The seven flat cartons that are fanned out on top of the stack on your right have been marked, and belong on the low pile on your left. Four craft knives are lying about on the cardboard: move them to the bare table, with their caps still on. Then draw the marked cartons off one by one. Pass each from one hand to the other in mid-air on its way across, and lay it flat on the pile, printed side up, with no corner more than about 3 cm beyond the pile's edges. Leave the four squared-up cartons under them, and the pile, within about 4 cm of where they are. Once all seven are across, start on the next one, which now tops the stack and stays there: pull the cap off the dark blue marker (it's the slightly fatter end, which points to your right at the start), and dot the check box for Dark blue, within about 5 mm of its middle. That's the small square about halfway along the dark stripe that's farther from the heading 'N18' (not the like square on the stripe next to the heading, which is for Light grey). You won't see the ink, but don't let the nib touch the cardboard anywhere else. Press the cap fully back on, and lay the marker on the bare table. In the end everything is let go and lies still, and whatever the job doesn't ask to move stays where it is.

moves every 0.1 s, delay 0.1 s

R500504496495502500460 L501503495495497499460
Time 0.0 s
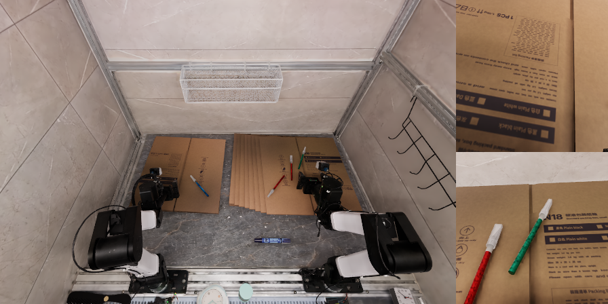C550 R587694379503532595600505496093 L426707376499549587599490506092

R500508492490504501460 L502507489489494498460
R494508487482509503460 L511505485480488495460
R488503486477513505478 L517500485474483494479
R480498485472517508487 L529495488468479492488
R479502481466520509500 L534498484462475491500
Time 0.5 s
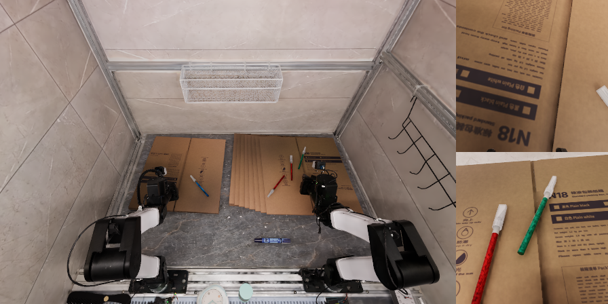C550 R582695377505546589599507490033 L434707373497563577598487514034

R476510474460522511500 L540506479455472490500
R475515469456523511500 L542514475450471490500
R472522465450525511500 L541519474447471490500
R469523461447525511500 L539518474446471490500
R468520464446525512500 L529515479453475490500
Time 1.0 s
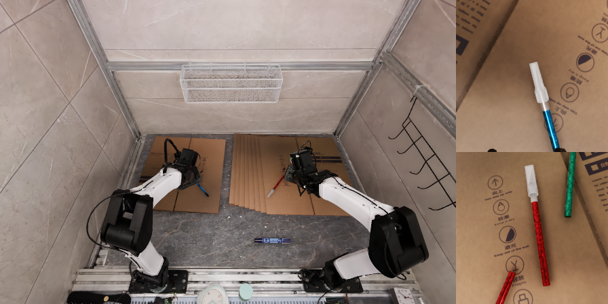C550 R566691377509579561593515467033 L456704377495592538590487543033

R467517464445525514500 L522512483460479491500
R475515472451522513500 L511511485472486494500
R482513477458518511500 L504509491482491497500
R493512481471512506500 L499506490489495499500
R500509487482508503500 L496502491492496500500
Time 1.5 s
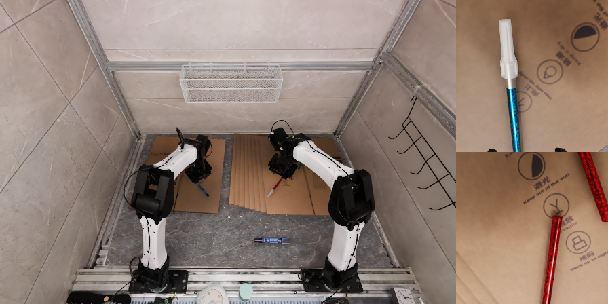C550 R551696378500599514580508441033 L465709379500600506579496561033

R504506487488505500500 L496500492495497500500
R503502490492503499500 L496500494496498500500
R504501492494502499500 L496500495496498500500
R504502492495502499500 L496500495496498501500
R505502493495502498500 L496500496496498501500
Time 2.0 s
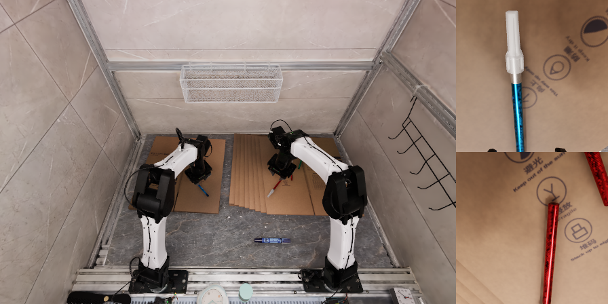C550 R550697376498600505578505437033 L465709378501600503578498562033

R505502493495502498500 L498500497
R505502494496501498500 L499502498
R503502496497501499500 L499502498
R502501497
hold
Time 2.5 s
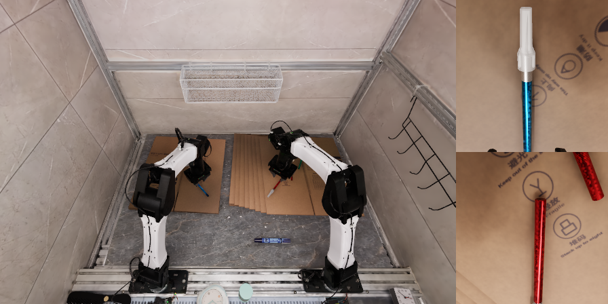C550 R551697375499600501577501436033 L464709377500600500578500563033

hold
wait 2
R499505503502500501500 L502505502502499499500
R498511506503500501500 L503511503504498499500
R499521504503500501500 L503521502503498499500
R500529501 L503529498
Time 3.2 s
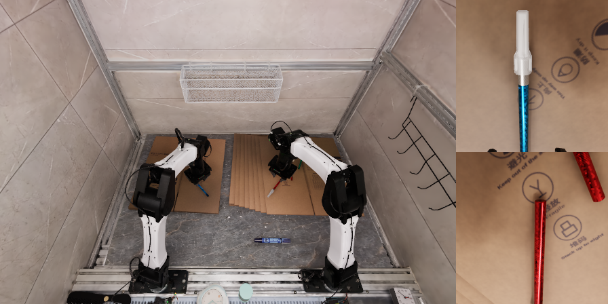C550 R551699375499600501577502436033 L464711377500600501577499564033

R501529499 L503526498
R501522501501500500500 L502524498501500500500
R500516502 L502520497500500500500
R500514501 L502517497
R501512498 L502512496
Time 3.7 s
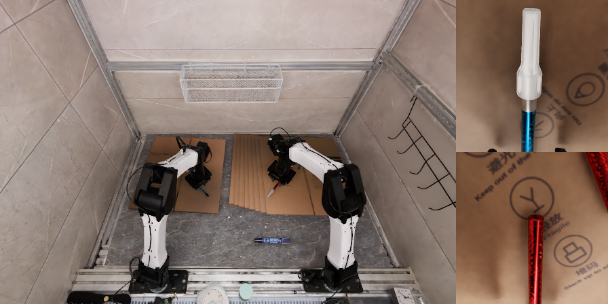C550 R552707374499600501576501436033 L464718376500600501576499565033

R501509499 L502509497
R500505500 L502506497
R500504500 L502506497
R501504499 L502506496
R501504499 L501506496
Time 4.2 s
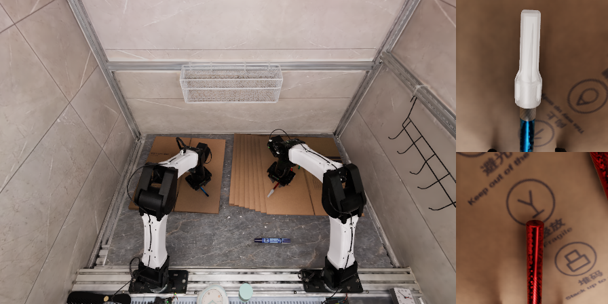C550 R552708374499600501576501436033 L464720377501600501576499565033

R501504499 L501505496
L501503498
L500502498
L500502498
R501502498 L500502497
R501502498 L500502497
R501502498499500499467 L500502497498500501467
R501502498499500499467 L500502497498500501467
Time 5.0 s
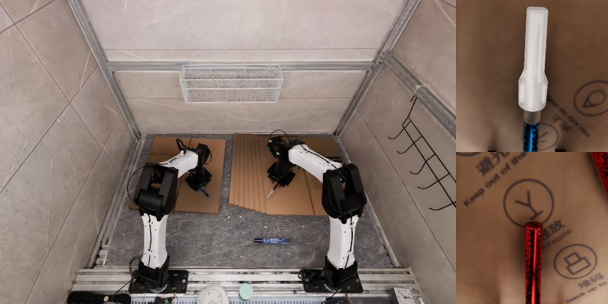C550 R552709374500600501576501436023 L464720376500600501576500565024

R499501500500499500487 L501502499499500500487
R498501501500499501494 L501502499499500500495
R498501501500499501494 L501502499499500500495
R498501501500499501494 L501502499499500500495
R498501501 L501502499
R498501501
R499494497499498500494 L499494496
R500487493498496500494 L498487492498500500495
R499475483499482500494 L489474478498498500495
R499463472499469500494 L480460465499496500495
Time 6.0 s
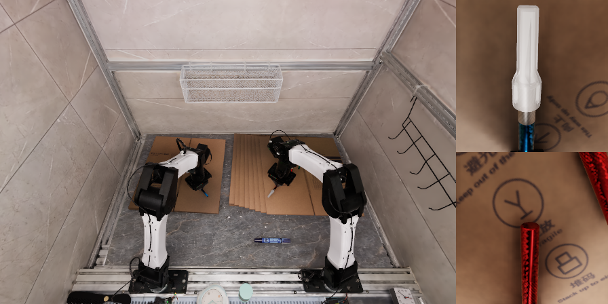C550 R553709373500600500577500437006 L464720376500600500575500566007

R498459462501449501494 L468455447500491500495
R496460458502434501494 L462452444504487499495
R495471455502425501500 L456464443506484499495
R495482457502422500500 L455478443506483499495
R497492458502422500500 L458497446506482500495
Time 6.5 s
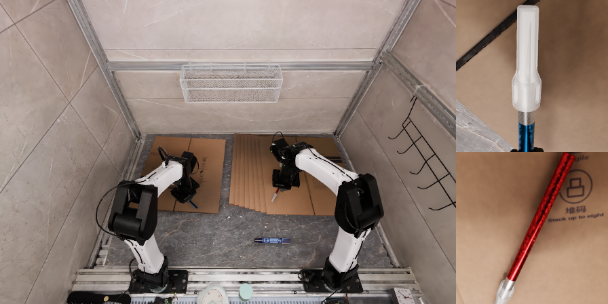C550 R553700362500600501599500484000 L454711356500600498569502573007

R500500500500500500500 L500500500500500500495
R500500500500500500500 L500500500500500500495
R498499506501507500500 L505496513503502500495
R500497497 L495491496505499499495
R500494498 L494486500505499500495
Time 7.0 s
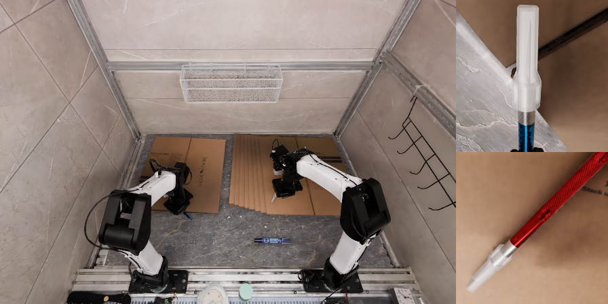C550 R554701354501600498598499518000 L447715344500600492562506578007

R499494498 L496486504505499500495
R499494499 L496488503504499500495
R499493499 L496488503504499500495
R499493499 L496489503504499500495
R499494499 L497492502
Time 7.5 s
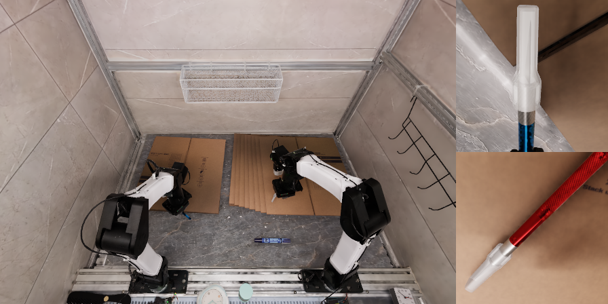C550 R554702354501600497598499519000 L447713344500600494561505579007

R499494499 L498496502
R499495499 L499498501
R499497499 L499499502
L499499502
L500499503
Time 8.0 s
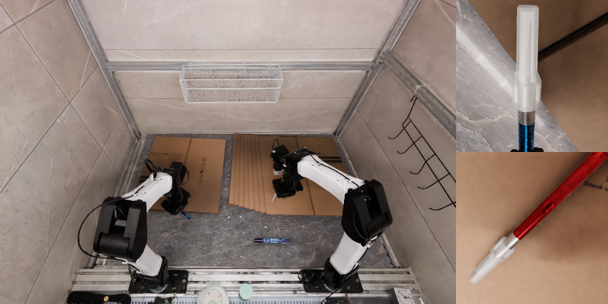C550 R554700354501600498598499520000 L446711344501600496561503579007

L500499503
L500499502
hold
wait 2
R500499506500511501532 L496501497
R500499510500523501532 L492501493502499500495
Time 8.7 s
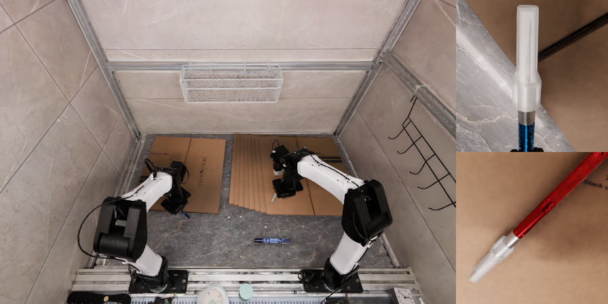C550 R554700354501600498598499520005 L446711344500600496561503579007

R500499523500541501522 L483506482504495500495
R500503531499555501500 L475512471506492500495
R502509534498556501500 L477523472505491501495
R503513531496552501500 L483531480505492501495
R503512521496537501500 L493531491503496500495
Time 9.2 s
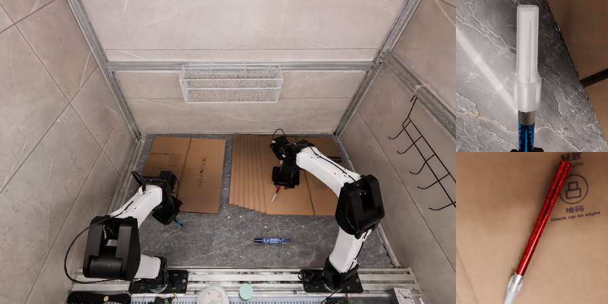C550 R552697364499600503597502474031 L439714335500600500553500585007

R502511515497525501500 L497527497502498500495
R503511506496514500500 L499520501
R503511502496509500500 L499519498500500500495
R503512501496506500500 L499515496
R503513501496505500500 L499511496
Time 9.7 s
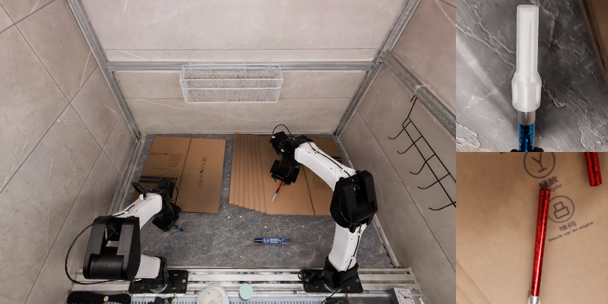C550 R552697369499600504588503452031 L437722333500600502551498586007

R503513501496504500500 L500508496
R503513501496504500500 L500508496
R503511500496503500500 L500508495
R501507500 L500508494
R500502500 L500507495
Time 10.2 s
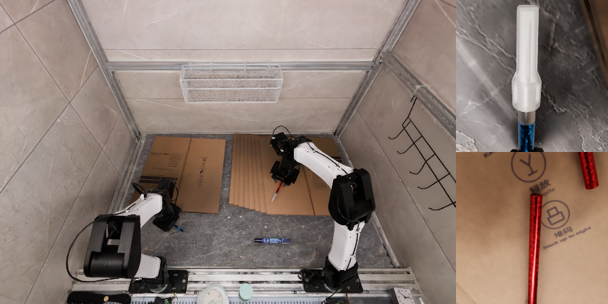C550 R553699369499600501586501449031 L437722334500600503551498586007

L500504497
hold
hold
hold
hold
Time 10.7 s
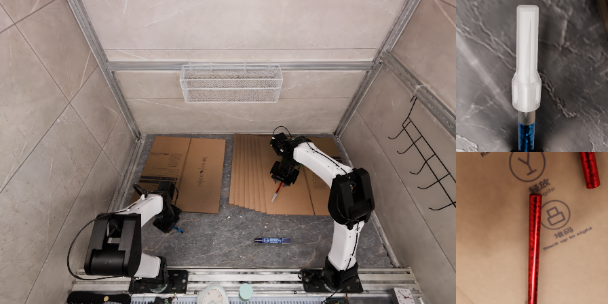C550 R553700369499600500586501449031 L437724333500600501551499586007

hold
R501506505501499500500 L500500499499500500539
R502513511502499500500 L500500499499500500539
R502520510 L500494495497500500527
R501524508 L500487490495500500500
R501523501501499500500 L500475492496500500500
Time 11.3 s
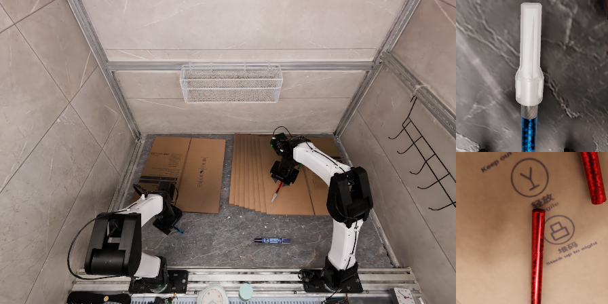C550 R553702371498600501585502448031 L437724332500600500551500586044

R501521497499499499500 L500463499
R501515498 L500464507503500500500
R501511499 L500471508504500500500
R501508499 L500484502
R501507498 L500490500
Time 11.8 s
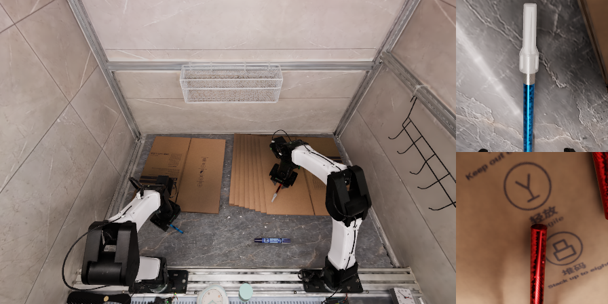C550 R554707371499600500585501448031 L437715332499600499551501586044

R501507498 L501491502
R501506497 L501491504
R501505498 L500491504
R501503499 L501492504
L501495502
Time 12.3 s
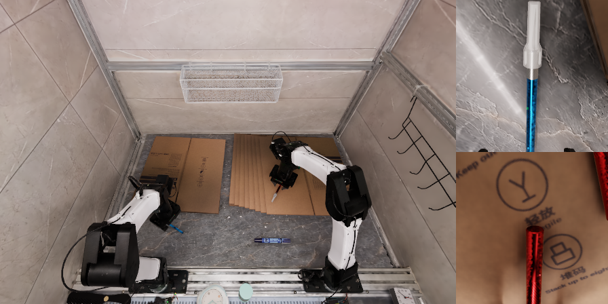C550 R554708371499600500585501448031 L437714332499600499551501586044

hold
hold
hold
hold
hold
R500500500500500500468 L499493499500498501500
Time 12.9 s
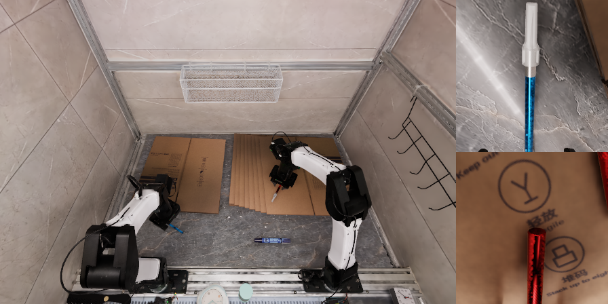C550 R554709371499600500586501448031 L437713332499600500551500586044

R500500500500500500468 L498485496499496503500
R500500500500500500487 L505466504512497511500
R500500500500500500494 L513451511524499519500
R501493496499498499494 L531439518544501521500
R502487492498497499494 L541435525558500519500
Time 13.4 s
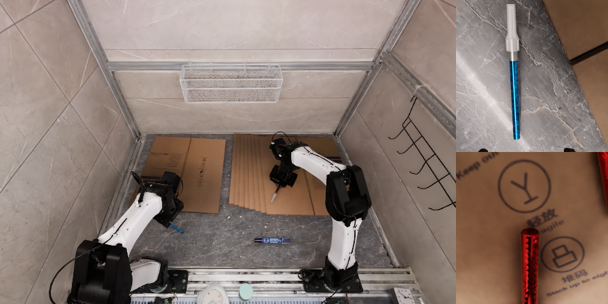C550 R554709371499600500586501448006 L442702334490598517555492583044

R502474482498485499494 L555438525566498507500
R501461474500474500494 L562443525569495497500
R498458467502454501494 L564453521564493484500
R495459463504439502494 L565455519560492474500
R495471460503430502494 L554463516549492469500
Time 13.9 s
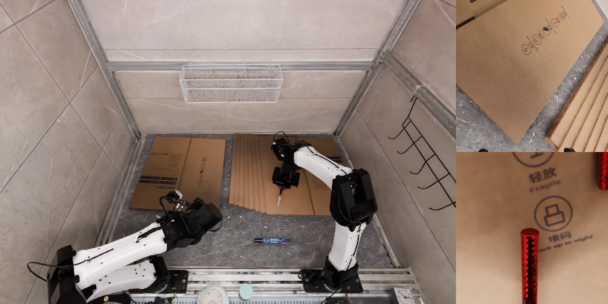C550 R555704366500600498594499466006 L468683337493564576568447551044

R496482460503428501494 L546467513540493468500
R497492462502427500494 L536470511531494467500
R495495464503427501494 L532472508526495468500
R493500470505426503494 L528476506522496468500
R492504473506426504494 L526479504519497468500
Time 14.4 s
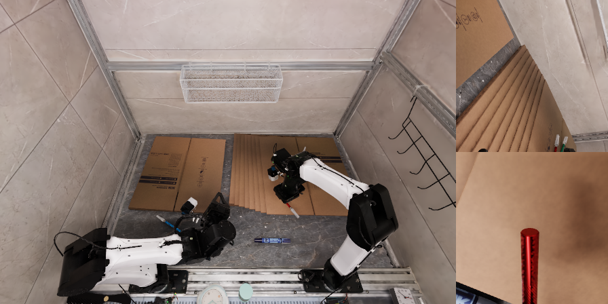C550 R554700347501600497583500556006 L488676341505521598541410517044

R491510478507428504494 L523484503516498468500
R488514482507430504494 L521486502514499467500
R487522486507443505494 L521491501511500471500
R487528489507455505494 L520496501508500475500
R489531493506474506494 L518497501505501484500
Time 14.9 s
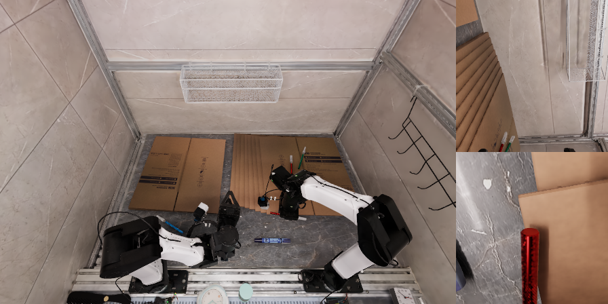C550 R554710336502600499517501599006 L498676343507505600513401504044

R490531497505488506494 L518495501503501490500
R490523502505495505494 L512494500502501494500
R490518503503498504494 L507497499501501496500
R491513502501498503494 L503501499
R494511500 L502502499
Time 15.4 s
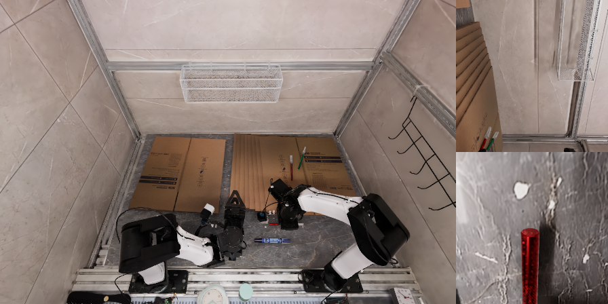C550 R554722333501600501502499600006 L503675343506501600504400501044

R495506499 L502502499
R495502499 L503501499
R494499500 L502501499
R494499499 L502501499
R495499498
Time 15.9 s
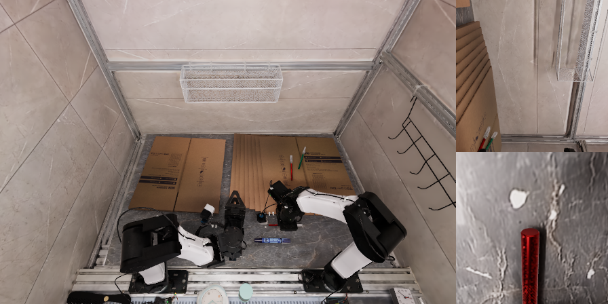C550 R554724333501600502501498600006 L503675343506501600502400501044

R496499498
R497499498
R498499498
R499499499
hold
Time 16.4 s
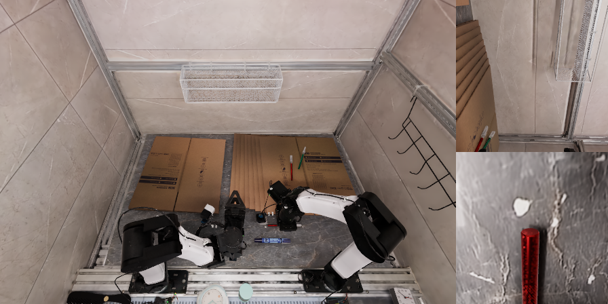C550 R553724332500600501500499600006 L503674343506501600501400501044

hold
hold
hold
hold
hold
R500499500500500500526
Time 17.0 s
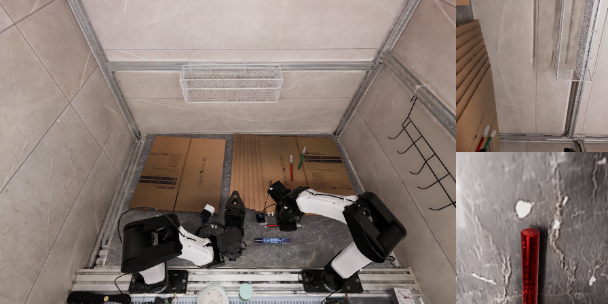C550 R553724332499600501500499600006 L503675343507501600502400501044

R500499500500500500526
R500499500500500500520
hold
hold
hold
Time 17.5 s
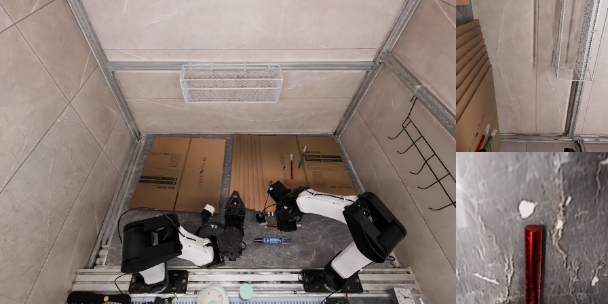C550 R553724332499600500500500600031 L503675343507501600502400501044

R504491496498500498500
R508483492495500496500
R510463498495502496500
R510445507497505497500
R512437528500518499500
R516438542502531499500
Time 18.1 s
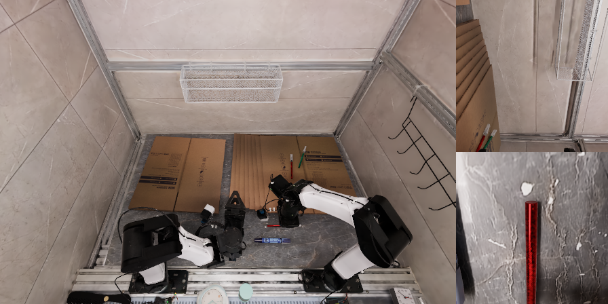C550 R554713334500600499502501600031 L503675343507501600502400501044

R522450555502544500500
R524463561502551500500
R526480566500557501500
R526488570501561502500
R526495574503566504500
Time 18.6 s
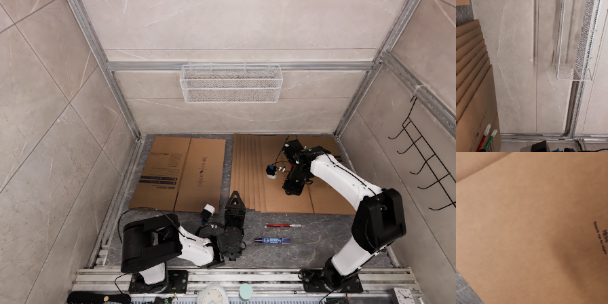C550 R560693360497600509554494584031 L503675343507501600502400501044

R526499577505570505500
R524505572506571507500
R522510567506571508500
R518514549506560507500
R514514537505550505500
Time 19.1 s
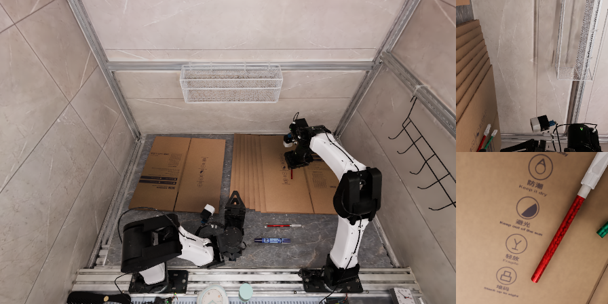C550 R568692387499599517598498518031 L503675343507501600502400501044

R510513522504533503500
R507511518503520501500
R507509515503511499500
R507509513502507499500
R507508512502506498500
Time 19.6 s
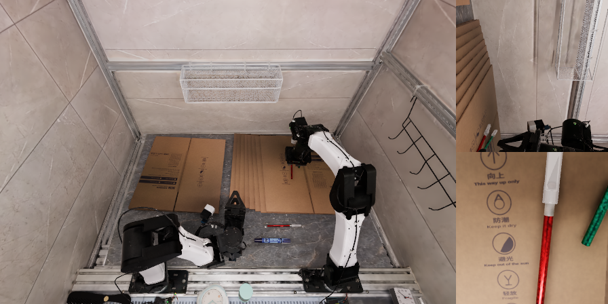C550 R569695392500598519599502488031 L503675343507501600502400501044

R507508512502505498500
R507508511501505498500
R507508511501504498500
R506506510501503498500
R504502507
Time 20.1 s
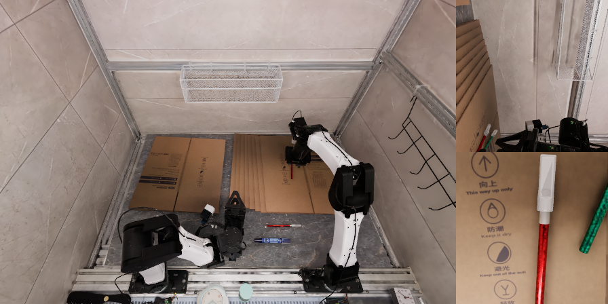C550 R570697393502598518599501485031 L503675343507501600502400501044

R502498504
R500497502
hold
hold
hold
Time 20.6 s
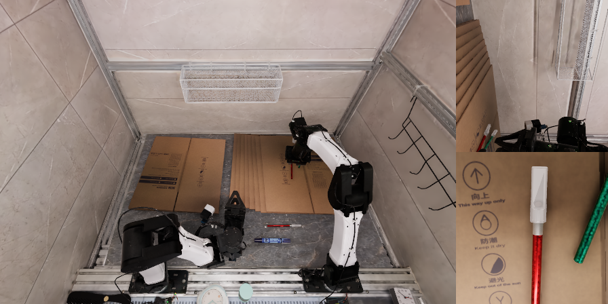C550 R571697395503598520599500483031 L503675343507501600502400501044

R501504505501501501500
R502508510503502501500
R503518511502502501500
R503529510501502501500
R502534503
R501534497497501500500
R500527494496500500500
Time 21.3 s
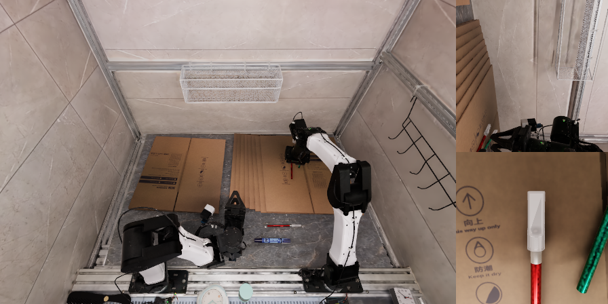C550 R572702398503597523598501481031 L503675343507501600502400501044

R500521495497500500500
R500516494
R500515493497500500500
R500513494497500500500
R500511494497500500500
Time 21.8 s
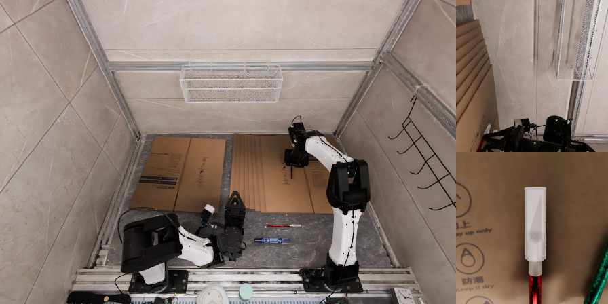C550 R572706398503597523598501481031 L503675343507501600502400501044

R500511494497500500500
R500511493497500500500
R500510494497500500500
R500506496
R500503499
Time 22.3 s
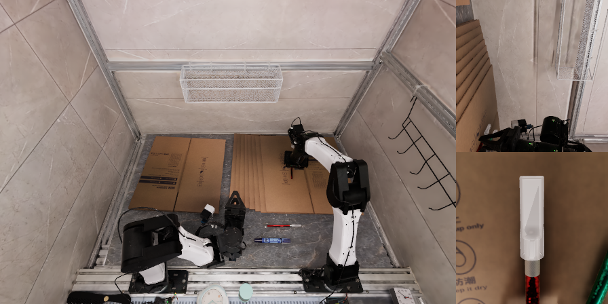C550 R573708397504598521598501480031 L503675343507501600502400501044

R500501499
hold
R500500499499500500469
R500500499499500500469
R499500499499500500487
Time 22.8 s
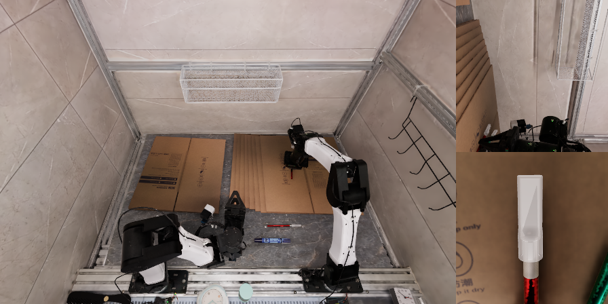C550 R573709397504598520598500480013 L503675343507501600502400501044

R499500499499500500494
R500500499499500500494
R500500499499500500494
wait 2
R501493496
R503487493
R512476476500505500494
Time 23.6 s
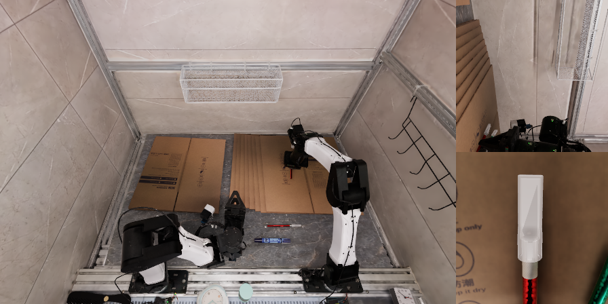C550 R573709397504598520598501480006 L503675343507501600502400501044

R522466460500510500494
R533461439501522500494
R539458434504532500494
R541464432506538499494
R541473432506541499494
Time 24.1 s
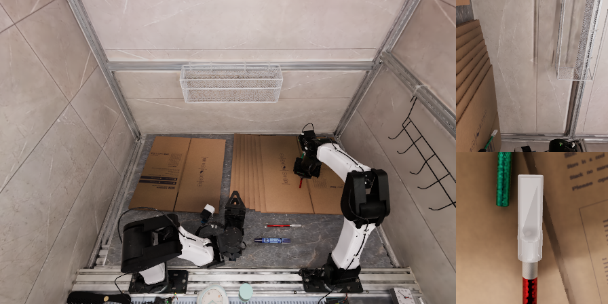C550 R582702378507599515592500460006 L503675343507501600502400501044

R541484430505542498494
R541490429504542498494
R541496430505543497494
R541500432505544497494
R541508435506546497494
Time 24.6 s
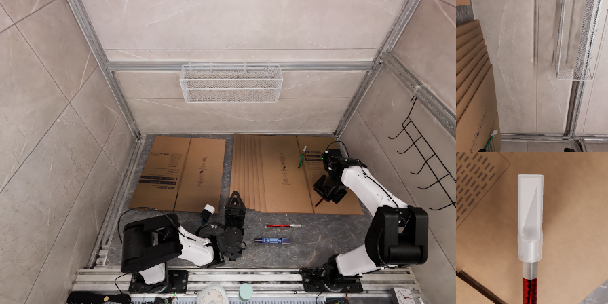C550 R597699349514599510560500420006 L503675343507501600502400501044

R540514438506547497494
R538525445506543496494
R536532454507538495494
R528537470507523495494
R522538483507511494494
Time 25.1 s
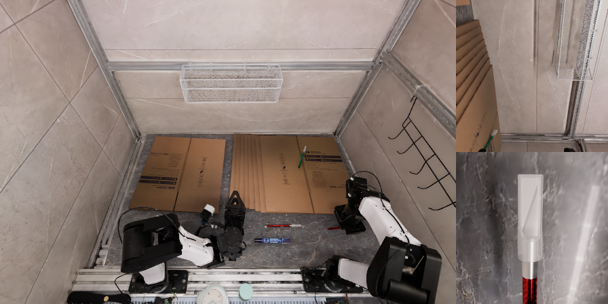C550 R610710323517599500507499400006 L503675343507501600502400501044

R514530495506503494494
R510523502506500494494
R508515504504499495494
R506513500502499496494
R505507500502498496494
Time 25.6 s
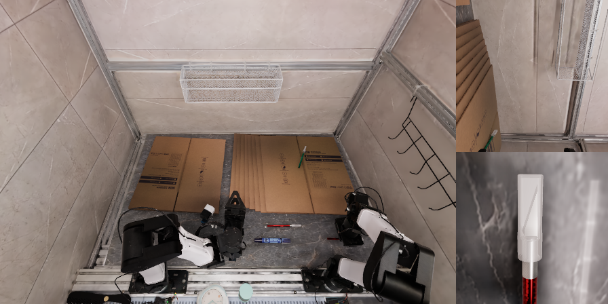C550 R613722318517598499499500400006 L503675343507501600502400501044

R505503500502498496494
R505500501502498496494
R505499501502499496494
R505499499501499497494
R504499499501499497494
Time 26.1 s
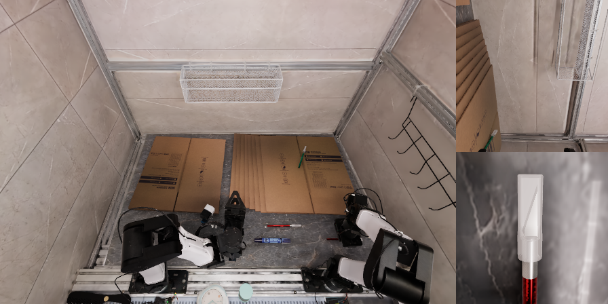C550 R613724318518598500499500400006 L503675343507501600502400501044

R504499499501499497494
R503498499501499497494
R503498501
R502498501
hold
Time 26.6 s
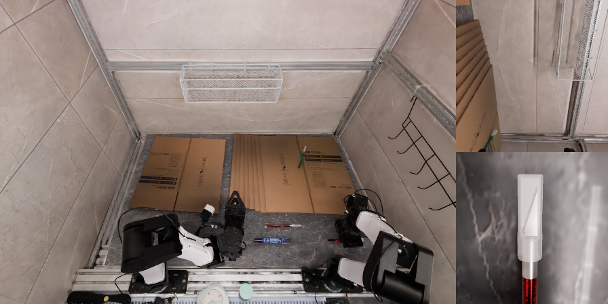C550 R614724318520598501500501400006 L503675343507501600502400501044

hold
hold
hold
R500500500500500500526
R500500500500500500526
R500500500500500500520
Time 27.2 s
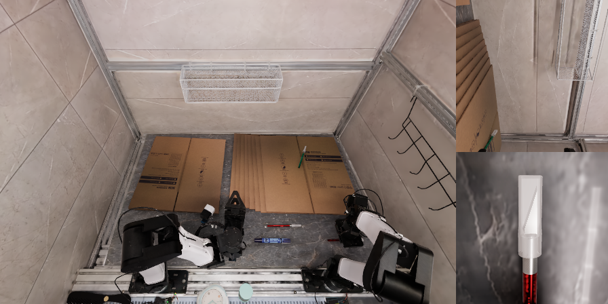C550 R614723318521598501500501400021 L503675343507501600502400501044

hold
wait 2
R497493495497501501500
R494486490495501502500
R493467498495501502500
R493450510496501501500
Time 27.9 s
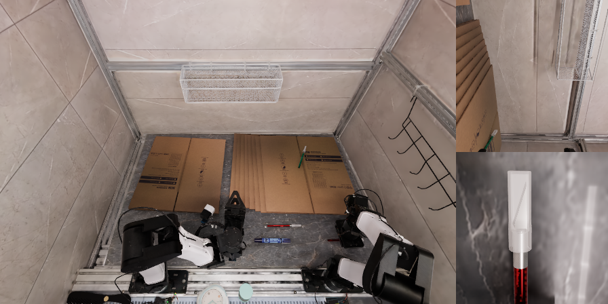C550 R613722316520598499500499400031 L503675343507501600502400501044

R491442534499495499500
R487444546500490498500
R482457555499485498500
R481466560498482498500
R480475564498480498500
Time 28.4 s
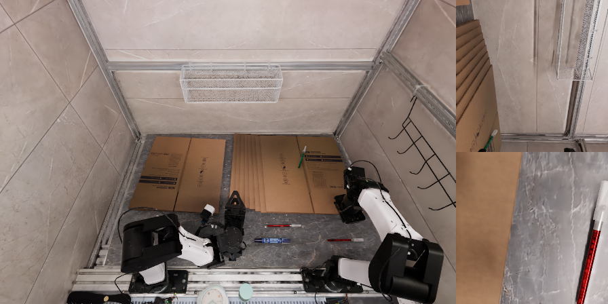C550 R610700336523597507515504401031 L503675343507501600502400501044

R480479568499479497500
R479484570499477496500
R478487571499475496500
R478492572499474496500
R478495573499473496500
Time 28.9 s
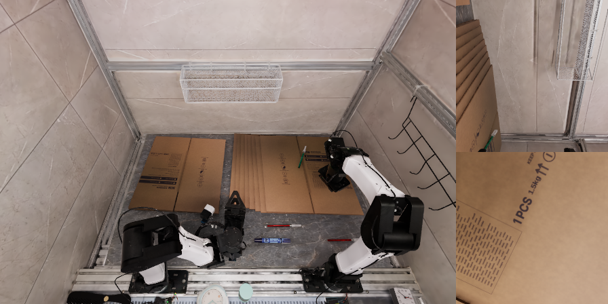C550 R601692366523596516543505410031 L503675343507501600502400501044

R477499574499471495500
R475502574499469495500
R475505572500466495500
R475508570501465495500
R479511559501466495500
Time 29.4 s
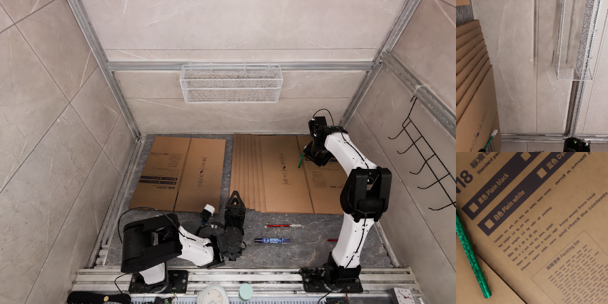C550 R594692396522594526572502431031 L503675343507501600502400501044

R480513550502467496500
R483514532501477498500
R486513522501485500500
R488510515501492502500
R489507512501495503500
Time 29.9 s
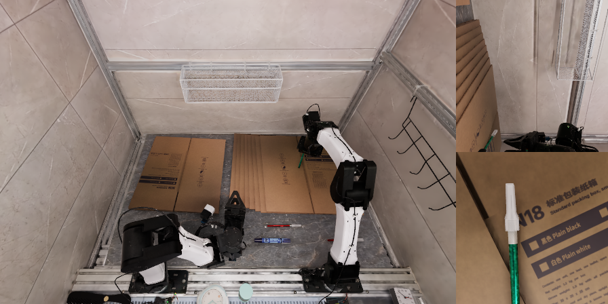C550 R591695409519593531588498453031 L503675343507501600502400501044

R489506511502496503500
R490505510502497503500
R490506509501498503500
R490506508501498503500
R491506507501498503500
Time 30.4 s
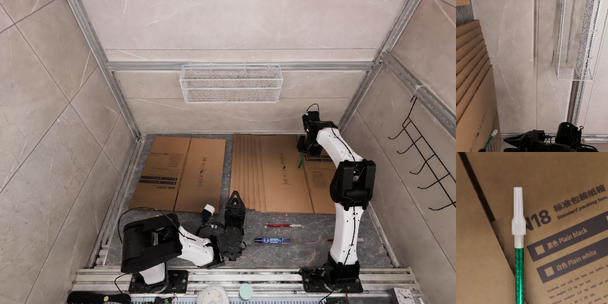C550 R590696410518593533590498456031 L503675343507501600502400501044

R494504505
R497501503
hold
hold
hold
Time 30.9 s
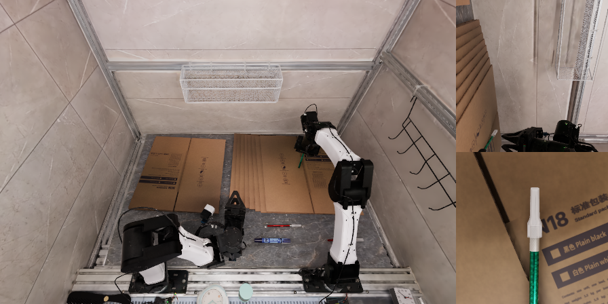C550 R588697411515593534590501457031 L503675343507501600502400501044

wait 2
R501505503501500499500
R500510506502500499500
R500520506
R500530502
R501533497
R501530495497501499500
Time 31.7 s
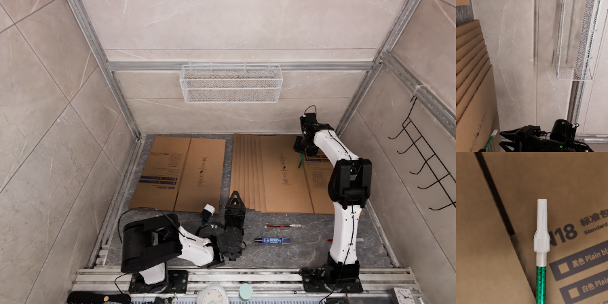C550 R588701414515592536590502457031 L503675343507501600502400501044

R501522495
R501518495498500499500
R501514494
R501510495
R501508495
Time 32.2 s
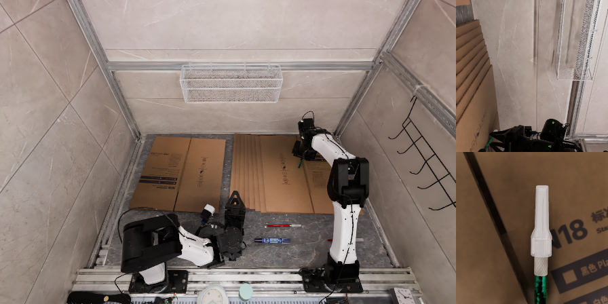C550 R588707413515592535590502457031 L503675343507501600502400501044

R501508494
R501508494
R501508494
R501507494
R501505496
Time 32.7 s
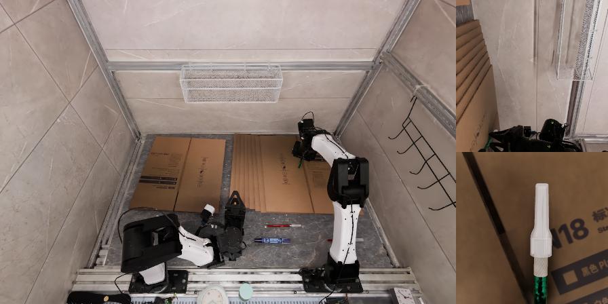C550 R588708413515593535590501457031 L503675343507501600502400501044

R501503497
R501502498
R501502498
R500502498
R500502498
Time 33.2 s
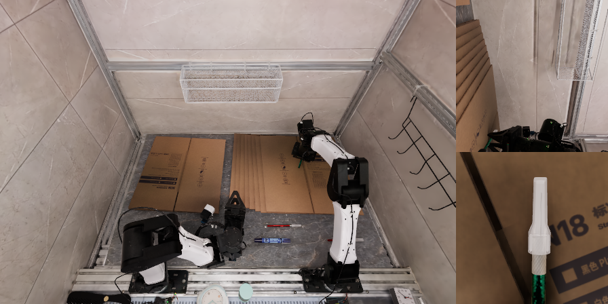C550 R588708412516593534590500457031 L503675343507501600502400501044

R501502498499501501469
R500502498499501501469
R500502497499501501487
R500502497499501501494
R500501498499500501494
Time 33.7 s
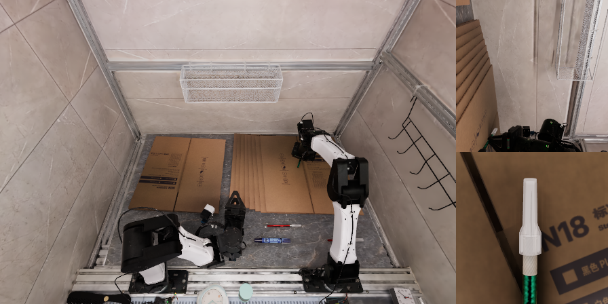C550 R588708412516593535590500457006 L503675343507501600502400501044

R500501498499500501494
R500502497
R500501497
R502495493
R503488490
R511478470499504501494
R518468451499507501494
R527464431500515501494
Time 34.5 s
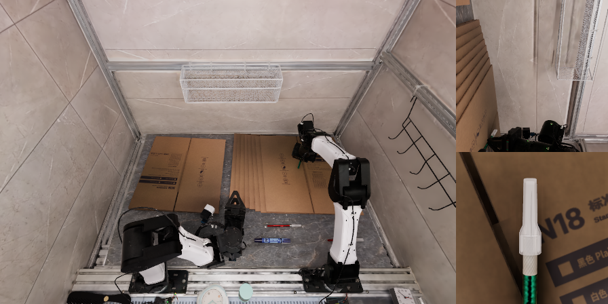C550 R588708411516592535590501457006 L503675343507501600502400501044

R534460427503523501494
R536460429506528500494
R535463430508530499494
R535471429507530498494
R535478427506531498494
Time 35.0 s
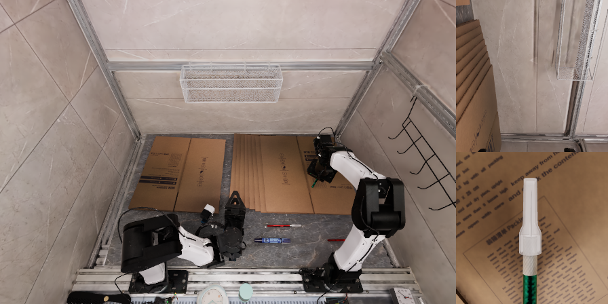C550 R598702379521595524579498438006 L503675343507501600502400501044

R536483427505531498494
R535487426505531498494
R534492426505531497494
R533495426505531497494
R534501429505533496494
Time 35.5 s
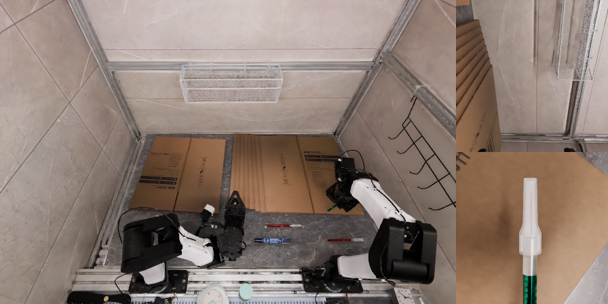C550 R610701347529594515552498414006 L503675343507501600502400501044

R534506432506534496494
R534515438506532496494
R533522444506530495494
R528527461506519494494
R524529476507509493494
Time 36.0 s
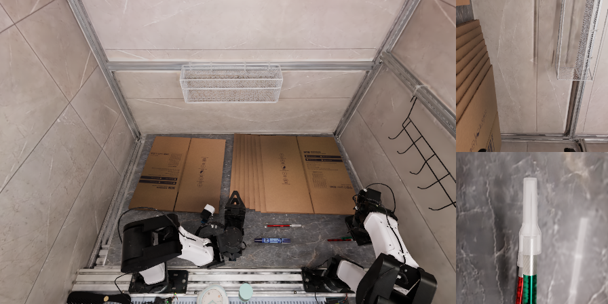C550 R622711314534594500507498400006 L503675343507501600502400501044

R518524492507503493494
R515517502507501494494
R511509509506500495494
R508506509504500497494
R507500508504500497494
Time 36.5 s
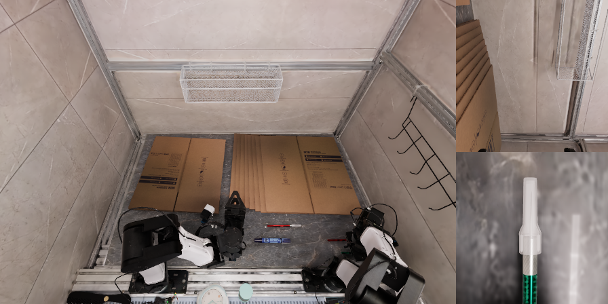C550 R624723305535594497500497400006 L503675343507501600502400501044

R506497507504500498494
R504497505503500498494
R503497505503500499494
R503497504503500499494
R502497504
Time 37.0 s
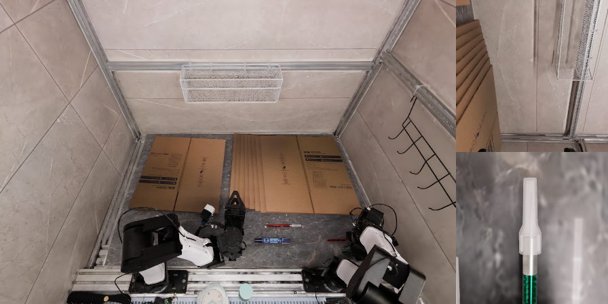C550 R625724306537593498500498400006 L503675343507501600502400501044

R502497504
R502497504
R502497503
R502497502
R502497502
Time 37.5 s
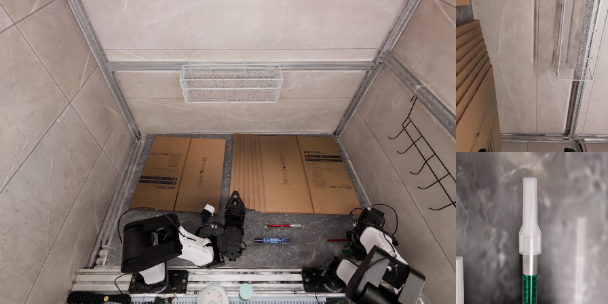C550 R625724307536593500500500400006 L503675343507501600502400501044

R502497501
R502498501
R502498500
R502498500
R502498500
R501498501
R501499500
R501499500
R501499500
R501499500
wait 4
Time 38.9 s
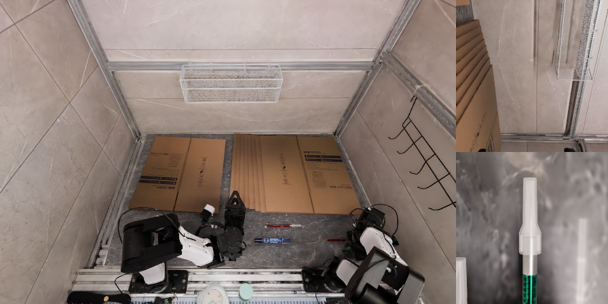C550 R625724307537593500500500400006 L503675343507501600502400501044

R501499501500500500528
R501499501500500500528
R500499501500500500521
hold
hold
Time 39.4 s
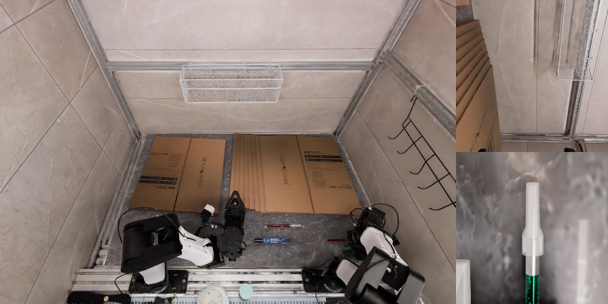C550 R626723307537593501500501400033 L503675343507501600502400501044

hold
R494495494497501503500
R489490488495501505500
R483471498499498509500
R477457508503496512500
R474448529524492522500
R470449542542490531500
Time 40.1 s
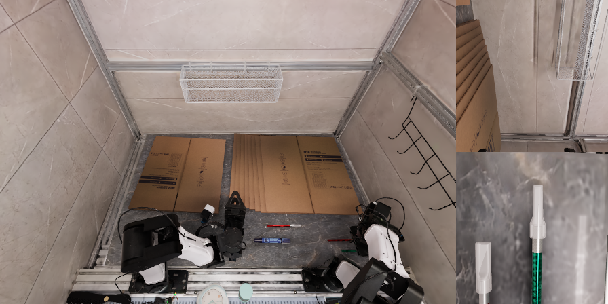C550 R624712310533594505502504400033 L503675343507501600502400501044

R475458542553489530500
R479463546560484524500
R489472544561484512500
R499477541562486503500
R512492542546490498500
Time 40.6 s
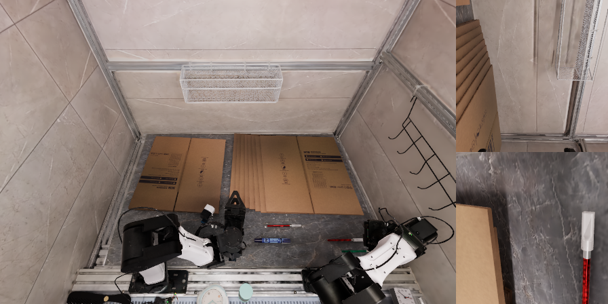C550 R623698319513583554493555417033 L503675343507501600502400501044

R525497545531492496500
R532499540518492495500
R533506529511494498500
R526502517508496498500
R521493513507496497500
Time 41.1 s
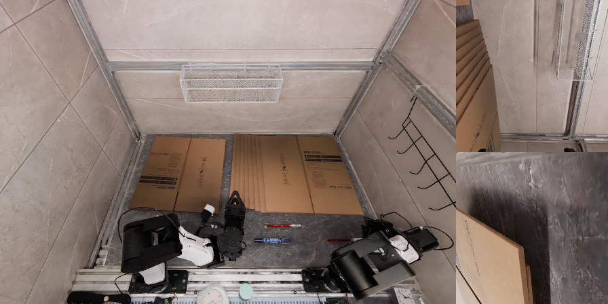C550 R630704329506563577490577437033 L503675343507501600502400501044

R513489510507496496500
R506491507507496497500
R500493505506496497500
R499494505506496498500
R499494505506497498500
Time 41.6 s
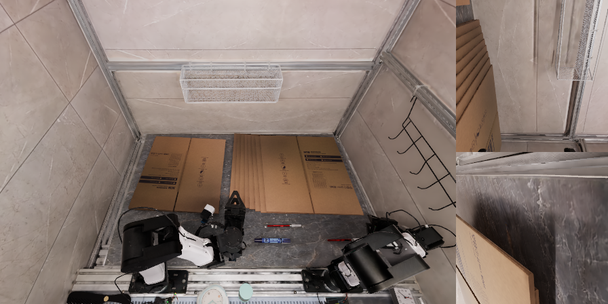C550 R636704331506562578491578438033 L503675343507501600502400501044

R499494505506497498500
R499495504505497498500
R498498503503498499500
R497500502
R497502500
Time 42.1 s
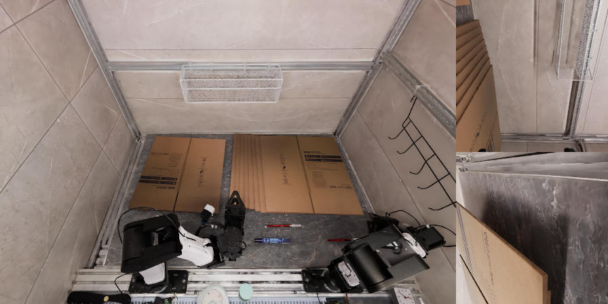C550 R636702332506558581495581442033 L503675343507501600502400501044

R497503499
R497503499
R498502499
R499502499
hold
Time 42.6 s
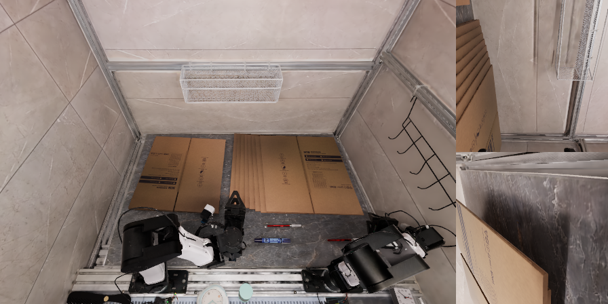C550 R636702333505558582495582443033 L503675343507501600502400501044

hold
R504503504500502499500
R509504509501504498500
R511509514501505498500
R511512518500505498500
R510512518500505498500
R510509516500505498500
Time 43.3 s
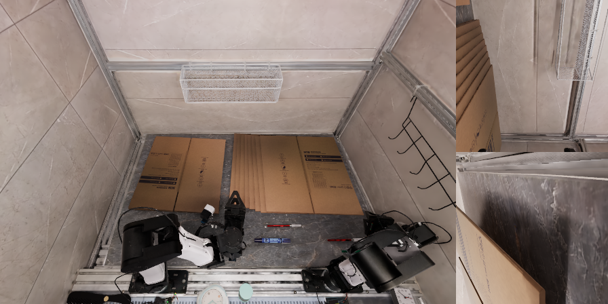C550 R635706336506557582494582443033 L503675343507501600502400501044

R510506514500505498500
R510505513500504498500
R507506511499503499500
R504508509
R504506506
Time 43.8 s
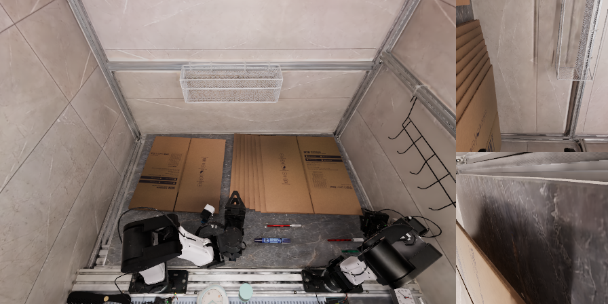C550 R636710341506558581493582443033 L503675343507501600502400501044

R505503504
R507500502
R506499502
R505500502
R505500502
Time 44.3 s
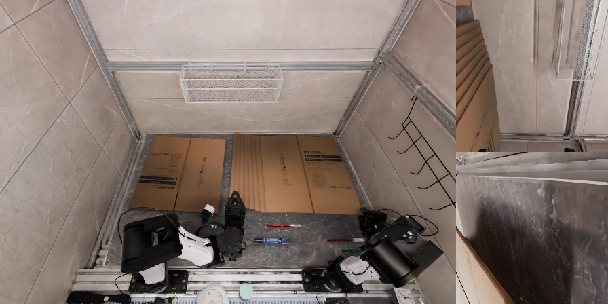C550 R636711342507558581492582443033 L503675343507501600502400501044

R504500501
R503500501
R502499501
hold
hold
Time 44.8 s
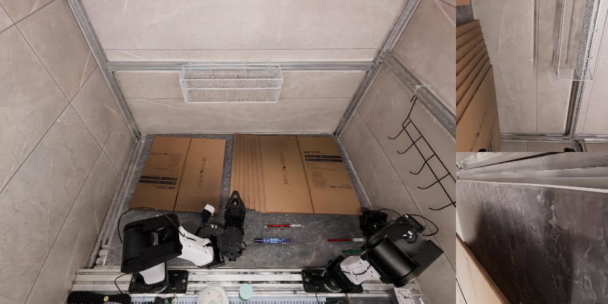C550 R637711342509558581492581442033 L503675343507501600502400501044

hold
R500499500500499500467
R500499500500499500467
R499500500500499501482
R498505497498500503483
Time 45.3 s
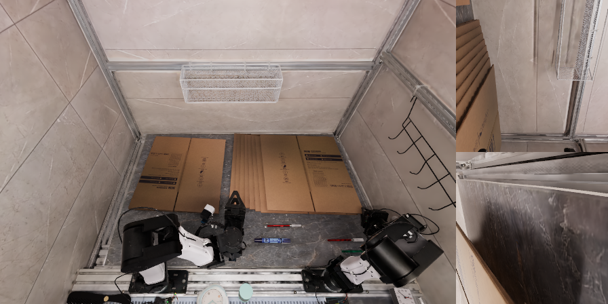C550 R637710343509556582495583444018 L503675343507501600502400501044

R498505496497501503483
R498505497498501503490
R498505496498501503490
R497493499504499502490
R497480502511498502490
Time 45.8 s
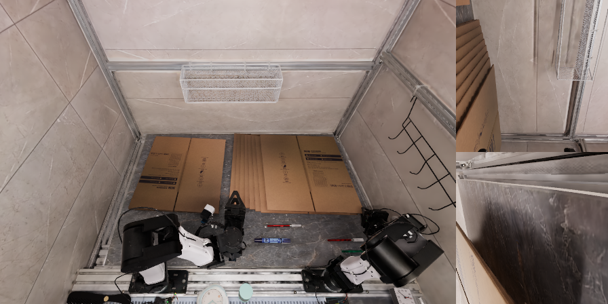C550 R637710343509556582495583444017 L503675343507501600502400501044

R498458504522498499490
R499438505531498497490
R500431506534500495485
R502431506533501495488
R490437506529504498490
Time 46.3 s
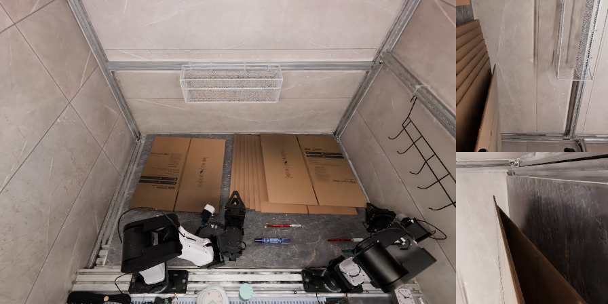C550 R637698344509537592495593463010 L503675343507501600502400501044

R479439506526506500492
R462452507521508500494
R451465510516509501495
R444474509511509498495
R446478507508510496495
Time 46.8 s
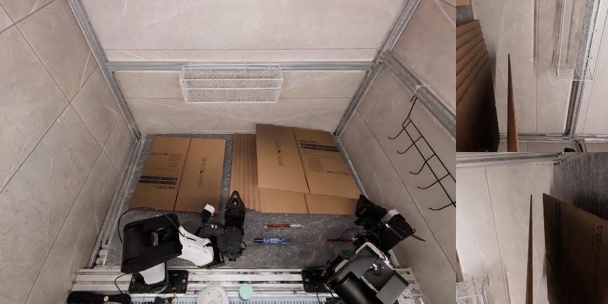C550 R622685347513515598492599486005 L503675343507501600502400501044

R453473503509512495495
R461472501510514496495
R466469500512515500495
R469462499516516503495
R463456499519515506495
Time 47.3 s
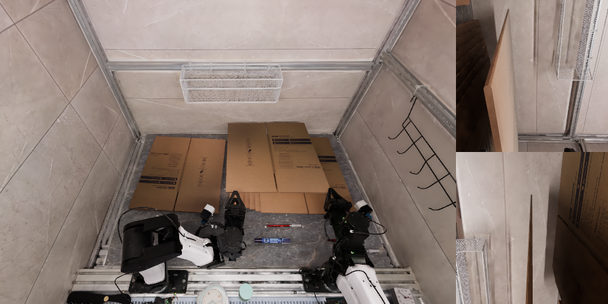C550 R595680351508510599502599490005 L503675343507501600502400501044

R455449500522514511495
R448448502522511513495
R445443504522509517495
R453440506523508521495
R458448504519506520495
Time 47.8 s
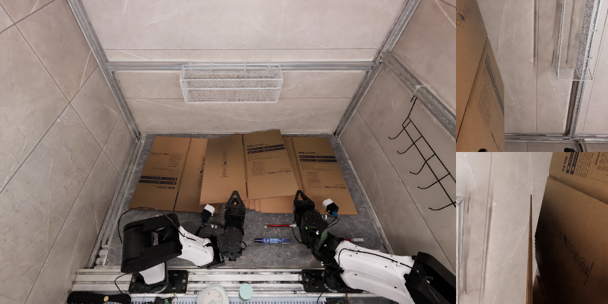C550 R564684352507515599518597484005 L503675343507501600502400501044

R471455503517504521495
R479461502514502519495
R490464502512502519495
R495465502512502518495
R497466502511502518495
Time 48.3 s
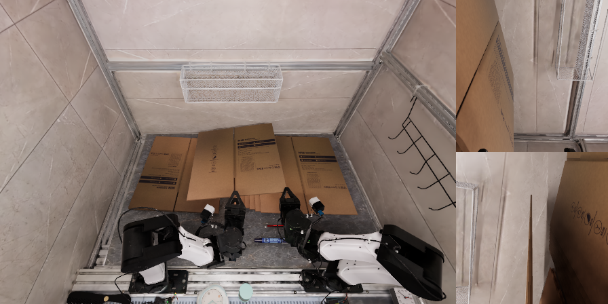C550 R553681353508510599516598489005 L503675343507501600502400501044

R497468501511501517495
R496468501511500517495
R496469501511500517495
R496470501510500516495
R497474501509500514495
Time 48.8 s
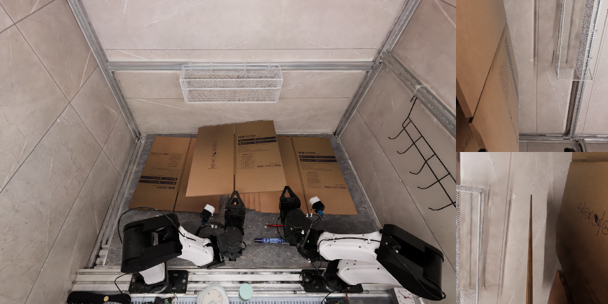C550 R553679353509507599513599492005 L503675343507501600502400501044

R499480500507500512495
R500486500505500509495
R500491500503500506495
R499495500502499504495
R499498500
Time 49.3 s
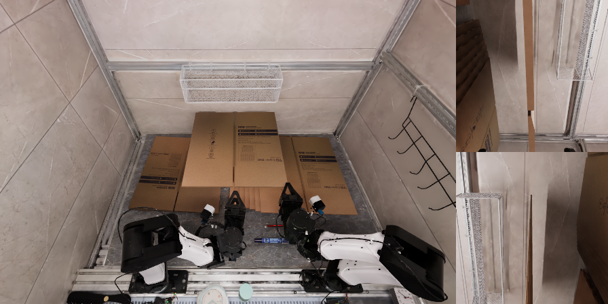C550 R553673353509501600502600498005 L503675343507501600502400501044

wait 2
R499502500
R499502500
R500502500
R500502500
R500502500
R500503500
R500503500
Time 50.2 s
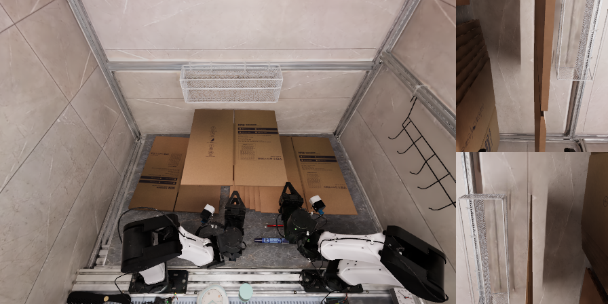C550 R553672353509500600500600500005 L503675343507501600502400501044

R500503500
R501503500
R501503500
R501503500 L505500504500501501500
R500503500 L509499508500502502500
R501503500 L516497516
R501502500 L521496523500503501500
R501502500 L519497528
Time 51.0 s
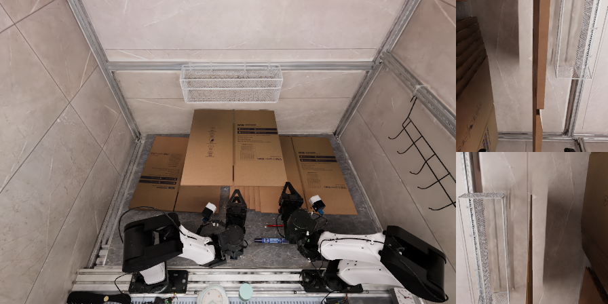C550 R552672353508501600500600499005 L505674345508501600502400501044

R500502499 L516498529499502502500
L510500523499501501500
L507501518
L505503510
L505503506
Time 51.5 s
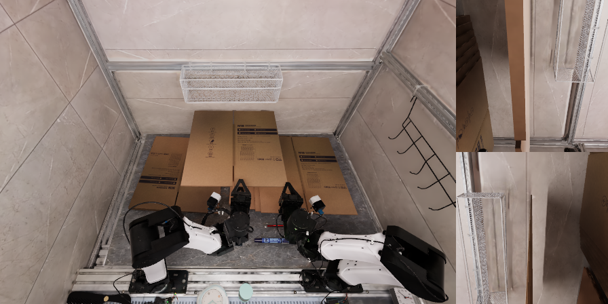C550 R552673353508501600501600499005 L508672353507501600502400501044

L505502504
L505502504
L504501504
L504501504
L503501503
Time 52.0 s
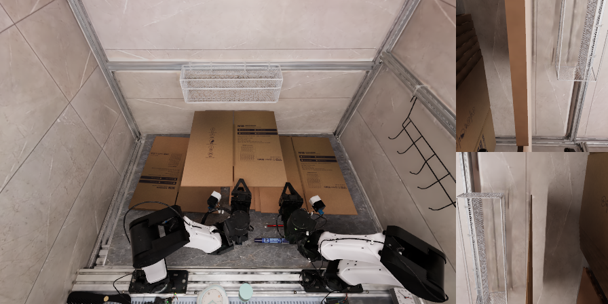C550 R552673353508501600501600499005 L509673354508501600502400501044

L502501502
hold
hold
hold
hold
L500500500500499500460
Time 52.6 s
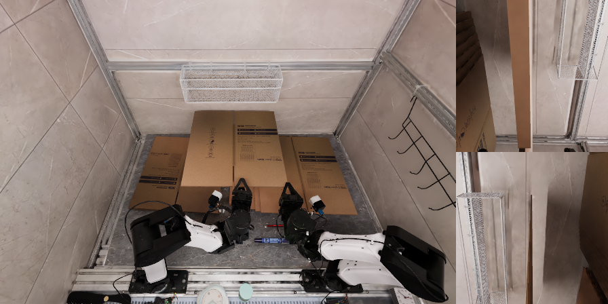C550 R553673353508501600501600499005 L510673355508502600502400501044

L500500500500499500460
L500500500500499500477
L499501499500499502495
L499501499
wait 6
L499502500
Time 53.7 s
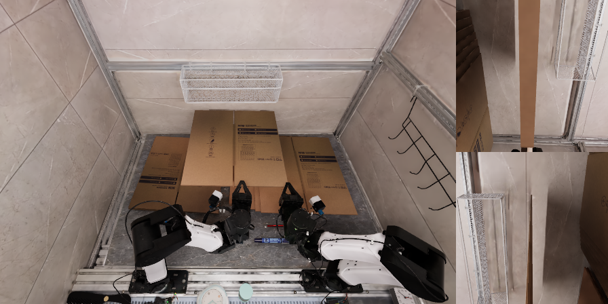C550 R553673353508501600500600499005 L510673355508501600500400501006

L499502500
L499502500
L498502500
L498502500
L499502500
L499502500
L499502500
L499502500
L499502500
L499502500
L499502500
L499502500
L499502500
L500502500
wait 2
R500501500500500499529
R500501500500500499529
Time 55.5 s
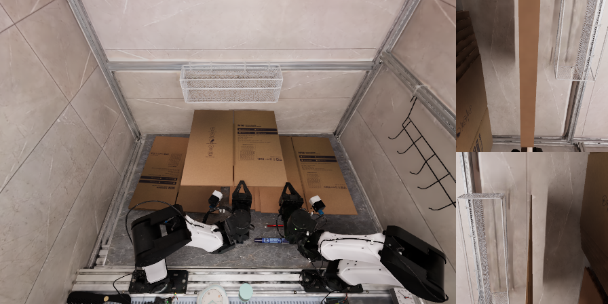C550 R553673353508501600500600499009 L510673355508501600501400501006

R500500501500500500521
L500497500501501496496
L500497500501501496496
L500497500501501496496
R506507497498500499500 L495497499501502496496
R512513493495499496500 L489496499501502496496
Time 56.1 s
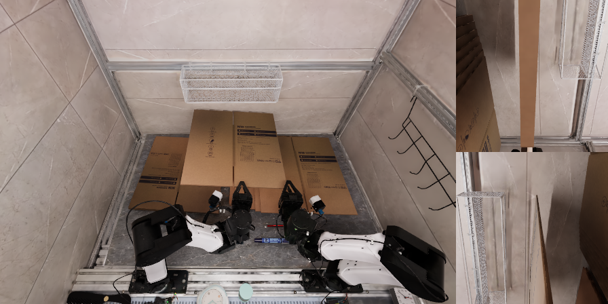C550 R552673353508501600502600499033 L510674355508502600506400502006

R527522487490497494500 L472496498500503496496
R540525483487496493500 L456492498501504496496
R545528483483494494500 L440494498499504496496
R541540483478491492500 L439491498500506493496
R537547483475487492500 L443496497496509491496
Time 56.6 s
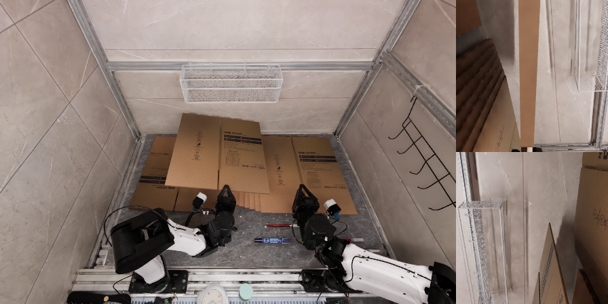C550 R565672348505504600499600496033 L492679354506508600515401506006

R535550482473484494500 L446504496491511491496
R531545484476484495500 L449507496489513489496
R523536485480482497500 L452509496487514488496
R515524486484480498500 L457508498489513488496
R513511488489480498500 L462505499491513487496
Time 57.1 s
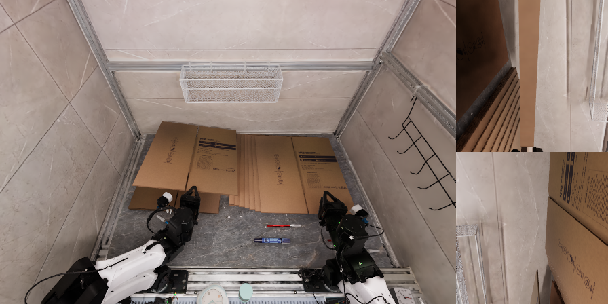C550 R586678344504518598500598482033 L464682355508517598514402516006

R516508488491480496500 L472501501495511488496
R520509490492480494500 L479495502499510489496
R534518488488483495500 L491487503504508491496
R545522487486485495500 L494485504506505493496
R550525487484486496500 L501484503506505495496
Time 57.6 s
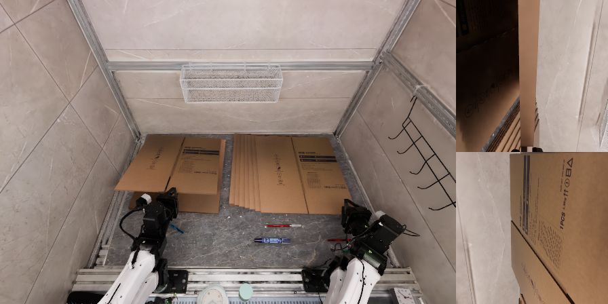C550 R610687339504539592501592461033 L442687356507530595505405529006

R552528487483487496500 L504483502507504496496
R539527490489489496500 L506481502508504496496
R529526491493493497500 L506481502507503496496
R512519492498496499500 L506482502507503496496
R505514495500498501500 L506482502507503496496
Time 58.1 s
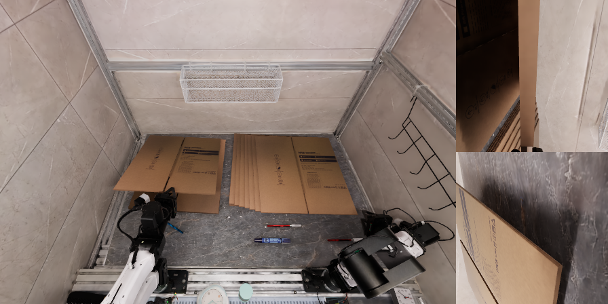C550 R630702334497559581501581441033 L441687356508530595505405529006

R502505498 L506483502506503496496
L505484502506502496496
R497499500502499502500 L503484503506501497496
R496500499502499503500 L500484503506499498496
R495500499502499504500 L499485503506499498496
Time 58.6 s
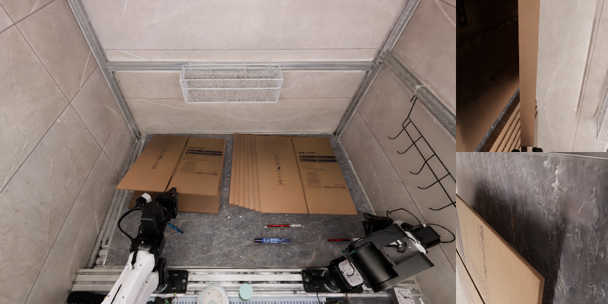C550 R632704333498559581503581441033 L443687356512529595504404529006

R495500499501499504500 L498485503506499499496
R495500499500499503500 L498487503505499499496
R496500499 L499491503504499500496
R498500500 L499494502
L499496501
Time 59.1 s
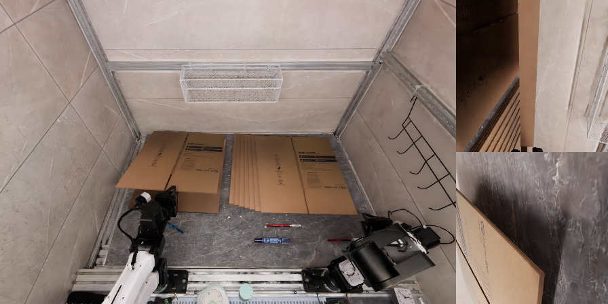C550 R631704333495558581502581442033 L443684356513525596502403525006

hold
hold
hold
hold
hold
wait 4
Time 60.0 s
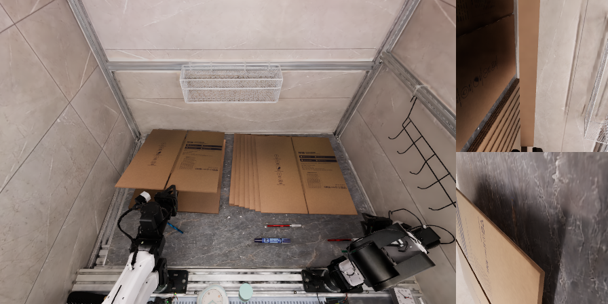C550 R631704333495558581501581442033 L443683357512523596502403523006

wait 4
R505502505501502499500 L500508502498500500507
R509505510501503498500 L500513503
R508510516501503497500 L500534501489500501500
R504516520 L501549498483500501500
R499518517500501499500 L501563491476500502500
R499517514 L500571484471500502500
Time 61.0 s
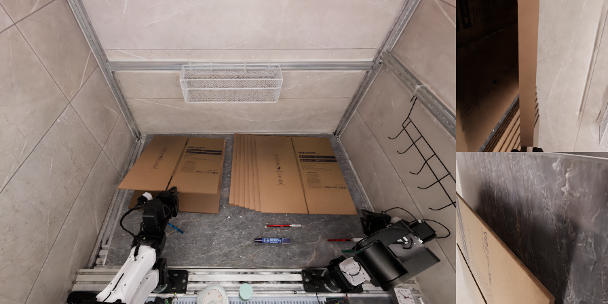C550 R632705337496557582502582443033 L443689358512531594502405531006

R501513511 L499579480466500502500
R500512510499502499500 L499583478463500502500
R498512508 L499582474464500502500
R495513506498500500500 L499578469467500502507
R495511502 L498573464469499502500
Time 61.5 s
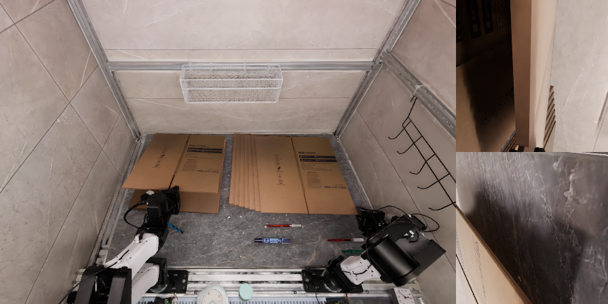C550 R632710343495557582501582443033 L443696363511541590504409541009

R497509500 L498569463471499502500
R497507498 L498565463472499502507
R497506498 L498564463473500501500
R496506498 L498563463473500501500
R496507498 L498562464473500501500
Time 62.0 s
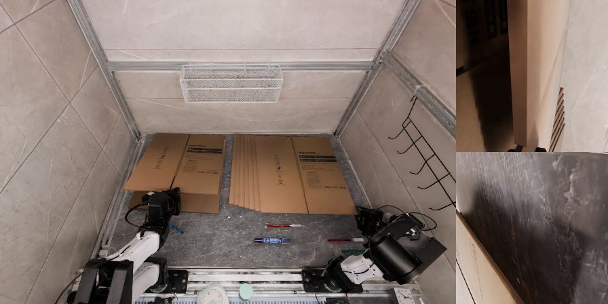C550 R632711344495557582501582443033 L443700362511545589504411545010

R497506498 L499558466475500501500
R499503499 L499550469478500501500
L499542473480500501507
L498535476482500501500
L499530480484500501500
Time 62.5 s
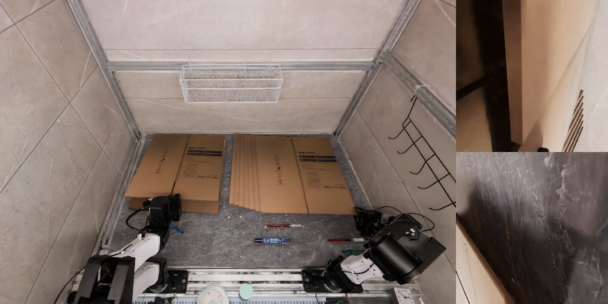C550 R631712343496558581501581442033 L443707358511552585504415552013

L499523484488500501507
L500519487490500501500
L499515489492500501500
L499506495496500501500
L499501499499500501507
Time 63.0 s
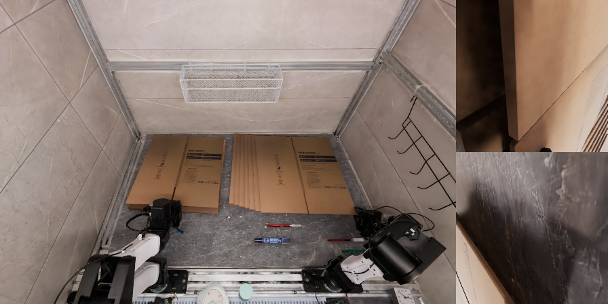C550 R631712343496558581501581442033 L443714353511563577504423563016

L500498501
L500495503
L499492506504500500500
L500490508505500500500
L500491507505500500500
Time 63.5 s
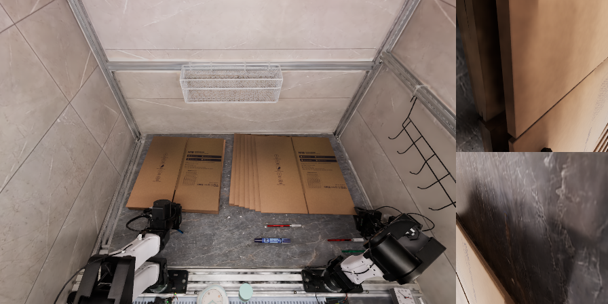C550 R631712343496558581501581442033 L443717351510567573505426567017

L501491507505500500500
L500491507505500500500
L500491507504500500500
L500491507504500500500
R499500500500500501467 L500492501502500500528
R499500500500500501467 L499494495500500500528
R499501499500500500483 L500490491500500500517
R499503498498501501483 L501490488
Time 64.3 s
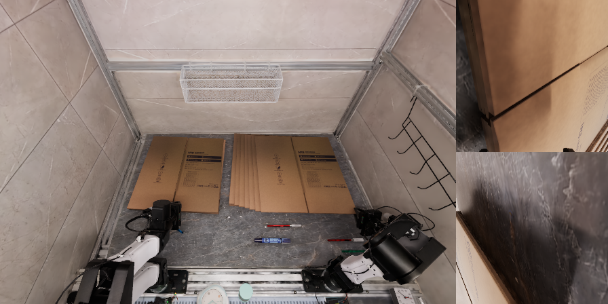C550 R631712344495557582502582443018 L442716350509567573506426567043

R498493499504500502483 L501492486
R497482501509500504490 L501494484497499498500
R498461503519500504490 L500489486496497499500
R500442504527500504490 L499482488496494499500
R504430506531501502485 L505454497506490499500
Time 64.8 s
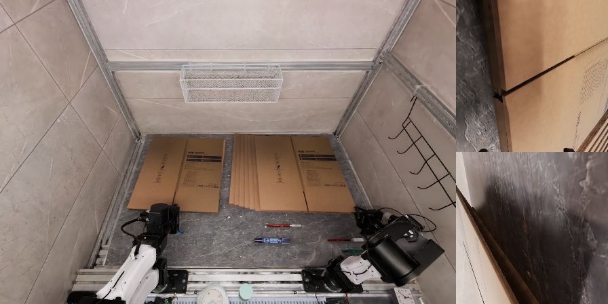C550 R630707344494549587499587451015 L442712345507568573507427568044

R507426508532502501487 L511428505516487498500
R498430508529504502490 L528413508530486495500
R490434506527507503492 L537410508537485491500
R472449506521510504494 L551424503538486488500
R459461508517511505495 L557428503539486484500
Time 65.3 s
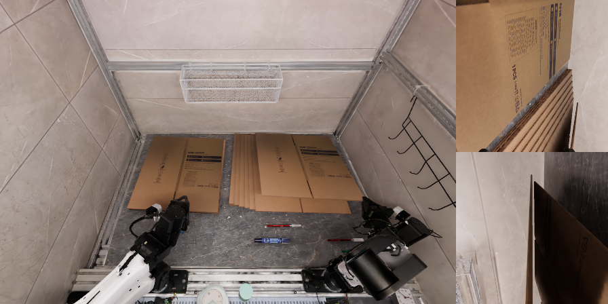C550 R628687346499519598495598481005 L457689344509547588509412546044

R449470509512510500495 L557436504536488483500
R450478508508511498495 L554442504532490481500
R457476506507513497495 L544450504528491480500
R463478504506515498495 L541455502524494481500
R469473502508516500495 L536463502520495484500
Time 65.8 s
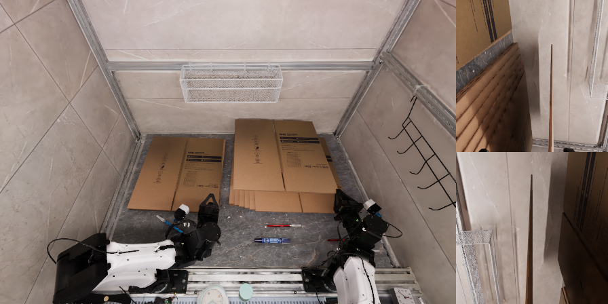C550 R598679350496507600500600493005 L483681342509517598511402516044

R474469501511517502495 L535470502517497487500
R470462501514517505495 L539475502512498488500
R465453502517516508495 L543480502507500490500
R457452503517513510495 L537480502505501490500
R453447505518511513495 L529484502503501491500
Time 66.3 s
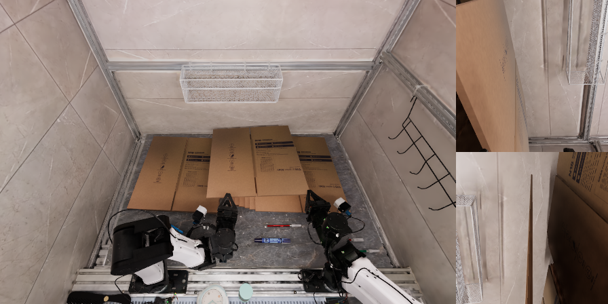C550 R572684351493514599509599487005 L498678343507503600509400503044

R458441507520510517495 L517490501502501493500
R462441508519508519495 L511492501501501494500
R474448506517506519495 L508493501501502494500
R481455506514504518495 L508493501501502494500
R492459506512504517495 L508493501501502494500
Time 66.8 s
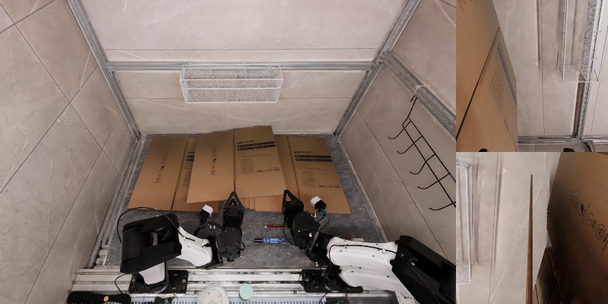C550 R553683351494512599516598489005 L501677343506502600507400502044

R496461505511504516495 L508493501501502494500
R498462505511503516495 L507494500501502495500
R498463504510502516495 L506497500501502496500
R497464504510502515495 L504499500
R497465504510502515495 L503500500
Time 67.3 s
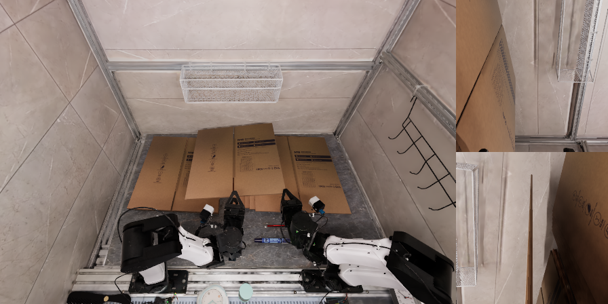C550 R552682351495510599514599491005 L502675343506501600503400501044

R497467504509501514495 L502499500
R499474502508500512495 L502499499
R500483501505500508495
R500491500503500505495
R500497500
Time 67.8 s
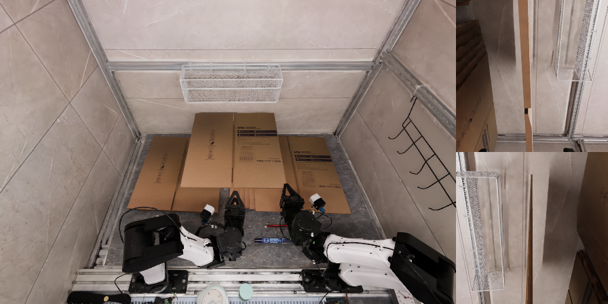C550 R551673352496502600502600498005 L503675343507501600502400500044

hold
hold
hold
R499502500
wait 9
L507499507499501501500
L513499514499503502500
L517498525499503502500
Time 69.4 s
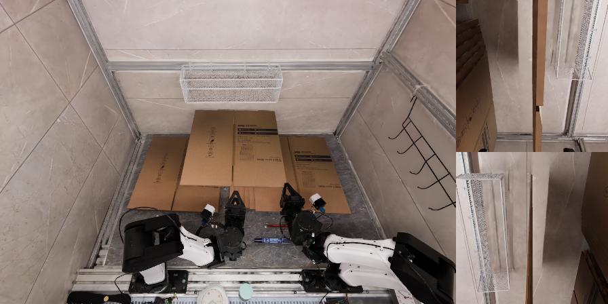C550 R551673352496501600501600499005 L504674343508501600502400500044

L515500533
L509502531499500502500
L504503524499499501500
L502504514
L500504507
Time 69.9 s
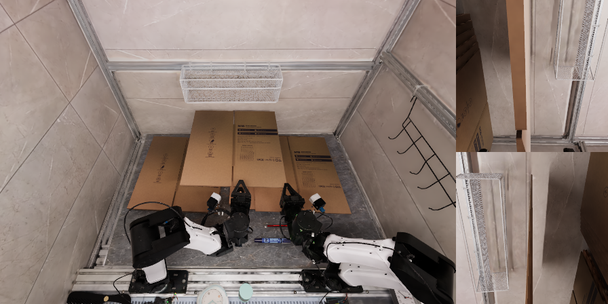C550 R551673353496501600501600499005 L509673353508501600502400500044

L500503504
L499503503
L499502503
L499502503
L499502503
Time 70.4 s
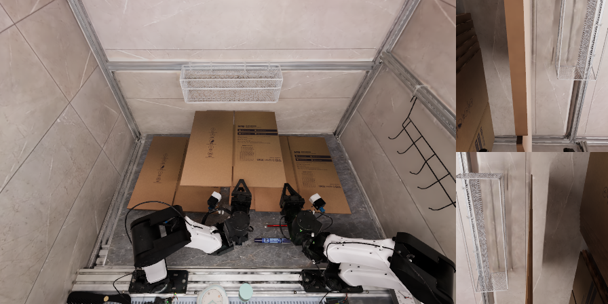C550 R551673353496501600501600499005 L509673354508501600503400501044

L499501502
hold
hold
hold
L500500500500500500460
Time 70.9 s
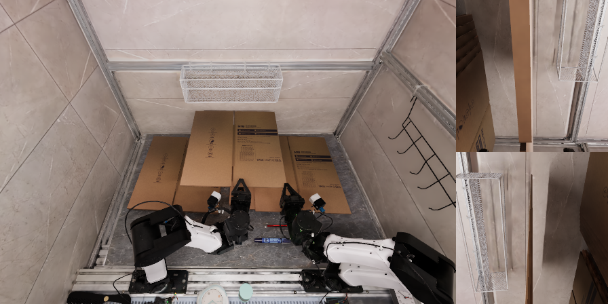C550 R551673353496501600501600499005 L509674355508501600502400501044

L500500500500500500460
L500500500500500500478
hold
hold
hold
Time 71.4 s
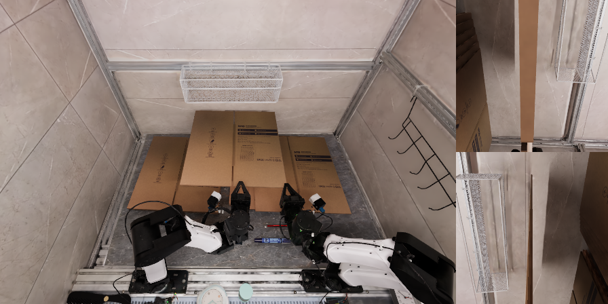C550 R551673353497501600501600499005 L509673355508501600500400501006

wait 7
L499502500
L499502500
L499502500
L500502500
L500503500
L500503500
L499503500
L500503500
L500503500
L500502500
L500503500
L500502500
hold
hold
hold
hold
hold
R500500500500500499529
R500500500500500500529
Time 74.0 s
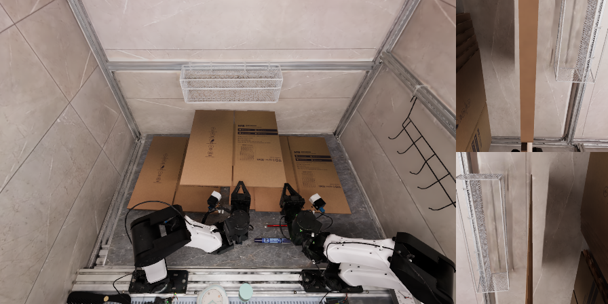C550 R551673353497501600500600499005 L509673355508501600500400501006

R500500500500500500521
L499498500500500496496
L499498500500500496496
L499498500500500496496
R505507497497499499500 L492497499500501496496
R510514493495498496500 L486497498500502496496
R523522487491496494500 L465497497500503497496
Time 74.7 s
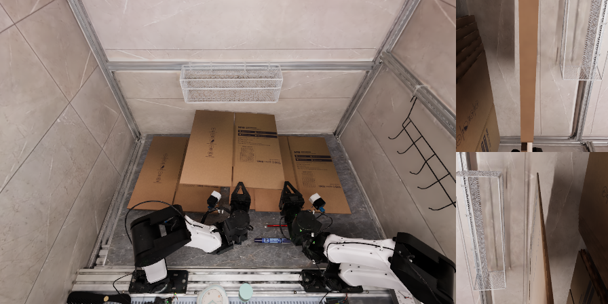C550 R551673352495502600503600498033 L508675355509502600505400502006

R537531483487496493500 L447496496500503499496
R545536482483495493500 L430503496496503502496
R541549482477492490500 L429498497495504497496
R535559482473487489500 L434494497492507491496
R533561482472484491500 L439500496489509488496
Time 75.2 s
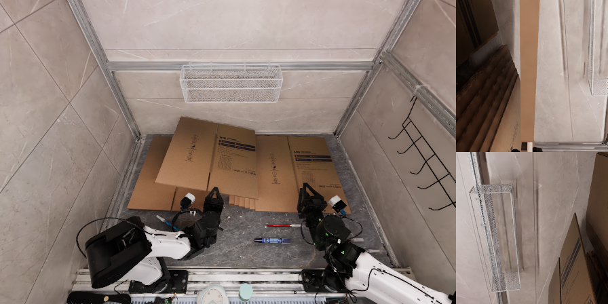C550 R567668347492501600497600499033 L481682354510514599519403512006

R529555484474484492500 L442501498489509486496
R521543485478483495500 L445501499490509486496
R514534486482481496500 L455495502494507487496
R514527487485481496500 L465488505499506488496
R521528487486482495500 L480481506504504490496
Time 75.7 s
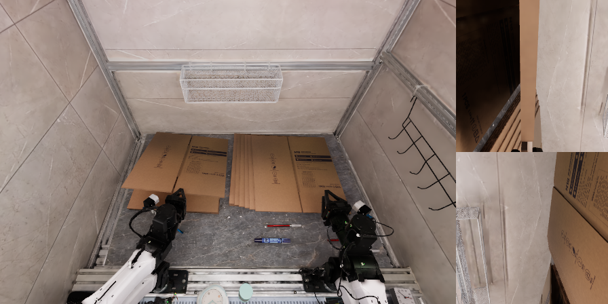C550 R588676344494519598504598482033 L449686354508528596509404528006

R527529488485483494500 L484477507507501493496
R538537487482485496500 L492476506507500496496
R546540485481487497500 L496476505508499497496
R546542485481488498500 L499475505508499498496
R543543485481490498500 L499475505508499498496
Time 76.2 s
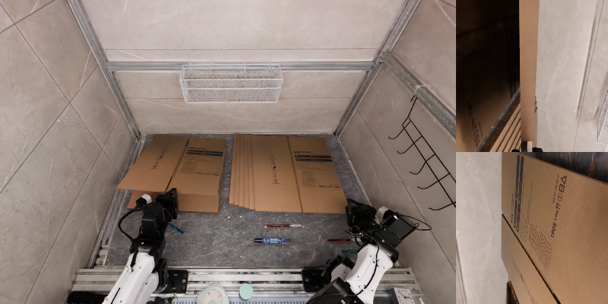C550 R614688340495545589507589456033 L444687355511530595504405529006

R528540487487491499500 L499475505508499498496
R518536488493495500500 L498475505508498498496
R505531488496498503500 L498476505508498498496
R497526490497499506500 L499477505508499498496
R492518492498499506500 L499479505507499498496
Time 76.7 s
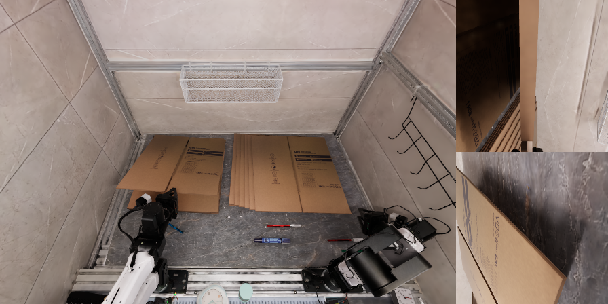C550 R628701337491557581511582444033 L444686355511530595504405530006

R489514493498500507500 L499481504507499498496
R488511494499500507500 L499482504507499498496
R487510494499500507500 L499485503506499498496
R487511493498500508500 L499486503506499498496
R486511493498501508500 L499488502505499499496
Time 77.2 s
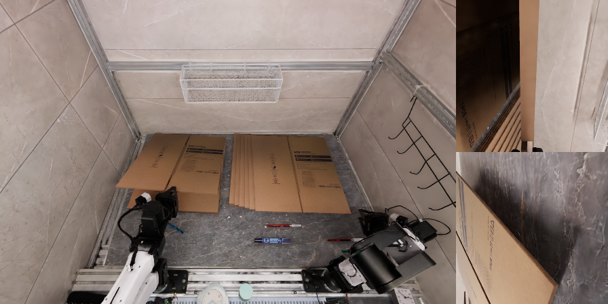C550 R629703336491558581513582444033 L444684356511528595504404528006

R487509494498501508500 L499491501504499499496
R489507496499500507500 L499495501
R494502498500500505500
R497500499500500503500
L501503500
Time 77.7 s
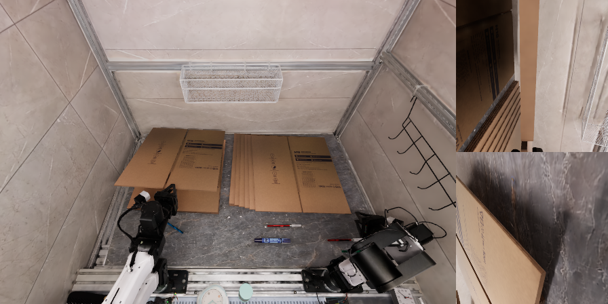C550 R626705335488558580508581442033 L443681356510523597502403523006

L501503500
L501503499
L501503499
L501502499
L501502499
L501502499
L501502499
L500502499
L500502500
L500503500
L500503500
L500503500
L501503500
L501502500
L501502500
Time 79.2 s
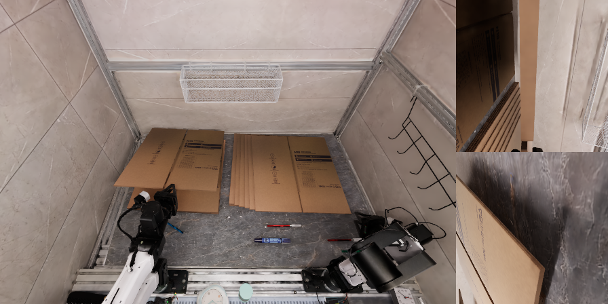C550 R625705335487558580506581442033 L443681356510524597502403524006

hold
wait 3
R506502507501501498500 L500506501499500500507
R510505512502503497500 L500513502498499500500
R509511518502503497500 L500533500490499501500
R505516520 L500549497483499501500
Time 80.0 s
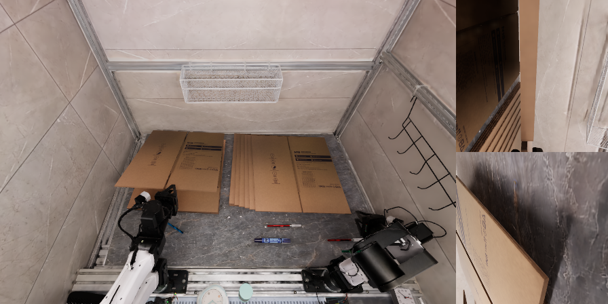C550 R627705337488557581508582444033 L443684357510527596502404527006

R500519517499502500500 L499563490476499501500
R500518513498503501500 L498572484471500502500
R500514511498503500500 L498578480467500503500
R499514509498503500500 L498583478464500503500
R497514507498502501500 L498576477466500503507
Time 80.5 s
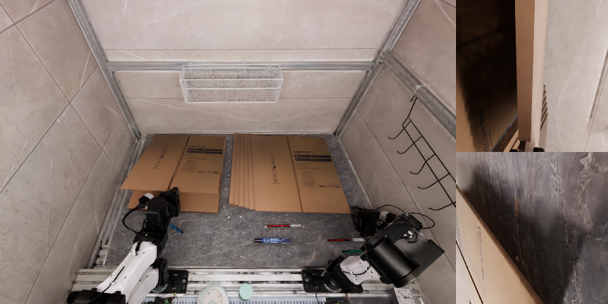C550 R626710343487556582508583444033 L444693359509538592503407538008

R495515505497502502500 L497571474469500503500
R496512502497502501500 L497564470472500502500
R497510499498502500500 L497558469474500502507
R498508498 L498554469476500502500
R498508497498502500500 L498553469476500502500
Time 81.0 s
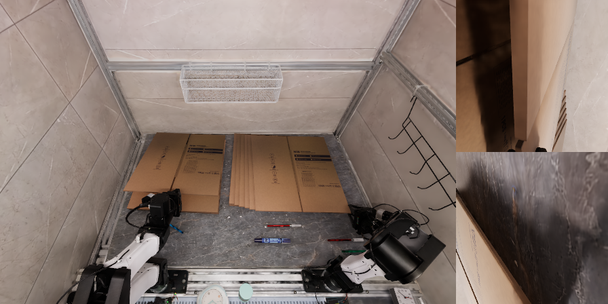C550 R625712346486556581508583444033 L444700361509547588503412547010

R498508497497502501500 L497553469476500502500
R497508497497502501500 L497552469477500502500
R497507497 L497549470478500502500
R498505498 L498546471479500502500
R500502499 L498540474481500502507
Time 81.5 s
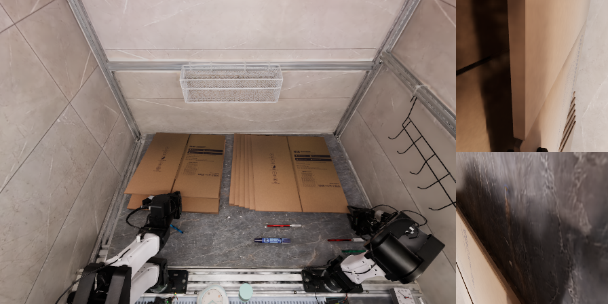C550 R625714345487558580506581442033 L444703359509551586504414551012

L498534478483500502500
L498528481486500501500
L498519487490500501507
L499513491493500501500
L500508494495501501500
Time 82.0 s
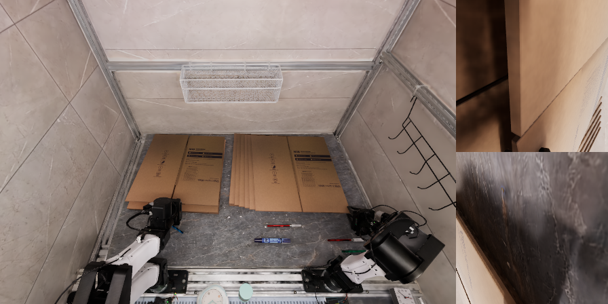C550 R625714345488558580506581442033 L443711354508562578504421561015

L500502498
L500497501
L500495503502500500507
L500494504503500500500
L501493505503500500500
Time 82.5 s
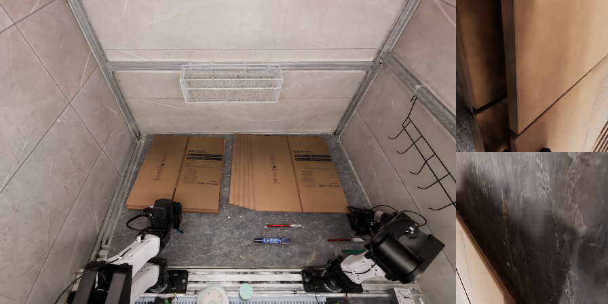C550 R625714345488558580506581442033 L443715351508567574505425566016

L501492506504500500500
L501491506505500500500
L500491507505500500500
L500491506505500500500
L500491507505500500500
L501492506504500500500
R500500500500500500467 L500493500502500500529
R500500500500500500467 L499494494500499500529
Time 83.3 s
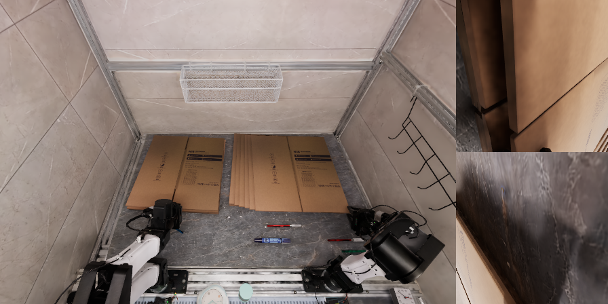C550 R625714345488558581506581442025 L443715351508567574505426567021

R499501500500500500484 L498492490499499500518
R500504498498501501484 L498493486
R497493499503500504484 L499496484496499500500
R495481500509499506490 L498497483496498500500
R497458502518500508490 L497489485496495500500
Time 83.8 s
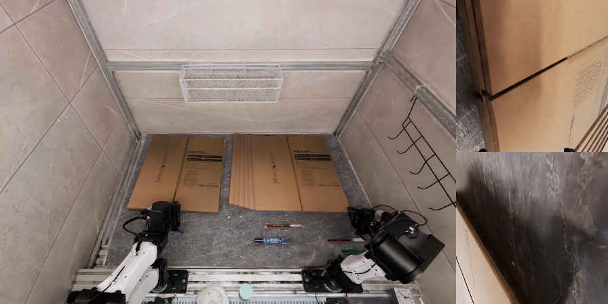C550 R625713346487556582507583445016 L443711347507566575506425565044

R499438504526500510490 L496478489497493500500
R502428506529502510486 L504451497507489500500
R504426508530503510489 L511428505517486499500
R496427507527505507491 L530418506529486495500
R489425506525506505493 L538417506536484491500
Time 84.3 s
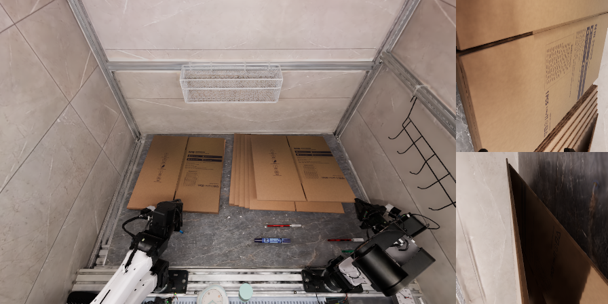C550 R625693348486529595499596471007 L449696345506558581507418557044

R471438506522509504494 L550431502536486488500
R456451508520510504495 L555435502537486485500
R444470508513510502495 L553444503534488484500
R445480506508512499495 L549451503530489483500
R453476505508514498495 L539458503526491484500
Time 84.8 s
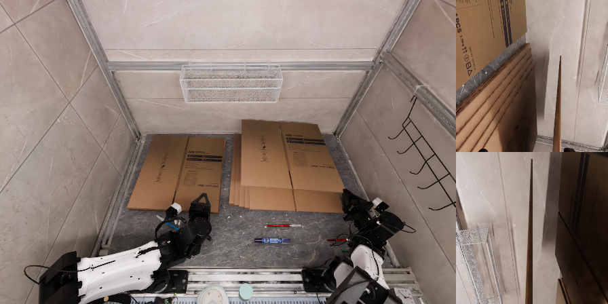C550 R605679351489510599497599490005 L477680342511526596509403525044

R461477504508516499495 L535464502522493485500
R466475503509517503495 L531472501518495488500
R468471503512518505495 L530480501515496491500
R462468502513516508495 L534483502510497492500
R456464503515514511495 L539485503506498492500
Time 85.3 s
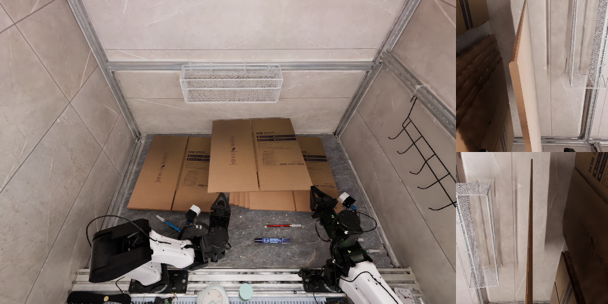C550 R573677351483509598505600492005 L492679342508506599509401505044

R458464504515511511495 L534484502504499492500
R462458506516509514495 L526489501502500494500
R475450508516508517495 L514494501501500496500
R480449508515505517495 L508495501501500496500
R490451506514504517495 L506497501501500497500
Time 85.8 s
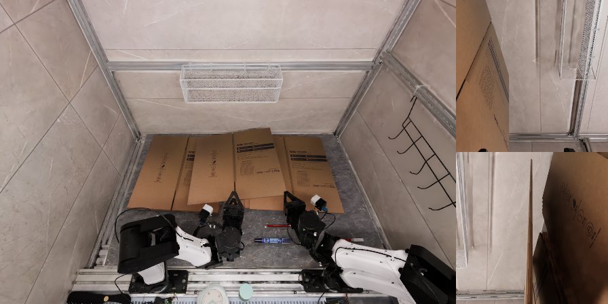C550 R552685351483515597516598487005 L502675343507502600505400501044

R496456506513504517495 L506497501501501497500
R500459505512504516495 L506497501501501497500
R500461505511503515495 L506497500500501497500
R499462505511502515495 L506497500500501497500
R498462505510502515495 L505498500
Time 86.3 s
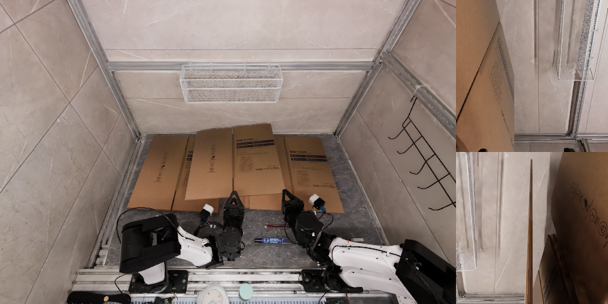C550 R551683351485513598514598490005 L502675343507501600504400501044

R498464504510501514495 L503501500
R499469503508501512495 L501502500
R500478501506501510495 L501502500
R501487500504500506495
R500495500502500503495
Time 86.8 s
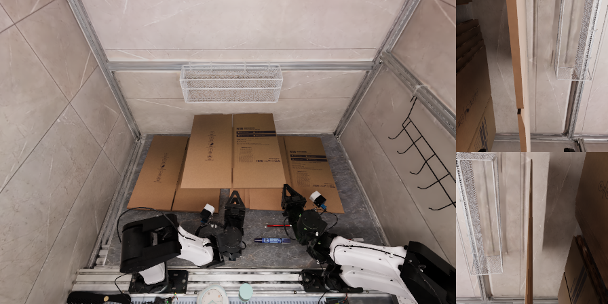C550 R551674352486503599503600497005 L503675343507501600502400501044

hold
R499502500
R499504500
R499504500
R499504500
R500504500
R500504500
R500504500
R499504500
R500504500
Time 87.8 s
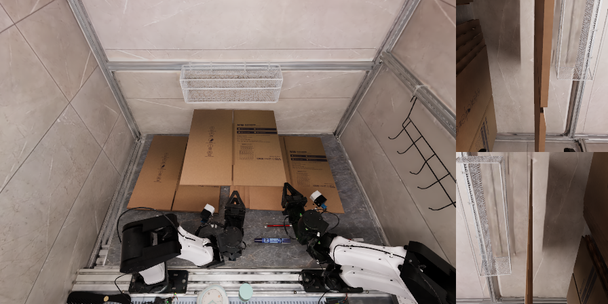C550 R551672353486501599500600499005 L503675343507501600502400501044

R500502499
hold
hold
L507500507500501501500
L513500514499502502500
L517499525499503501500
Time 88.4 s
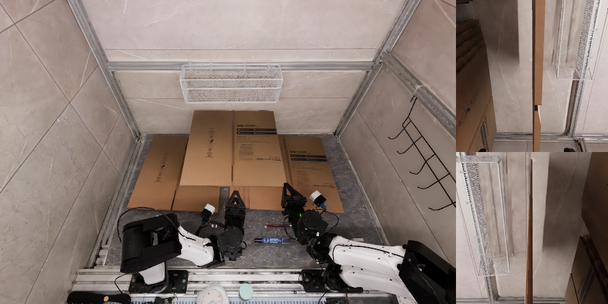C550 R550673353486501599501600499005 L504675343508501600502400501044

L515498534
L508500532499501501500
R501502500 L504501525499500501500
R501503500 L502502513
R500502500 L501502507
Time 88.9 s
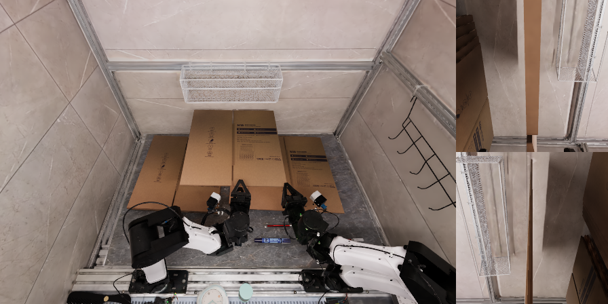C550 R551673352486501599500600499005 L508673354507502600502400502044

L500502504
L499502503
L499501503
L499501503
L499501503
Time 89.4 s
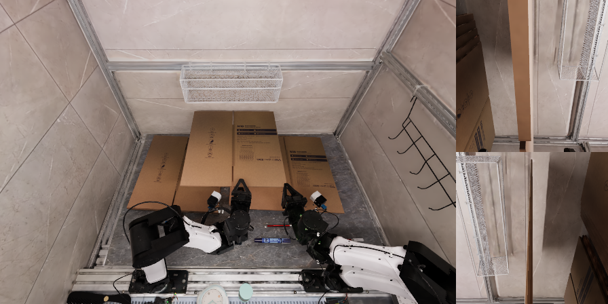C550 R551673352486502599501600499005 L509673355508502600503400502044

L499501502
hold
hold
hold
L500500500500500500460
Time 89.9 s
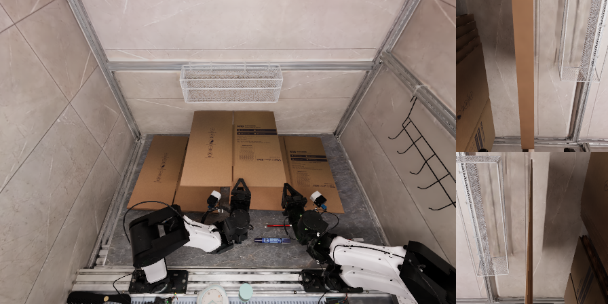C550 R551673352486502599501600499005 L509674355508502600503400502044

L500500500500500499460
L500500500500500500477
L500502499500500502496
L500502499
L500502499
L500502499
L500502500
L500502500
L500502499
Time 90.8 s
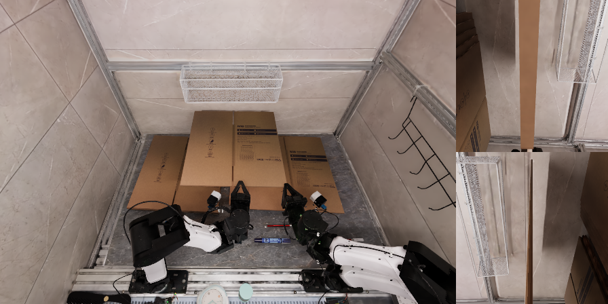C550 R551673352486502599500600498005 L509673355508502600500400502006

hold
L500502500
L499502500
L500502499
L499502499
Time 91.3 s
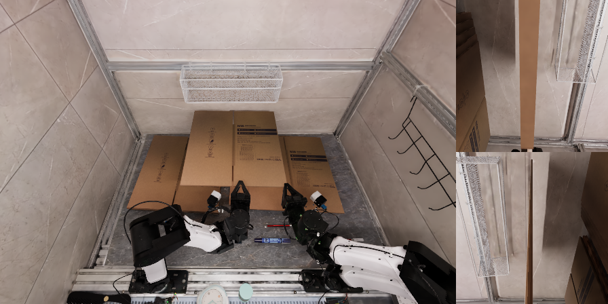C550 R551673352486501599501600499005 L509673355508501600500400501006

L499503500
L499503500
L499503500
L500503499
L499503500
L499503500
L499503500
L500503500
L500503500
L500502499
L500502499
L500502500
L499502500
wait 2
R500500500500500500529
R500500500500500500529
R500500500500500500521
L501496500501500497496
L501496500501500497496
L501496501501500497496
R506508496497500497500 L495496500501501497496
R510516492494498494500 L490495500501501497496
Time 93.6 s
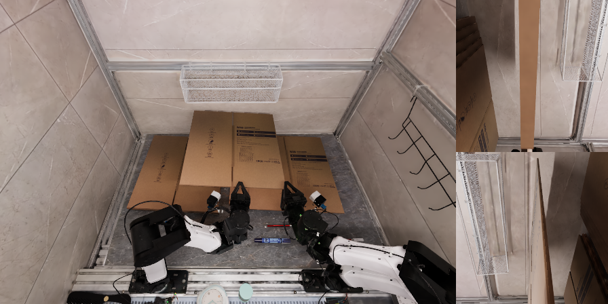C550 R550673352485502599501600498033 L508675355508503600505400502006

R522525486489496492500 L473495498500503497496
R534534482485496492500 L456494498500503498496
R544540480482495493500 L438499498498502500496
R540552478476491492500 L435497499498502497496
R535563479472487490500 L439492498495505492496
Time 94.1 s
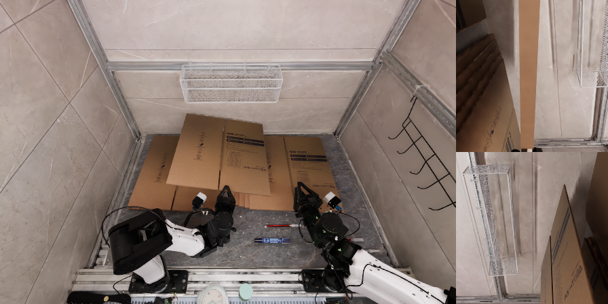C550 R563667348484500599498600500033 L492681354509509599517402508006

R531564480470485492500 L443494497492508489496
R528556482473485493500 L446496497490510487496
R522541483478484495500 L448500497489511486496
R521536484481483495500 L453498499491510486496
R524535485483484494500 L458494501494509485496
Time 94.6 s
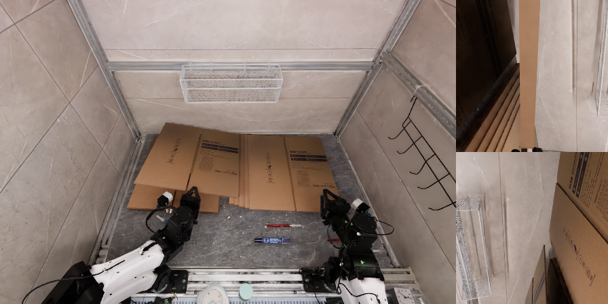C550 R587675344489518598505598482033 L461683354510522597516403520006

R537544486479487495500 L469489503498507486496
R545548485478490496500 L476483505502506488496
R545551485477492498500 L483480505505503491496
R542552485478493498500 L485477506507500493496
R526547487485493499500 L492476505507499495496
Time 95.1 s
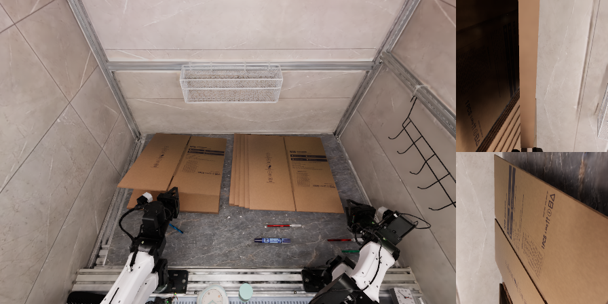C550 R614691340494548588508588453033 L445685355512529595506404529006

R516543488491495501500 L495476505508498496496
R501534489496497503500 L497475505508498497496
R493528491498498506500 L497475505508498497496
R487521492498498507500 L497475505508498497496
R485517493498499508500 L497475505508498497496
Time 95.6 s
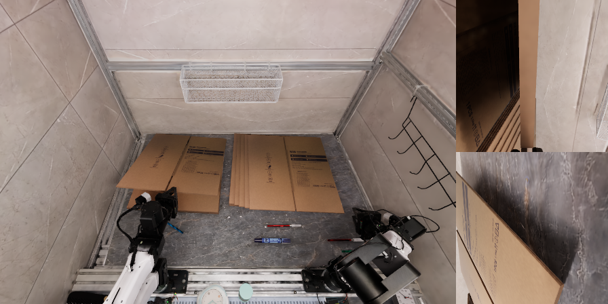C550 R623703338494558582511582443033 L444685355513529595505404529006

R484513493498499508500 L497476504508498497496
R484513493498499508500 L497476504508498497496
R483513493498499509500 L498479504507498497496
R483513493498499509500 L499482504506499497496
R485512494498499508500 L500483503506499498496
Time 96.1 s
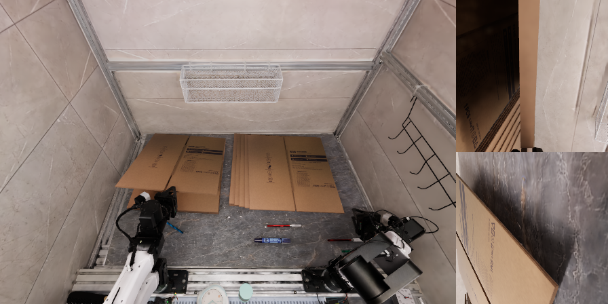C550 R622704337493558581511582443033 L443684356512529595504404529006

R489508495499499507500 L500486502506500498496
R493505497499500505500 L500489502505500499496
R496502498 L501491502504500499496
R497501499 L501494501503500500496
L501497500
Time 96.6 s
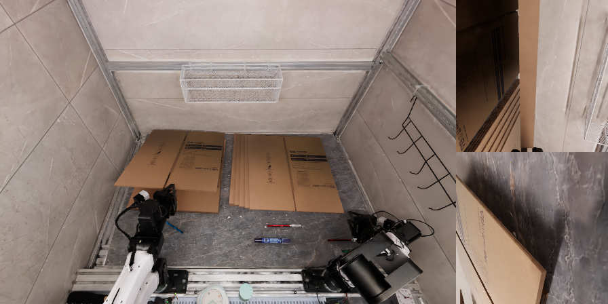C550 R619707336489558581506581442033 L443681356512526596502403526006

hold
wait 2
L500502500
L501502500
L501502500
L501502500
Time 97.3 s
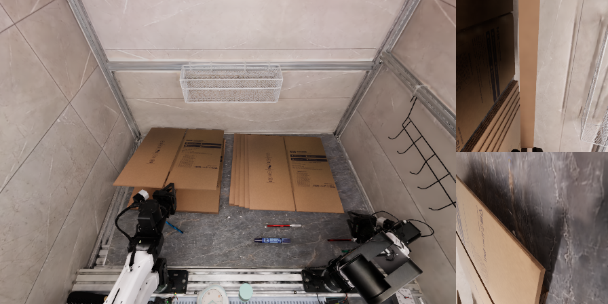C550 R619707336488558581505581442033 L442680357511524597502403524006

hold
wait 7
R505501505501501498500 L500507501499500500507
R509503510502502497500 L500513502497500500500
R509507515502502496500 L500534500489499501500
R508511519501502497500 L501553496482499501500
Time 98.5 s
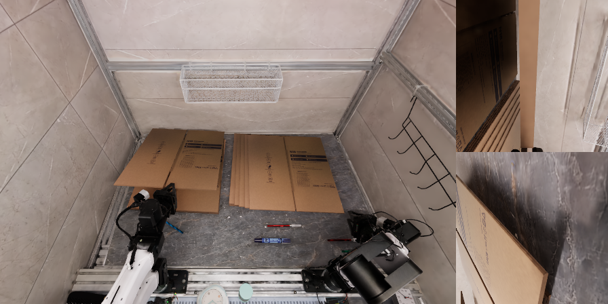C550 R619707337489557581505582443033 L443681357511525596502403525006

R506513518 L500566490475500502500
R507512517500502498500 L499573484470500502500
R507509515500502497500 L498580480466500502500
R507507513500502497500 L498584478463500502500
R505506512500502497500 L498580476465500502507
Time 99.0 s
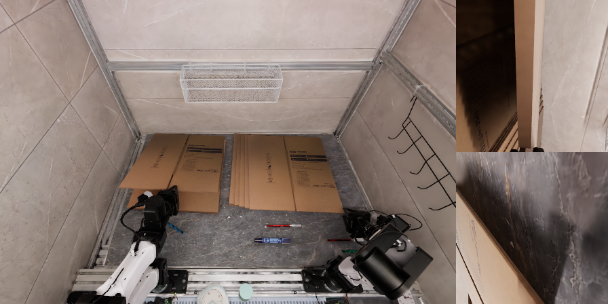C550 R619712343488557581505582443033 L443691360511536592503407536008

R505507511 L499576472466500502500
R503508509499501498500 L499568468470500502500
R502509508498500499500 L498562467472500502507
R502507505 L497558467473500502500
R503505504 L497558467473500502500
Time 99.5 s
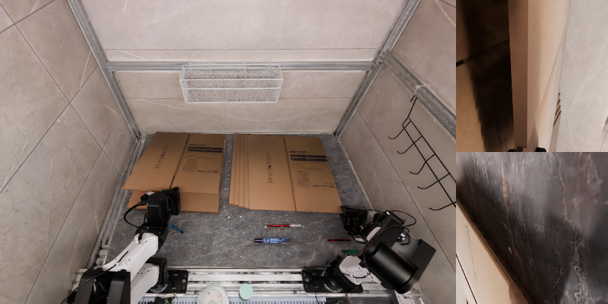C550 R618715345487558581505582443033 L443697361511545589504410544010

R505502503 L497558467474500502500
R505502503 L498557468474500502500
R504502502 L498554469475500502500
R504502502 L498551470477500501500
R503501502 L498546471479500501507
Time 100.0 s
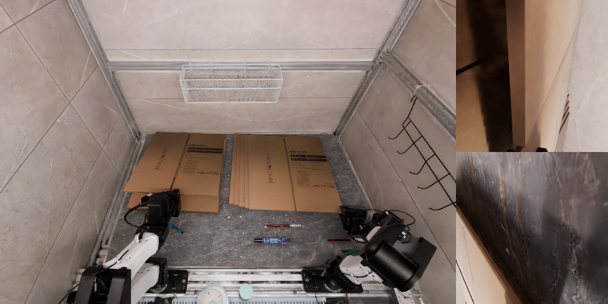C550 R618715346488558581505581442033 L443700360510549587504413548012

R503500502 L499541474480500501500
R503499502 L499534477482500501500
R502499501 L499526482486500501507
R502498501 L499522485488500501500
R501498502 L499518487490500501500
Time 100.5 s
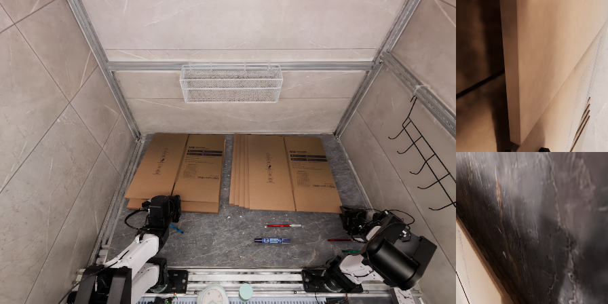C550 R618716346489559580505581441033 L443707356510558581504418557015

R501498501 L499512491493500501500
R501498501 L499507494495500500507
R501498501 L500504497
hold
L500494505503500500500
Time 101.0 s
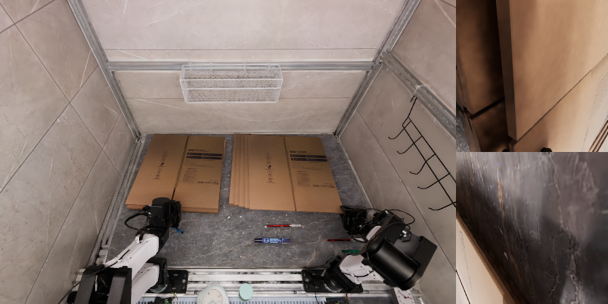C550 R619715346489559580506581442033 L443713352510566574505425566017

L500491507505500500500
L500491507505500500500
L500491507505500500500
L500492506505500500500
L500492506504500500500
L500492506504500500500
L500492506504500500500
L500492506504500500500
R500500500500500500466 L500493500502500500528
R500500500500500500466 L500494494500500500528
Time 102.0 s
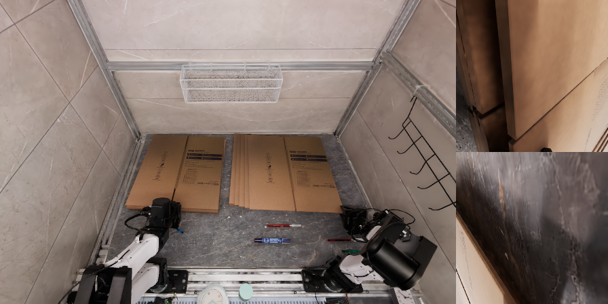C550 R619715346489559580506581442033 L443714351510567573505426567017

R499501499500500500482 L500491489500499500518
R498506496498501501483 L500491486
R496497496501501504483 L499493483497498499500
R493487497505500507490 L499496481495498499500
R494466499514500509490 L499486485496495499500
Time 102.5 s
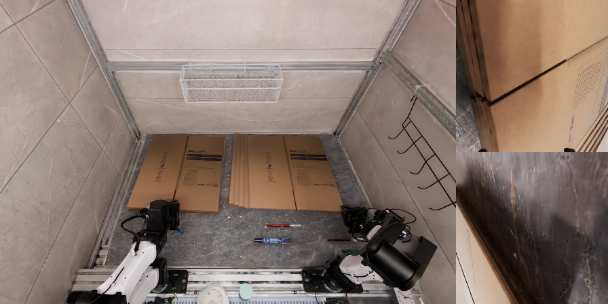C550 R619713348488556582507583445017 L442710347508566575507425565044

R495450501520500510490 L498472490498492499500
R497441503524501511485 L507444500510489499500
R499439505524502511488 L515422506521486498500
R497438505523504509490 L534418505531486494500
R494436505522505507492 L541419504537485490500
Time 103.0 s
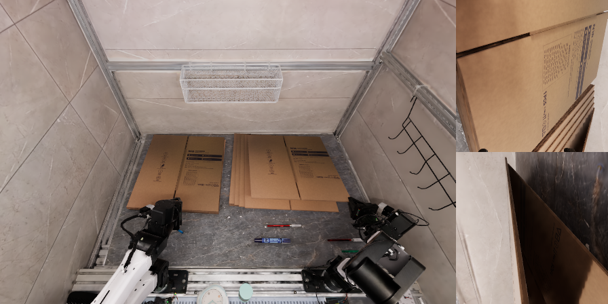C550 R619693349487531594500595469007 L449694345507557582507418557044

R479445504521508506494 L551433501537486488500
R465453505521509505495 L555438502537486485500
R449467505517508502495 L553449502533488484500
R447475505512510499495 L547457501529490483500
R452475504511512498495 L538463501525491484500
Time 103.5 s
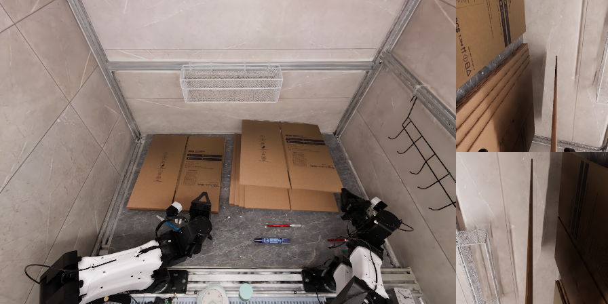C550 R603678351490511599498599489005 L477680343511525596509403524044

R460478503509514500495 L534463500522493484500
R465479502509515503495 L531471500518495487500
R468478502510517506495 L531477500515497489500
R461476502511514508495 L535481501510498491500
R455473503512512510495 L541483501506499492500
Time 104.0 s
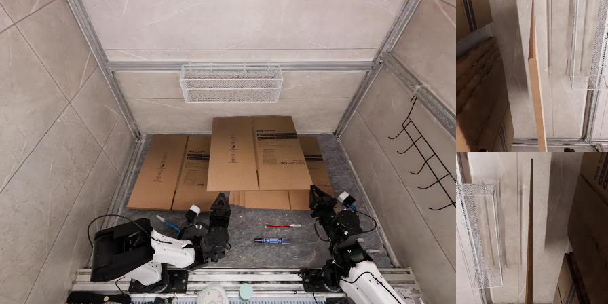C550 R575674351484506599503600495005 L490679343507507599510401506044

R458471504512510511495 L535482501504500491500
R462465504513507513495 L527487501503501493500
R474457506514506515495 L514492500502501495500
R481453507515504517495 L509493500501501495500
R490458506513503516495 L508492499501501495500
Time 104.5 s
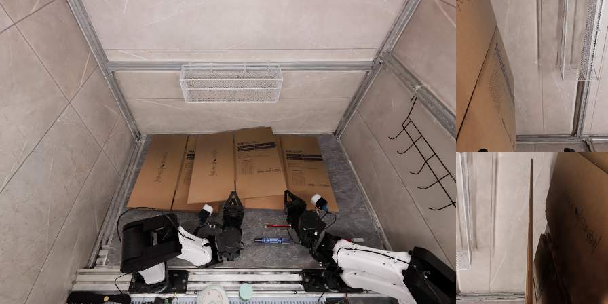C550 R552683351484514598515598488005 L501677343507502600507400501044

R495463505511503515495 L508492499501501495500
R498466504510502514495 L508493499501502495500
R497466503510502514495 L507493499501502495500
R496467503510501513495 L506495500501502496500
R496468503509501513495 L505497500500501497500
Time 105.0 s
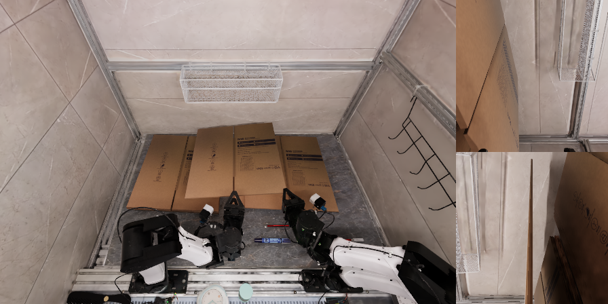C550 R552681352486511598513599490005 L502676343506501600505400501044

R497470503509500512495 L503499500
R498476502507500510495 L502500500
R499484501505500508495 L501502500
R499490500503500505495 L500502500
R500494500502500503495
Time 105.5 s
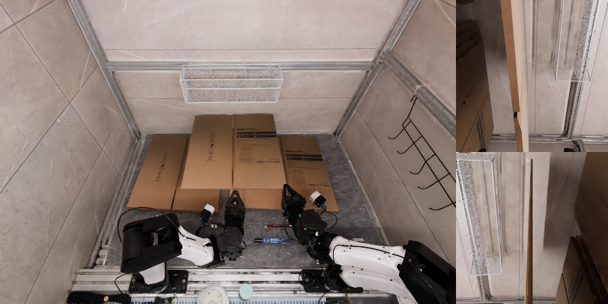C550 R551674352486503599503600497005 L503674343507501600501400501044

R500497500
hold
hold
hold
hold
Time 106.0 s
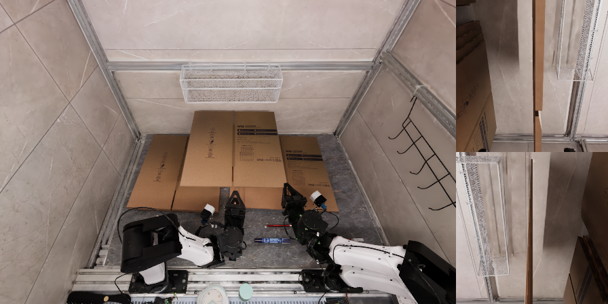C550 R551673353486501599501600499005 L503675343507501600503400501044

L507499506500502500500
L514499512500503501500
L518498523499503501500
L518499532
L510501531499501501500
L505502524499500501500
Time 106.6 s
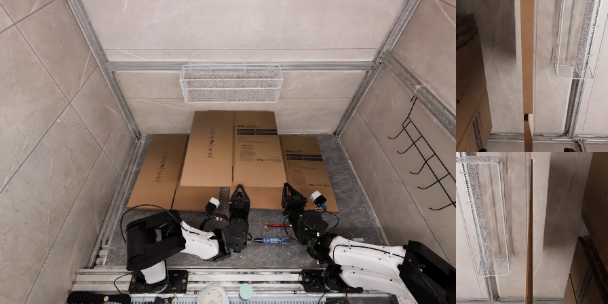C550 R551673353486501599501600499005 L507673348508501600502400501044

L503505513
L502504507
L502503504
L501503503
L500502503
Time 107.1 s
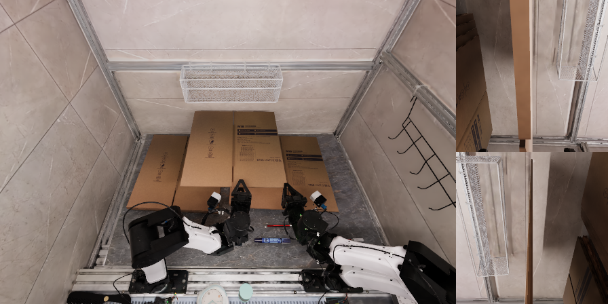C550 R551673353486502599501600499005 L509673354508502600502400502044

L500502503
L500502503
L500501502
hold
hold
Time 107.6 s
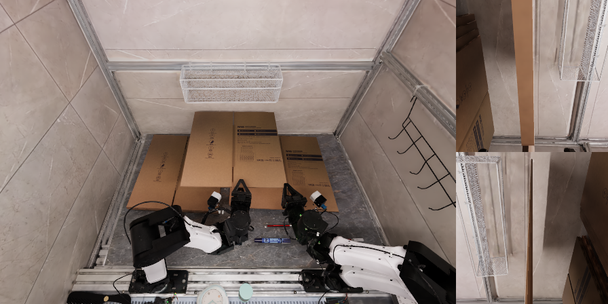C550 R551673353486502599501600498005 L509674354508502600503400502044

L500499500500500499460
L500499500500500499460
L500499500500500500477
L499502499500500503495
L499502499500500503500
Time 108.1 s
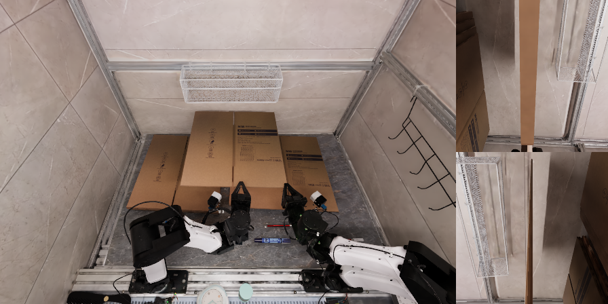C550 R551673353486502599501600498005 L509673355508502600500400502006

L499502499500500503500
L499502499500500503496
L499502499
L499502499
L499502499
L499503499
L499503499
L499504500
L499504500
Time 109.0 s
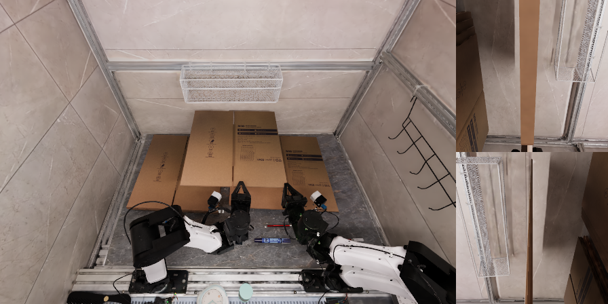C550 R551673353486501599501600499005 L509673355508501600500400501006

L499504500
L499504499
L499504499
L499504500
L500504500
L500504500
L500504500
L500504500
L500504500
L500503500
L500503500
L500502500
L500502500
L500502500
L500502500
L500502500
hold
R500501500500500500529 L500502500
R500501500500500500529
R500500500500500500521
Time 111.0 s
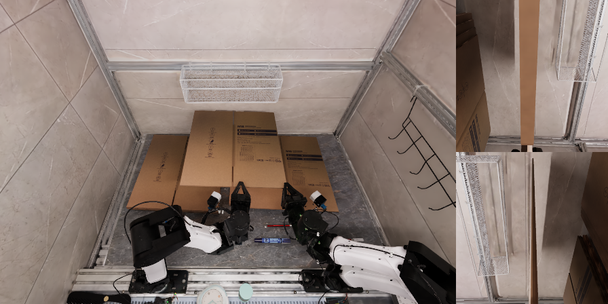C550 R550673352486502599501600498023 L509674354508502600503400502006

L501495500501500497496
L501494500501500496496
L501494500501500496496
R505507494498500498500 L496493500501501496496
R509515488495499495500 L490493499501502497496
R520525480490497492500 L472494498500502498496
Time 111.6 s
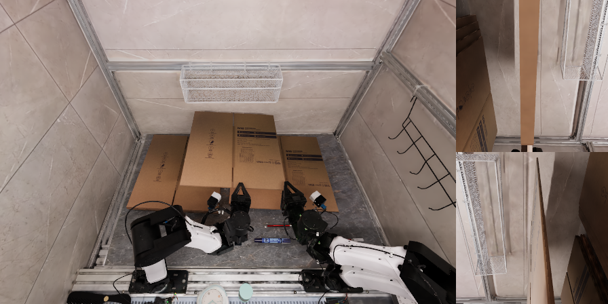C550 R550674352485503599502600498033 L509675354509503600505400502006

R531535476486497491500 L455494498500502498496
R538540476482495492500 L437498499499501500496
R537552478477492490500 L433495500499502496496
R534564480473488488500 L439489499497505489496
R530567480471485490500 L444489498494508486496
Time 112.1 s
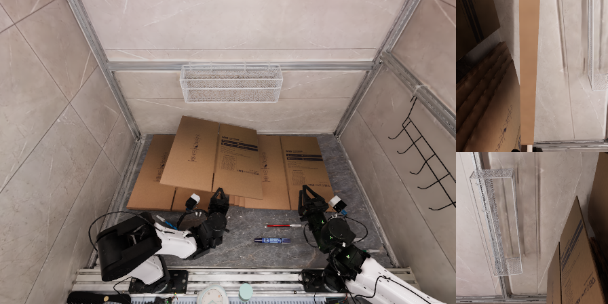C550 R566668344484500599497600499033 L486683353509513599522403511006

R526559484474485492500 L447491498492509484496
R519546485478483494500 L448495498490510483496
R515538487482482494500 L453493500493509483496
R515531488486482494500 L458490502496509483496
R526536490484485494500 L469486504500507485496
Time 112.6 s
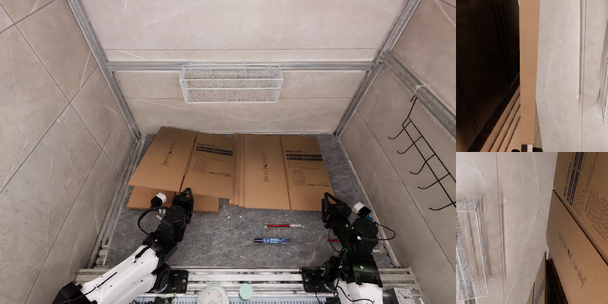C550 R588678342490518598506598482033 L456684354509525596515404524006

R537541492482488494500 L476482506503505487496
R543549492480491497500 L484479506506503490496
R543553493479493498500 L485478506507499493496
R528549494483493499500 L491477505507499495496
R520543495486496499500 L495477504508498496496
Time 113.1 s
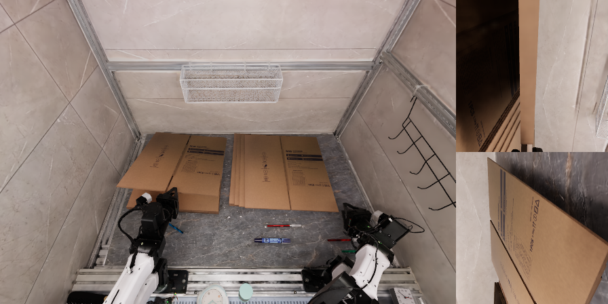C550 R612697339493548588506588453033 L444685355513528595506404528006

R506531496491497500500 L497477504508498496496
R500522496493498502500 L497476504508498496496
R497514496495499503500 L497476504508498496496
R495510496496500504500 L497476504508498496496
R494507496497500504500 L498477504508498496496
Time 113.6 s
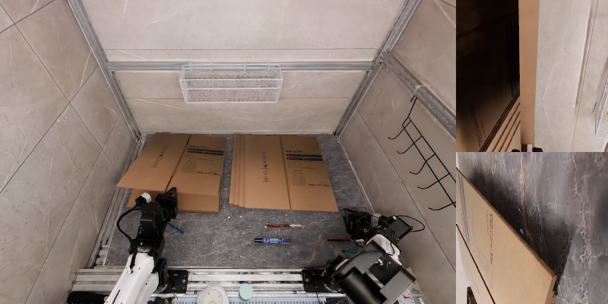C550 R616706339491556582509583444033 L444685355513528595506404528006

R494507496497500505500 L498478504507498496496
R493507495497500505500 L498480504507498497496
R493507495497500506500 L498481504507498497496
R492507495497500506500 L498482504507498498496
R493507496497500505500 L499482504507499498496
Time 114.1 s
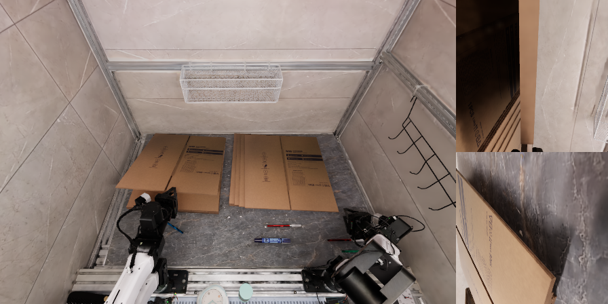C550 R616707339491557582509582444033 L443685355512529595504404528006

R494505497498500504500 L500483504506500499496
R496504498499500503500 L501485503506500499496
R497503498 L501490502504500500496
R497502499 L501496501
R498501499
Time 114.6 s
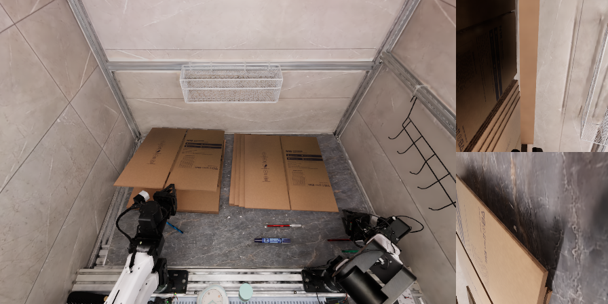C550 R615708338489558581507581442033 L443680356511523597502403523006

R498501499 L501502499
L501502499
L501503499
L501503499
L501503499
L501503499
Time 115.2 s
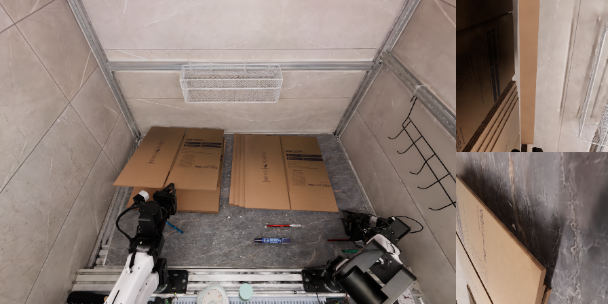C550 R614708338489558581506581442033 L443680356511522597502403522006

L500503499
L500502499
L500503499
L500503500
L500504500
L500504500
R505500506501501498500 L500508501498500500507
R508501511502502497500 L500513503
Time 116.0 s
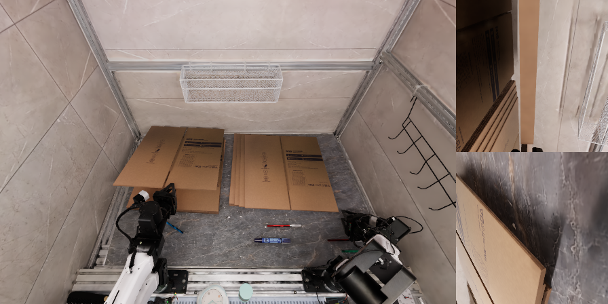C550 R614708338489558581506582442033 L443680356511522597502402522006

R509506516502502497500 L501534501491500501500
R508510519501502497500 L501550498485500501500
R506512519500502497500 L500563492476500502500
R506511518500502496500 L500566486471500502500
R506508516501502496500 L500571483467500502500
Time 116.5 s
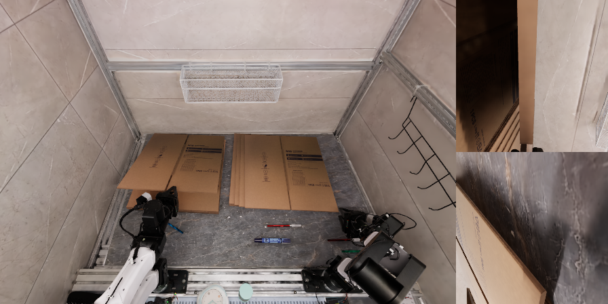C550 R614712343488557581504582443033 L443688358511531595502405531006

R506507514501502496500 L499575482464500502500
R506506513501502496500 L499574479466500502507
R505505513500501496500 L499571475468500502500
R503506511499501497500 L499564472472500502500
R501507509499500498500 L498557472474500502507
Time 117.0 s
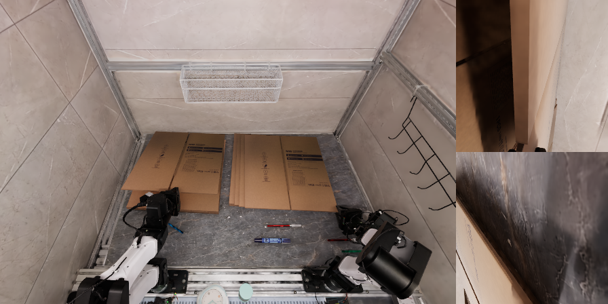C550 R614715347488557581504582443033 L443696360510543590503410543010

R503505507 L498554472475500502500
R504503505 L499553472476500502500
R504501504500501497500 L499552472476500502500
R504501504500501497500 L498551473477500502500
R503502503499501497500 L498548474478500502500
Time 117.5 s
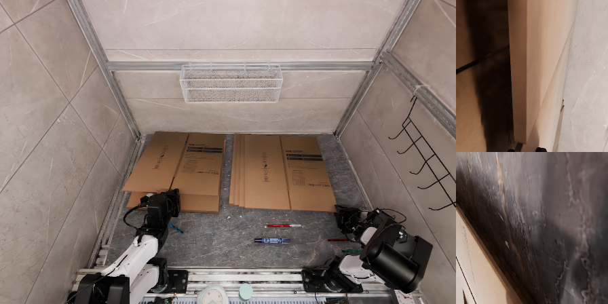C550 R613716348487557581504582443033 L443698360510546588504411546011

R503502503 L498544475480500501500
R502502502 L498540476481500501507
R503501501 L499537477483500501500
R502500501 L500530480485500501500
L499522485488500501507
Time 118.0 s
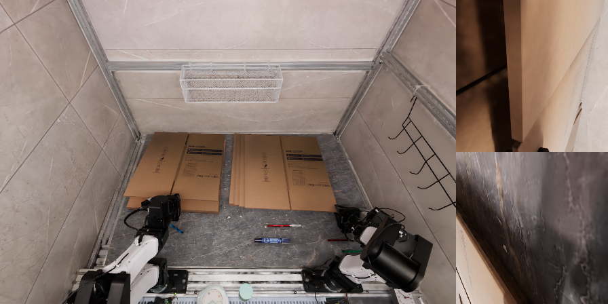C550 R614717348489559580505581442033 L443705357510554584504416554013

L499517489491500501500
L499512492493500501500
L499505497497500501507
hold
L499497502
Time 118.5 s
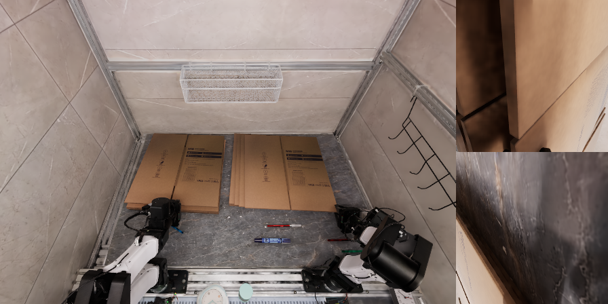C550 R614717348489559580506581441033 L443710353510562578505422562015

L500493504503499500500
L500491506504500500500
L500491506505499500500
L500491506504499500500
L500491506504499500500
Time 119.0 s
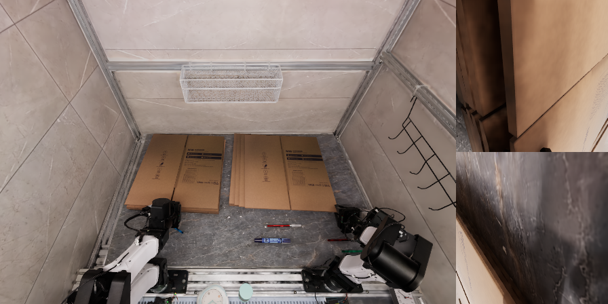C550 R614717348489559580506581441033 L443712351509565575505424565016

L500491506504500500500
L500492506504500499500
L500492506504500499500
L500492506504500499500
L501492506504500499500
R500500500500500500466 L501493499502500500529
R500500500500500500466 L500494493500500500529
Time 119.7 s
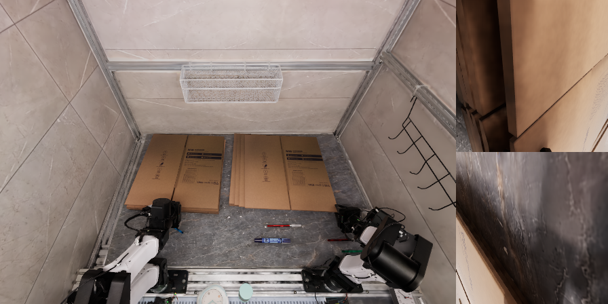C550 R614717349489558581506581442026 L443712351509565575505424565021

R500501499500500500482 L500492489499500500518
R498506496497501501483 L500493486
R496498495500500504483 L500496483496500499500
R493490495503499507490 L500496483496499499500
R494470497510500509490 L499486486496496500500
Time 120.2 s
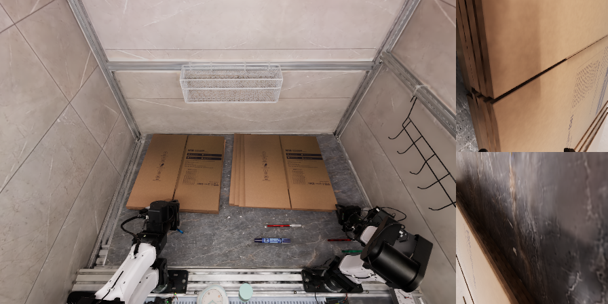C550 R614715350489556582507583444017 L442708347508564577505423564044

R494454499517500510490 L498475490497493500500
R497443502521501510485 L506449498508490499500
R499440505521502511487 L513431503518487499500
R499440505521503509490 L532426502528487495500
R501437506521505508491 L540427503534486491500
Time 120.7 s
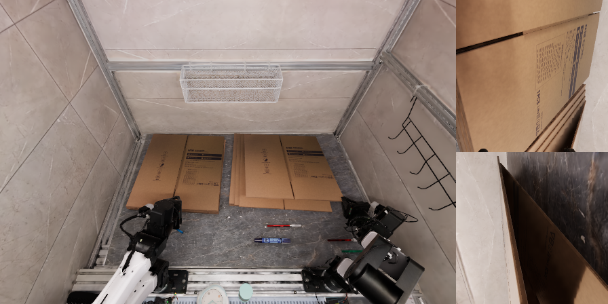C550 R614696351486535593501594465008 L449692345506555584506416554044

R489439504522508505493 L551440500534487489500
R477443503523510504495 L555445501534487486500
R459456503521510501495 L552457501530488486500
R452463503519510499495 L547464501527490486500
R453469502515511498495 L537470502523491487500
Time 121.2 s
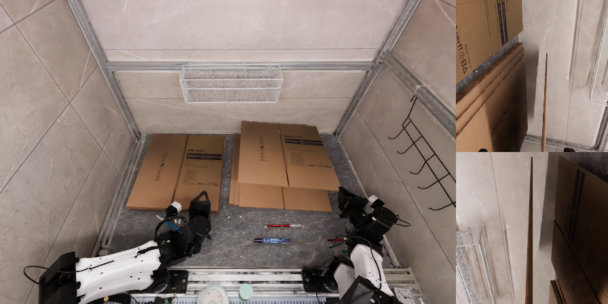C550 R602679353490514599498599486005 L477678343511524597506403523044

R459473500512514499495 L534472500521494488500
R463473499511515502495 L531478500517496490500
R465472499512516505495 L530485500514497493500
R462474499511515507495 L533488501509498494500
R458471500512513510495 L539489502506499495500
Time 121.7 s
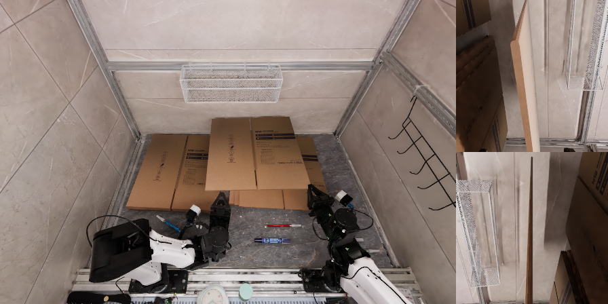C550 R574675353483507598504600494005 L491677343507506600507400506044

R463467501513510511495 L534487502504501494500
R467459503515508514495 L526492501502501496500
R478453505516507516495 L514496501501501497500
R483456505514505516495 L509498500
R492459504512504516495 L506499500
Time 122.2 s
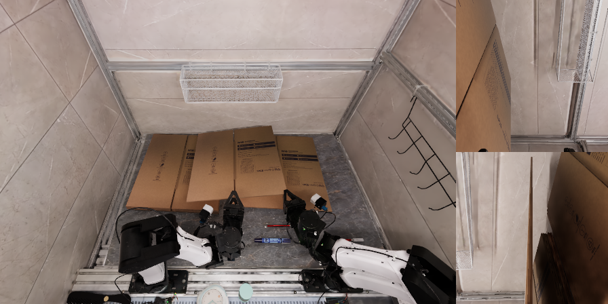C550 R552683351483514598515598488005 L502675343506501600503400501044

R499462504511504515495 L506500500
R501463504511503515495 L506500500
R501465504510503514495 L506500500
R500466504510502514495 L506500500
R500467504510502514495 L505499500
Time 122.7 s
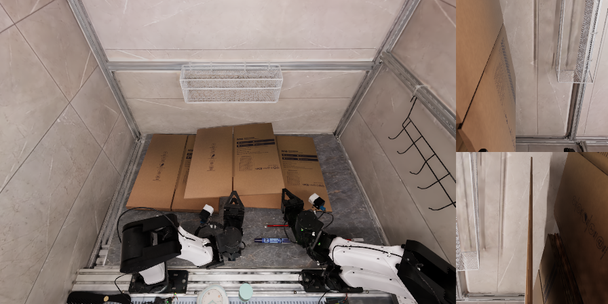C550 R551681351485512598513599490005 L502675343506501600503400501044

R499469503509501513495 L503499500
R500474502508501511495 L502500500
R500482501505501508495
R501489500503500505495
R501494500
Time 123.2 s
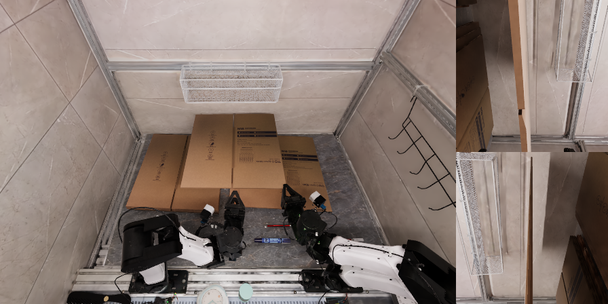C550 R550674352486503599503600497005 L503675343506501600502400501044

hold
R498501500
R498503500
R498503500
R499503500
R499503500
R499503500
R499503500
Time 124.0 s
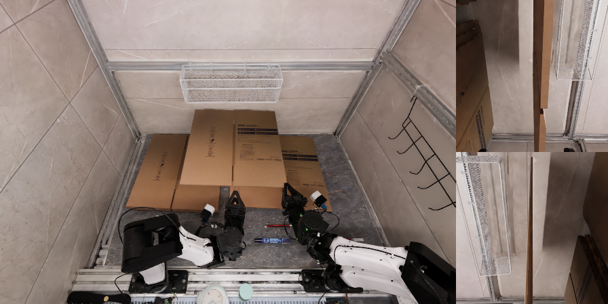C550 R550672352486501599500600499005 L503675343507501600502400501044

R500503500
R500502500
hold
hold
hold
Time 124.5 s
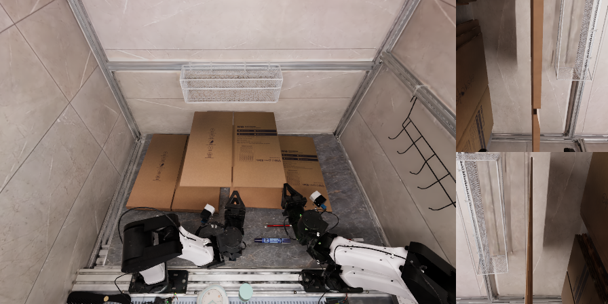C550 R550673352485502599501600498005 L503675343507501600502400501044

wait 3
L506501506499501501500
L513501513498503502500
L517500523498503502500
L517499532498502502500
L510500529498500502500
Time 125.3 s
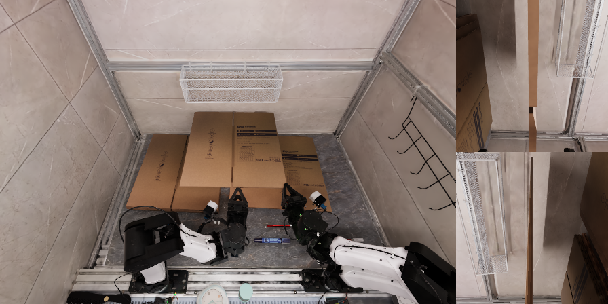C550 R550673352485502599501600498005 L506674347508501600501400501044

L506500523499500501500
L502501512
L502501507
L502501503
L501500502
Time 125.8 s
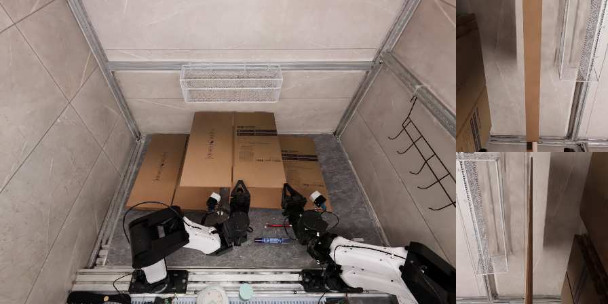C550 R550673352485502599501600498005 L508674354508502600502400502044

L500500503
L500499503
L500499502
hold
hold
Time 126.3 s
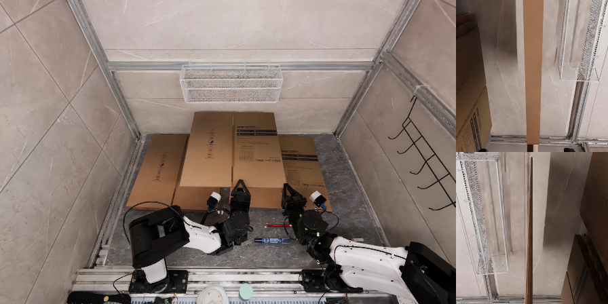C550 R550673352485502599501600498005 L508674354508503600502400502044

hold
L500500500500499500460
L500499500500499500460
L499499500500499500477
L499503500499500503495
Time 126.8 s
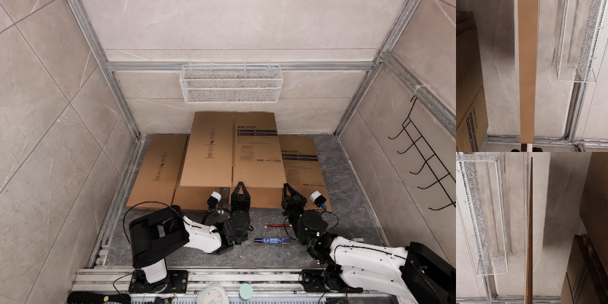C550 R550673352485502599501600498005 L509673354508502600500400502006

L498504499499500503500
L499504499499500503500
L498503499499500503496
L498503500499500503496
L499503500499500503496
L499503500500500503496
L498503500500500503496
L499502500500500503496
L499503500500500503496
L499503500500500503496
L499503499500500503496
L499503500500500503496
L499503499499500503496
L499503499499500503496
L499503500
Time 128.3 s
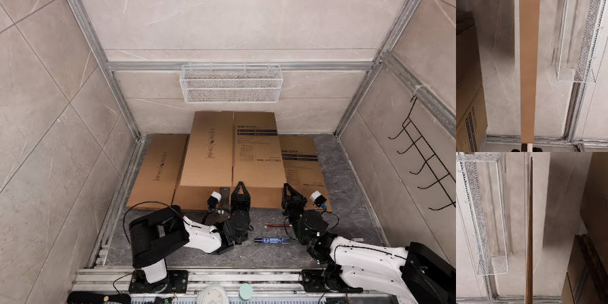C550 R550673352485502599501600498005 L509673354508502600499400502006

L499503500
L499503500
L499502499
L499502500
L499502500
L500502500
L500503500
L500502500
L500502500
L500502500
L500503500
L500502500
R500500500501501500529 L500502500
R500500500501501500529 L500502500
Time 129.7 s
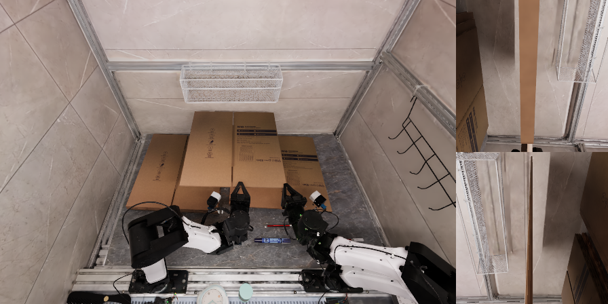C550 R550673352485502599500600498009 L508673354508502600500400502006

R501500500500501499521
R503501500 L502496500501500497496
R503500500 L502496500501500497496
R502500500 L502496500501500497496
R506508494497501497500 L495496499501501497496
R510516489495500494500 L488495499501502498496
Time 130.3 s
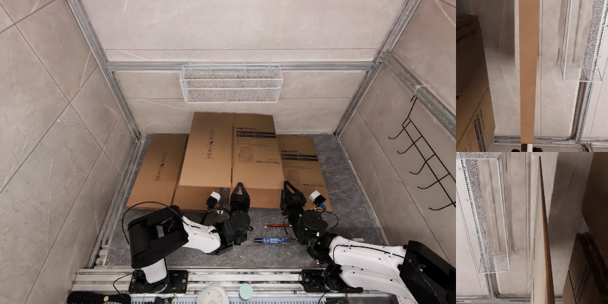C550 R550673352485501599500600499033 L508675354508504600504400503006

R520526483490499492500 L466497497500503499496
R530538479486499489500 L445499497499503501496
R536545478481497489500 L428507498496502503496
R533563479474493486500 L429498499495504495496
R530576481469488484500 L437488498494508485496
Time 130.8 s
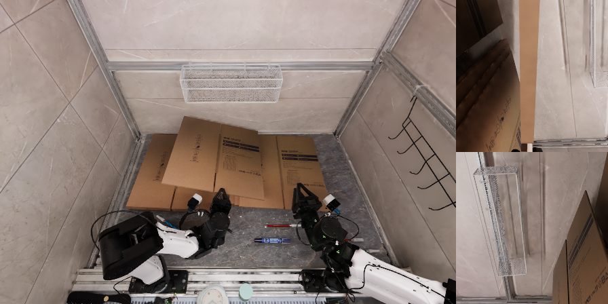C550 R561665346486496599494600503034 L487684353509514599524404512006

R527581481466484485500 L441489498491510482496
R524575484468483488500 L445487500492510479496
R517565485471482491500 L449486501493510479496
R511557487475481493500 L459482504498508480496
R509549488478480494500 L466481506501506484496
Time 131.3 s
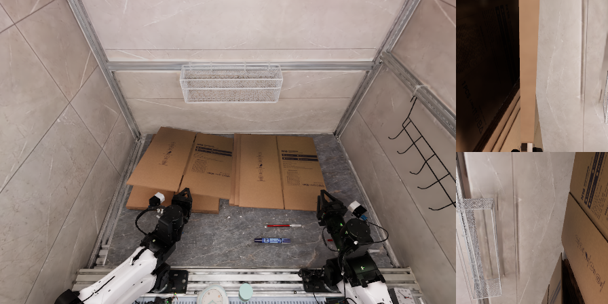C550 R583674343491512599503599488034 L454683354509526596515404524006

R519551490478483495500 L479479507504503487496
R528553493477486496500 L482477508506499491496
R531562493475489500500 L490476506507498493496
R529564493476491502500 L494476506507498495496
R515556494481492503500 L496475505507497495496
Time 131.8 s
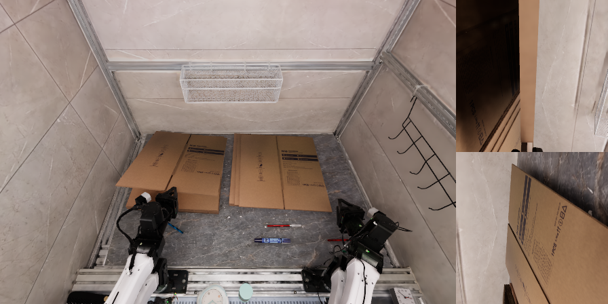C550 R604689341499537593510593463034 L444684355513528595507404527006

R508548495484494504500 L497475505508497495496
R496535495489495505500 L497476505508497495496
R492527494492497507500 L497476505508497495496
R490519493494498507500 L497476505507497495496
R488518492494498509500 L497476505507497495496
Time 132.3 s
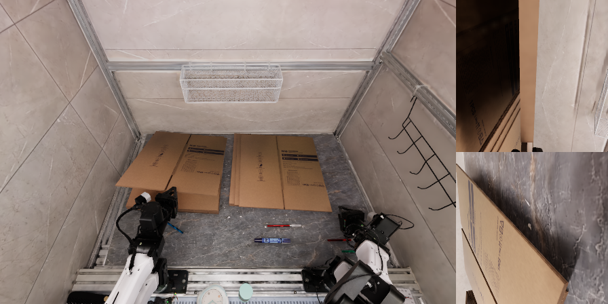C550 R611705341495555584511583446034 L444684355513528595506404527006

R487518491494498510500 L497477505508498496496
R486518491494499510500 L497479505508498497496
R486517491494499510500 L499480504508499498496
R486516491494499510500 L501480504508500499496
R486516491494499510500 L501481504508500499496
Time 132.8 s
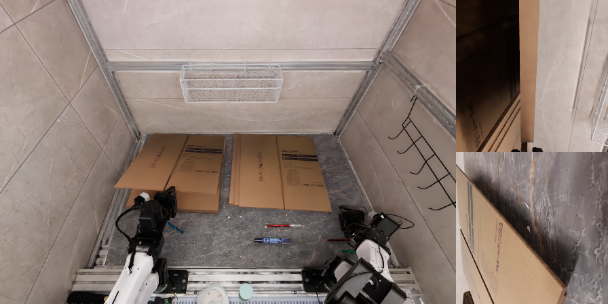C550 R611706341496555583512583446034 L443683355511529595503404529006

R486515491495499510500 L502483503507501499496
R488512493496499508500 L503487502506501499496
R492508495498499506500 L503491501504502500496
R496503498499500503500 L503496500
hold
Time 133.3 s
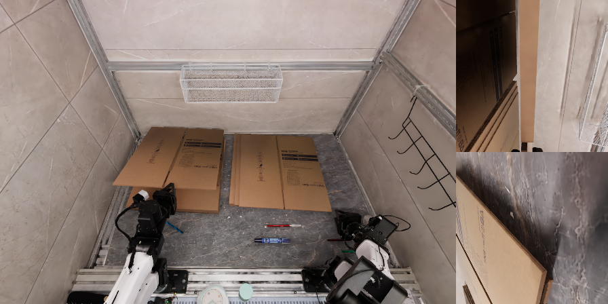C550 R608709339490558581506581442034 L443679356510523597502403523006

L502501499
L501502499
R501498501 L501502499
R501498501 L502503500
L501503500
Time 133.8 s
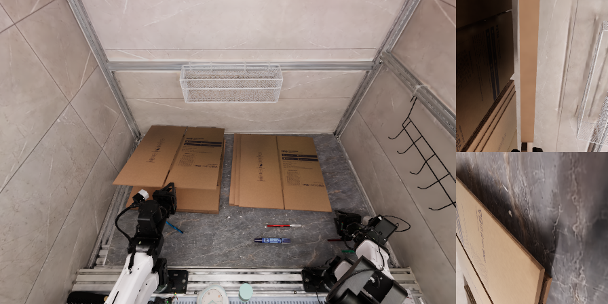C550 R608710339490559580504581442034 L443678356511522597502402522006

L500503500
L500503500
L500503500
L499503500
L499503500
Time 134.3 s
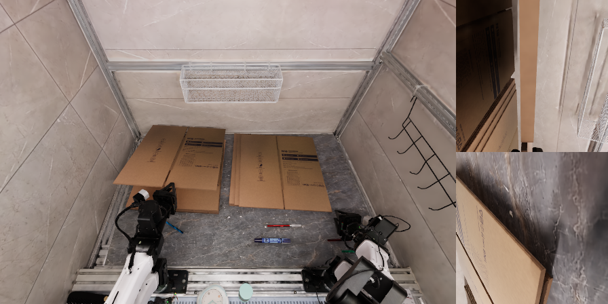C550 R608710339490558581505581442034 L443678356512522597502402522006

L499502500
L499502500
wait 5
R505499506502501498500 L500507501499499500507
R509499512504502496500 L500512502
R508504517504502496500 L500532500491498500500
R505509519503502497500 L500551497484499501500
R502512518501501499500 L499564491475498501500
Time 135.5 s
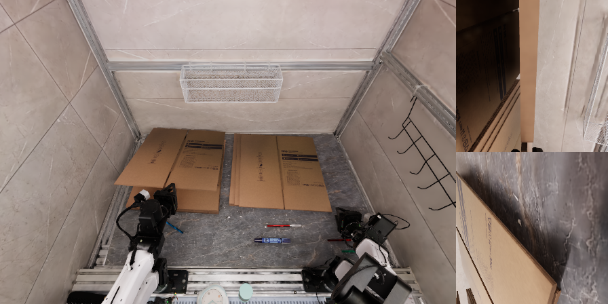C550 R609710342492556582507583444034 L443683357511527596503404526006

R503511516 L499569485470499502500
R503506515502502498500 L499573482467499503500
R502505512502502498500 L499578481464499503500
R501505511 L499575479466499503507
R501506510 L498572475468499503500
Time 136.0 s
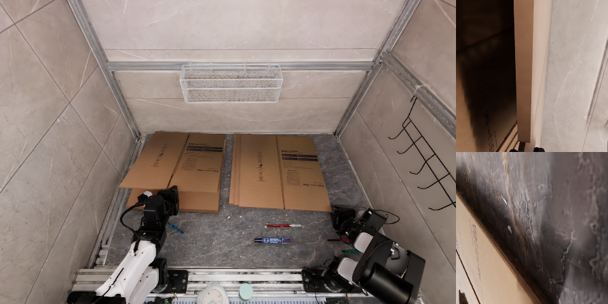C550 R608715347490558581506582443034 L443690359511537592503407537008

R499509507500501500500 L498564472471499502500
R498510505499500501500 L498557472474499502507
R498507503 L498554472475499502500
R499504502 L498553472476499502500
L498552472476499502500
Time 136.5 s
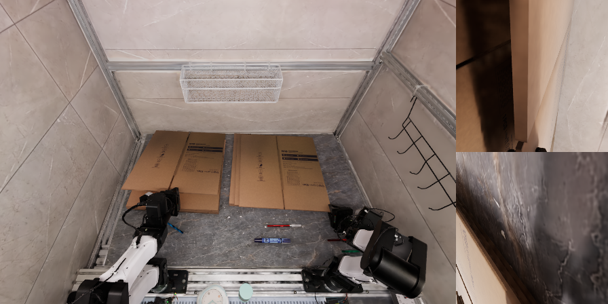C550 R608718349490558581505581442034 L443696360511545589504410544010

L498551472476499502500
R499503500 L498549473478499502500
R499503500 L498545474479499502500
R499503499 L498542476481499502507
R499502499 L498538477482499501500
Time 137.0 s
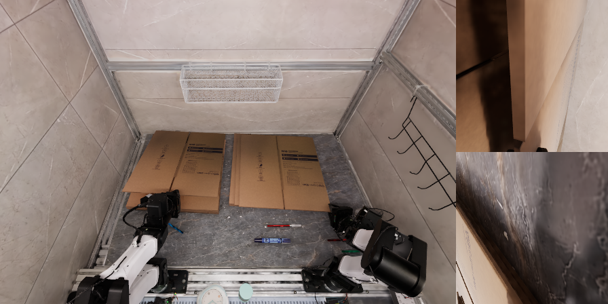C550 R608718350490558581505582442034 L443699359510549586504413549012

R499502499 L498532480485499501500
R499502499 L498522485488499501500
L498516489491500501507
L498513491493500501500
L499508495496500501500
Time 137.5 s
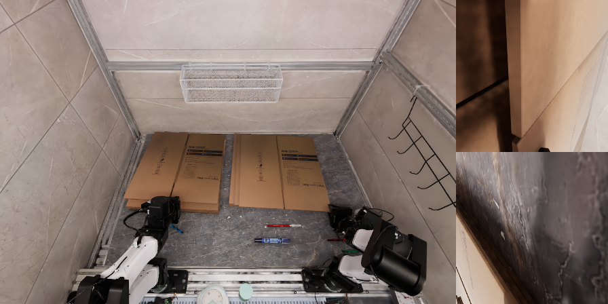C550 R608718349490558581505581442034 L443707354509559580504419559014

hold
L500497502
L500495503
L500495503
L500496503
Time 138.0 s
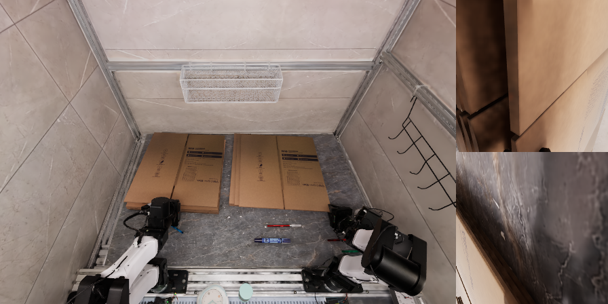C550 R608718349490558581505581442034 L443709352509563577505422563015

L500497503
L500497502
L501497502
L500497502
L500497502
L500497502
L500497502
R500500500500500500466 L500498496499500500530
R500500500500500500466 L500499490497500500530
R500500500499500500482 L500492489499500499518
R499504497497500501483 L501481493503500498500
R496497495499500504483 L501478493504499498500
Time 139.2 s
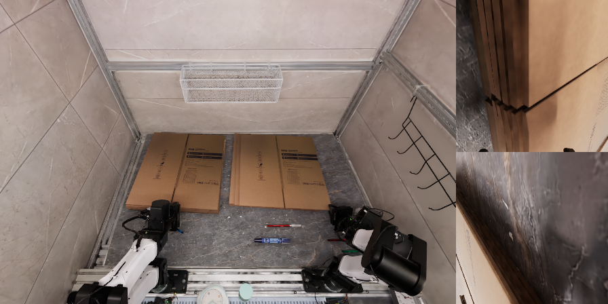C550 R608717350490556582506583444018 L442712347508569572506428569044

R492490494501499507490 L501478493504499498500
R494470496508500509490 L499465499506495499500
R495455499514500511490 L499452504507492499500
R498444503518501511485 L509426512519489498500
R501440507519502511487 L518407517530486496500
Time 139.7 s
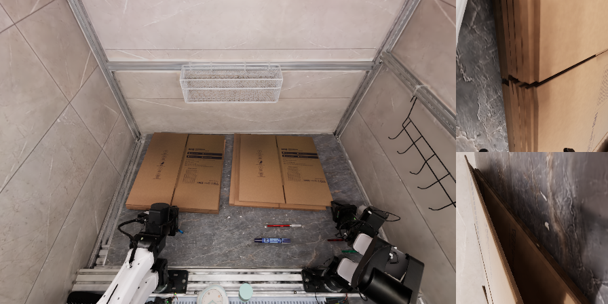C550 R607706351488545589503589455012 L442707342505570571508429570044

R502436509520504509489 L536405514540486492500
R504430510521506506491 L545407513544485487500
R491430509524509503493 L555420509543487483500
R478433508526511502495 L560426508542487479500
R461445506524510499495 L556437506537488478500
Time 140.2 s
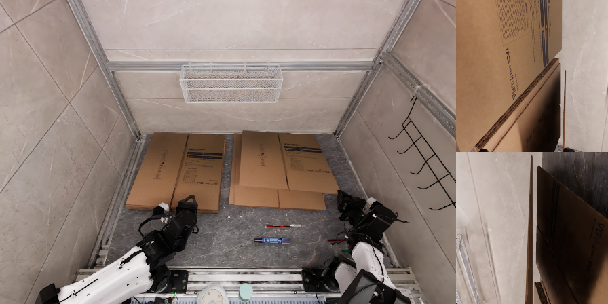C550 R604685353491522597498597478005 L465684342509540591514409538044

R455456503522511498495 L551447504532491477500
R454459501519513500495 L541452504527492477500
R457460499517514503495 L538453503525495476500
R457462498515514507495 L536461502521496479500
R455461499515514510495 L536468501518498482500
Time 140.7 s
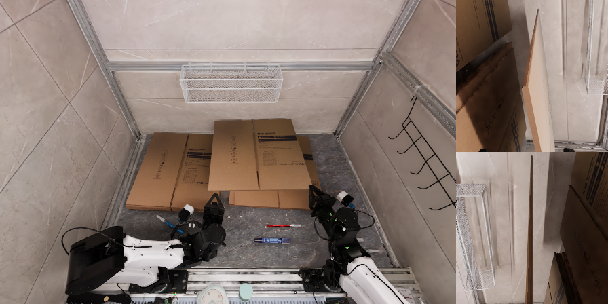C550 R573678353483510598505599491005 L486681342507514599514402512044

R458462500515511511495 L539471502513499484500
R461458502515509513495 L542470503509499484500
R475452505516508516495 L536468503506500482500
R481454506514505515495 L528474502504501484500
R491456506513504516495 L516480501503501487500
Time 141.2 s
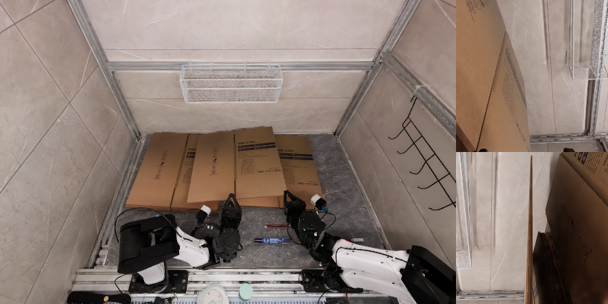C550 R552684351483515598515598488005 L500679343507504600513401503044

R497457506512504516495 L511484501503501488500
R499459505511503515495 L509484501503501488500
R498460505511503515495 L509483501503502488500
R497461505511502514495 L509482501503502488500
R497461505511502515495 L509482501503502488500
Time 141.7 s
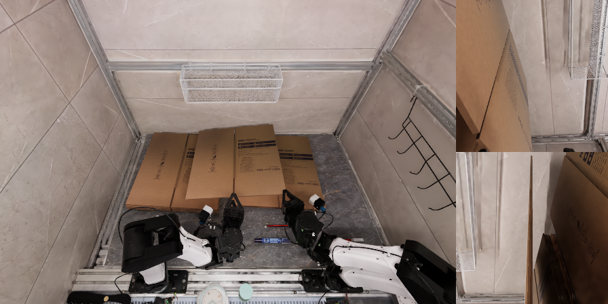C550 R551682351485513598513599489005 L501679343506504600513401503044

R497464504510501514495 L508484501502502489500
R498473502508501511495 L505489500502502492500
R500483501505500508495 L503494500501501494500
R500490500503500505495 L502496499501501496500
R500495500 L502498500
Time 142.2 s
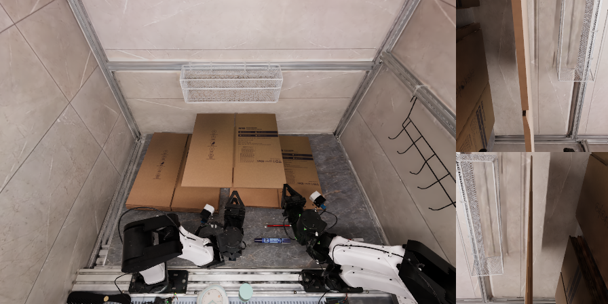C550 R550674352486503599503600497005 L503675343506501600503400501044

hold
hold
hold
hold
hold
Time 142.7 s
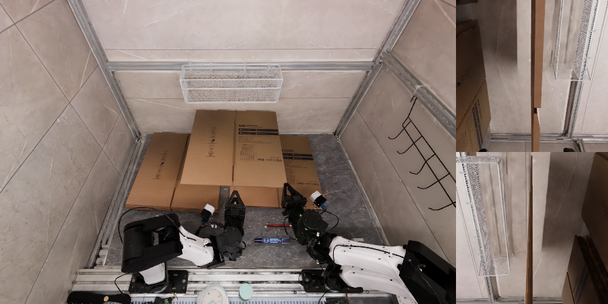C550 R550673352486501599500600499005 L503674343507500600502400500044

hold
L507502507499501502500
L513502513499503502500
L517501524498503503500
L516503533498501503500
L510503530498500503500
L505505524499499503500
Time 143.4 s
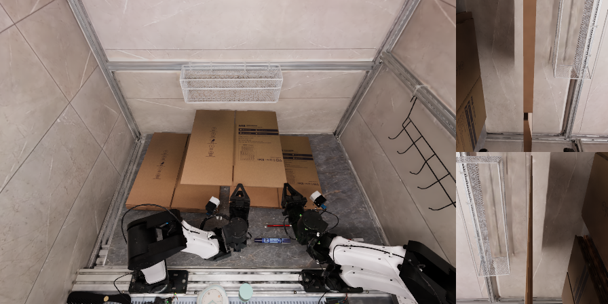C550 R550673352486501599500600499005 L508673351508500600500400500044

L500506512499500503500
L499505506
L499503503
L499503502
L498503502
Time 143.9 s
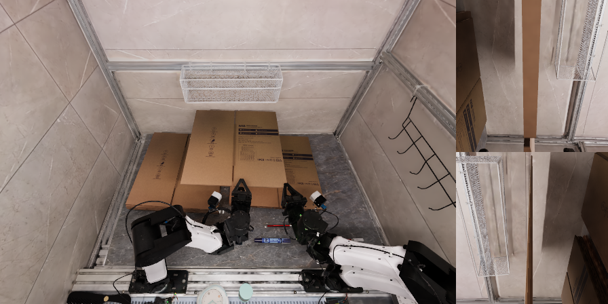C550 R550673352486501599501600499005 L509673355508501600501400501044

L498503502
L498503502
L499502501
L499502500
hold
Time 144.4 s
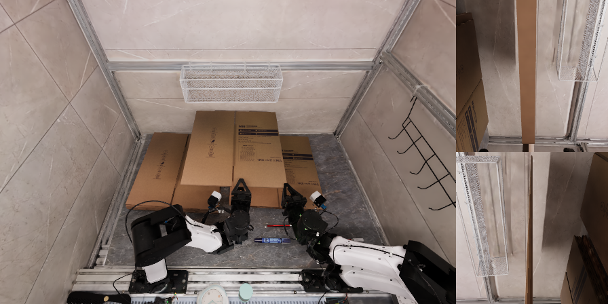C550 R551673352486502599501600498005 L509674355508501600502400501044

hold
L500501500500500500460
L500501500500500500460
L500501500500500500478
L499502500499500502495
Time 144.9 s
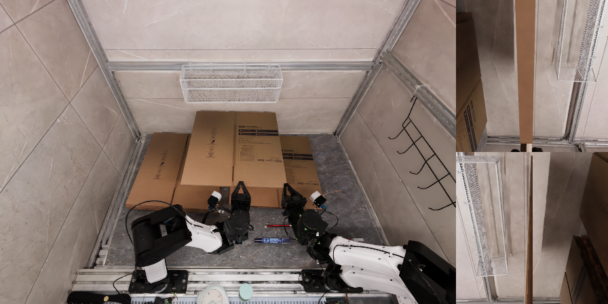C550 R551673352486502599501600498005 L509674355508501600500400501006

hold
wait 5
R500499500501500500529
R500499500501500500529
R500499500500500500521
R500503500 L500497500
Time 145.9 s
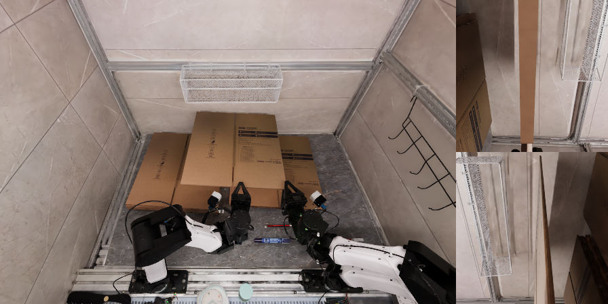C550 R550672352486501599499600499033 L509675355508503600503400503006

R500503500 L500497500
R500503500 L500497500
R504512494496499495500 L493497499
R508520488494499492500 L486496498501502500496
R519531481488498490500 L464498497500503501496
R530544477483497487500 L445502496499503502496
R537551477479496487500 L429510497496503504496
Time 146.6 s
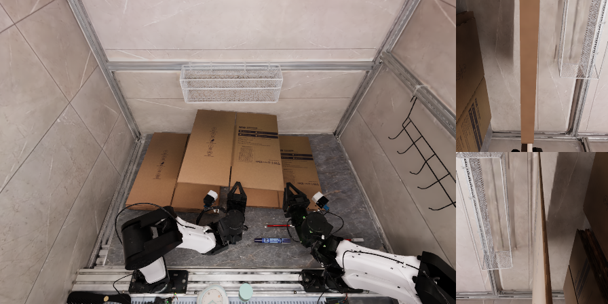C550 R552670349483501598498600499033 L503675354512504599506400503006

R537564479473493485500 L429509496494504501496
R536574482470490485500 L434507495491508496496
R535576484468487486500 L438510494487510494496
R533567487472487488500 L441509496487510491496
R526558489475485490500 L445509497488510489496
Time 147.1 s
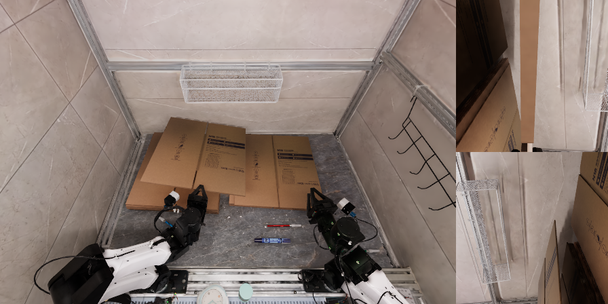C550 R574673344486509599498600490033 L467679354510516598514402514006

R526553492477485491500 L455507500492508490496
R531548495480487492500 L465502502495507490496
R535558496478491493500 L480494504500505492496
R535564497477493494500 L488485505505503493496
R523559497481494496500 L497481505507503495496
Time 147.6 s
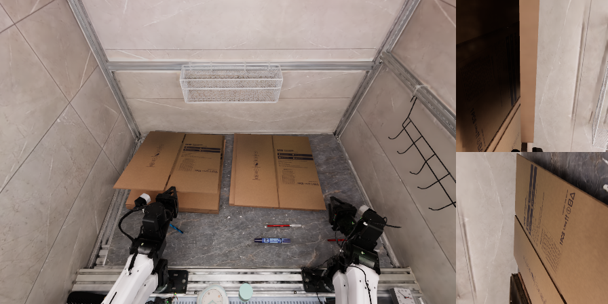C550 R596689344494535594505594465033 L443683355506527596506404526006

R516553496483496497500 L501481504507502496496
R505539495489496498500 L503482504507502497496
R499532493491498500500 L504481504507502497496
R497523492494499501500 L504482504507501497496
R495521491494499502500 L504482504507501497496
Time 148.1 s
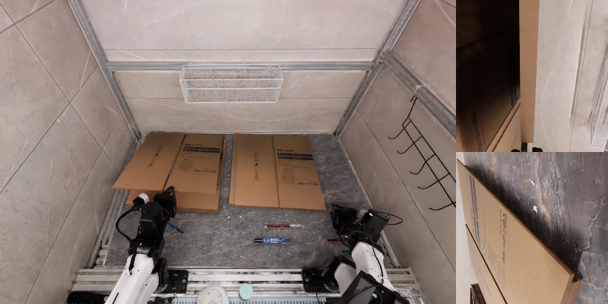C550 R604706344492554584506584446033 L442683355507527596504404527006

R494521490493499503500 L504481504507501497496
R493522489493499503500 L502481504507501497496
R493521489493500503500 L502481504507500497496
R493520489494500503500 L501481504507500497496
R494518490494500503500 L499482504507499498496
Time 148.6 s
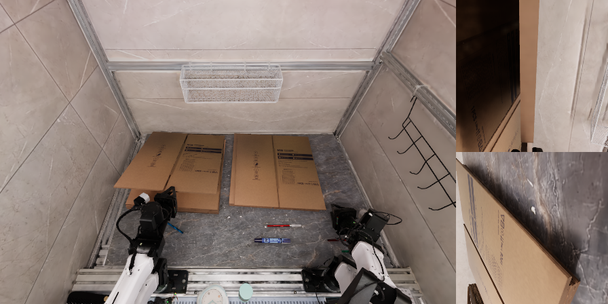C550 R604707344491555583507584446033 L443683355510527596504404527006

R496513493495500502500 L498483503506499498496
R498508496497500502500 L498486503505499499496
R499505497 L499492501503499499496
R499504497
R500501498 L499502499
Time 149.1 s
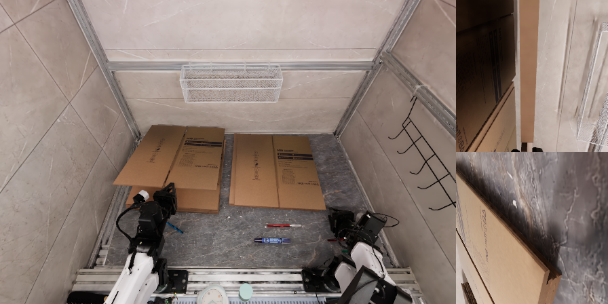C550 R603711342490558581506582442033 L443678356510521597502402521006

R500500499 L499503499
L499504499
L499504500
L499504500
R500498501 L500504500
R499498501 L500504500
L499504500
L499504500
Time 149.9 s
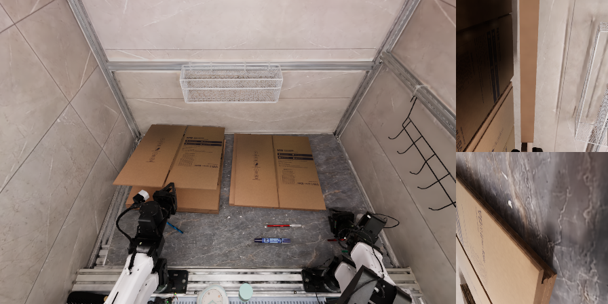C550 R603711341490558581505581442033 L443678356510520597501402520006

L500504499
L500503499
L499503499
L499503499
L500503499
R504499507502501498500 L500507501499500501507
R507498513504502497500 L499510502
R507501519504502497500 L499532501492499501500
R507505520504503497500 L500549499487499501500
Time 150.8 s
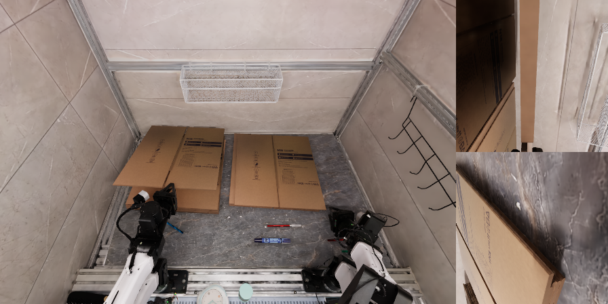C550 R603710343490557582506582444033 L443680356509522597502402522006

R505508519503503497500 L500561493477500502500
R505508518503503497500 L500564487470500502500
R506503518504503496500 L500565485467500502500
R506501516504503496500 L499570484464500502500
R506500514504503496500 L499570481465500502500
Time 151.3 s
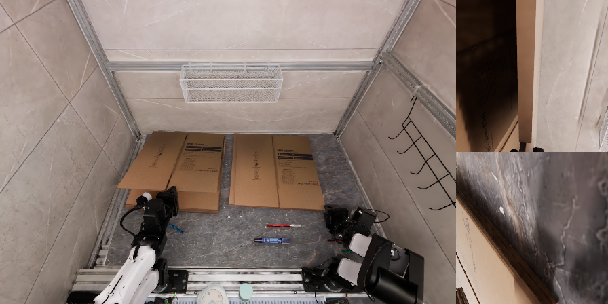C550 R602717348488559580505581441033 L443689358509533594502405533007

R505501514503503497500 L499567478468500502507
R504504511501502498500 L499562475471500502500
R502506509500501499500 L499559474473500502500
R504502508 L499554475475500502500
R505498508502502497500 L499552475475500502507
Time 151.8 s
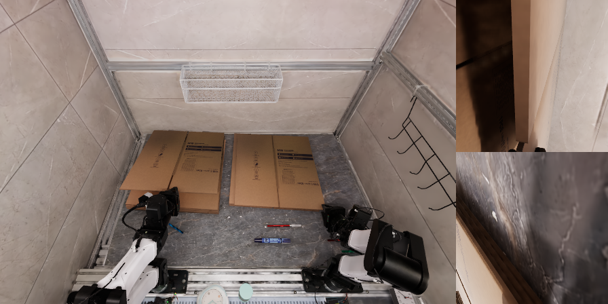C550 R601720350488560579504580440033 L443693359508541591503409541009

R505495508503502497500 L499552475475500502500
R505495507502502497500 L498551475476500502500
R505496505502502498500 L498545477478500502500
R505497505501502498500 L498539478481500501500
R504497505 L498536479482500501500
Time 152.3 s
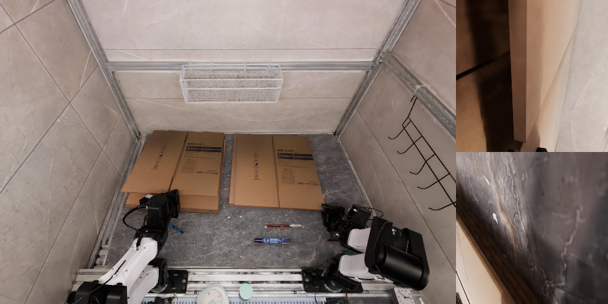C550 R601720351488559580505580441033 L443697359508546589503411546011

R503498504 L499533481484500501507
R502498503 L499530482485500501500
R501499501 L499527484487500501500
L499520487490500501500
L499515490493500501507
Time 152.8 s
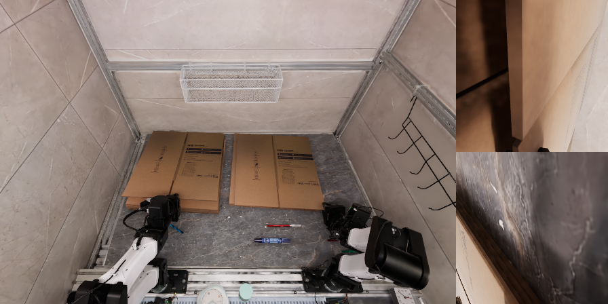C550 R602719352491559580505581441033 L443702356508554584504416554013

L499512492494500501500
L500508495497500501500
hold
L500495504503501500507
L500493505503501500500
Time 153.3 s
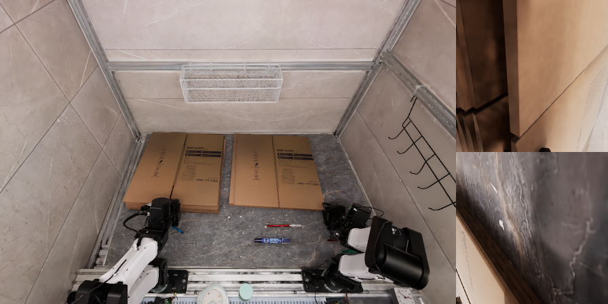C550 R603719352491559580505581441033 L442708352507561579504421561015

L500493505503501500500
L501492505504501500500
L501492505504501500500
L501492505504501500500
L501492505504501500500
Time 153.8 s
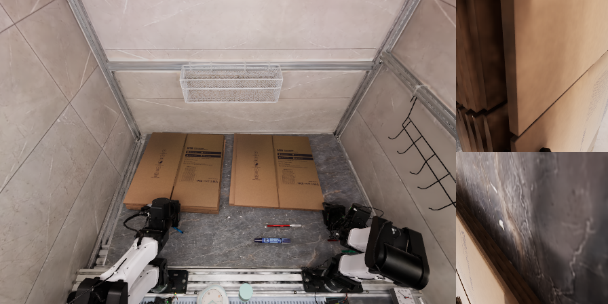C550 R603719352491559580505581441033 L442709352507563577505422563015

L501492505504501500500
L501492505504501500500
L501493505504501500500
R500500500500499500467 L501494499501500500530
R500500500500499500467 L500495493499500500530
R500500500500499500482 L500492489499499499517
R499505496498500500483 L500488488
R496501493498500503483 L500489486
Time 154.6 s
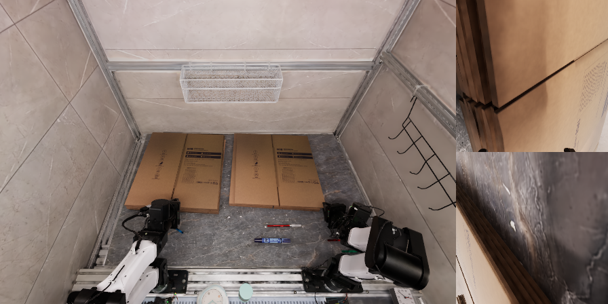C550 R603718353490557582506582444018 L442708349507564577507423563044

R494495491500499506490 L499489485498497499500
R494477493505500508490 L497478490499494499500
R494464494509500510490 L495466494500490500500
R496454498513501510485 L505439503512486498500
R499450502515502510487 L514422506523484497500
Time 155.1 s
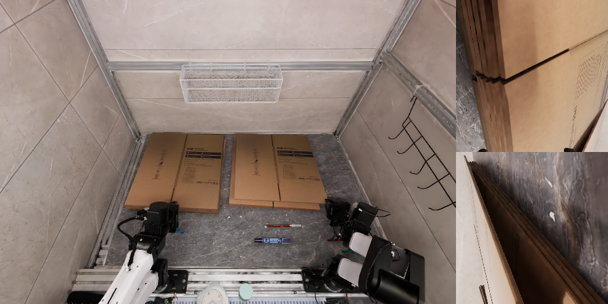C550 R602706354488546588504589454012 L443702344506564577508423563044

R502448507515504508489 L532420505532484493500
R505442511517505507491 L539422504537483489500
R497436510522507504493 L549435503537484486500
R488432507526509501494 L553441503536485482500
R469440504526510500495 L549452503532486482500
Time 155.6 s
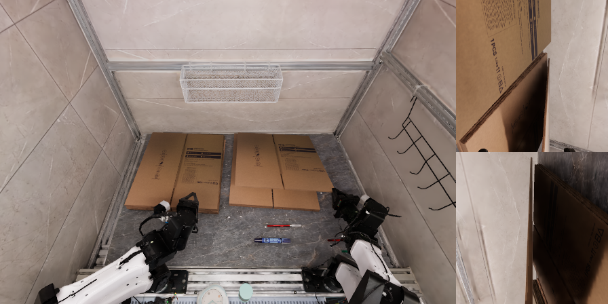C550 R601686356490525596499597475005 L467681343512535593511407534044

R458447501527511500495 L543460502527488482500
R451459498521511502495 L535464501524490482500
R453466496517513504495 L531465500522492482500
R455467495515514507495 L528473500518494485500
R456467494514514510495 L527480500515495488500
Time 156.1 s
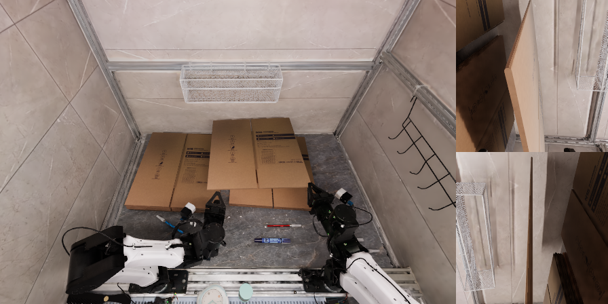C550 R572677355483510598506599491005 L488678343510511599510401510044

R462469496513512511495 L530483500510496489500
R467465497513510513495 L537483501506497489500
R479461501513508515495 L532481501504498488500
R484459502513506516495 L523485501502498490500
R493462503512505516495 L511491500501498493500
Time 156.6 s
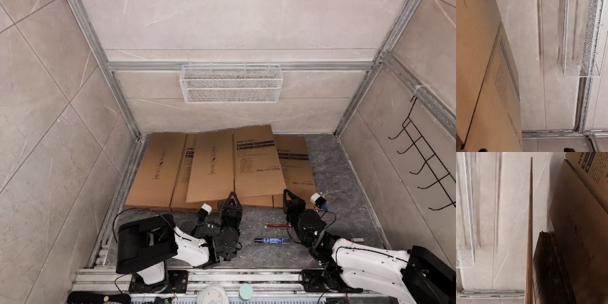C550 R552682351483513598515598489005 L501677343509502600508400501044

R498465504510504515495 L505493499501498493500
R501466504510504515495 L504495499501498494500
R501467504509503514495 L503495499501499494500
R501467504509503514495 L503494499501499494500
R500467504509503514495 L503493499501499493500
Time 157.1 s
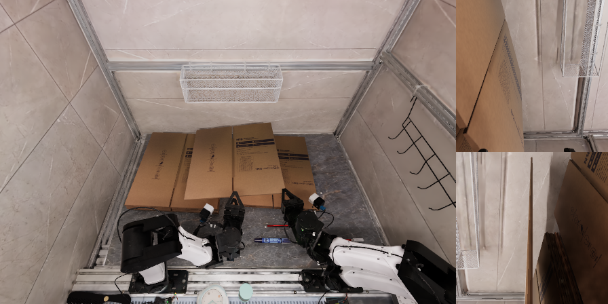C550 R550681351484512598514599491005 L503676343508502600508400501044

R500469503509502514495 L503494499500499494500
R501475502508502512495 L502496500500499495500
R501482501506501509495
R500489500504500505495
R499495500
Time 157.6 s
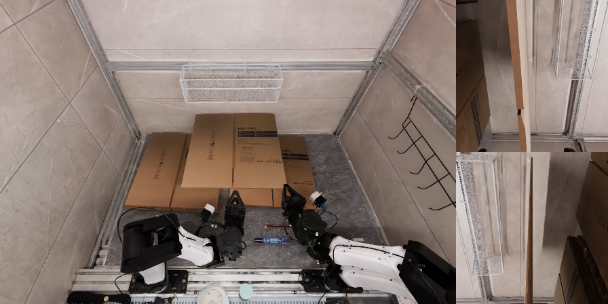C550 R551674352486503599503600497005 L503674343507501600502400500044

hold
hold
R499503500
R499503500
R499504500
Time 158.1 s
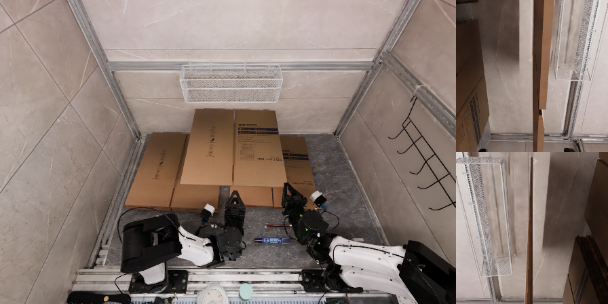C550 R551672352486500599500600500005 L503674343507501600501400501044

R499504500
R499503500
R499503500
R500503500
R500503500
R500503500
R499503500
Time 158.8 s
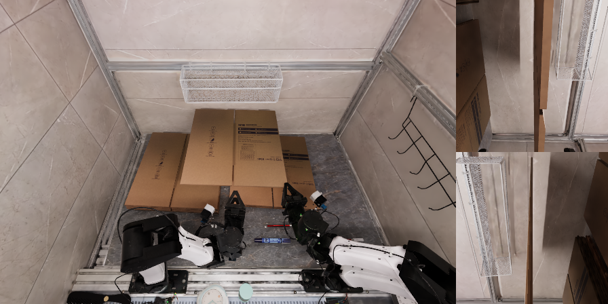C550 R551672352486500599500600500005 L503675343507501600502400501044

R499503500
hold
hold
hold
hold
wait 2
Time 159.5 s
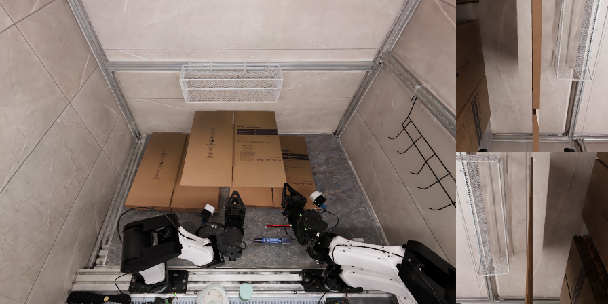C550 R550673352486501599501600499005 L503675343507501600502400501044

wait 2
L507500506500502501500
L514499513500503502500
L519499524499503502500
L519500533499502502500
L512501530499501501500
L506503523499501501500
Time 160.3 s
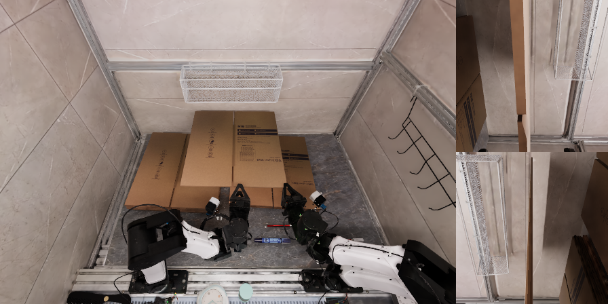C550 R550673352486501599501600499005 L507673349507501600502400500044

L503505512
L503504506
L503504503
L502503502
L502503502
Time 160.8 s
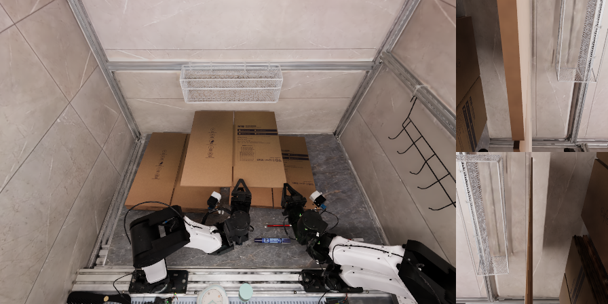C550 R550673352486501599501600499005 L509673354507501600503400501044

L501503502
L501503502
L500502502
hold
hold
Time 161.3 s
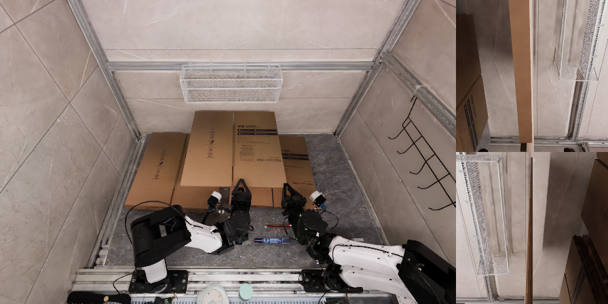C550 R550673352486501599501600499005 L509674355508502600503400501044

hold
L500500500500500500460
L500500500500500500460
L500500500500500500478
L500502500500500503495
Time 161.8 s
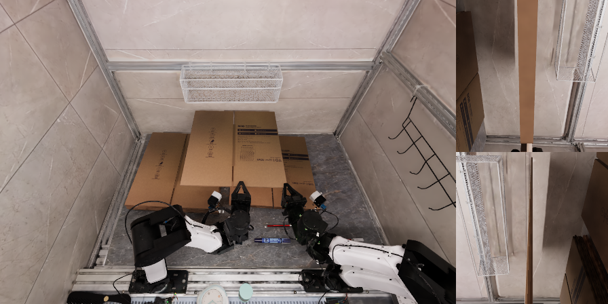C550 R550673352486501599501600499005 L509673355508501600500400501006

L499502499
L499502500
L500502500
L499502500
L500502500
L500503499
L500503499
L500503500
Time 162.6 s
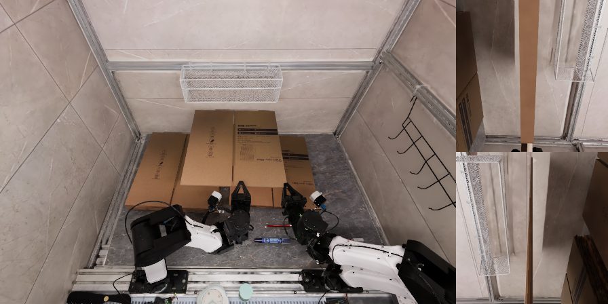C550 R550673352486501599501600499005 L509673355508501600500400501006

L499503500
L499504500
L500504500
L500504499
L500503500
L499503500
L499503499
L499503500
L499503500
L499503500
L499502499
L499502500
L499502500
L499502500
L500502499
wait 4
R501500500500500500539
R501500500500500500539
R501499500500500500527
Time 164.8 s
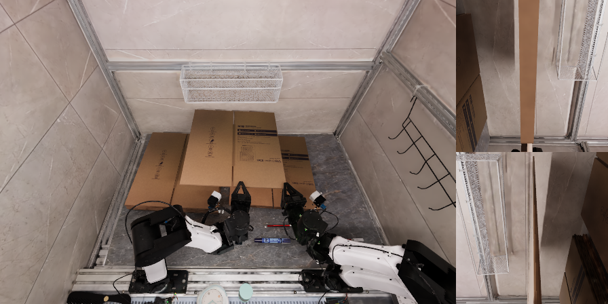C550 R550673352485502599501600499030 L509674355508502600505400501006

R501497500 L501493501501500493496
R501495500 L501493501501499493496
R501495500 L501493501501499493496
R504503495498500497500 L494492500501500493496
R507511489496500493500 L488492499501502494496
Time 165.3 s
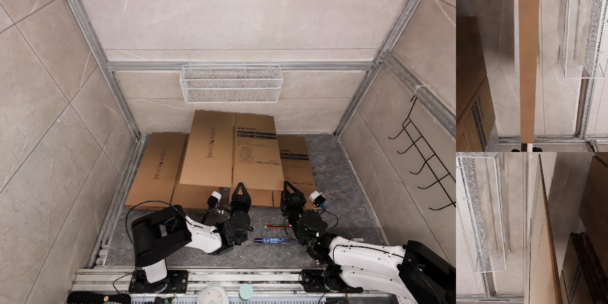C550 R550674352484502599502600498043 L509675355508503600508400502006

R513518484493495481500 L465493498500503496496
R518526481490491470500 L443495497500503498496
R522526483490485456500 L426501498497502500496
R519535484487479441500 L427499498495504497496
R518537488486475429500 L433496496492508492496
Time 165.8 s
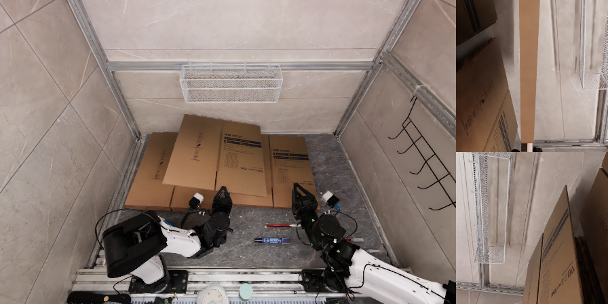C550 R557668347481501598514599502043 L492680354509509599517402507006

R517530489486471425500 L436499495488511489496
R522522492487472427500 L439498497489511487496
R523518493488473430500 L443497498490511486496
R522517495487475437500 L455495500494509487496
R523516498487478443500 L466489501498508488496
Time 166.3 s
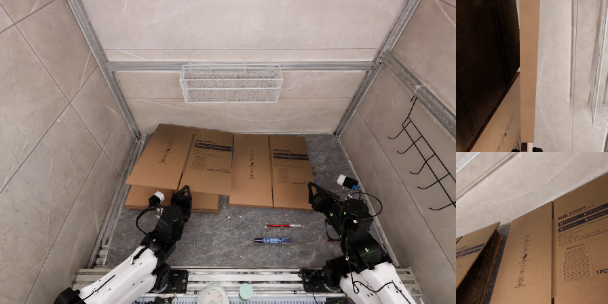C550 R573666347480524595581558503043 L457681354509521597513403520006

R521514500488483454500 L481481503504506490496
R518510500489486464500 L487477504506503493496
R511508500491490477500 L495476504507502495496
R507506500493494486500 L499476503507501496496
R502508498494496494500 L501476503508501497496
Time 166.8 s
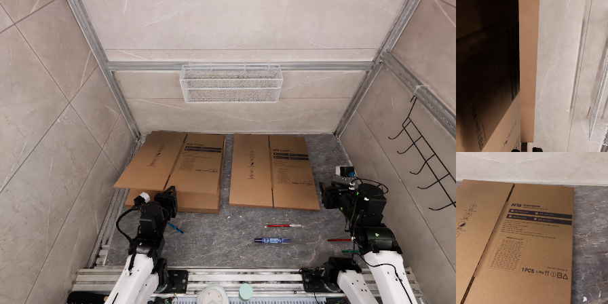C550 R585665350488542590599505511043 L443682355510527596504404526006

R499508498494497498500 L500476503508500497496
R498508498494498500500 L501476503508500497496
R497507498494498501500 L501476503508500497496
R497507498495499502500 L501476503508500497496
R497507498495499502500 L501478503507500498496
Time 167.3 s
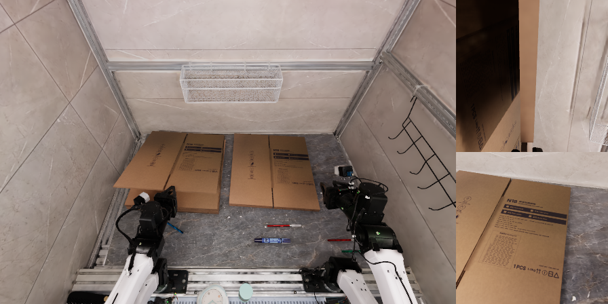C550 R586666350489544589599498513043 L443682355510527596504404527006

R498506498495499502500 L501480503507500498496
R498504499497499502500 L500482503507500498496
R499502499 L500484503506500498496
L500485503506499498496
L499486503506499498496
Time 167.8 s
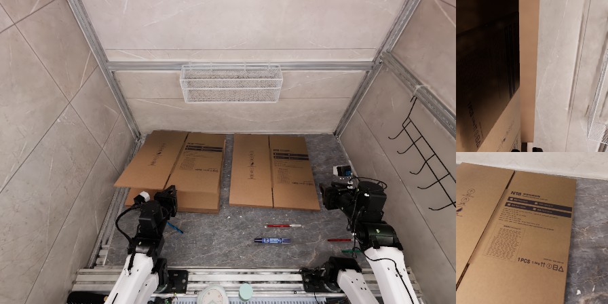C550 R585667349487548587599500515043 L443681355511526596503404526006

L499489502505499499496
L499493501503499500496
L499497500
hold
hold
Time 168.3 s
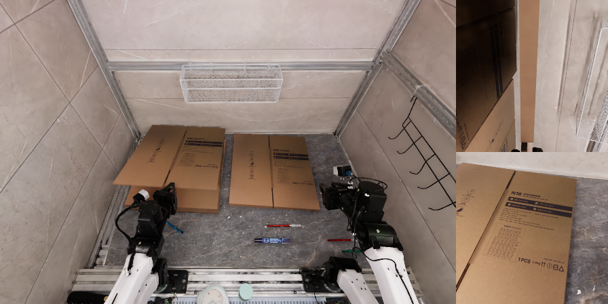C550 R585667349487547587599500515043 L444677356511522597502402521006

hold
hold
hold
hold
hold
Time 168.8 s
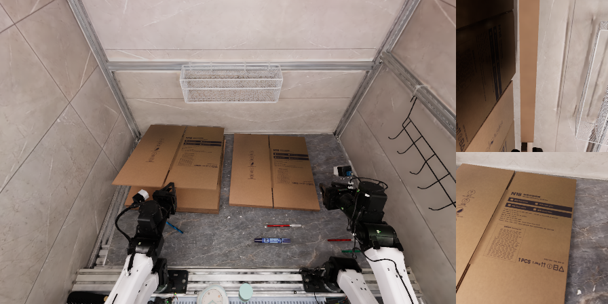C550 R585667349487547587599500514043 L443677356510521597502402521006

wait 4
L500506501499500500507
L500510502
L500532501493500500500
L501552499486500501500
L500569492475500501500
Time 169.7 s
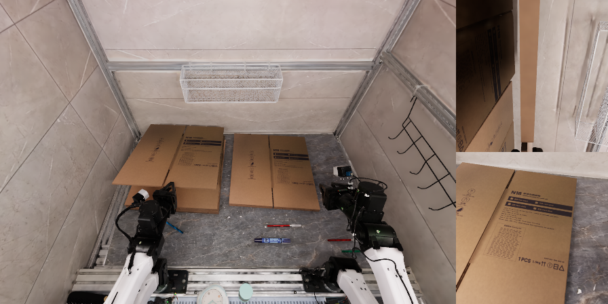C550 R585667349487548587599500514043 L443679356510522597502402522006

L500578485466500502500
L499570484467500502500
L499575482464500503500
L499576480465500502500
L499576476466500502507
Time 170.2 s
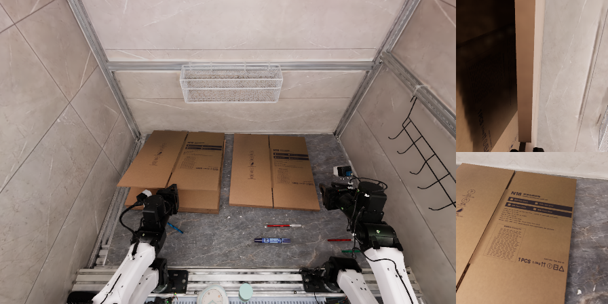C550 R585667349487547587599500514043 L443686359510534593503406534007

L498571473469500502500
L498567471471500502500
L498562471473500502500
L498561471474500502500
L498561471474500502500
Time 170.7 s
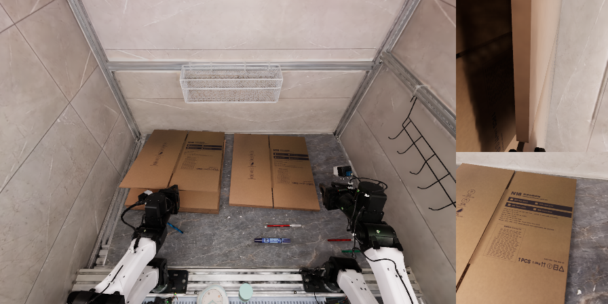C550 R585667349487547587599500514043 L444690360510540591503408540009

L498561472474500502500
L498559472475500502500
L498555473476500502507
L498548474478500502500
L498541477481500501500
L499532481484500501507
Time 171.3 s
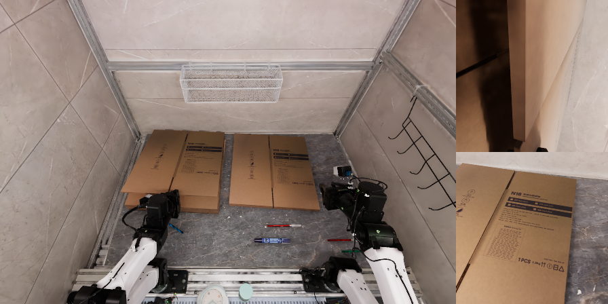C550 R585667349487547587599500514043 L443697358509548587503412548012

L499527484486500501500
L499522486489500501500
L499514491493500501507
L499508494495500501500
L500503497
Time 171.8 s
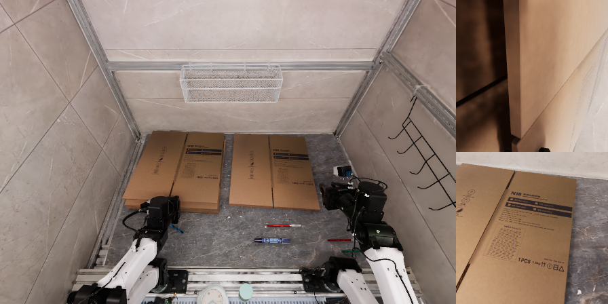C550 R585667349487547587599500514043 L443704353509558581504419558015

L500497501
L500493504503500500507
L500491505504500500500
L500491506504500500500
L500491506504500500500
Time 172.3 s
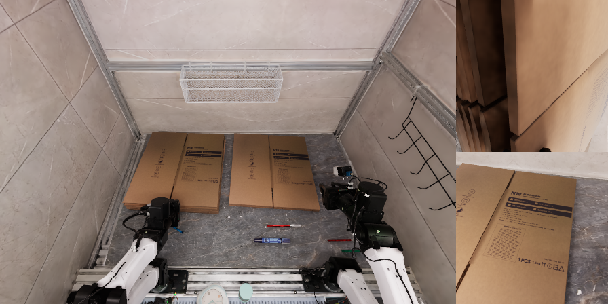C550 R585667349487547587599500514043 L443708351509563577504422563015

L500491507504500500500
L500490507505500500500
L500491507504500500500
L500490507505500500500
L500491506504500500500
L500491505504500500500
L500491505504500500500
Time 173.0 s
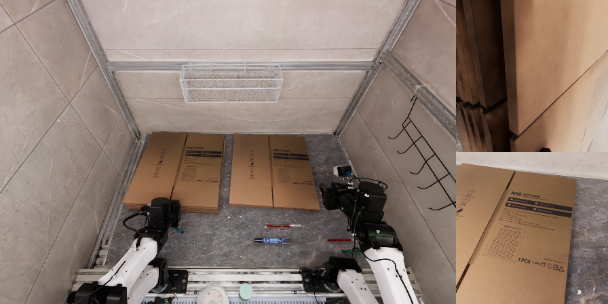C550 R585667349487547587599500514043 L443708351509563577504423563015

L500493499502500500529
L499494492499500500529
L500491488499500500518
L500490485
L499490484498499500500
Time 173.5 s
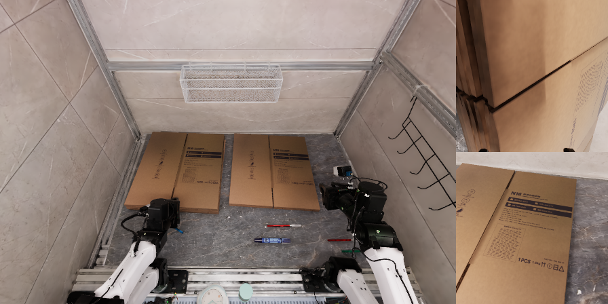C550 R585667349487547587599500514043 L442706349508563578506422562044

L498492482496498500500
L509486481496503505500
L521481479496509510500
L545478479498526518500
L559479480499538525500
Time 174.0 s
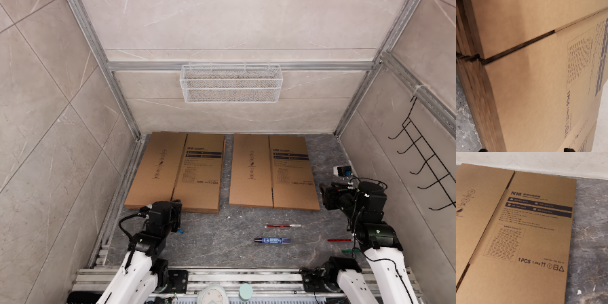C550 R585667349487547587599500514043 L446700344510563577513422561044

L569486480500545529500
L573491481501548530500
L575494482504549529500
L576494483506550527500
L577495483509552525500
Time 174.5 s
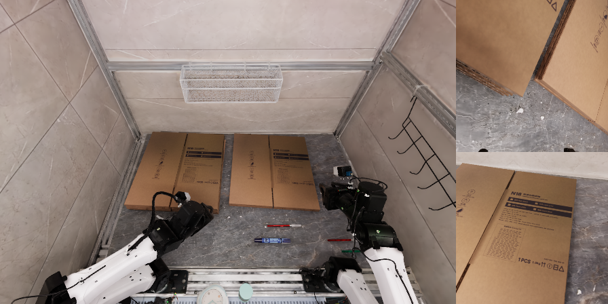C550 R585667349487547587599500514043 L477693335534570563570436533044

L579496482511554523500
L582496480512558519500
L583499479512561518500
L582503477512565517500
L581506475513568517500
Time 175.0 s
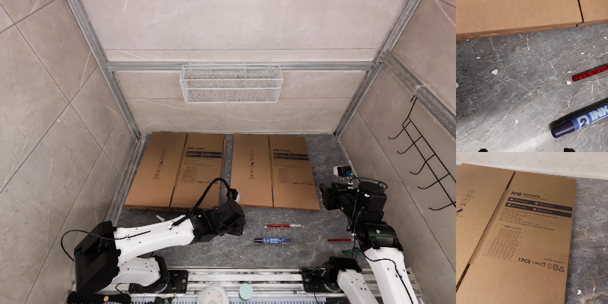C550 R585667349487547587599500514043 L507696327544580541589467469044

L577510473513572515500
L571514472514574515500
L560518476513570513500
L552520478511566510500
L540522483507547506500
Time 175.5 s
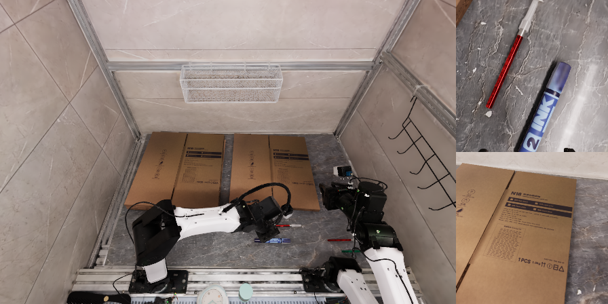C550 R585667349487547587599500514043 L538701321548586515538495408044

L532523485503530503500
L518522486499515502500
L511519488496507501500
L507510491496503500500
L507504494496501498500
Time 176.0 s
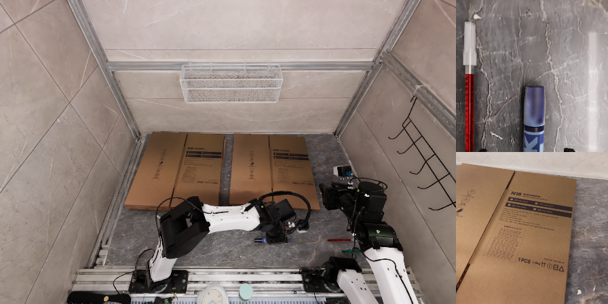C550 R585667349487547587599500514043 L549710318544590503499504400044

L507501494496501497500
L507500494496500497500
L507501494496500498500
L506501494496500498500
L506501494496500498500
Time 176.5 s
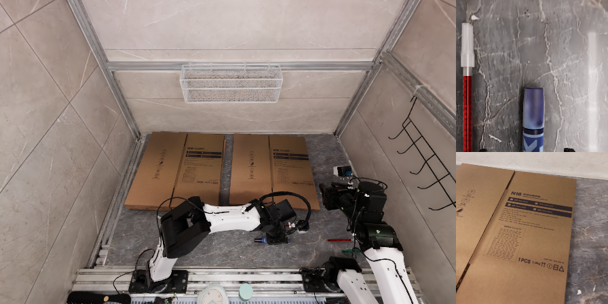C550 R585667349487547587599500514043 L549711318545589502498503400044

L504500496497500498500
L503499498
hold
hold
hold
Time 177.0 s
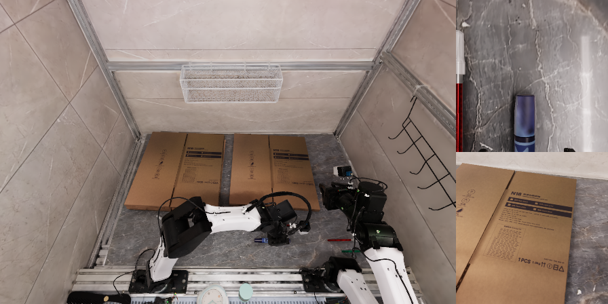C550 R585667349487547587599500514044 L550711316546589499498500400044

hold
L507506502
L514512503501500499500
L516522503
L514529502
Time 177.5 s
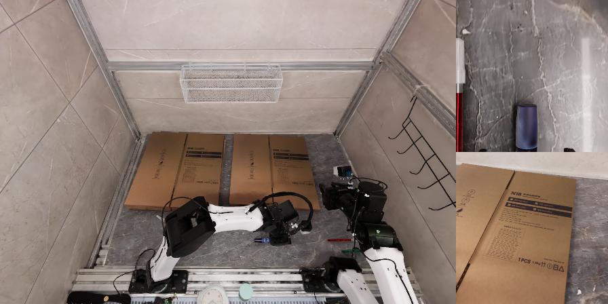C550 R585667349487547587599500514044 L553713317547588499498500400044

L509527502
L506522502
L503515501501499499500
L500514500500500500500
L496514499
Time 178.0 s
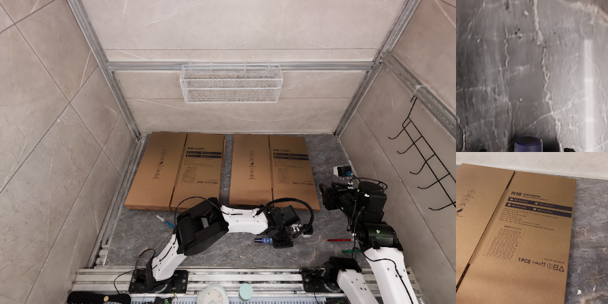C550 R585667349487547587599500514044 L557721317548588499498500400044

L494513498
L493510498
L493508498
L493508498
L492508498
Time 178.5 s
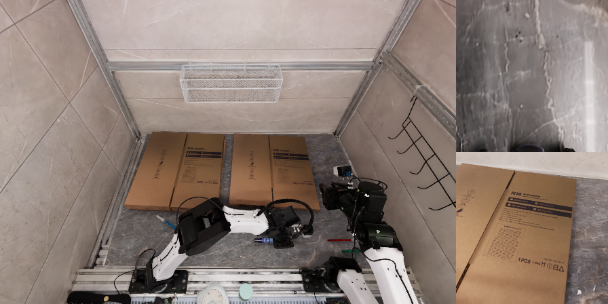C550 R585667349487547587599500514044 L558723317548588499498500400044

L493507498
L494505499
L497502500
L497502500
L497502499
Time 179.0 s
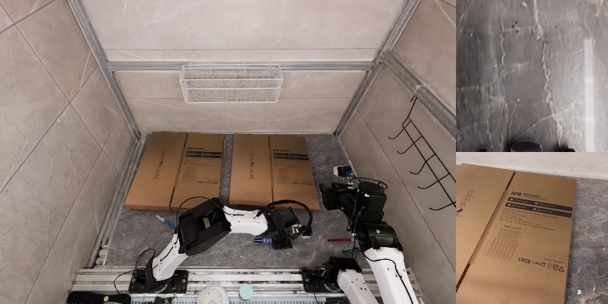C550 R585667349487547587599500514044 L556724317547588499498500400044

L497502499
L497502499
L497502499
L497502499
L497502499
L497502499
L497502499500500502460
L497502499500500502460
L497502499500500502477
L497502499500499502483
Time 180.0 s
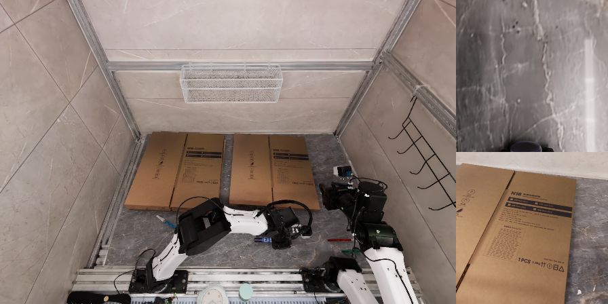C550 R585667349487547587599500514044 L556724317548588499498500400019

L497502499500499502483
L497502499500499502483
L497502500
L497502499
L494496499499500503490
L491491497499500505490
L488469503498496503490
L486448510499493500490
L484427525497473488490
L488407539498454475490
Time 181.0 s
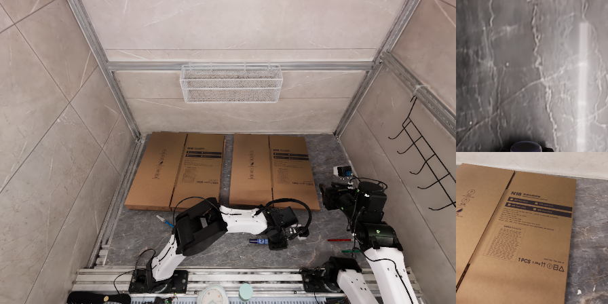C550 R585667349487547587599500514044 L551723315539592497499497400019

L483406549495440465490
L483412553494434459490
R497500498500502500500 L482424554491433454490
R495500495500503501500 L481430555489434451490
R480497489502502502500 L480431558489437446490
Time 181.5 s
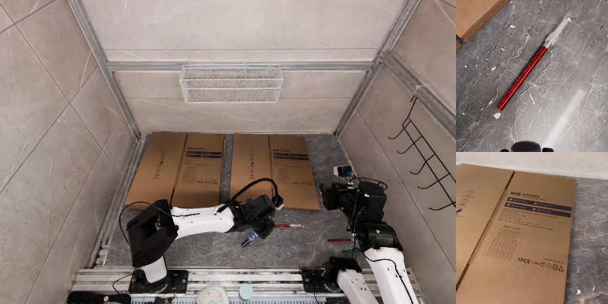C550 R585667349488547587599500514044 L534701327555581523562479425018

R467495484504499503500 L479428560490439442490
R450492480507495504500 L479427562490442437490
R444489480509494505500 L478426562491444433490
R437490482510491507500 L477428561493448429490
R434489486511489508500 L474429560495451427490
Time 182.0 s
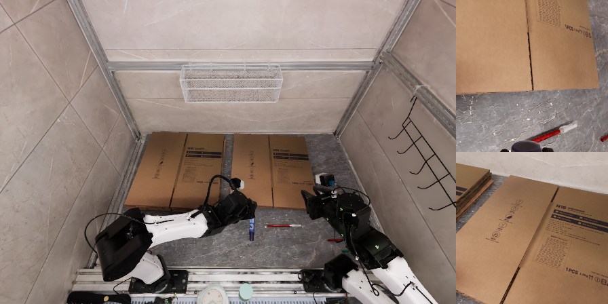C550 R566664342473540588596501529044 L521693342560561552577438484019

R436490491511489508500 L475433558497457428490
R436491494511488508500 L476435556500462430490
R446495497509489507500 L482446548502470440490
R454496498508490507500 L485457540504476450490
R470496500506493505500 L491462529506483463490
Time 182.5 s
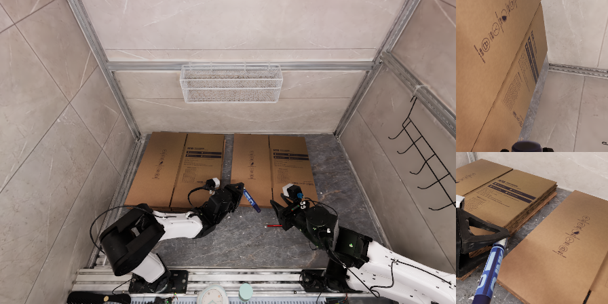C550 R536667335450531580585501553044 L510689361552533579517405528019

R479497499505495503500 L494465522507488473490
R488497499503497502500 L496464515509493481490
R492495498503497502500 L497464512509495485490
R495495498502498501500 L497465511509496488490
R496497498 L498468509509497489490
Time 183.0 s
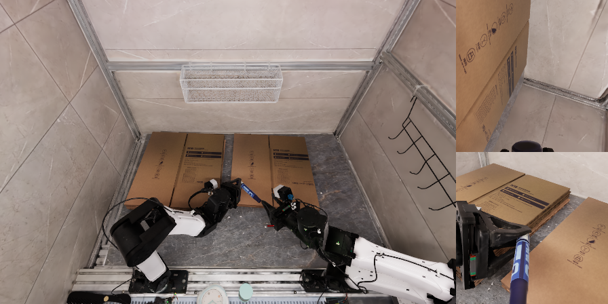C550 R531668336446529579583500556044 L509688366548526584497405531019

R496498498 L498468509509497490490
R496498498 L498468509509497490490
R496498498 L499470508509497491490
R497498498 L500473506508498492490
R498498499 L501478504506499493490
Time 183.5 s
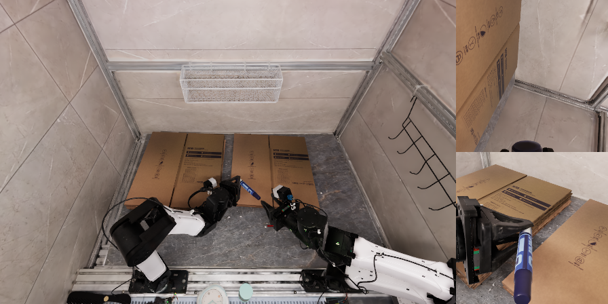C550 R530668335445528579582500557044 L508685367547521586492404528019

R499498500 L502483503504500495490
L502488502503500497490
L502491501
L502494500
L501497500
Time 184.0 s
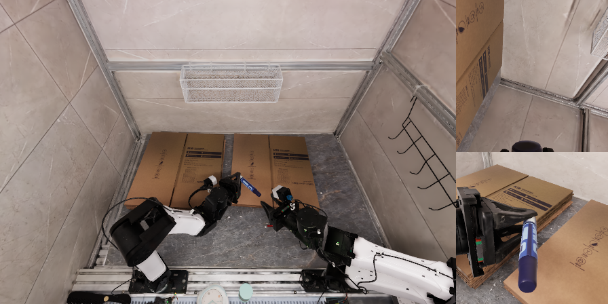C550 R530668335445528579582499558044 L508681368547515587488404523019

L501498499
hold
hold
hold
L501502499
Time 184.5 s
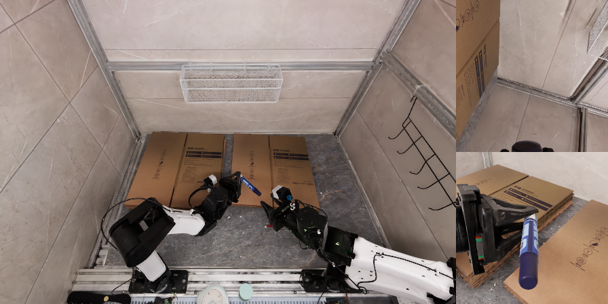C550 R529668335445528578582499558044 L508680368547514587487404523019

L500503499
L500503500
R493496505501499503500 L500502500
R486494511503497505500 L500503500
R478497521503497505500 L500502500
R474501531503498505500 L500502500
R474505534502499503500 L500502499
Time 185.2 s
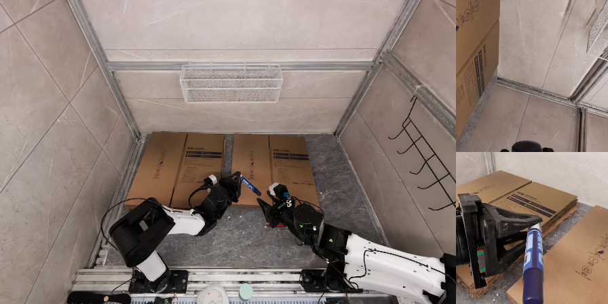C550 R526669339444527578581501558044 L508680368547514587487404523019

R475504533502499503500 L501502499
R482498525503499503500
R488496519502500503500
R494496510
R498496505
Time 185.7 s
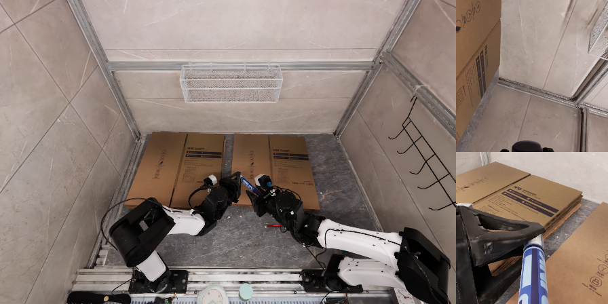C550 R518675350444529578581500558044 L508680368547515587487403523019

R500497502
R500498502
R501498502
R501499502
R501499502
hold
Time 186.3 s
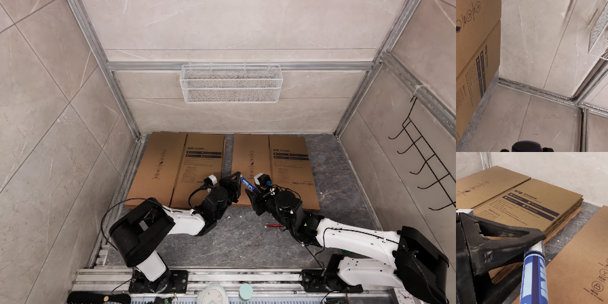C550 R518675351444528578581501558044 L508680368547515587487403523019

hold
hold
hold
R500501500500500499460
R500500500500500499460
R500501500500500499477
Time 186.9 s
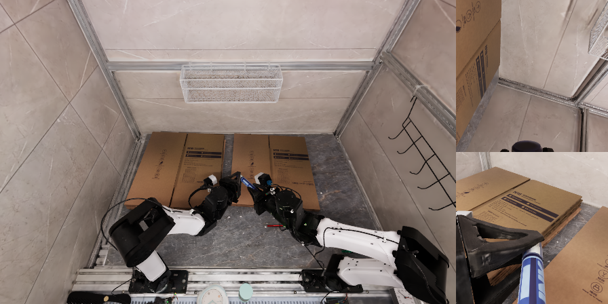C550 R518674351444528578581501558020 L508680368547515587487403523019

R499501500500500500483
R499501500500500500483
R500501500500500500483
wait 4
R500500499 L492504504499496501490
R500499499 L485507508498492503490
R500498498 L475512512497487505490
R500496497501499501490 L465518516496482507490
R500495496 L454522519495477509490
R501493495 L444526523494472511490
R501493495501499502490 L435530525494468513490
R501492495 L426533527493464514490
R501492494502499502490 L424534528493464514490
R501491494502499502490 L422535528493463515490
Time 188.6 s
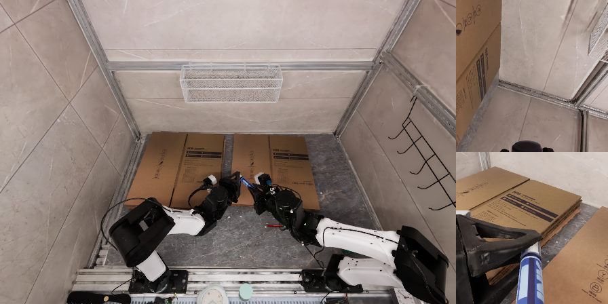C550 R517674351443528578581500559018 L506681370542516589488403523019

R503492496 L437531520493470513490
R505494499 L471522503494486508490
R504496499 L488517497496495506490
R504496499 L492515497496497504490
R504497499 L494514497497498504490
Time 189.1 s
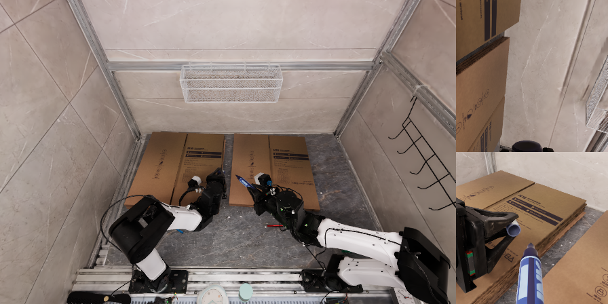C550 R517672350442526577580501560018 L488685378514521597490403523019

R502500498 L494514497497498504490
R501503498 L495513497497499503490
R500505498 L497510497497499502490
R501505499 L499505498
R501504499
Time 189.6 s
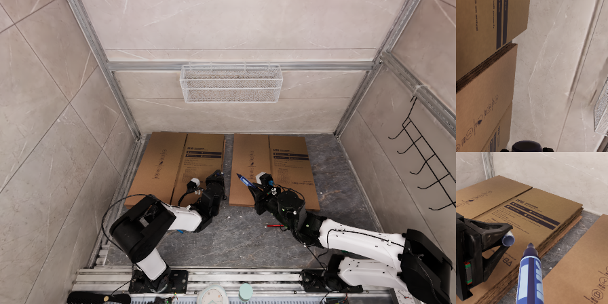C550 R518671350443524578581501559018 L487688377512524596492403525019

R500503499
hold
hold
hold
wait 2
R507509498494500496490
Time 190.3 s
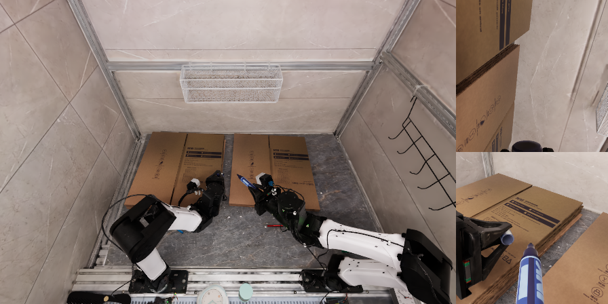C550 R518672350443525578581501559018 L487689377511525596492404526019

R514518497488500493490
R533518505481503491490
R547513515477506491490
R556504531476509492490
R555500539477508494490
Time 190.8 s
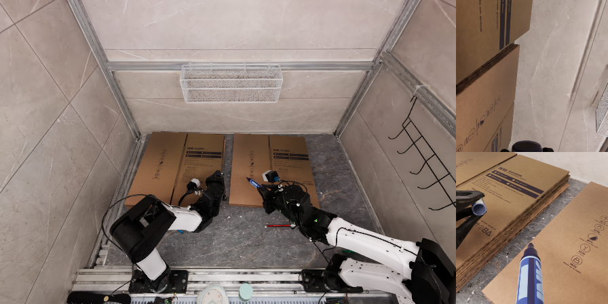C550 R527676351449539576583501556018 L487689377511525596492404526019

R553506545477507494490
R551515548477506493490
R548521549476506492490
R546521550476507492490
R545521551476508493490
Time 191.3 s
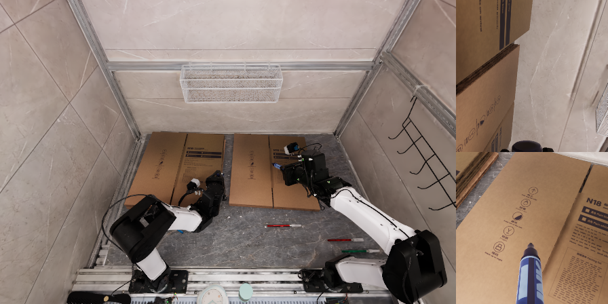C550 R552676374468561572593506536018 L487689377511525596492404526019

R546523551476509493490
R545527549474510492490
R544530547472512492490
R536530541474512492490
R531531533476512492490
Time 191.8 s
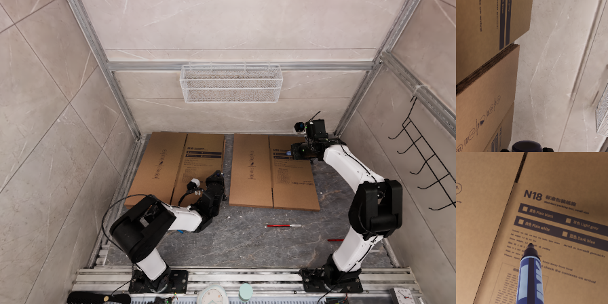C550 R571683402486582555598505518018 L487689377511525596492404526019

R521528520481510494490
R514524513486508496490
R509522502490506498490
R507519498493504499490
R506515497495503500490
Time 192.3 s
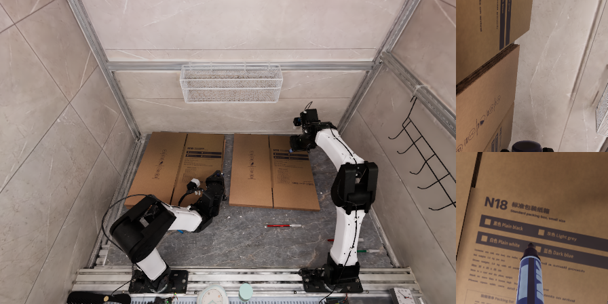C550 R576691413495590544599500511018 L487689377511525596492404526019

R505514497496502500490
R505514497495502500490
R505513498496502500490
R505512498496502500490
R505512498496502500490
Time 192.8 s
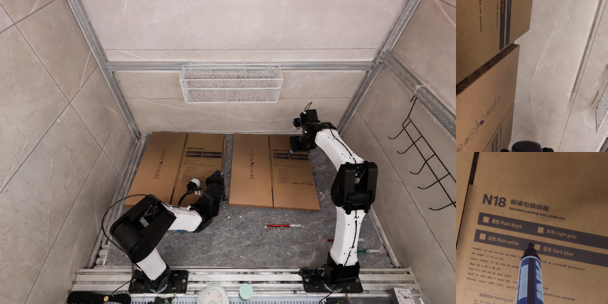C550 R576691412495590543599500510018 L487689377511525596492404526019

R505512498496502500490
R505510498496502500490
R504505498498502500490
R502499499
R500496501
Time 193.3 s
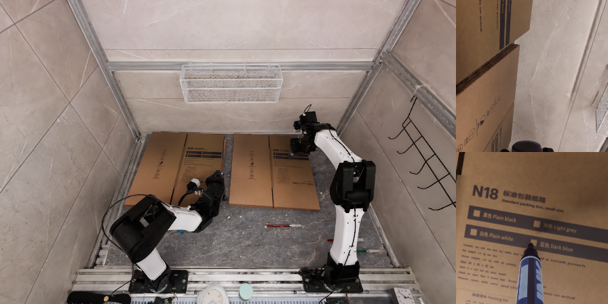C550 R577695412496592539600500508018 L487689377511525596492404526019

R499496501
R499496501
R499496500
R499496501
R499496501
R499496501
R499496501
R499496501
R500496501
R500497501
R500497501
R500497500
R500497501
R500497500
R500501500500500500490
R500506500498500500490
R500509500
R500512500497500500490
R500514499497500500490
R499514499497500500490
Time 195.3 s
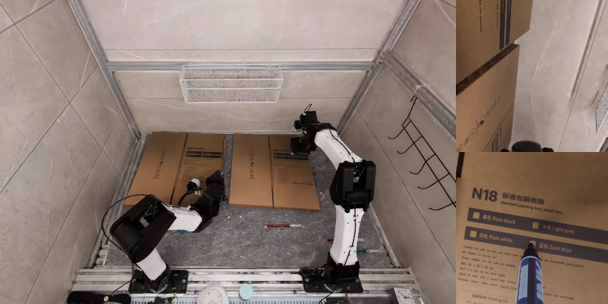C550 R578695412496592540600500508018 L487689377511525596492404526019

R499514499497500500490
R500514499497500500490
R500514499497500500490
R500514499497500500490
R499514499497500500490
R500513499497500500490
R500510499
R500505499
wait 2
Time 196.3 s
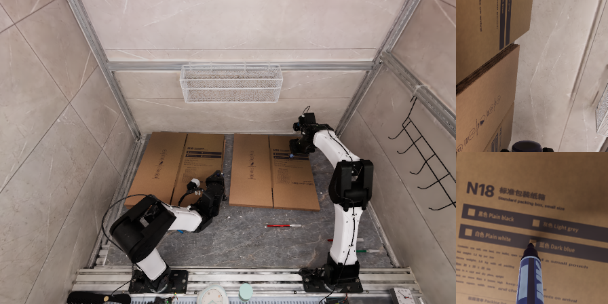C550 R578698412497593537600500508018 L487689377511525596492404526019

hold
R500501499
R500502499
R500502499
hold
hold
hold
R500501500
R500503500499500500490
R500503500
R500502500
R500502499
R500502500
R500502499
R500502500
R500502499
R500502499
R500502500
R500502500
R500502499
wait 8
R500495499
R500489498501500500490
R498477498504500501490
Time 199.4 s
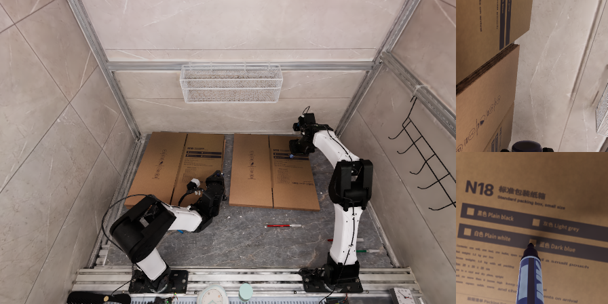C550 R578699412497593537600500508018 L487689377511525596492404526018

R495465498507500501490
R483450485515496504490
R472436471523493506490
R459428452529489509490
R450421452536487511490
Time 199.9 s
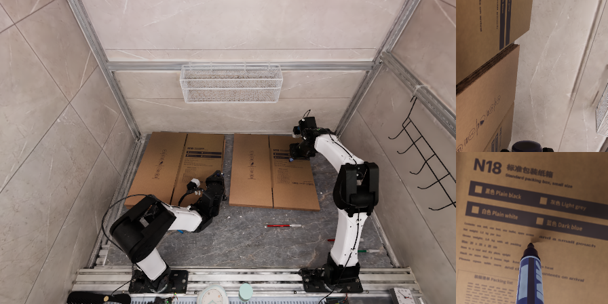C550 R576698406496593537600501509018 L487689377511525596492404526018

R446427454539487512490
R447438454538488512490
R446447455537489513490
R446449455536490513490
R444447458538491515490 L515493501502511497490
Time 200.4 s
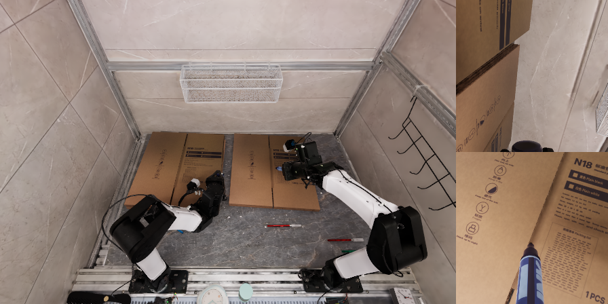C550 R554684376476575561595506530018 L487689377511525596492404526018

R442444461540491516490 L530487501504521493490
R441447465540491518490 L540481503506529489490
R440449467538491519490 L543477504508532487490
R448456476533492518490 L532483507507525489490
R455460483529493518490 L522492507504517493490
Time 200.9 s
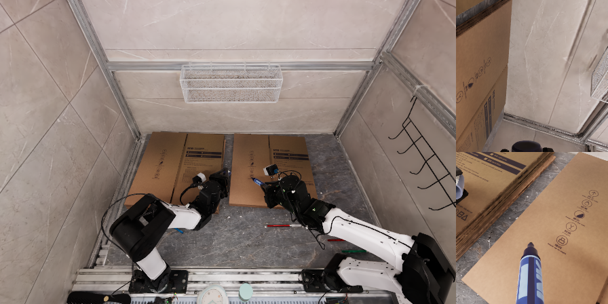C550 R528681355454550573585502552018 L496685378535519592489404524018

R471466494522496514490 L513498504502510496490
R481476498516497510490 L507498502502506497490
R491474500512499509490 L504499501502504498490
R496472500511500508490 L502500502
R498471500509500508490 L501502502
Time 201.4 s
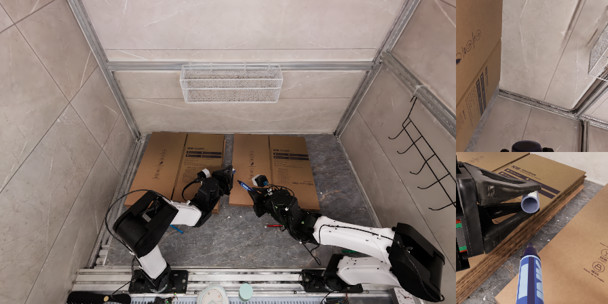C550 R518681351446538575581500558018 L500683378546515587488404524018

R499473500509500507490 L500502502
R500475500508500507490 L500502502
R500475500508500507490
R500476500507500506490
R500479500506500505490
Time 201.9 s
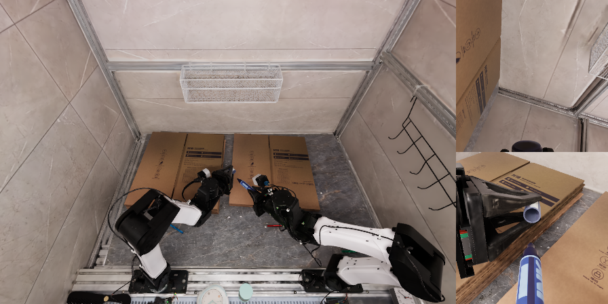C550 R518680351445534576581500558018 L501684379547515587487404523018

R500486500504500504490
R500495500
hold
R500503499
R500503499
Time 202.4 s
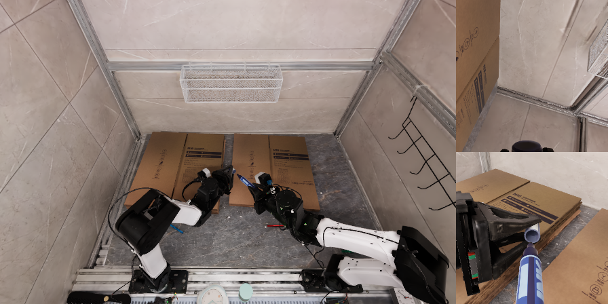C550 R518674351444527578581500558018 L501683379547514587487403523018

R500502499
R500502500
R500502500
R500502500
R500502500
R500502500
R500502500
R500502500
R500502500
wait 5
L500499496499499501490
L501498493498498501490
L504496488
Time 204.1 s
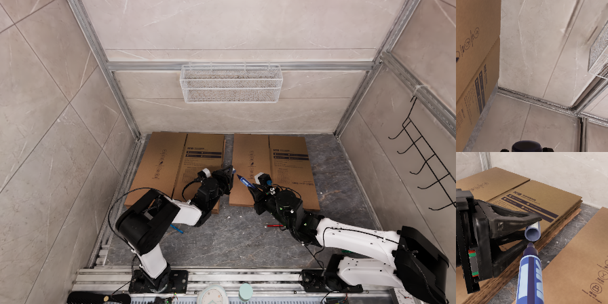C550 R518674351444527578581500558018 L501684379547515587487404523018

L506490485
L508486481
L507488481
L507491481
L507494481
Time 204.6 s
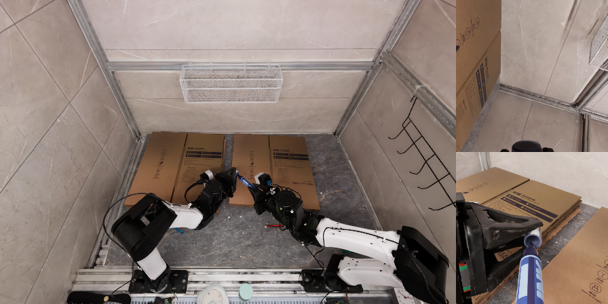C550 R518674351444528578582500558018 L504681374547516587489403523018

L508492481500499498490
L507492483500500498490
R499500500 L509490484501504497490
R499501500 L513487483502508495490
R499502501499500499490 L523481477503514493490
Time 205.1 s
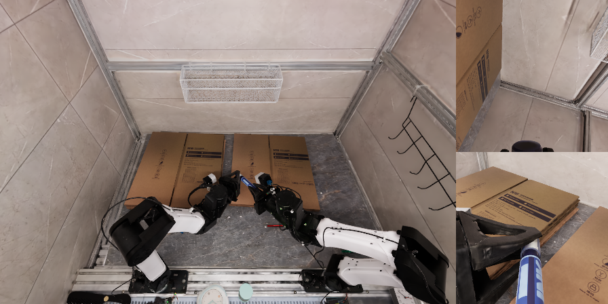C550 R518674351445528579582500557018 L507680370546516587489403523018

R499504502 L533475470505520491490
R499505503 L543468461506526489490
R499507504498500498490 L552461452508532487490
R500507504498501498490 L558456445510538485490
R499508504498501497490 L564451438511544483490
R499508504498501497490 L564451438511545483490
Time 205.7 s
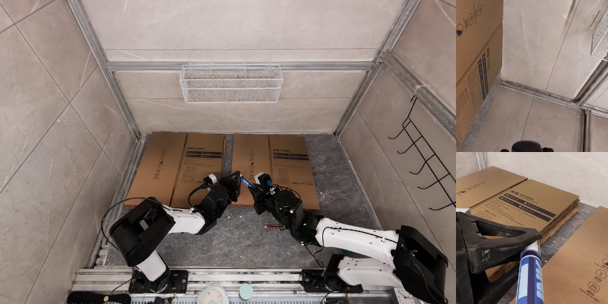C550 R518675352445528579582500557018 L508680370547516587489403524018

R499508505498500498490 L564452439511544483490
R499507504498500498490 L561452440511543483490
R498507504498500498490 L561451440511542484490
R498506504 L555457447509536486490
R498505503 L548462454508529488490
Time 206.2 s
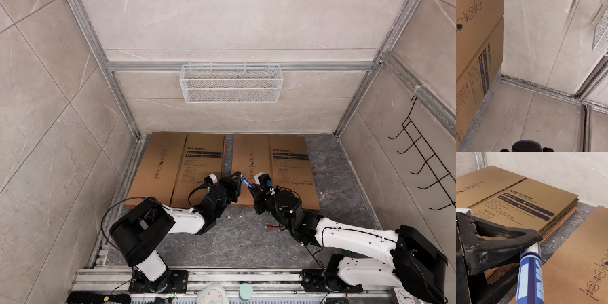C550 R518675352446528579582499557018 L508681369549516586489404524019

R498504502499499499490 L536470465506520491490
R498502501 L523477476504511494490
R498500500499499500490 L511484485502504496490
R498498499 L499491494501498498490
R499497498500499501490 L492495499500496499490
R500496499 L486499503500493500490
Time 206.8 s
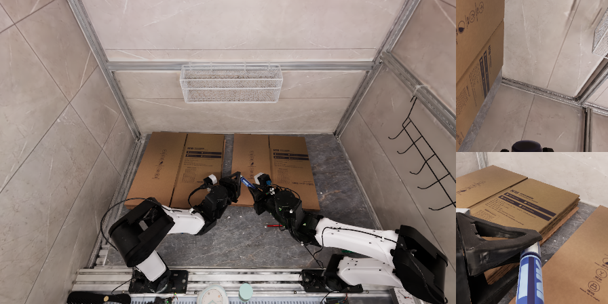C550 R518675351445528579582500557018 L508681369548516586489404524018

R500496499 L485500504500493500490
R500496498 L486500503500493501490
R500496498 L486500503500493501490
R500496499 L486500503500493501490
R500496499 L486500503500493501490
R500495499 L486500503500493501490
R500495499 L487500503500493501490
R501495499 L488500503500493501490
R501496499 L489500504500494500490
R502497499 L490501504499495501490
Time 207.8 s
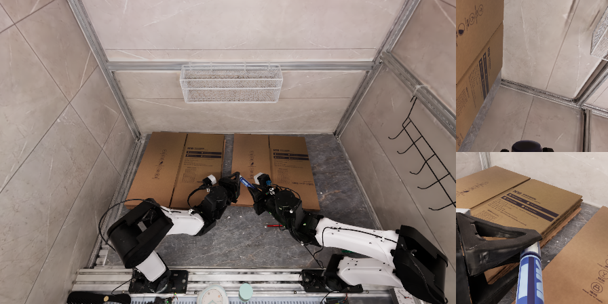C550 R517675351444528578581500558018 L507680368546516587489403524018

R501498500 L491503505499495501490
L491503505499495501490
R502499500 L491503505499495501490
R502499500 L491503505499495501490
R502499500501500500527 L491503505499495501490
R502499500501500500527 L491503505499495501490
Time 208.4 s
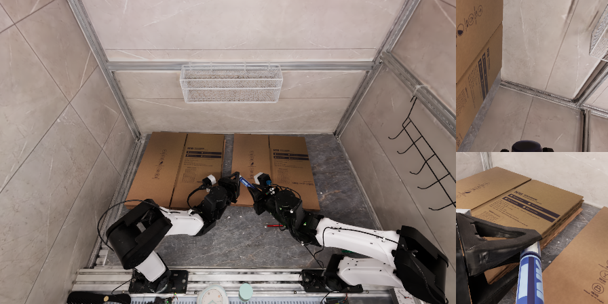C550 R517674351444528578581501559019 L507680368546516588489403523018

R502499500501500500522 L493503504499496500490
L508500496500504498490
R501503501 L516499492500509498490
R501503501 L516498493500509498490
R507506495498501497500 L515498493500508497490
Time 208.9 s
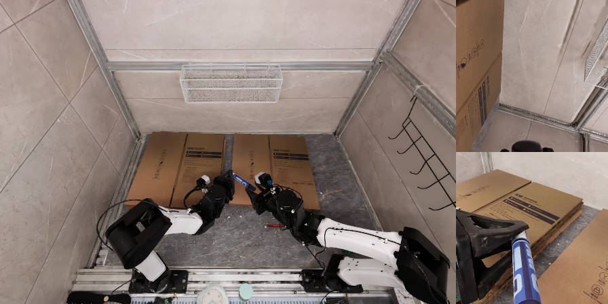C550 R518673351443527578581501559043 L500681372534518592489403523018

R513509490497502496500 L513498494500507498490
R527510478496505494500 L509498496501505498490
R538509469495507493500 L505498499501503499490
R549506463493514492500 L501511497496503508490
R557505463491520490500 L498525495490504518490
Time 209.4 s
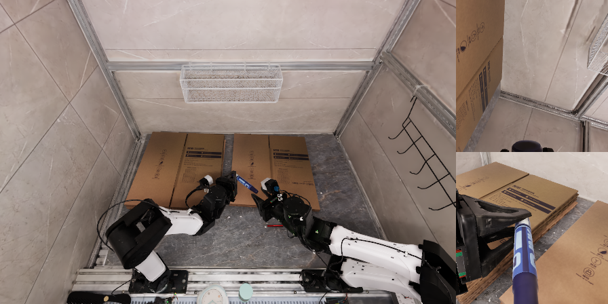C550 R523673345445529578581499558043 L504681370541517590488404524018

R565506471489523489500 L494535487483506532490
R573506480488525488500 L491535479479508542490
R575499496489523491500 L492528467478509548490
R572497505489520494500 L492528456476510553490
R567499518491518495500 L492536442475511559490
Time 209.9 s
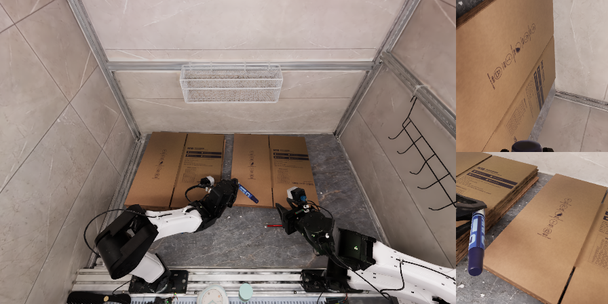C550 R546668333464539585592501539043 L506688363539547579524412540018

R558499523492515497500 L487540435474511563490
R543502524493511497500 L487546432474512566490
R532500522495508498500 L485552432475512568490
R519498517497505498500 L487558443477511564490
R512497513498503499500 L489558455481511558490
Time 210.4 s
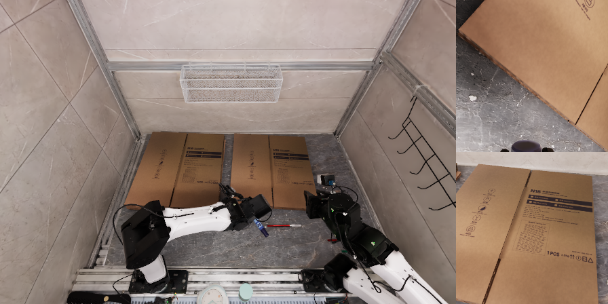C550 R571668343490547588599501511043 L517701339513583554578459546018

R504494508 L489551475489506540490
R500490506 L489543488496503524490
R498488505 L483528496499500514490
R498488505 L485520500501500510490
R499488505 L483518501501499510490
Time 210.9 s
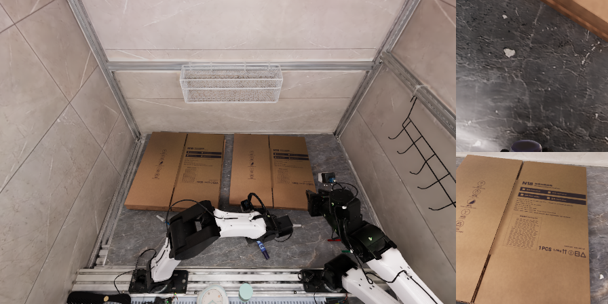C550 R573670344492550586600500509043 L520719329488590543591492541018

R499488505 L480518500501499511490
R499490504 L481513501501499510490
R500494502 L481508501501500510490
R500498501 L483505502501500509490
L483504502501500509490
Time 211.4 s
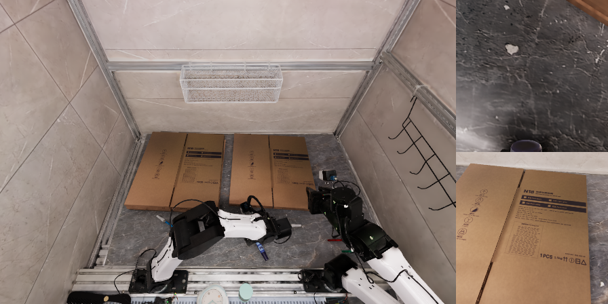C550 R573667345491547588600501510043 L520723329487590543591493542018

L482504501501500510490
L482504500501500510490
L482504500501500510490
L485502501501500508490
L489500501501500506490
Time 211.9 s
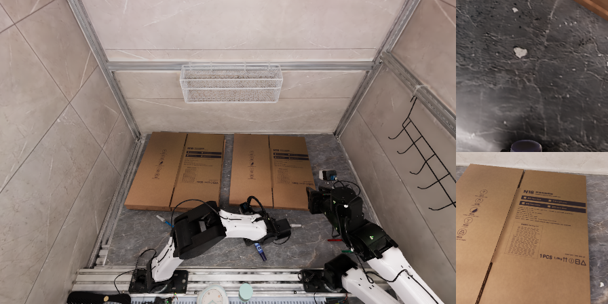C550 R573667345491547588600501510043 L518724329484589543591496541018

L494500500501500503490
L497500500
L498500501
L498500501
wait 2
L499501500500500501523
L499501500500500501523
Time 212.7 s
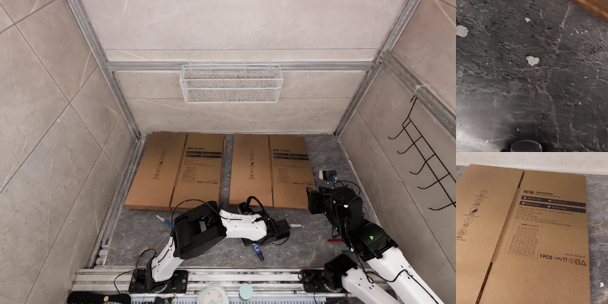C550 R573667345491547588600501510043 L516724329480588544591500541018

L499501500500500500519
L502500500
L503500499
L504500498
L501493497498500499500
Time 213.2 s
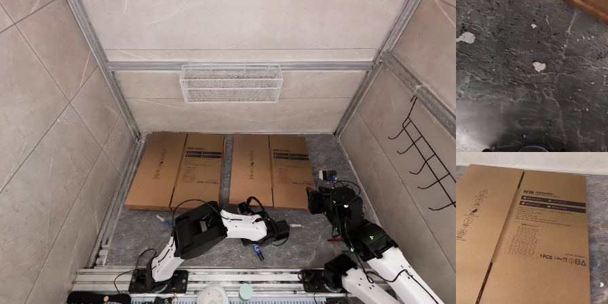C550 R573667345491547588600501510043 L515724330478587545591502541040

L497487497497500501500
L492470497497500501500
L487453497497501501500
L479438501499501498500
L471430506500502495500
L459441508500501495500
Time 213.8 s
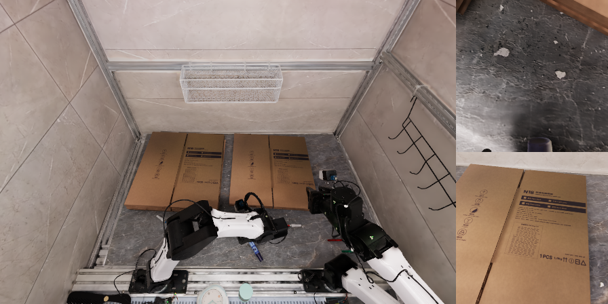C550 R573667345491547588600501510043 L510714329476587544591504541040

L449458506
L453475504499502500500
L461484503499502500500
L475488502
L484489502500501497500
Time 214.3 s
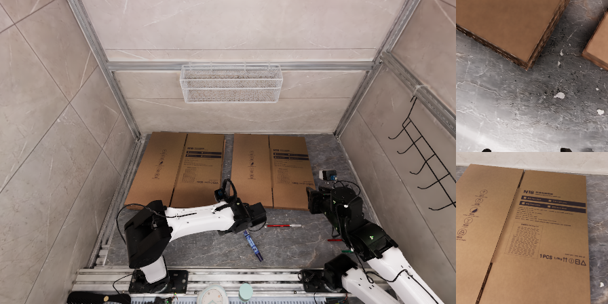C550 R573667345491547588600501510043 L491701331477587543591503542040

L494491502500501497500
L499492502500501496500
L502492502501501496500
L503492502501501496500
L504492502501500496500
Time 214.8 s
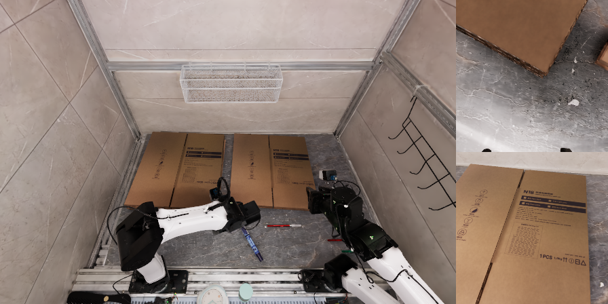C550 R573667345491547588600501510043 L488701331477587543591504542040

L504492502501500496500
L504493502501500496500
L504494502500500497500
L504496502
L504498501
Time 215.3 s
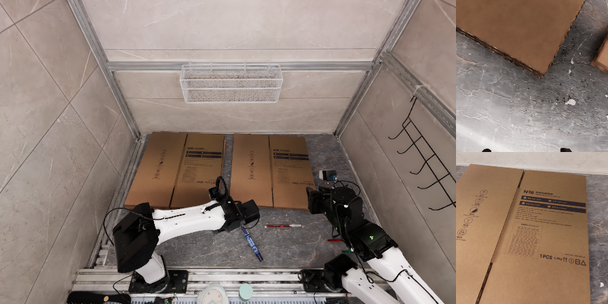C550 R573667345491547588600501510043 L488699332479588543591501542040

L503498501
L502499501
hold
hold
hold
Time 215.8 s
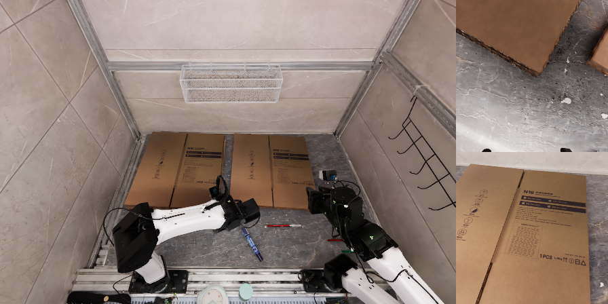C550 R573667345491547588600501510043 L489698332480588543591500541040

hold
hold
hold
hold
hold
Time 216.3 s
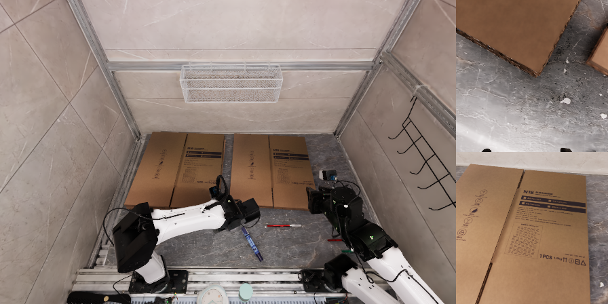C550 R573667345491547588600501509043 L489698332480588543591500542040

hold
hold
hold
hold
hold
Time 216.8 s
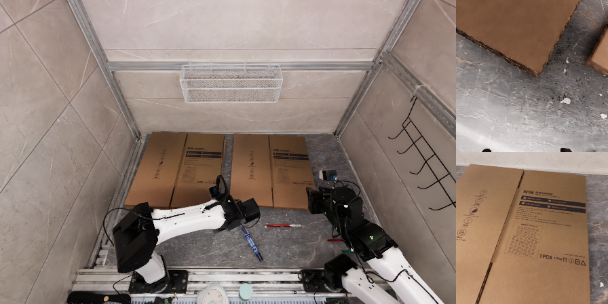C550 R573667345491547588600501509043 L489698332480588543591500542040

hold
hold
hold
hold
hold
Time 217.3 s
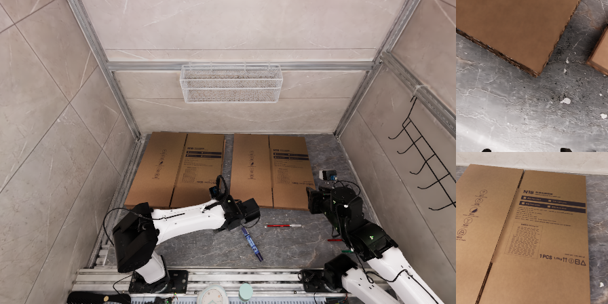C550 R573667345491547588600501509043 L489698332480588543591500542040

done
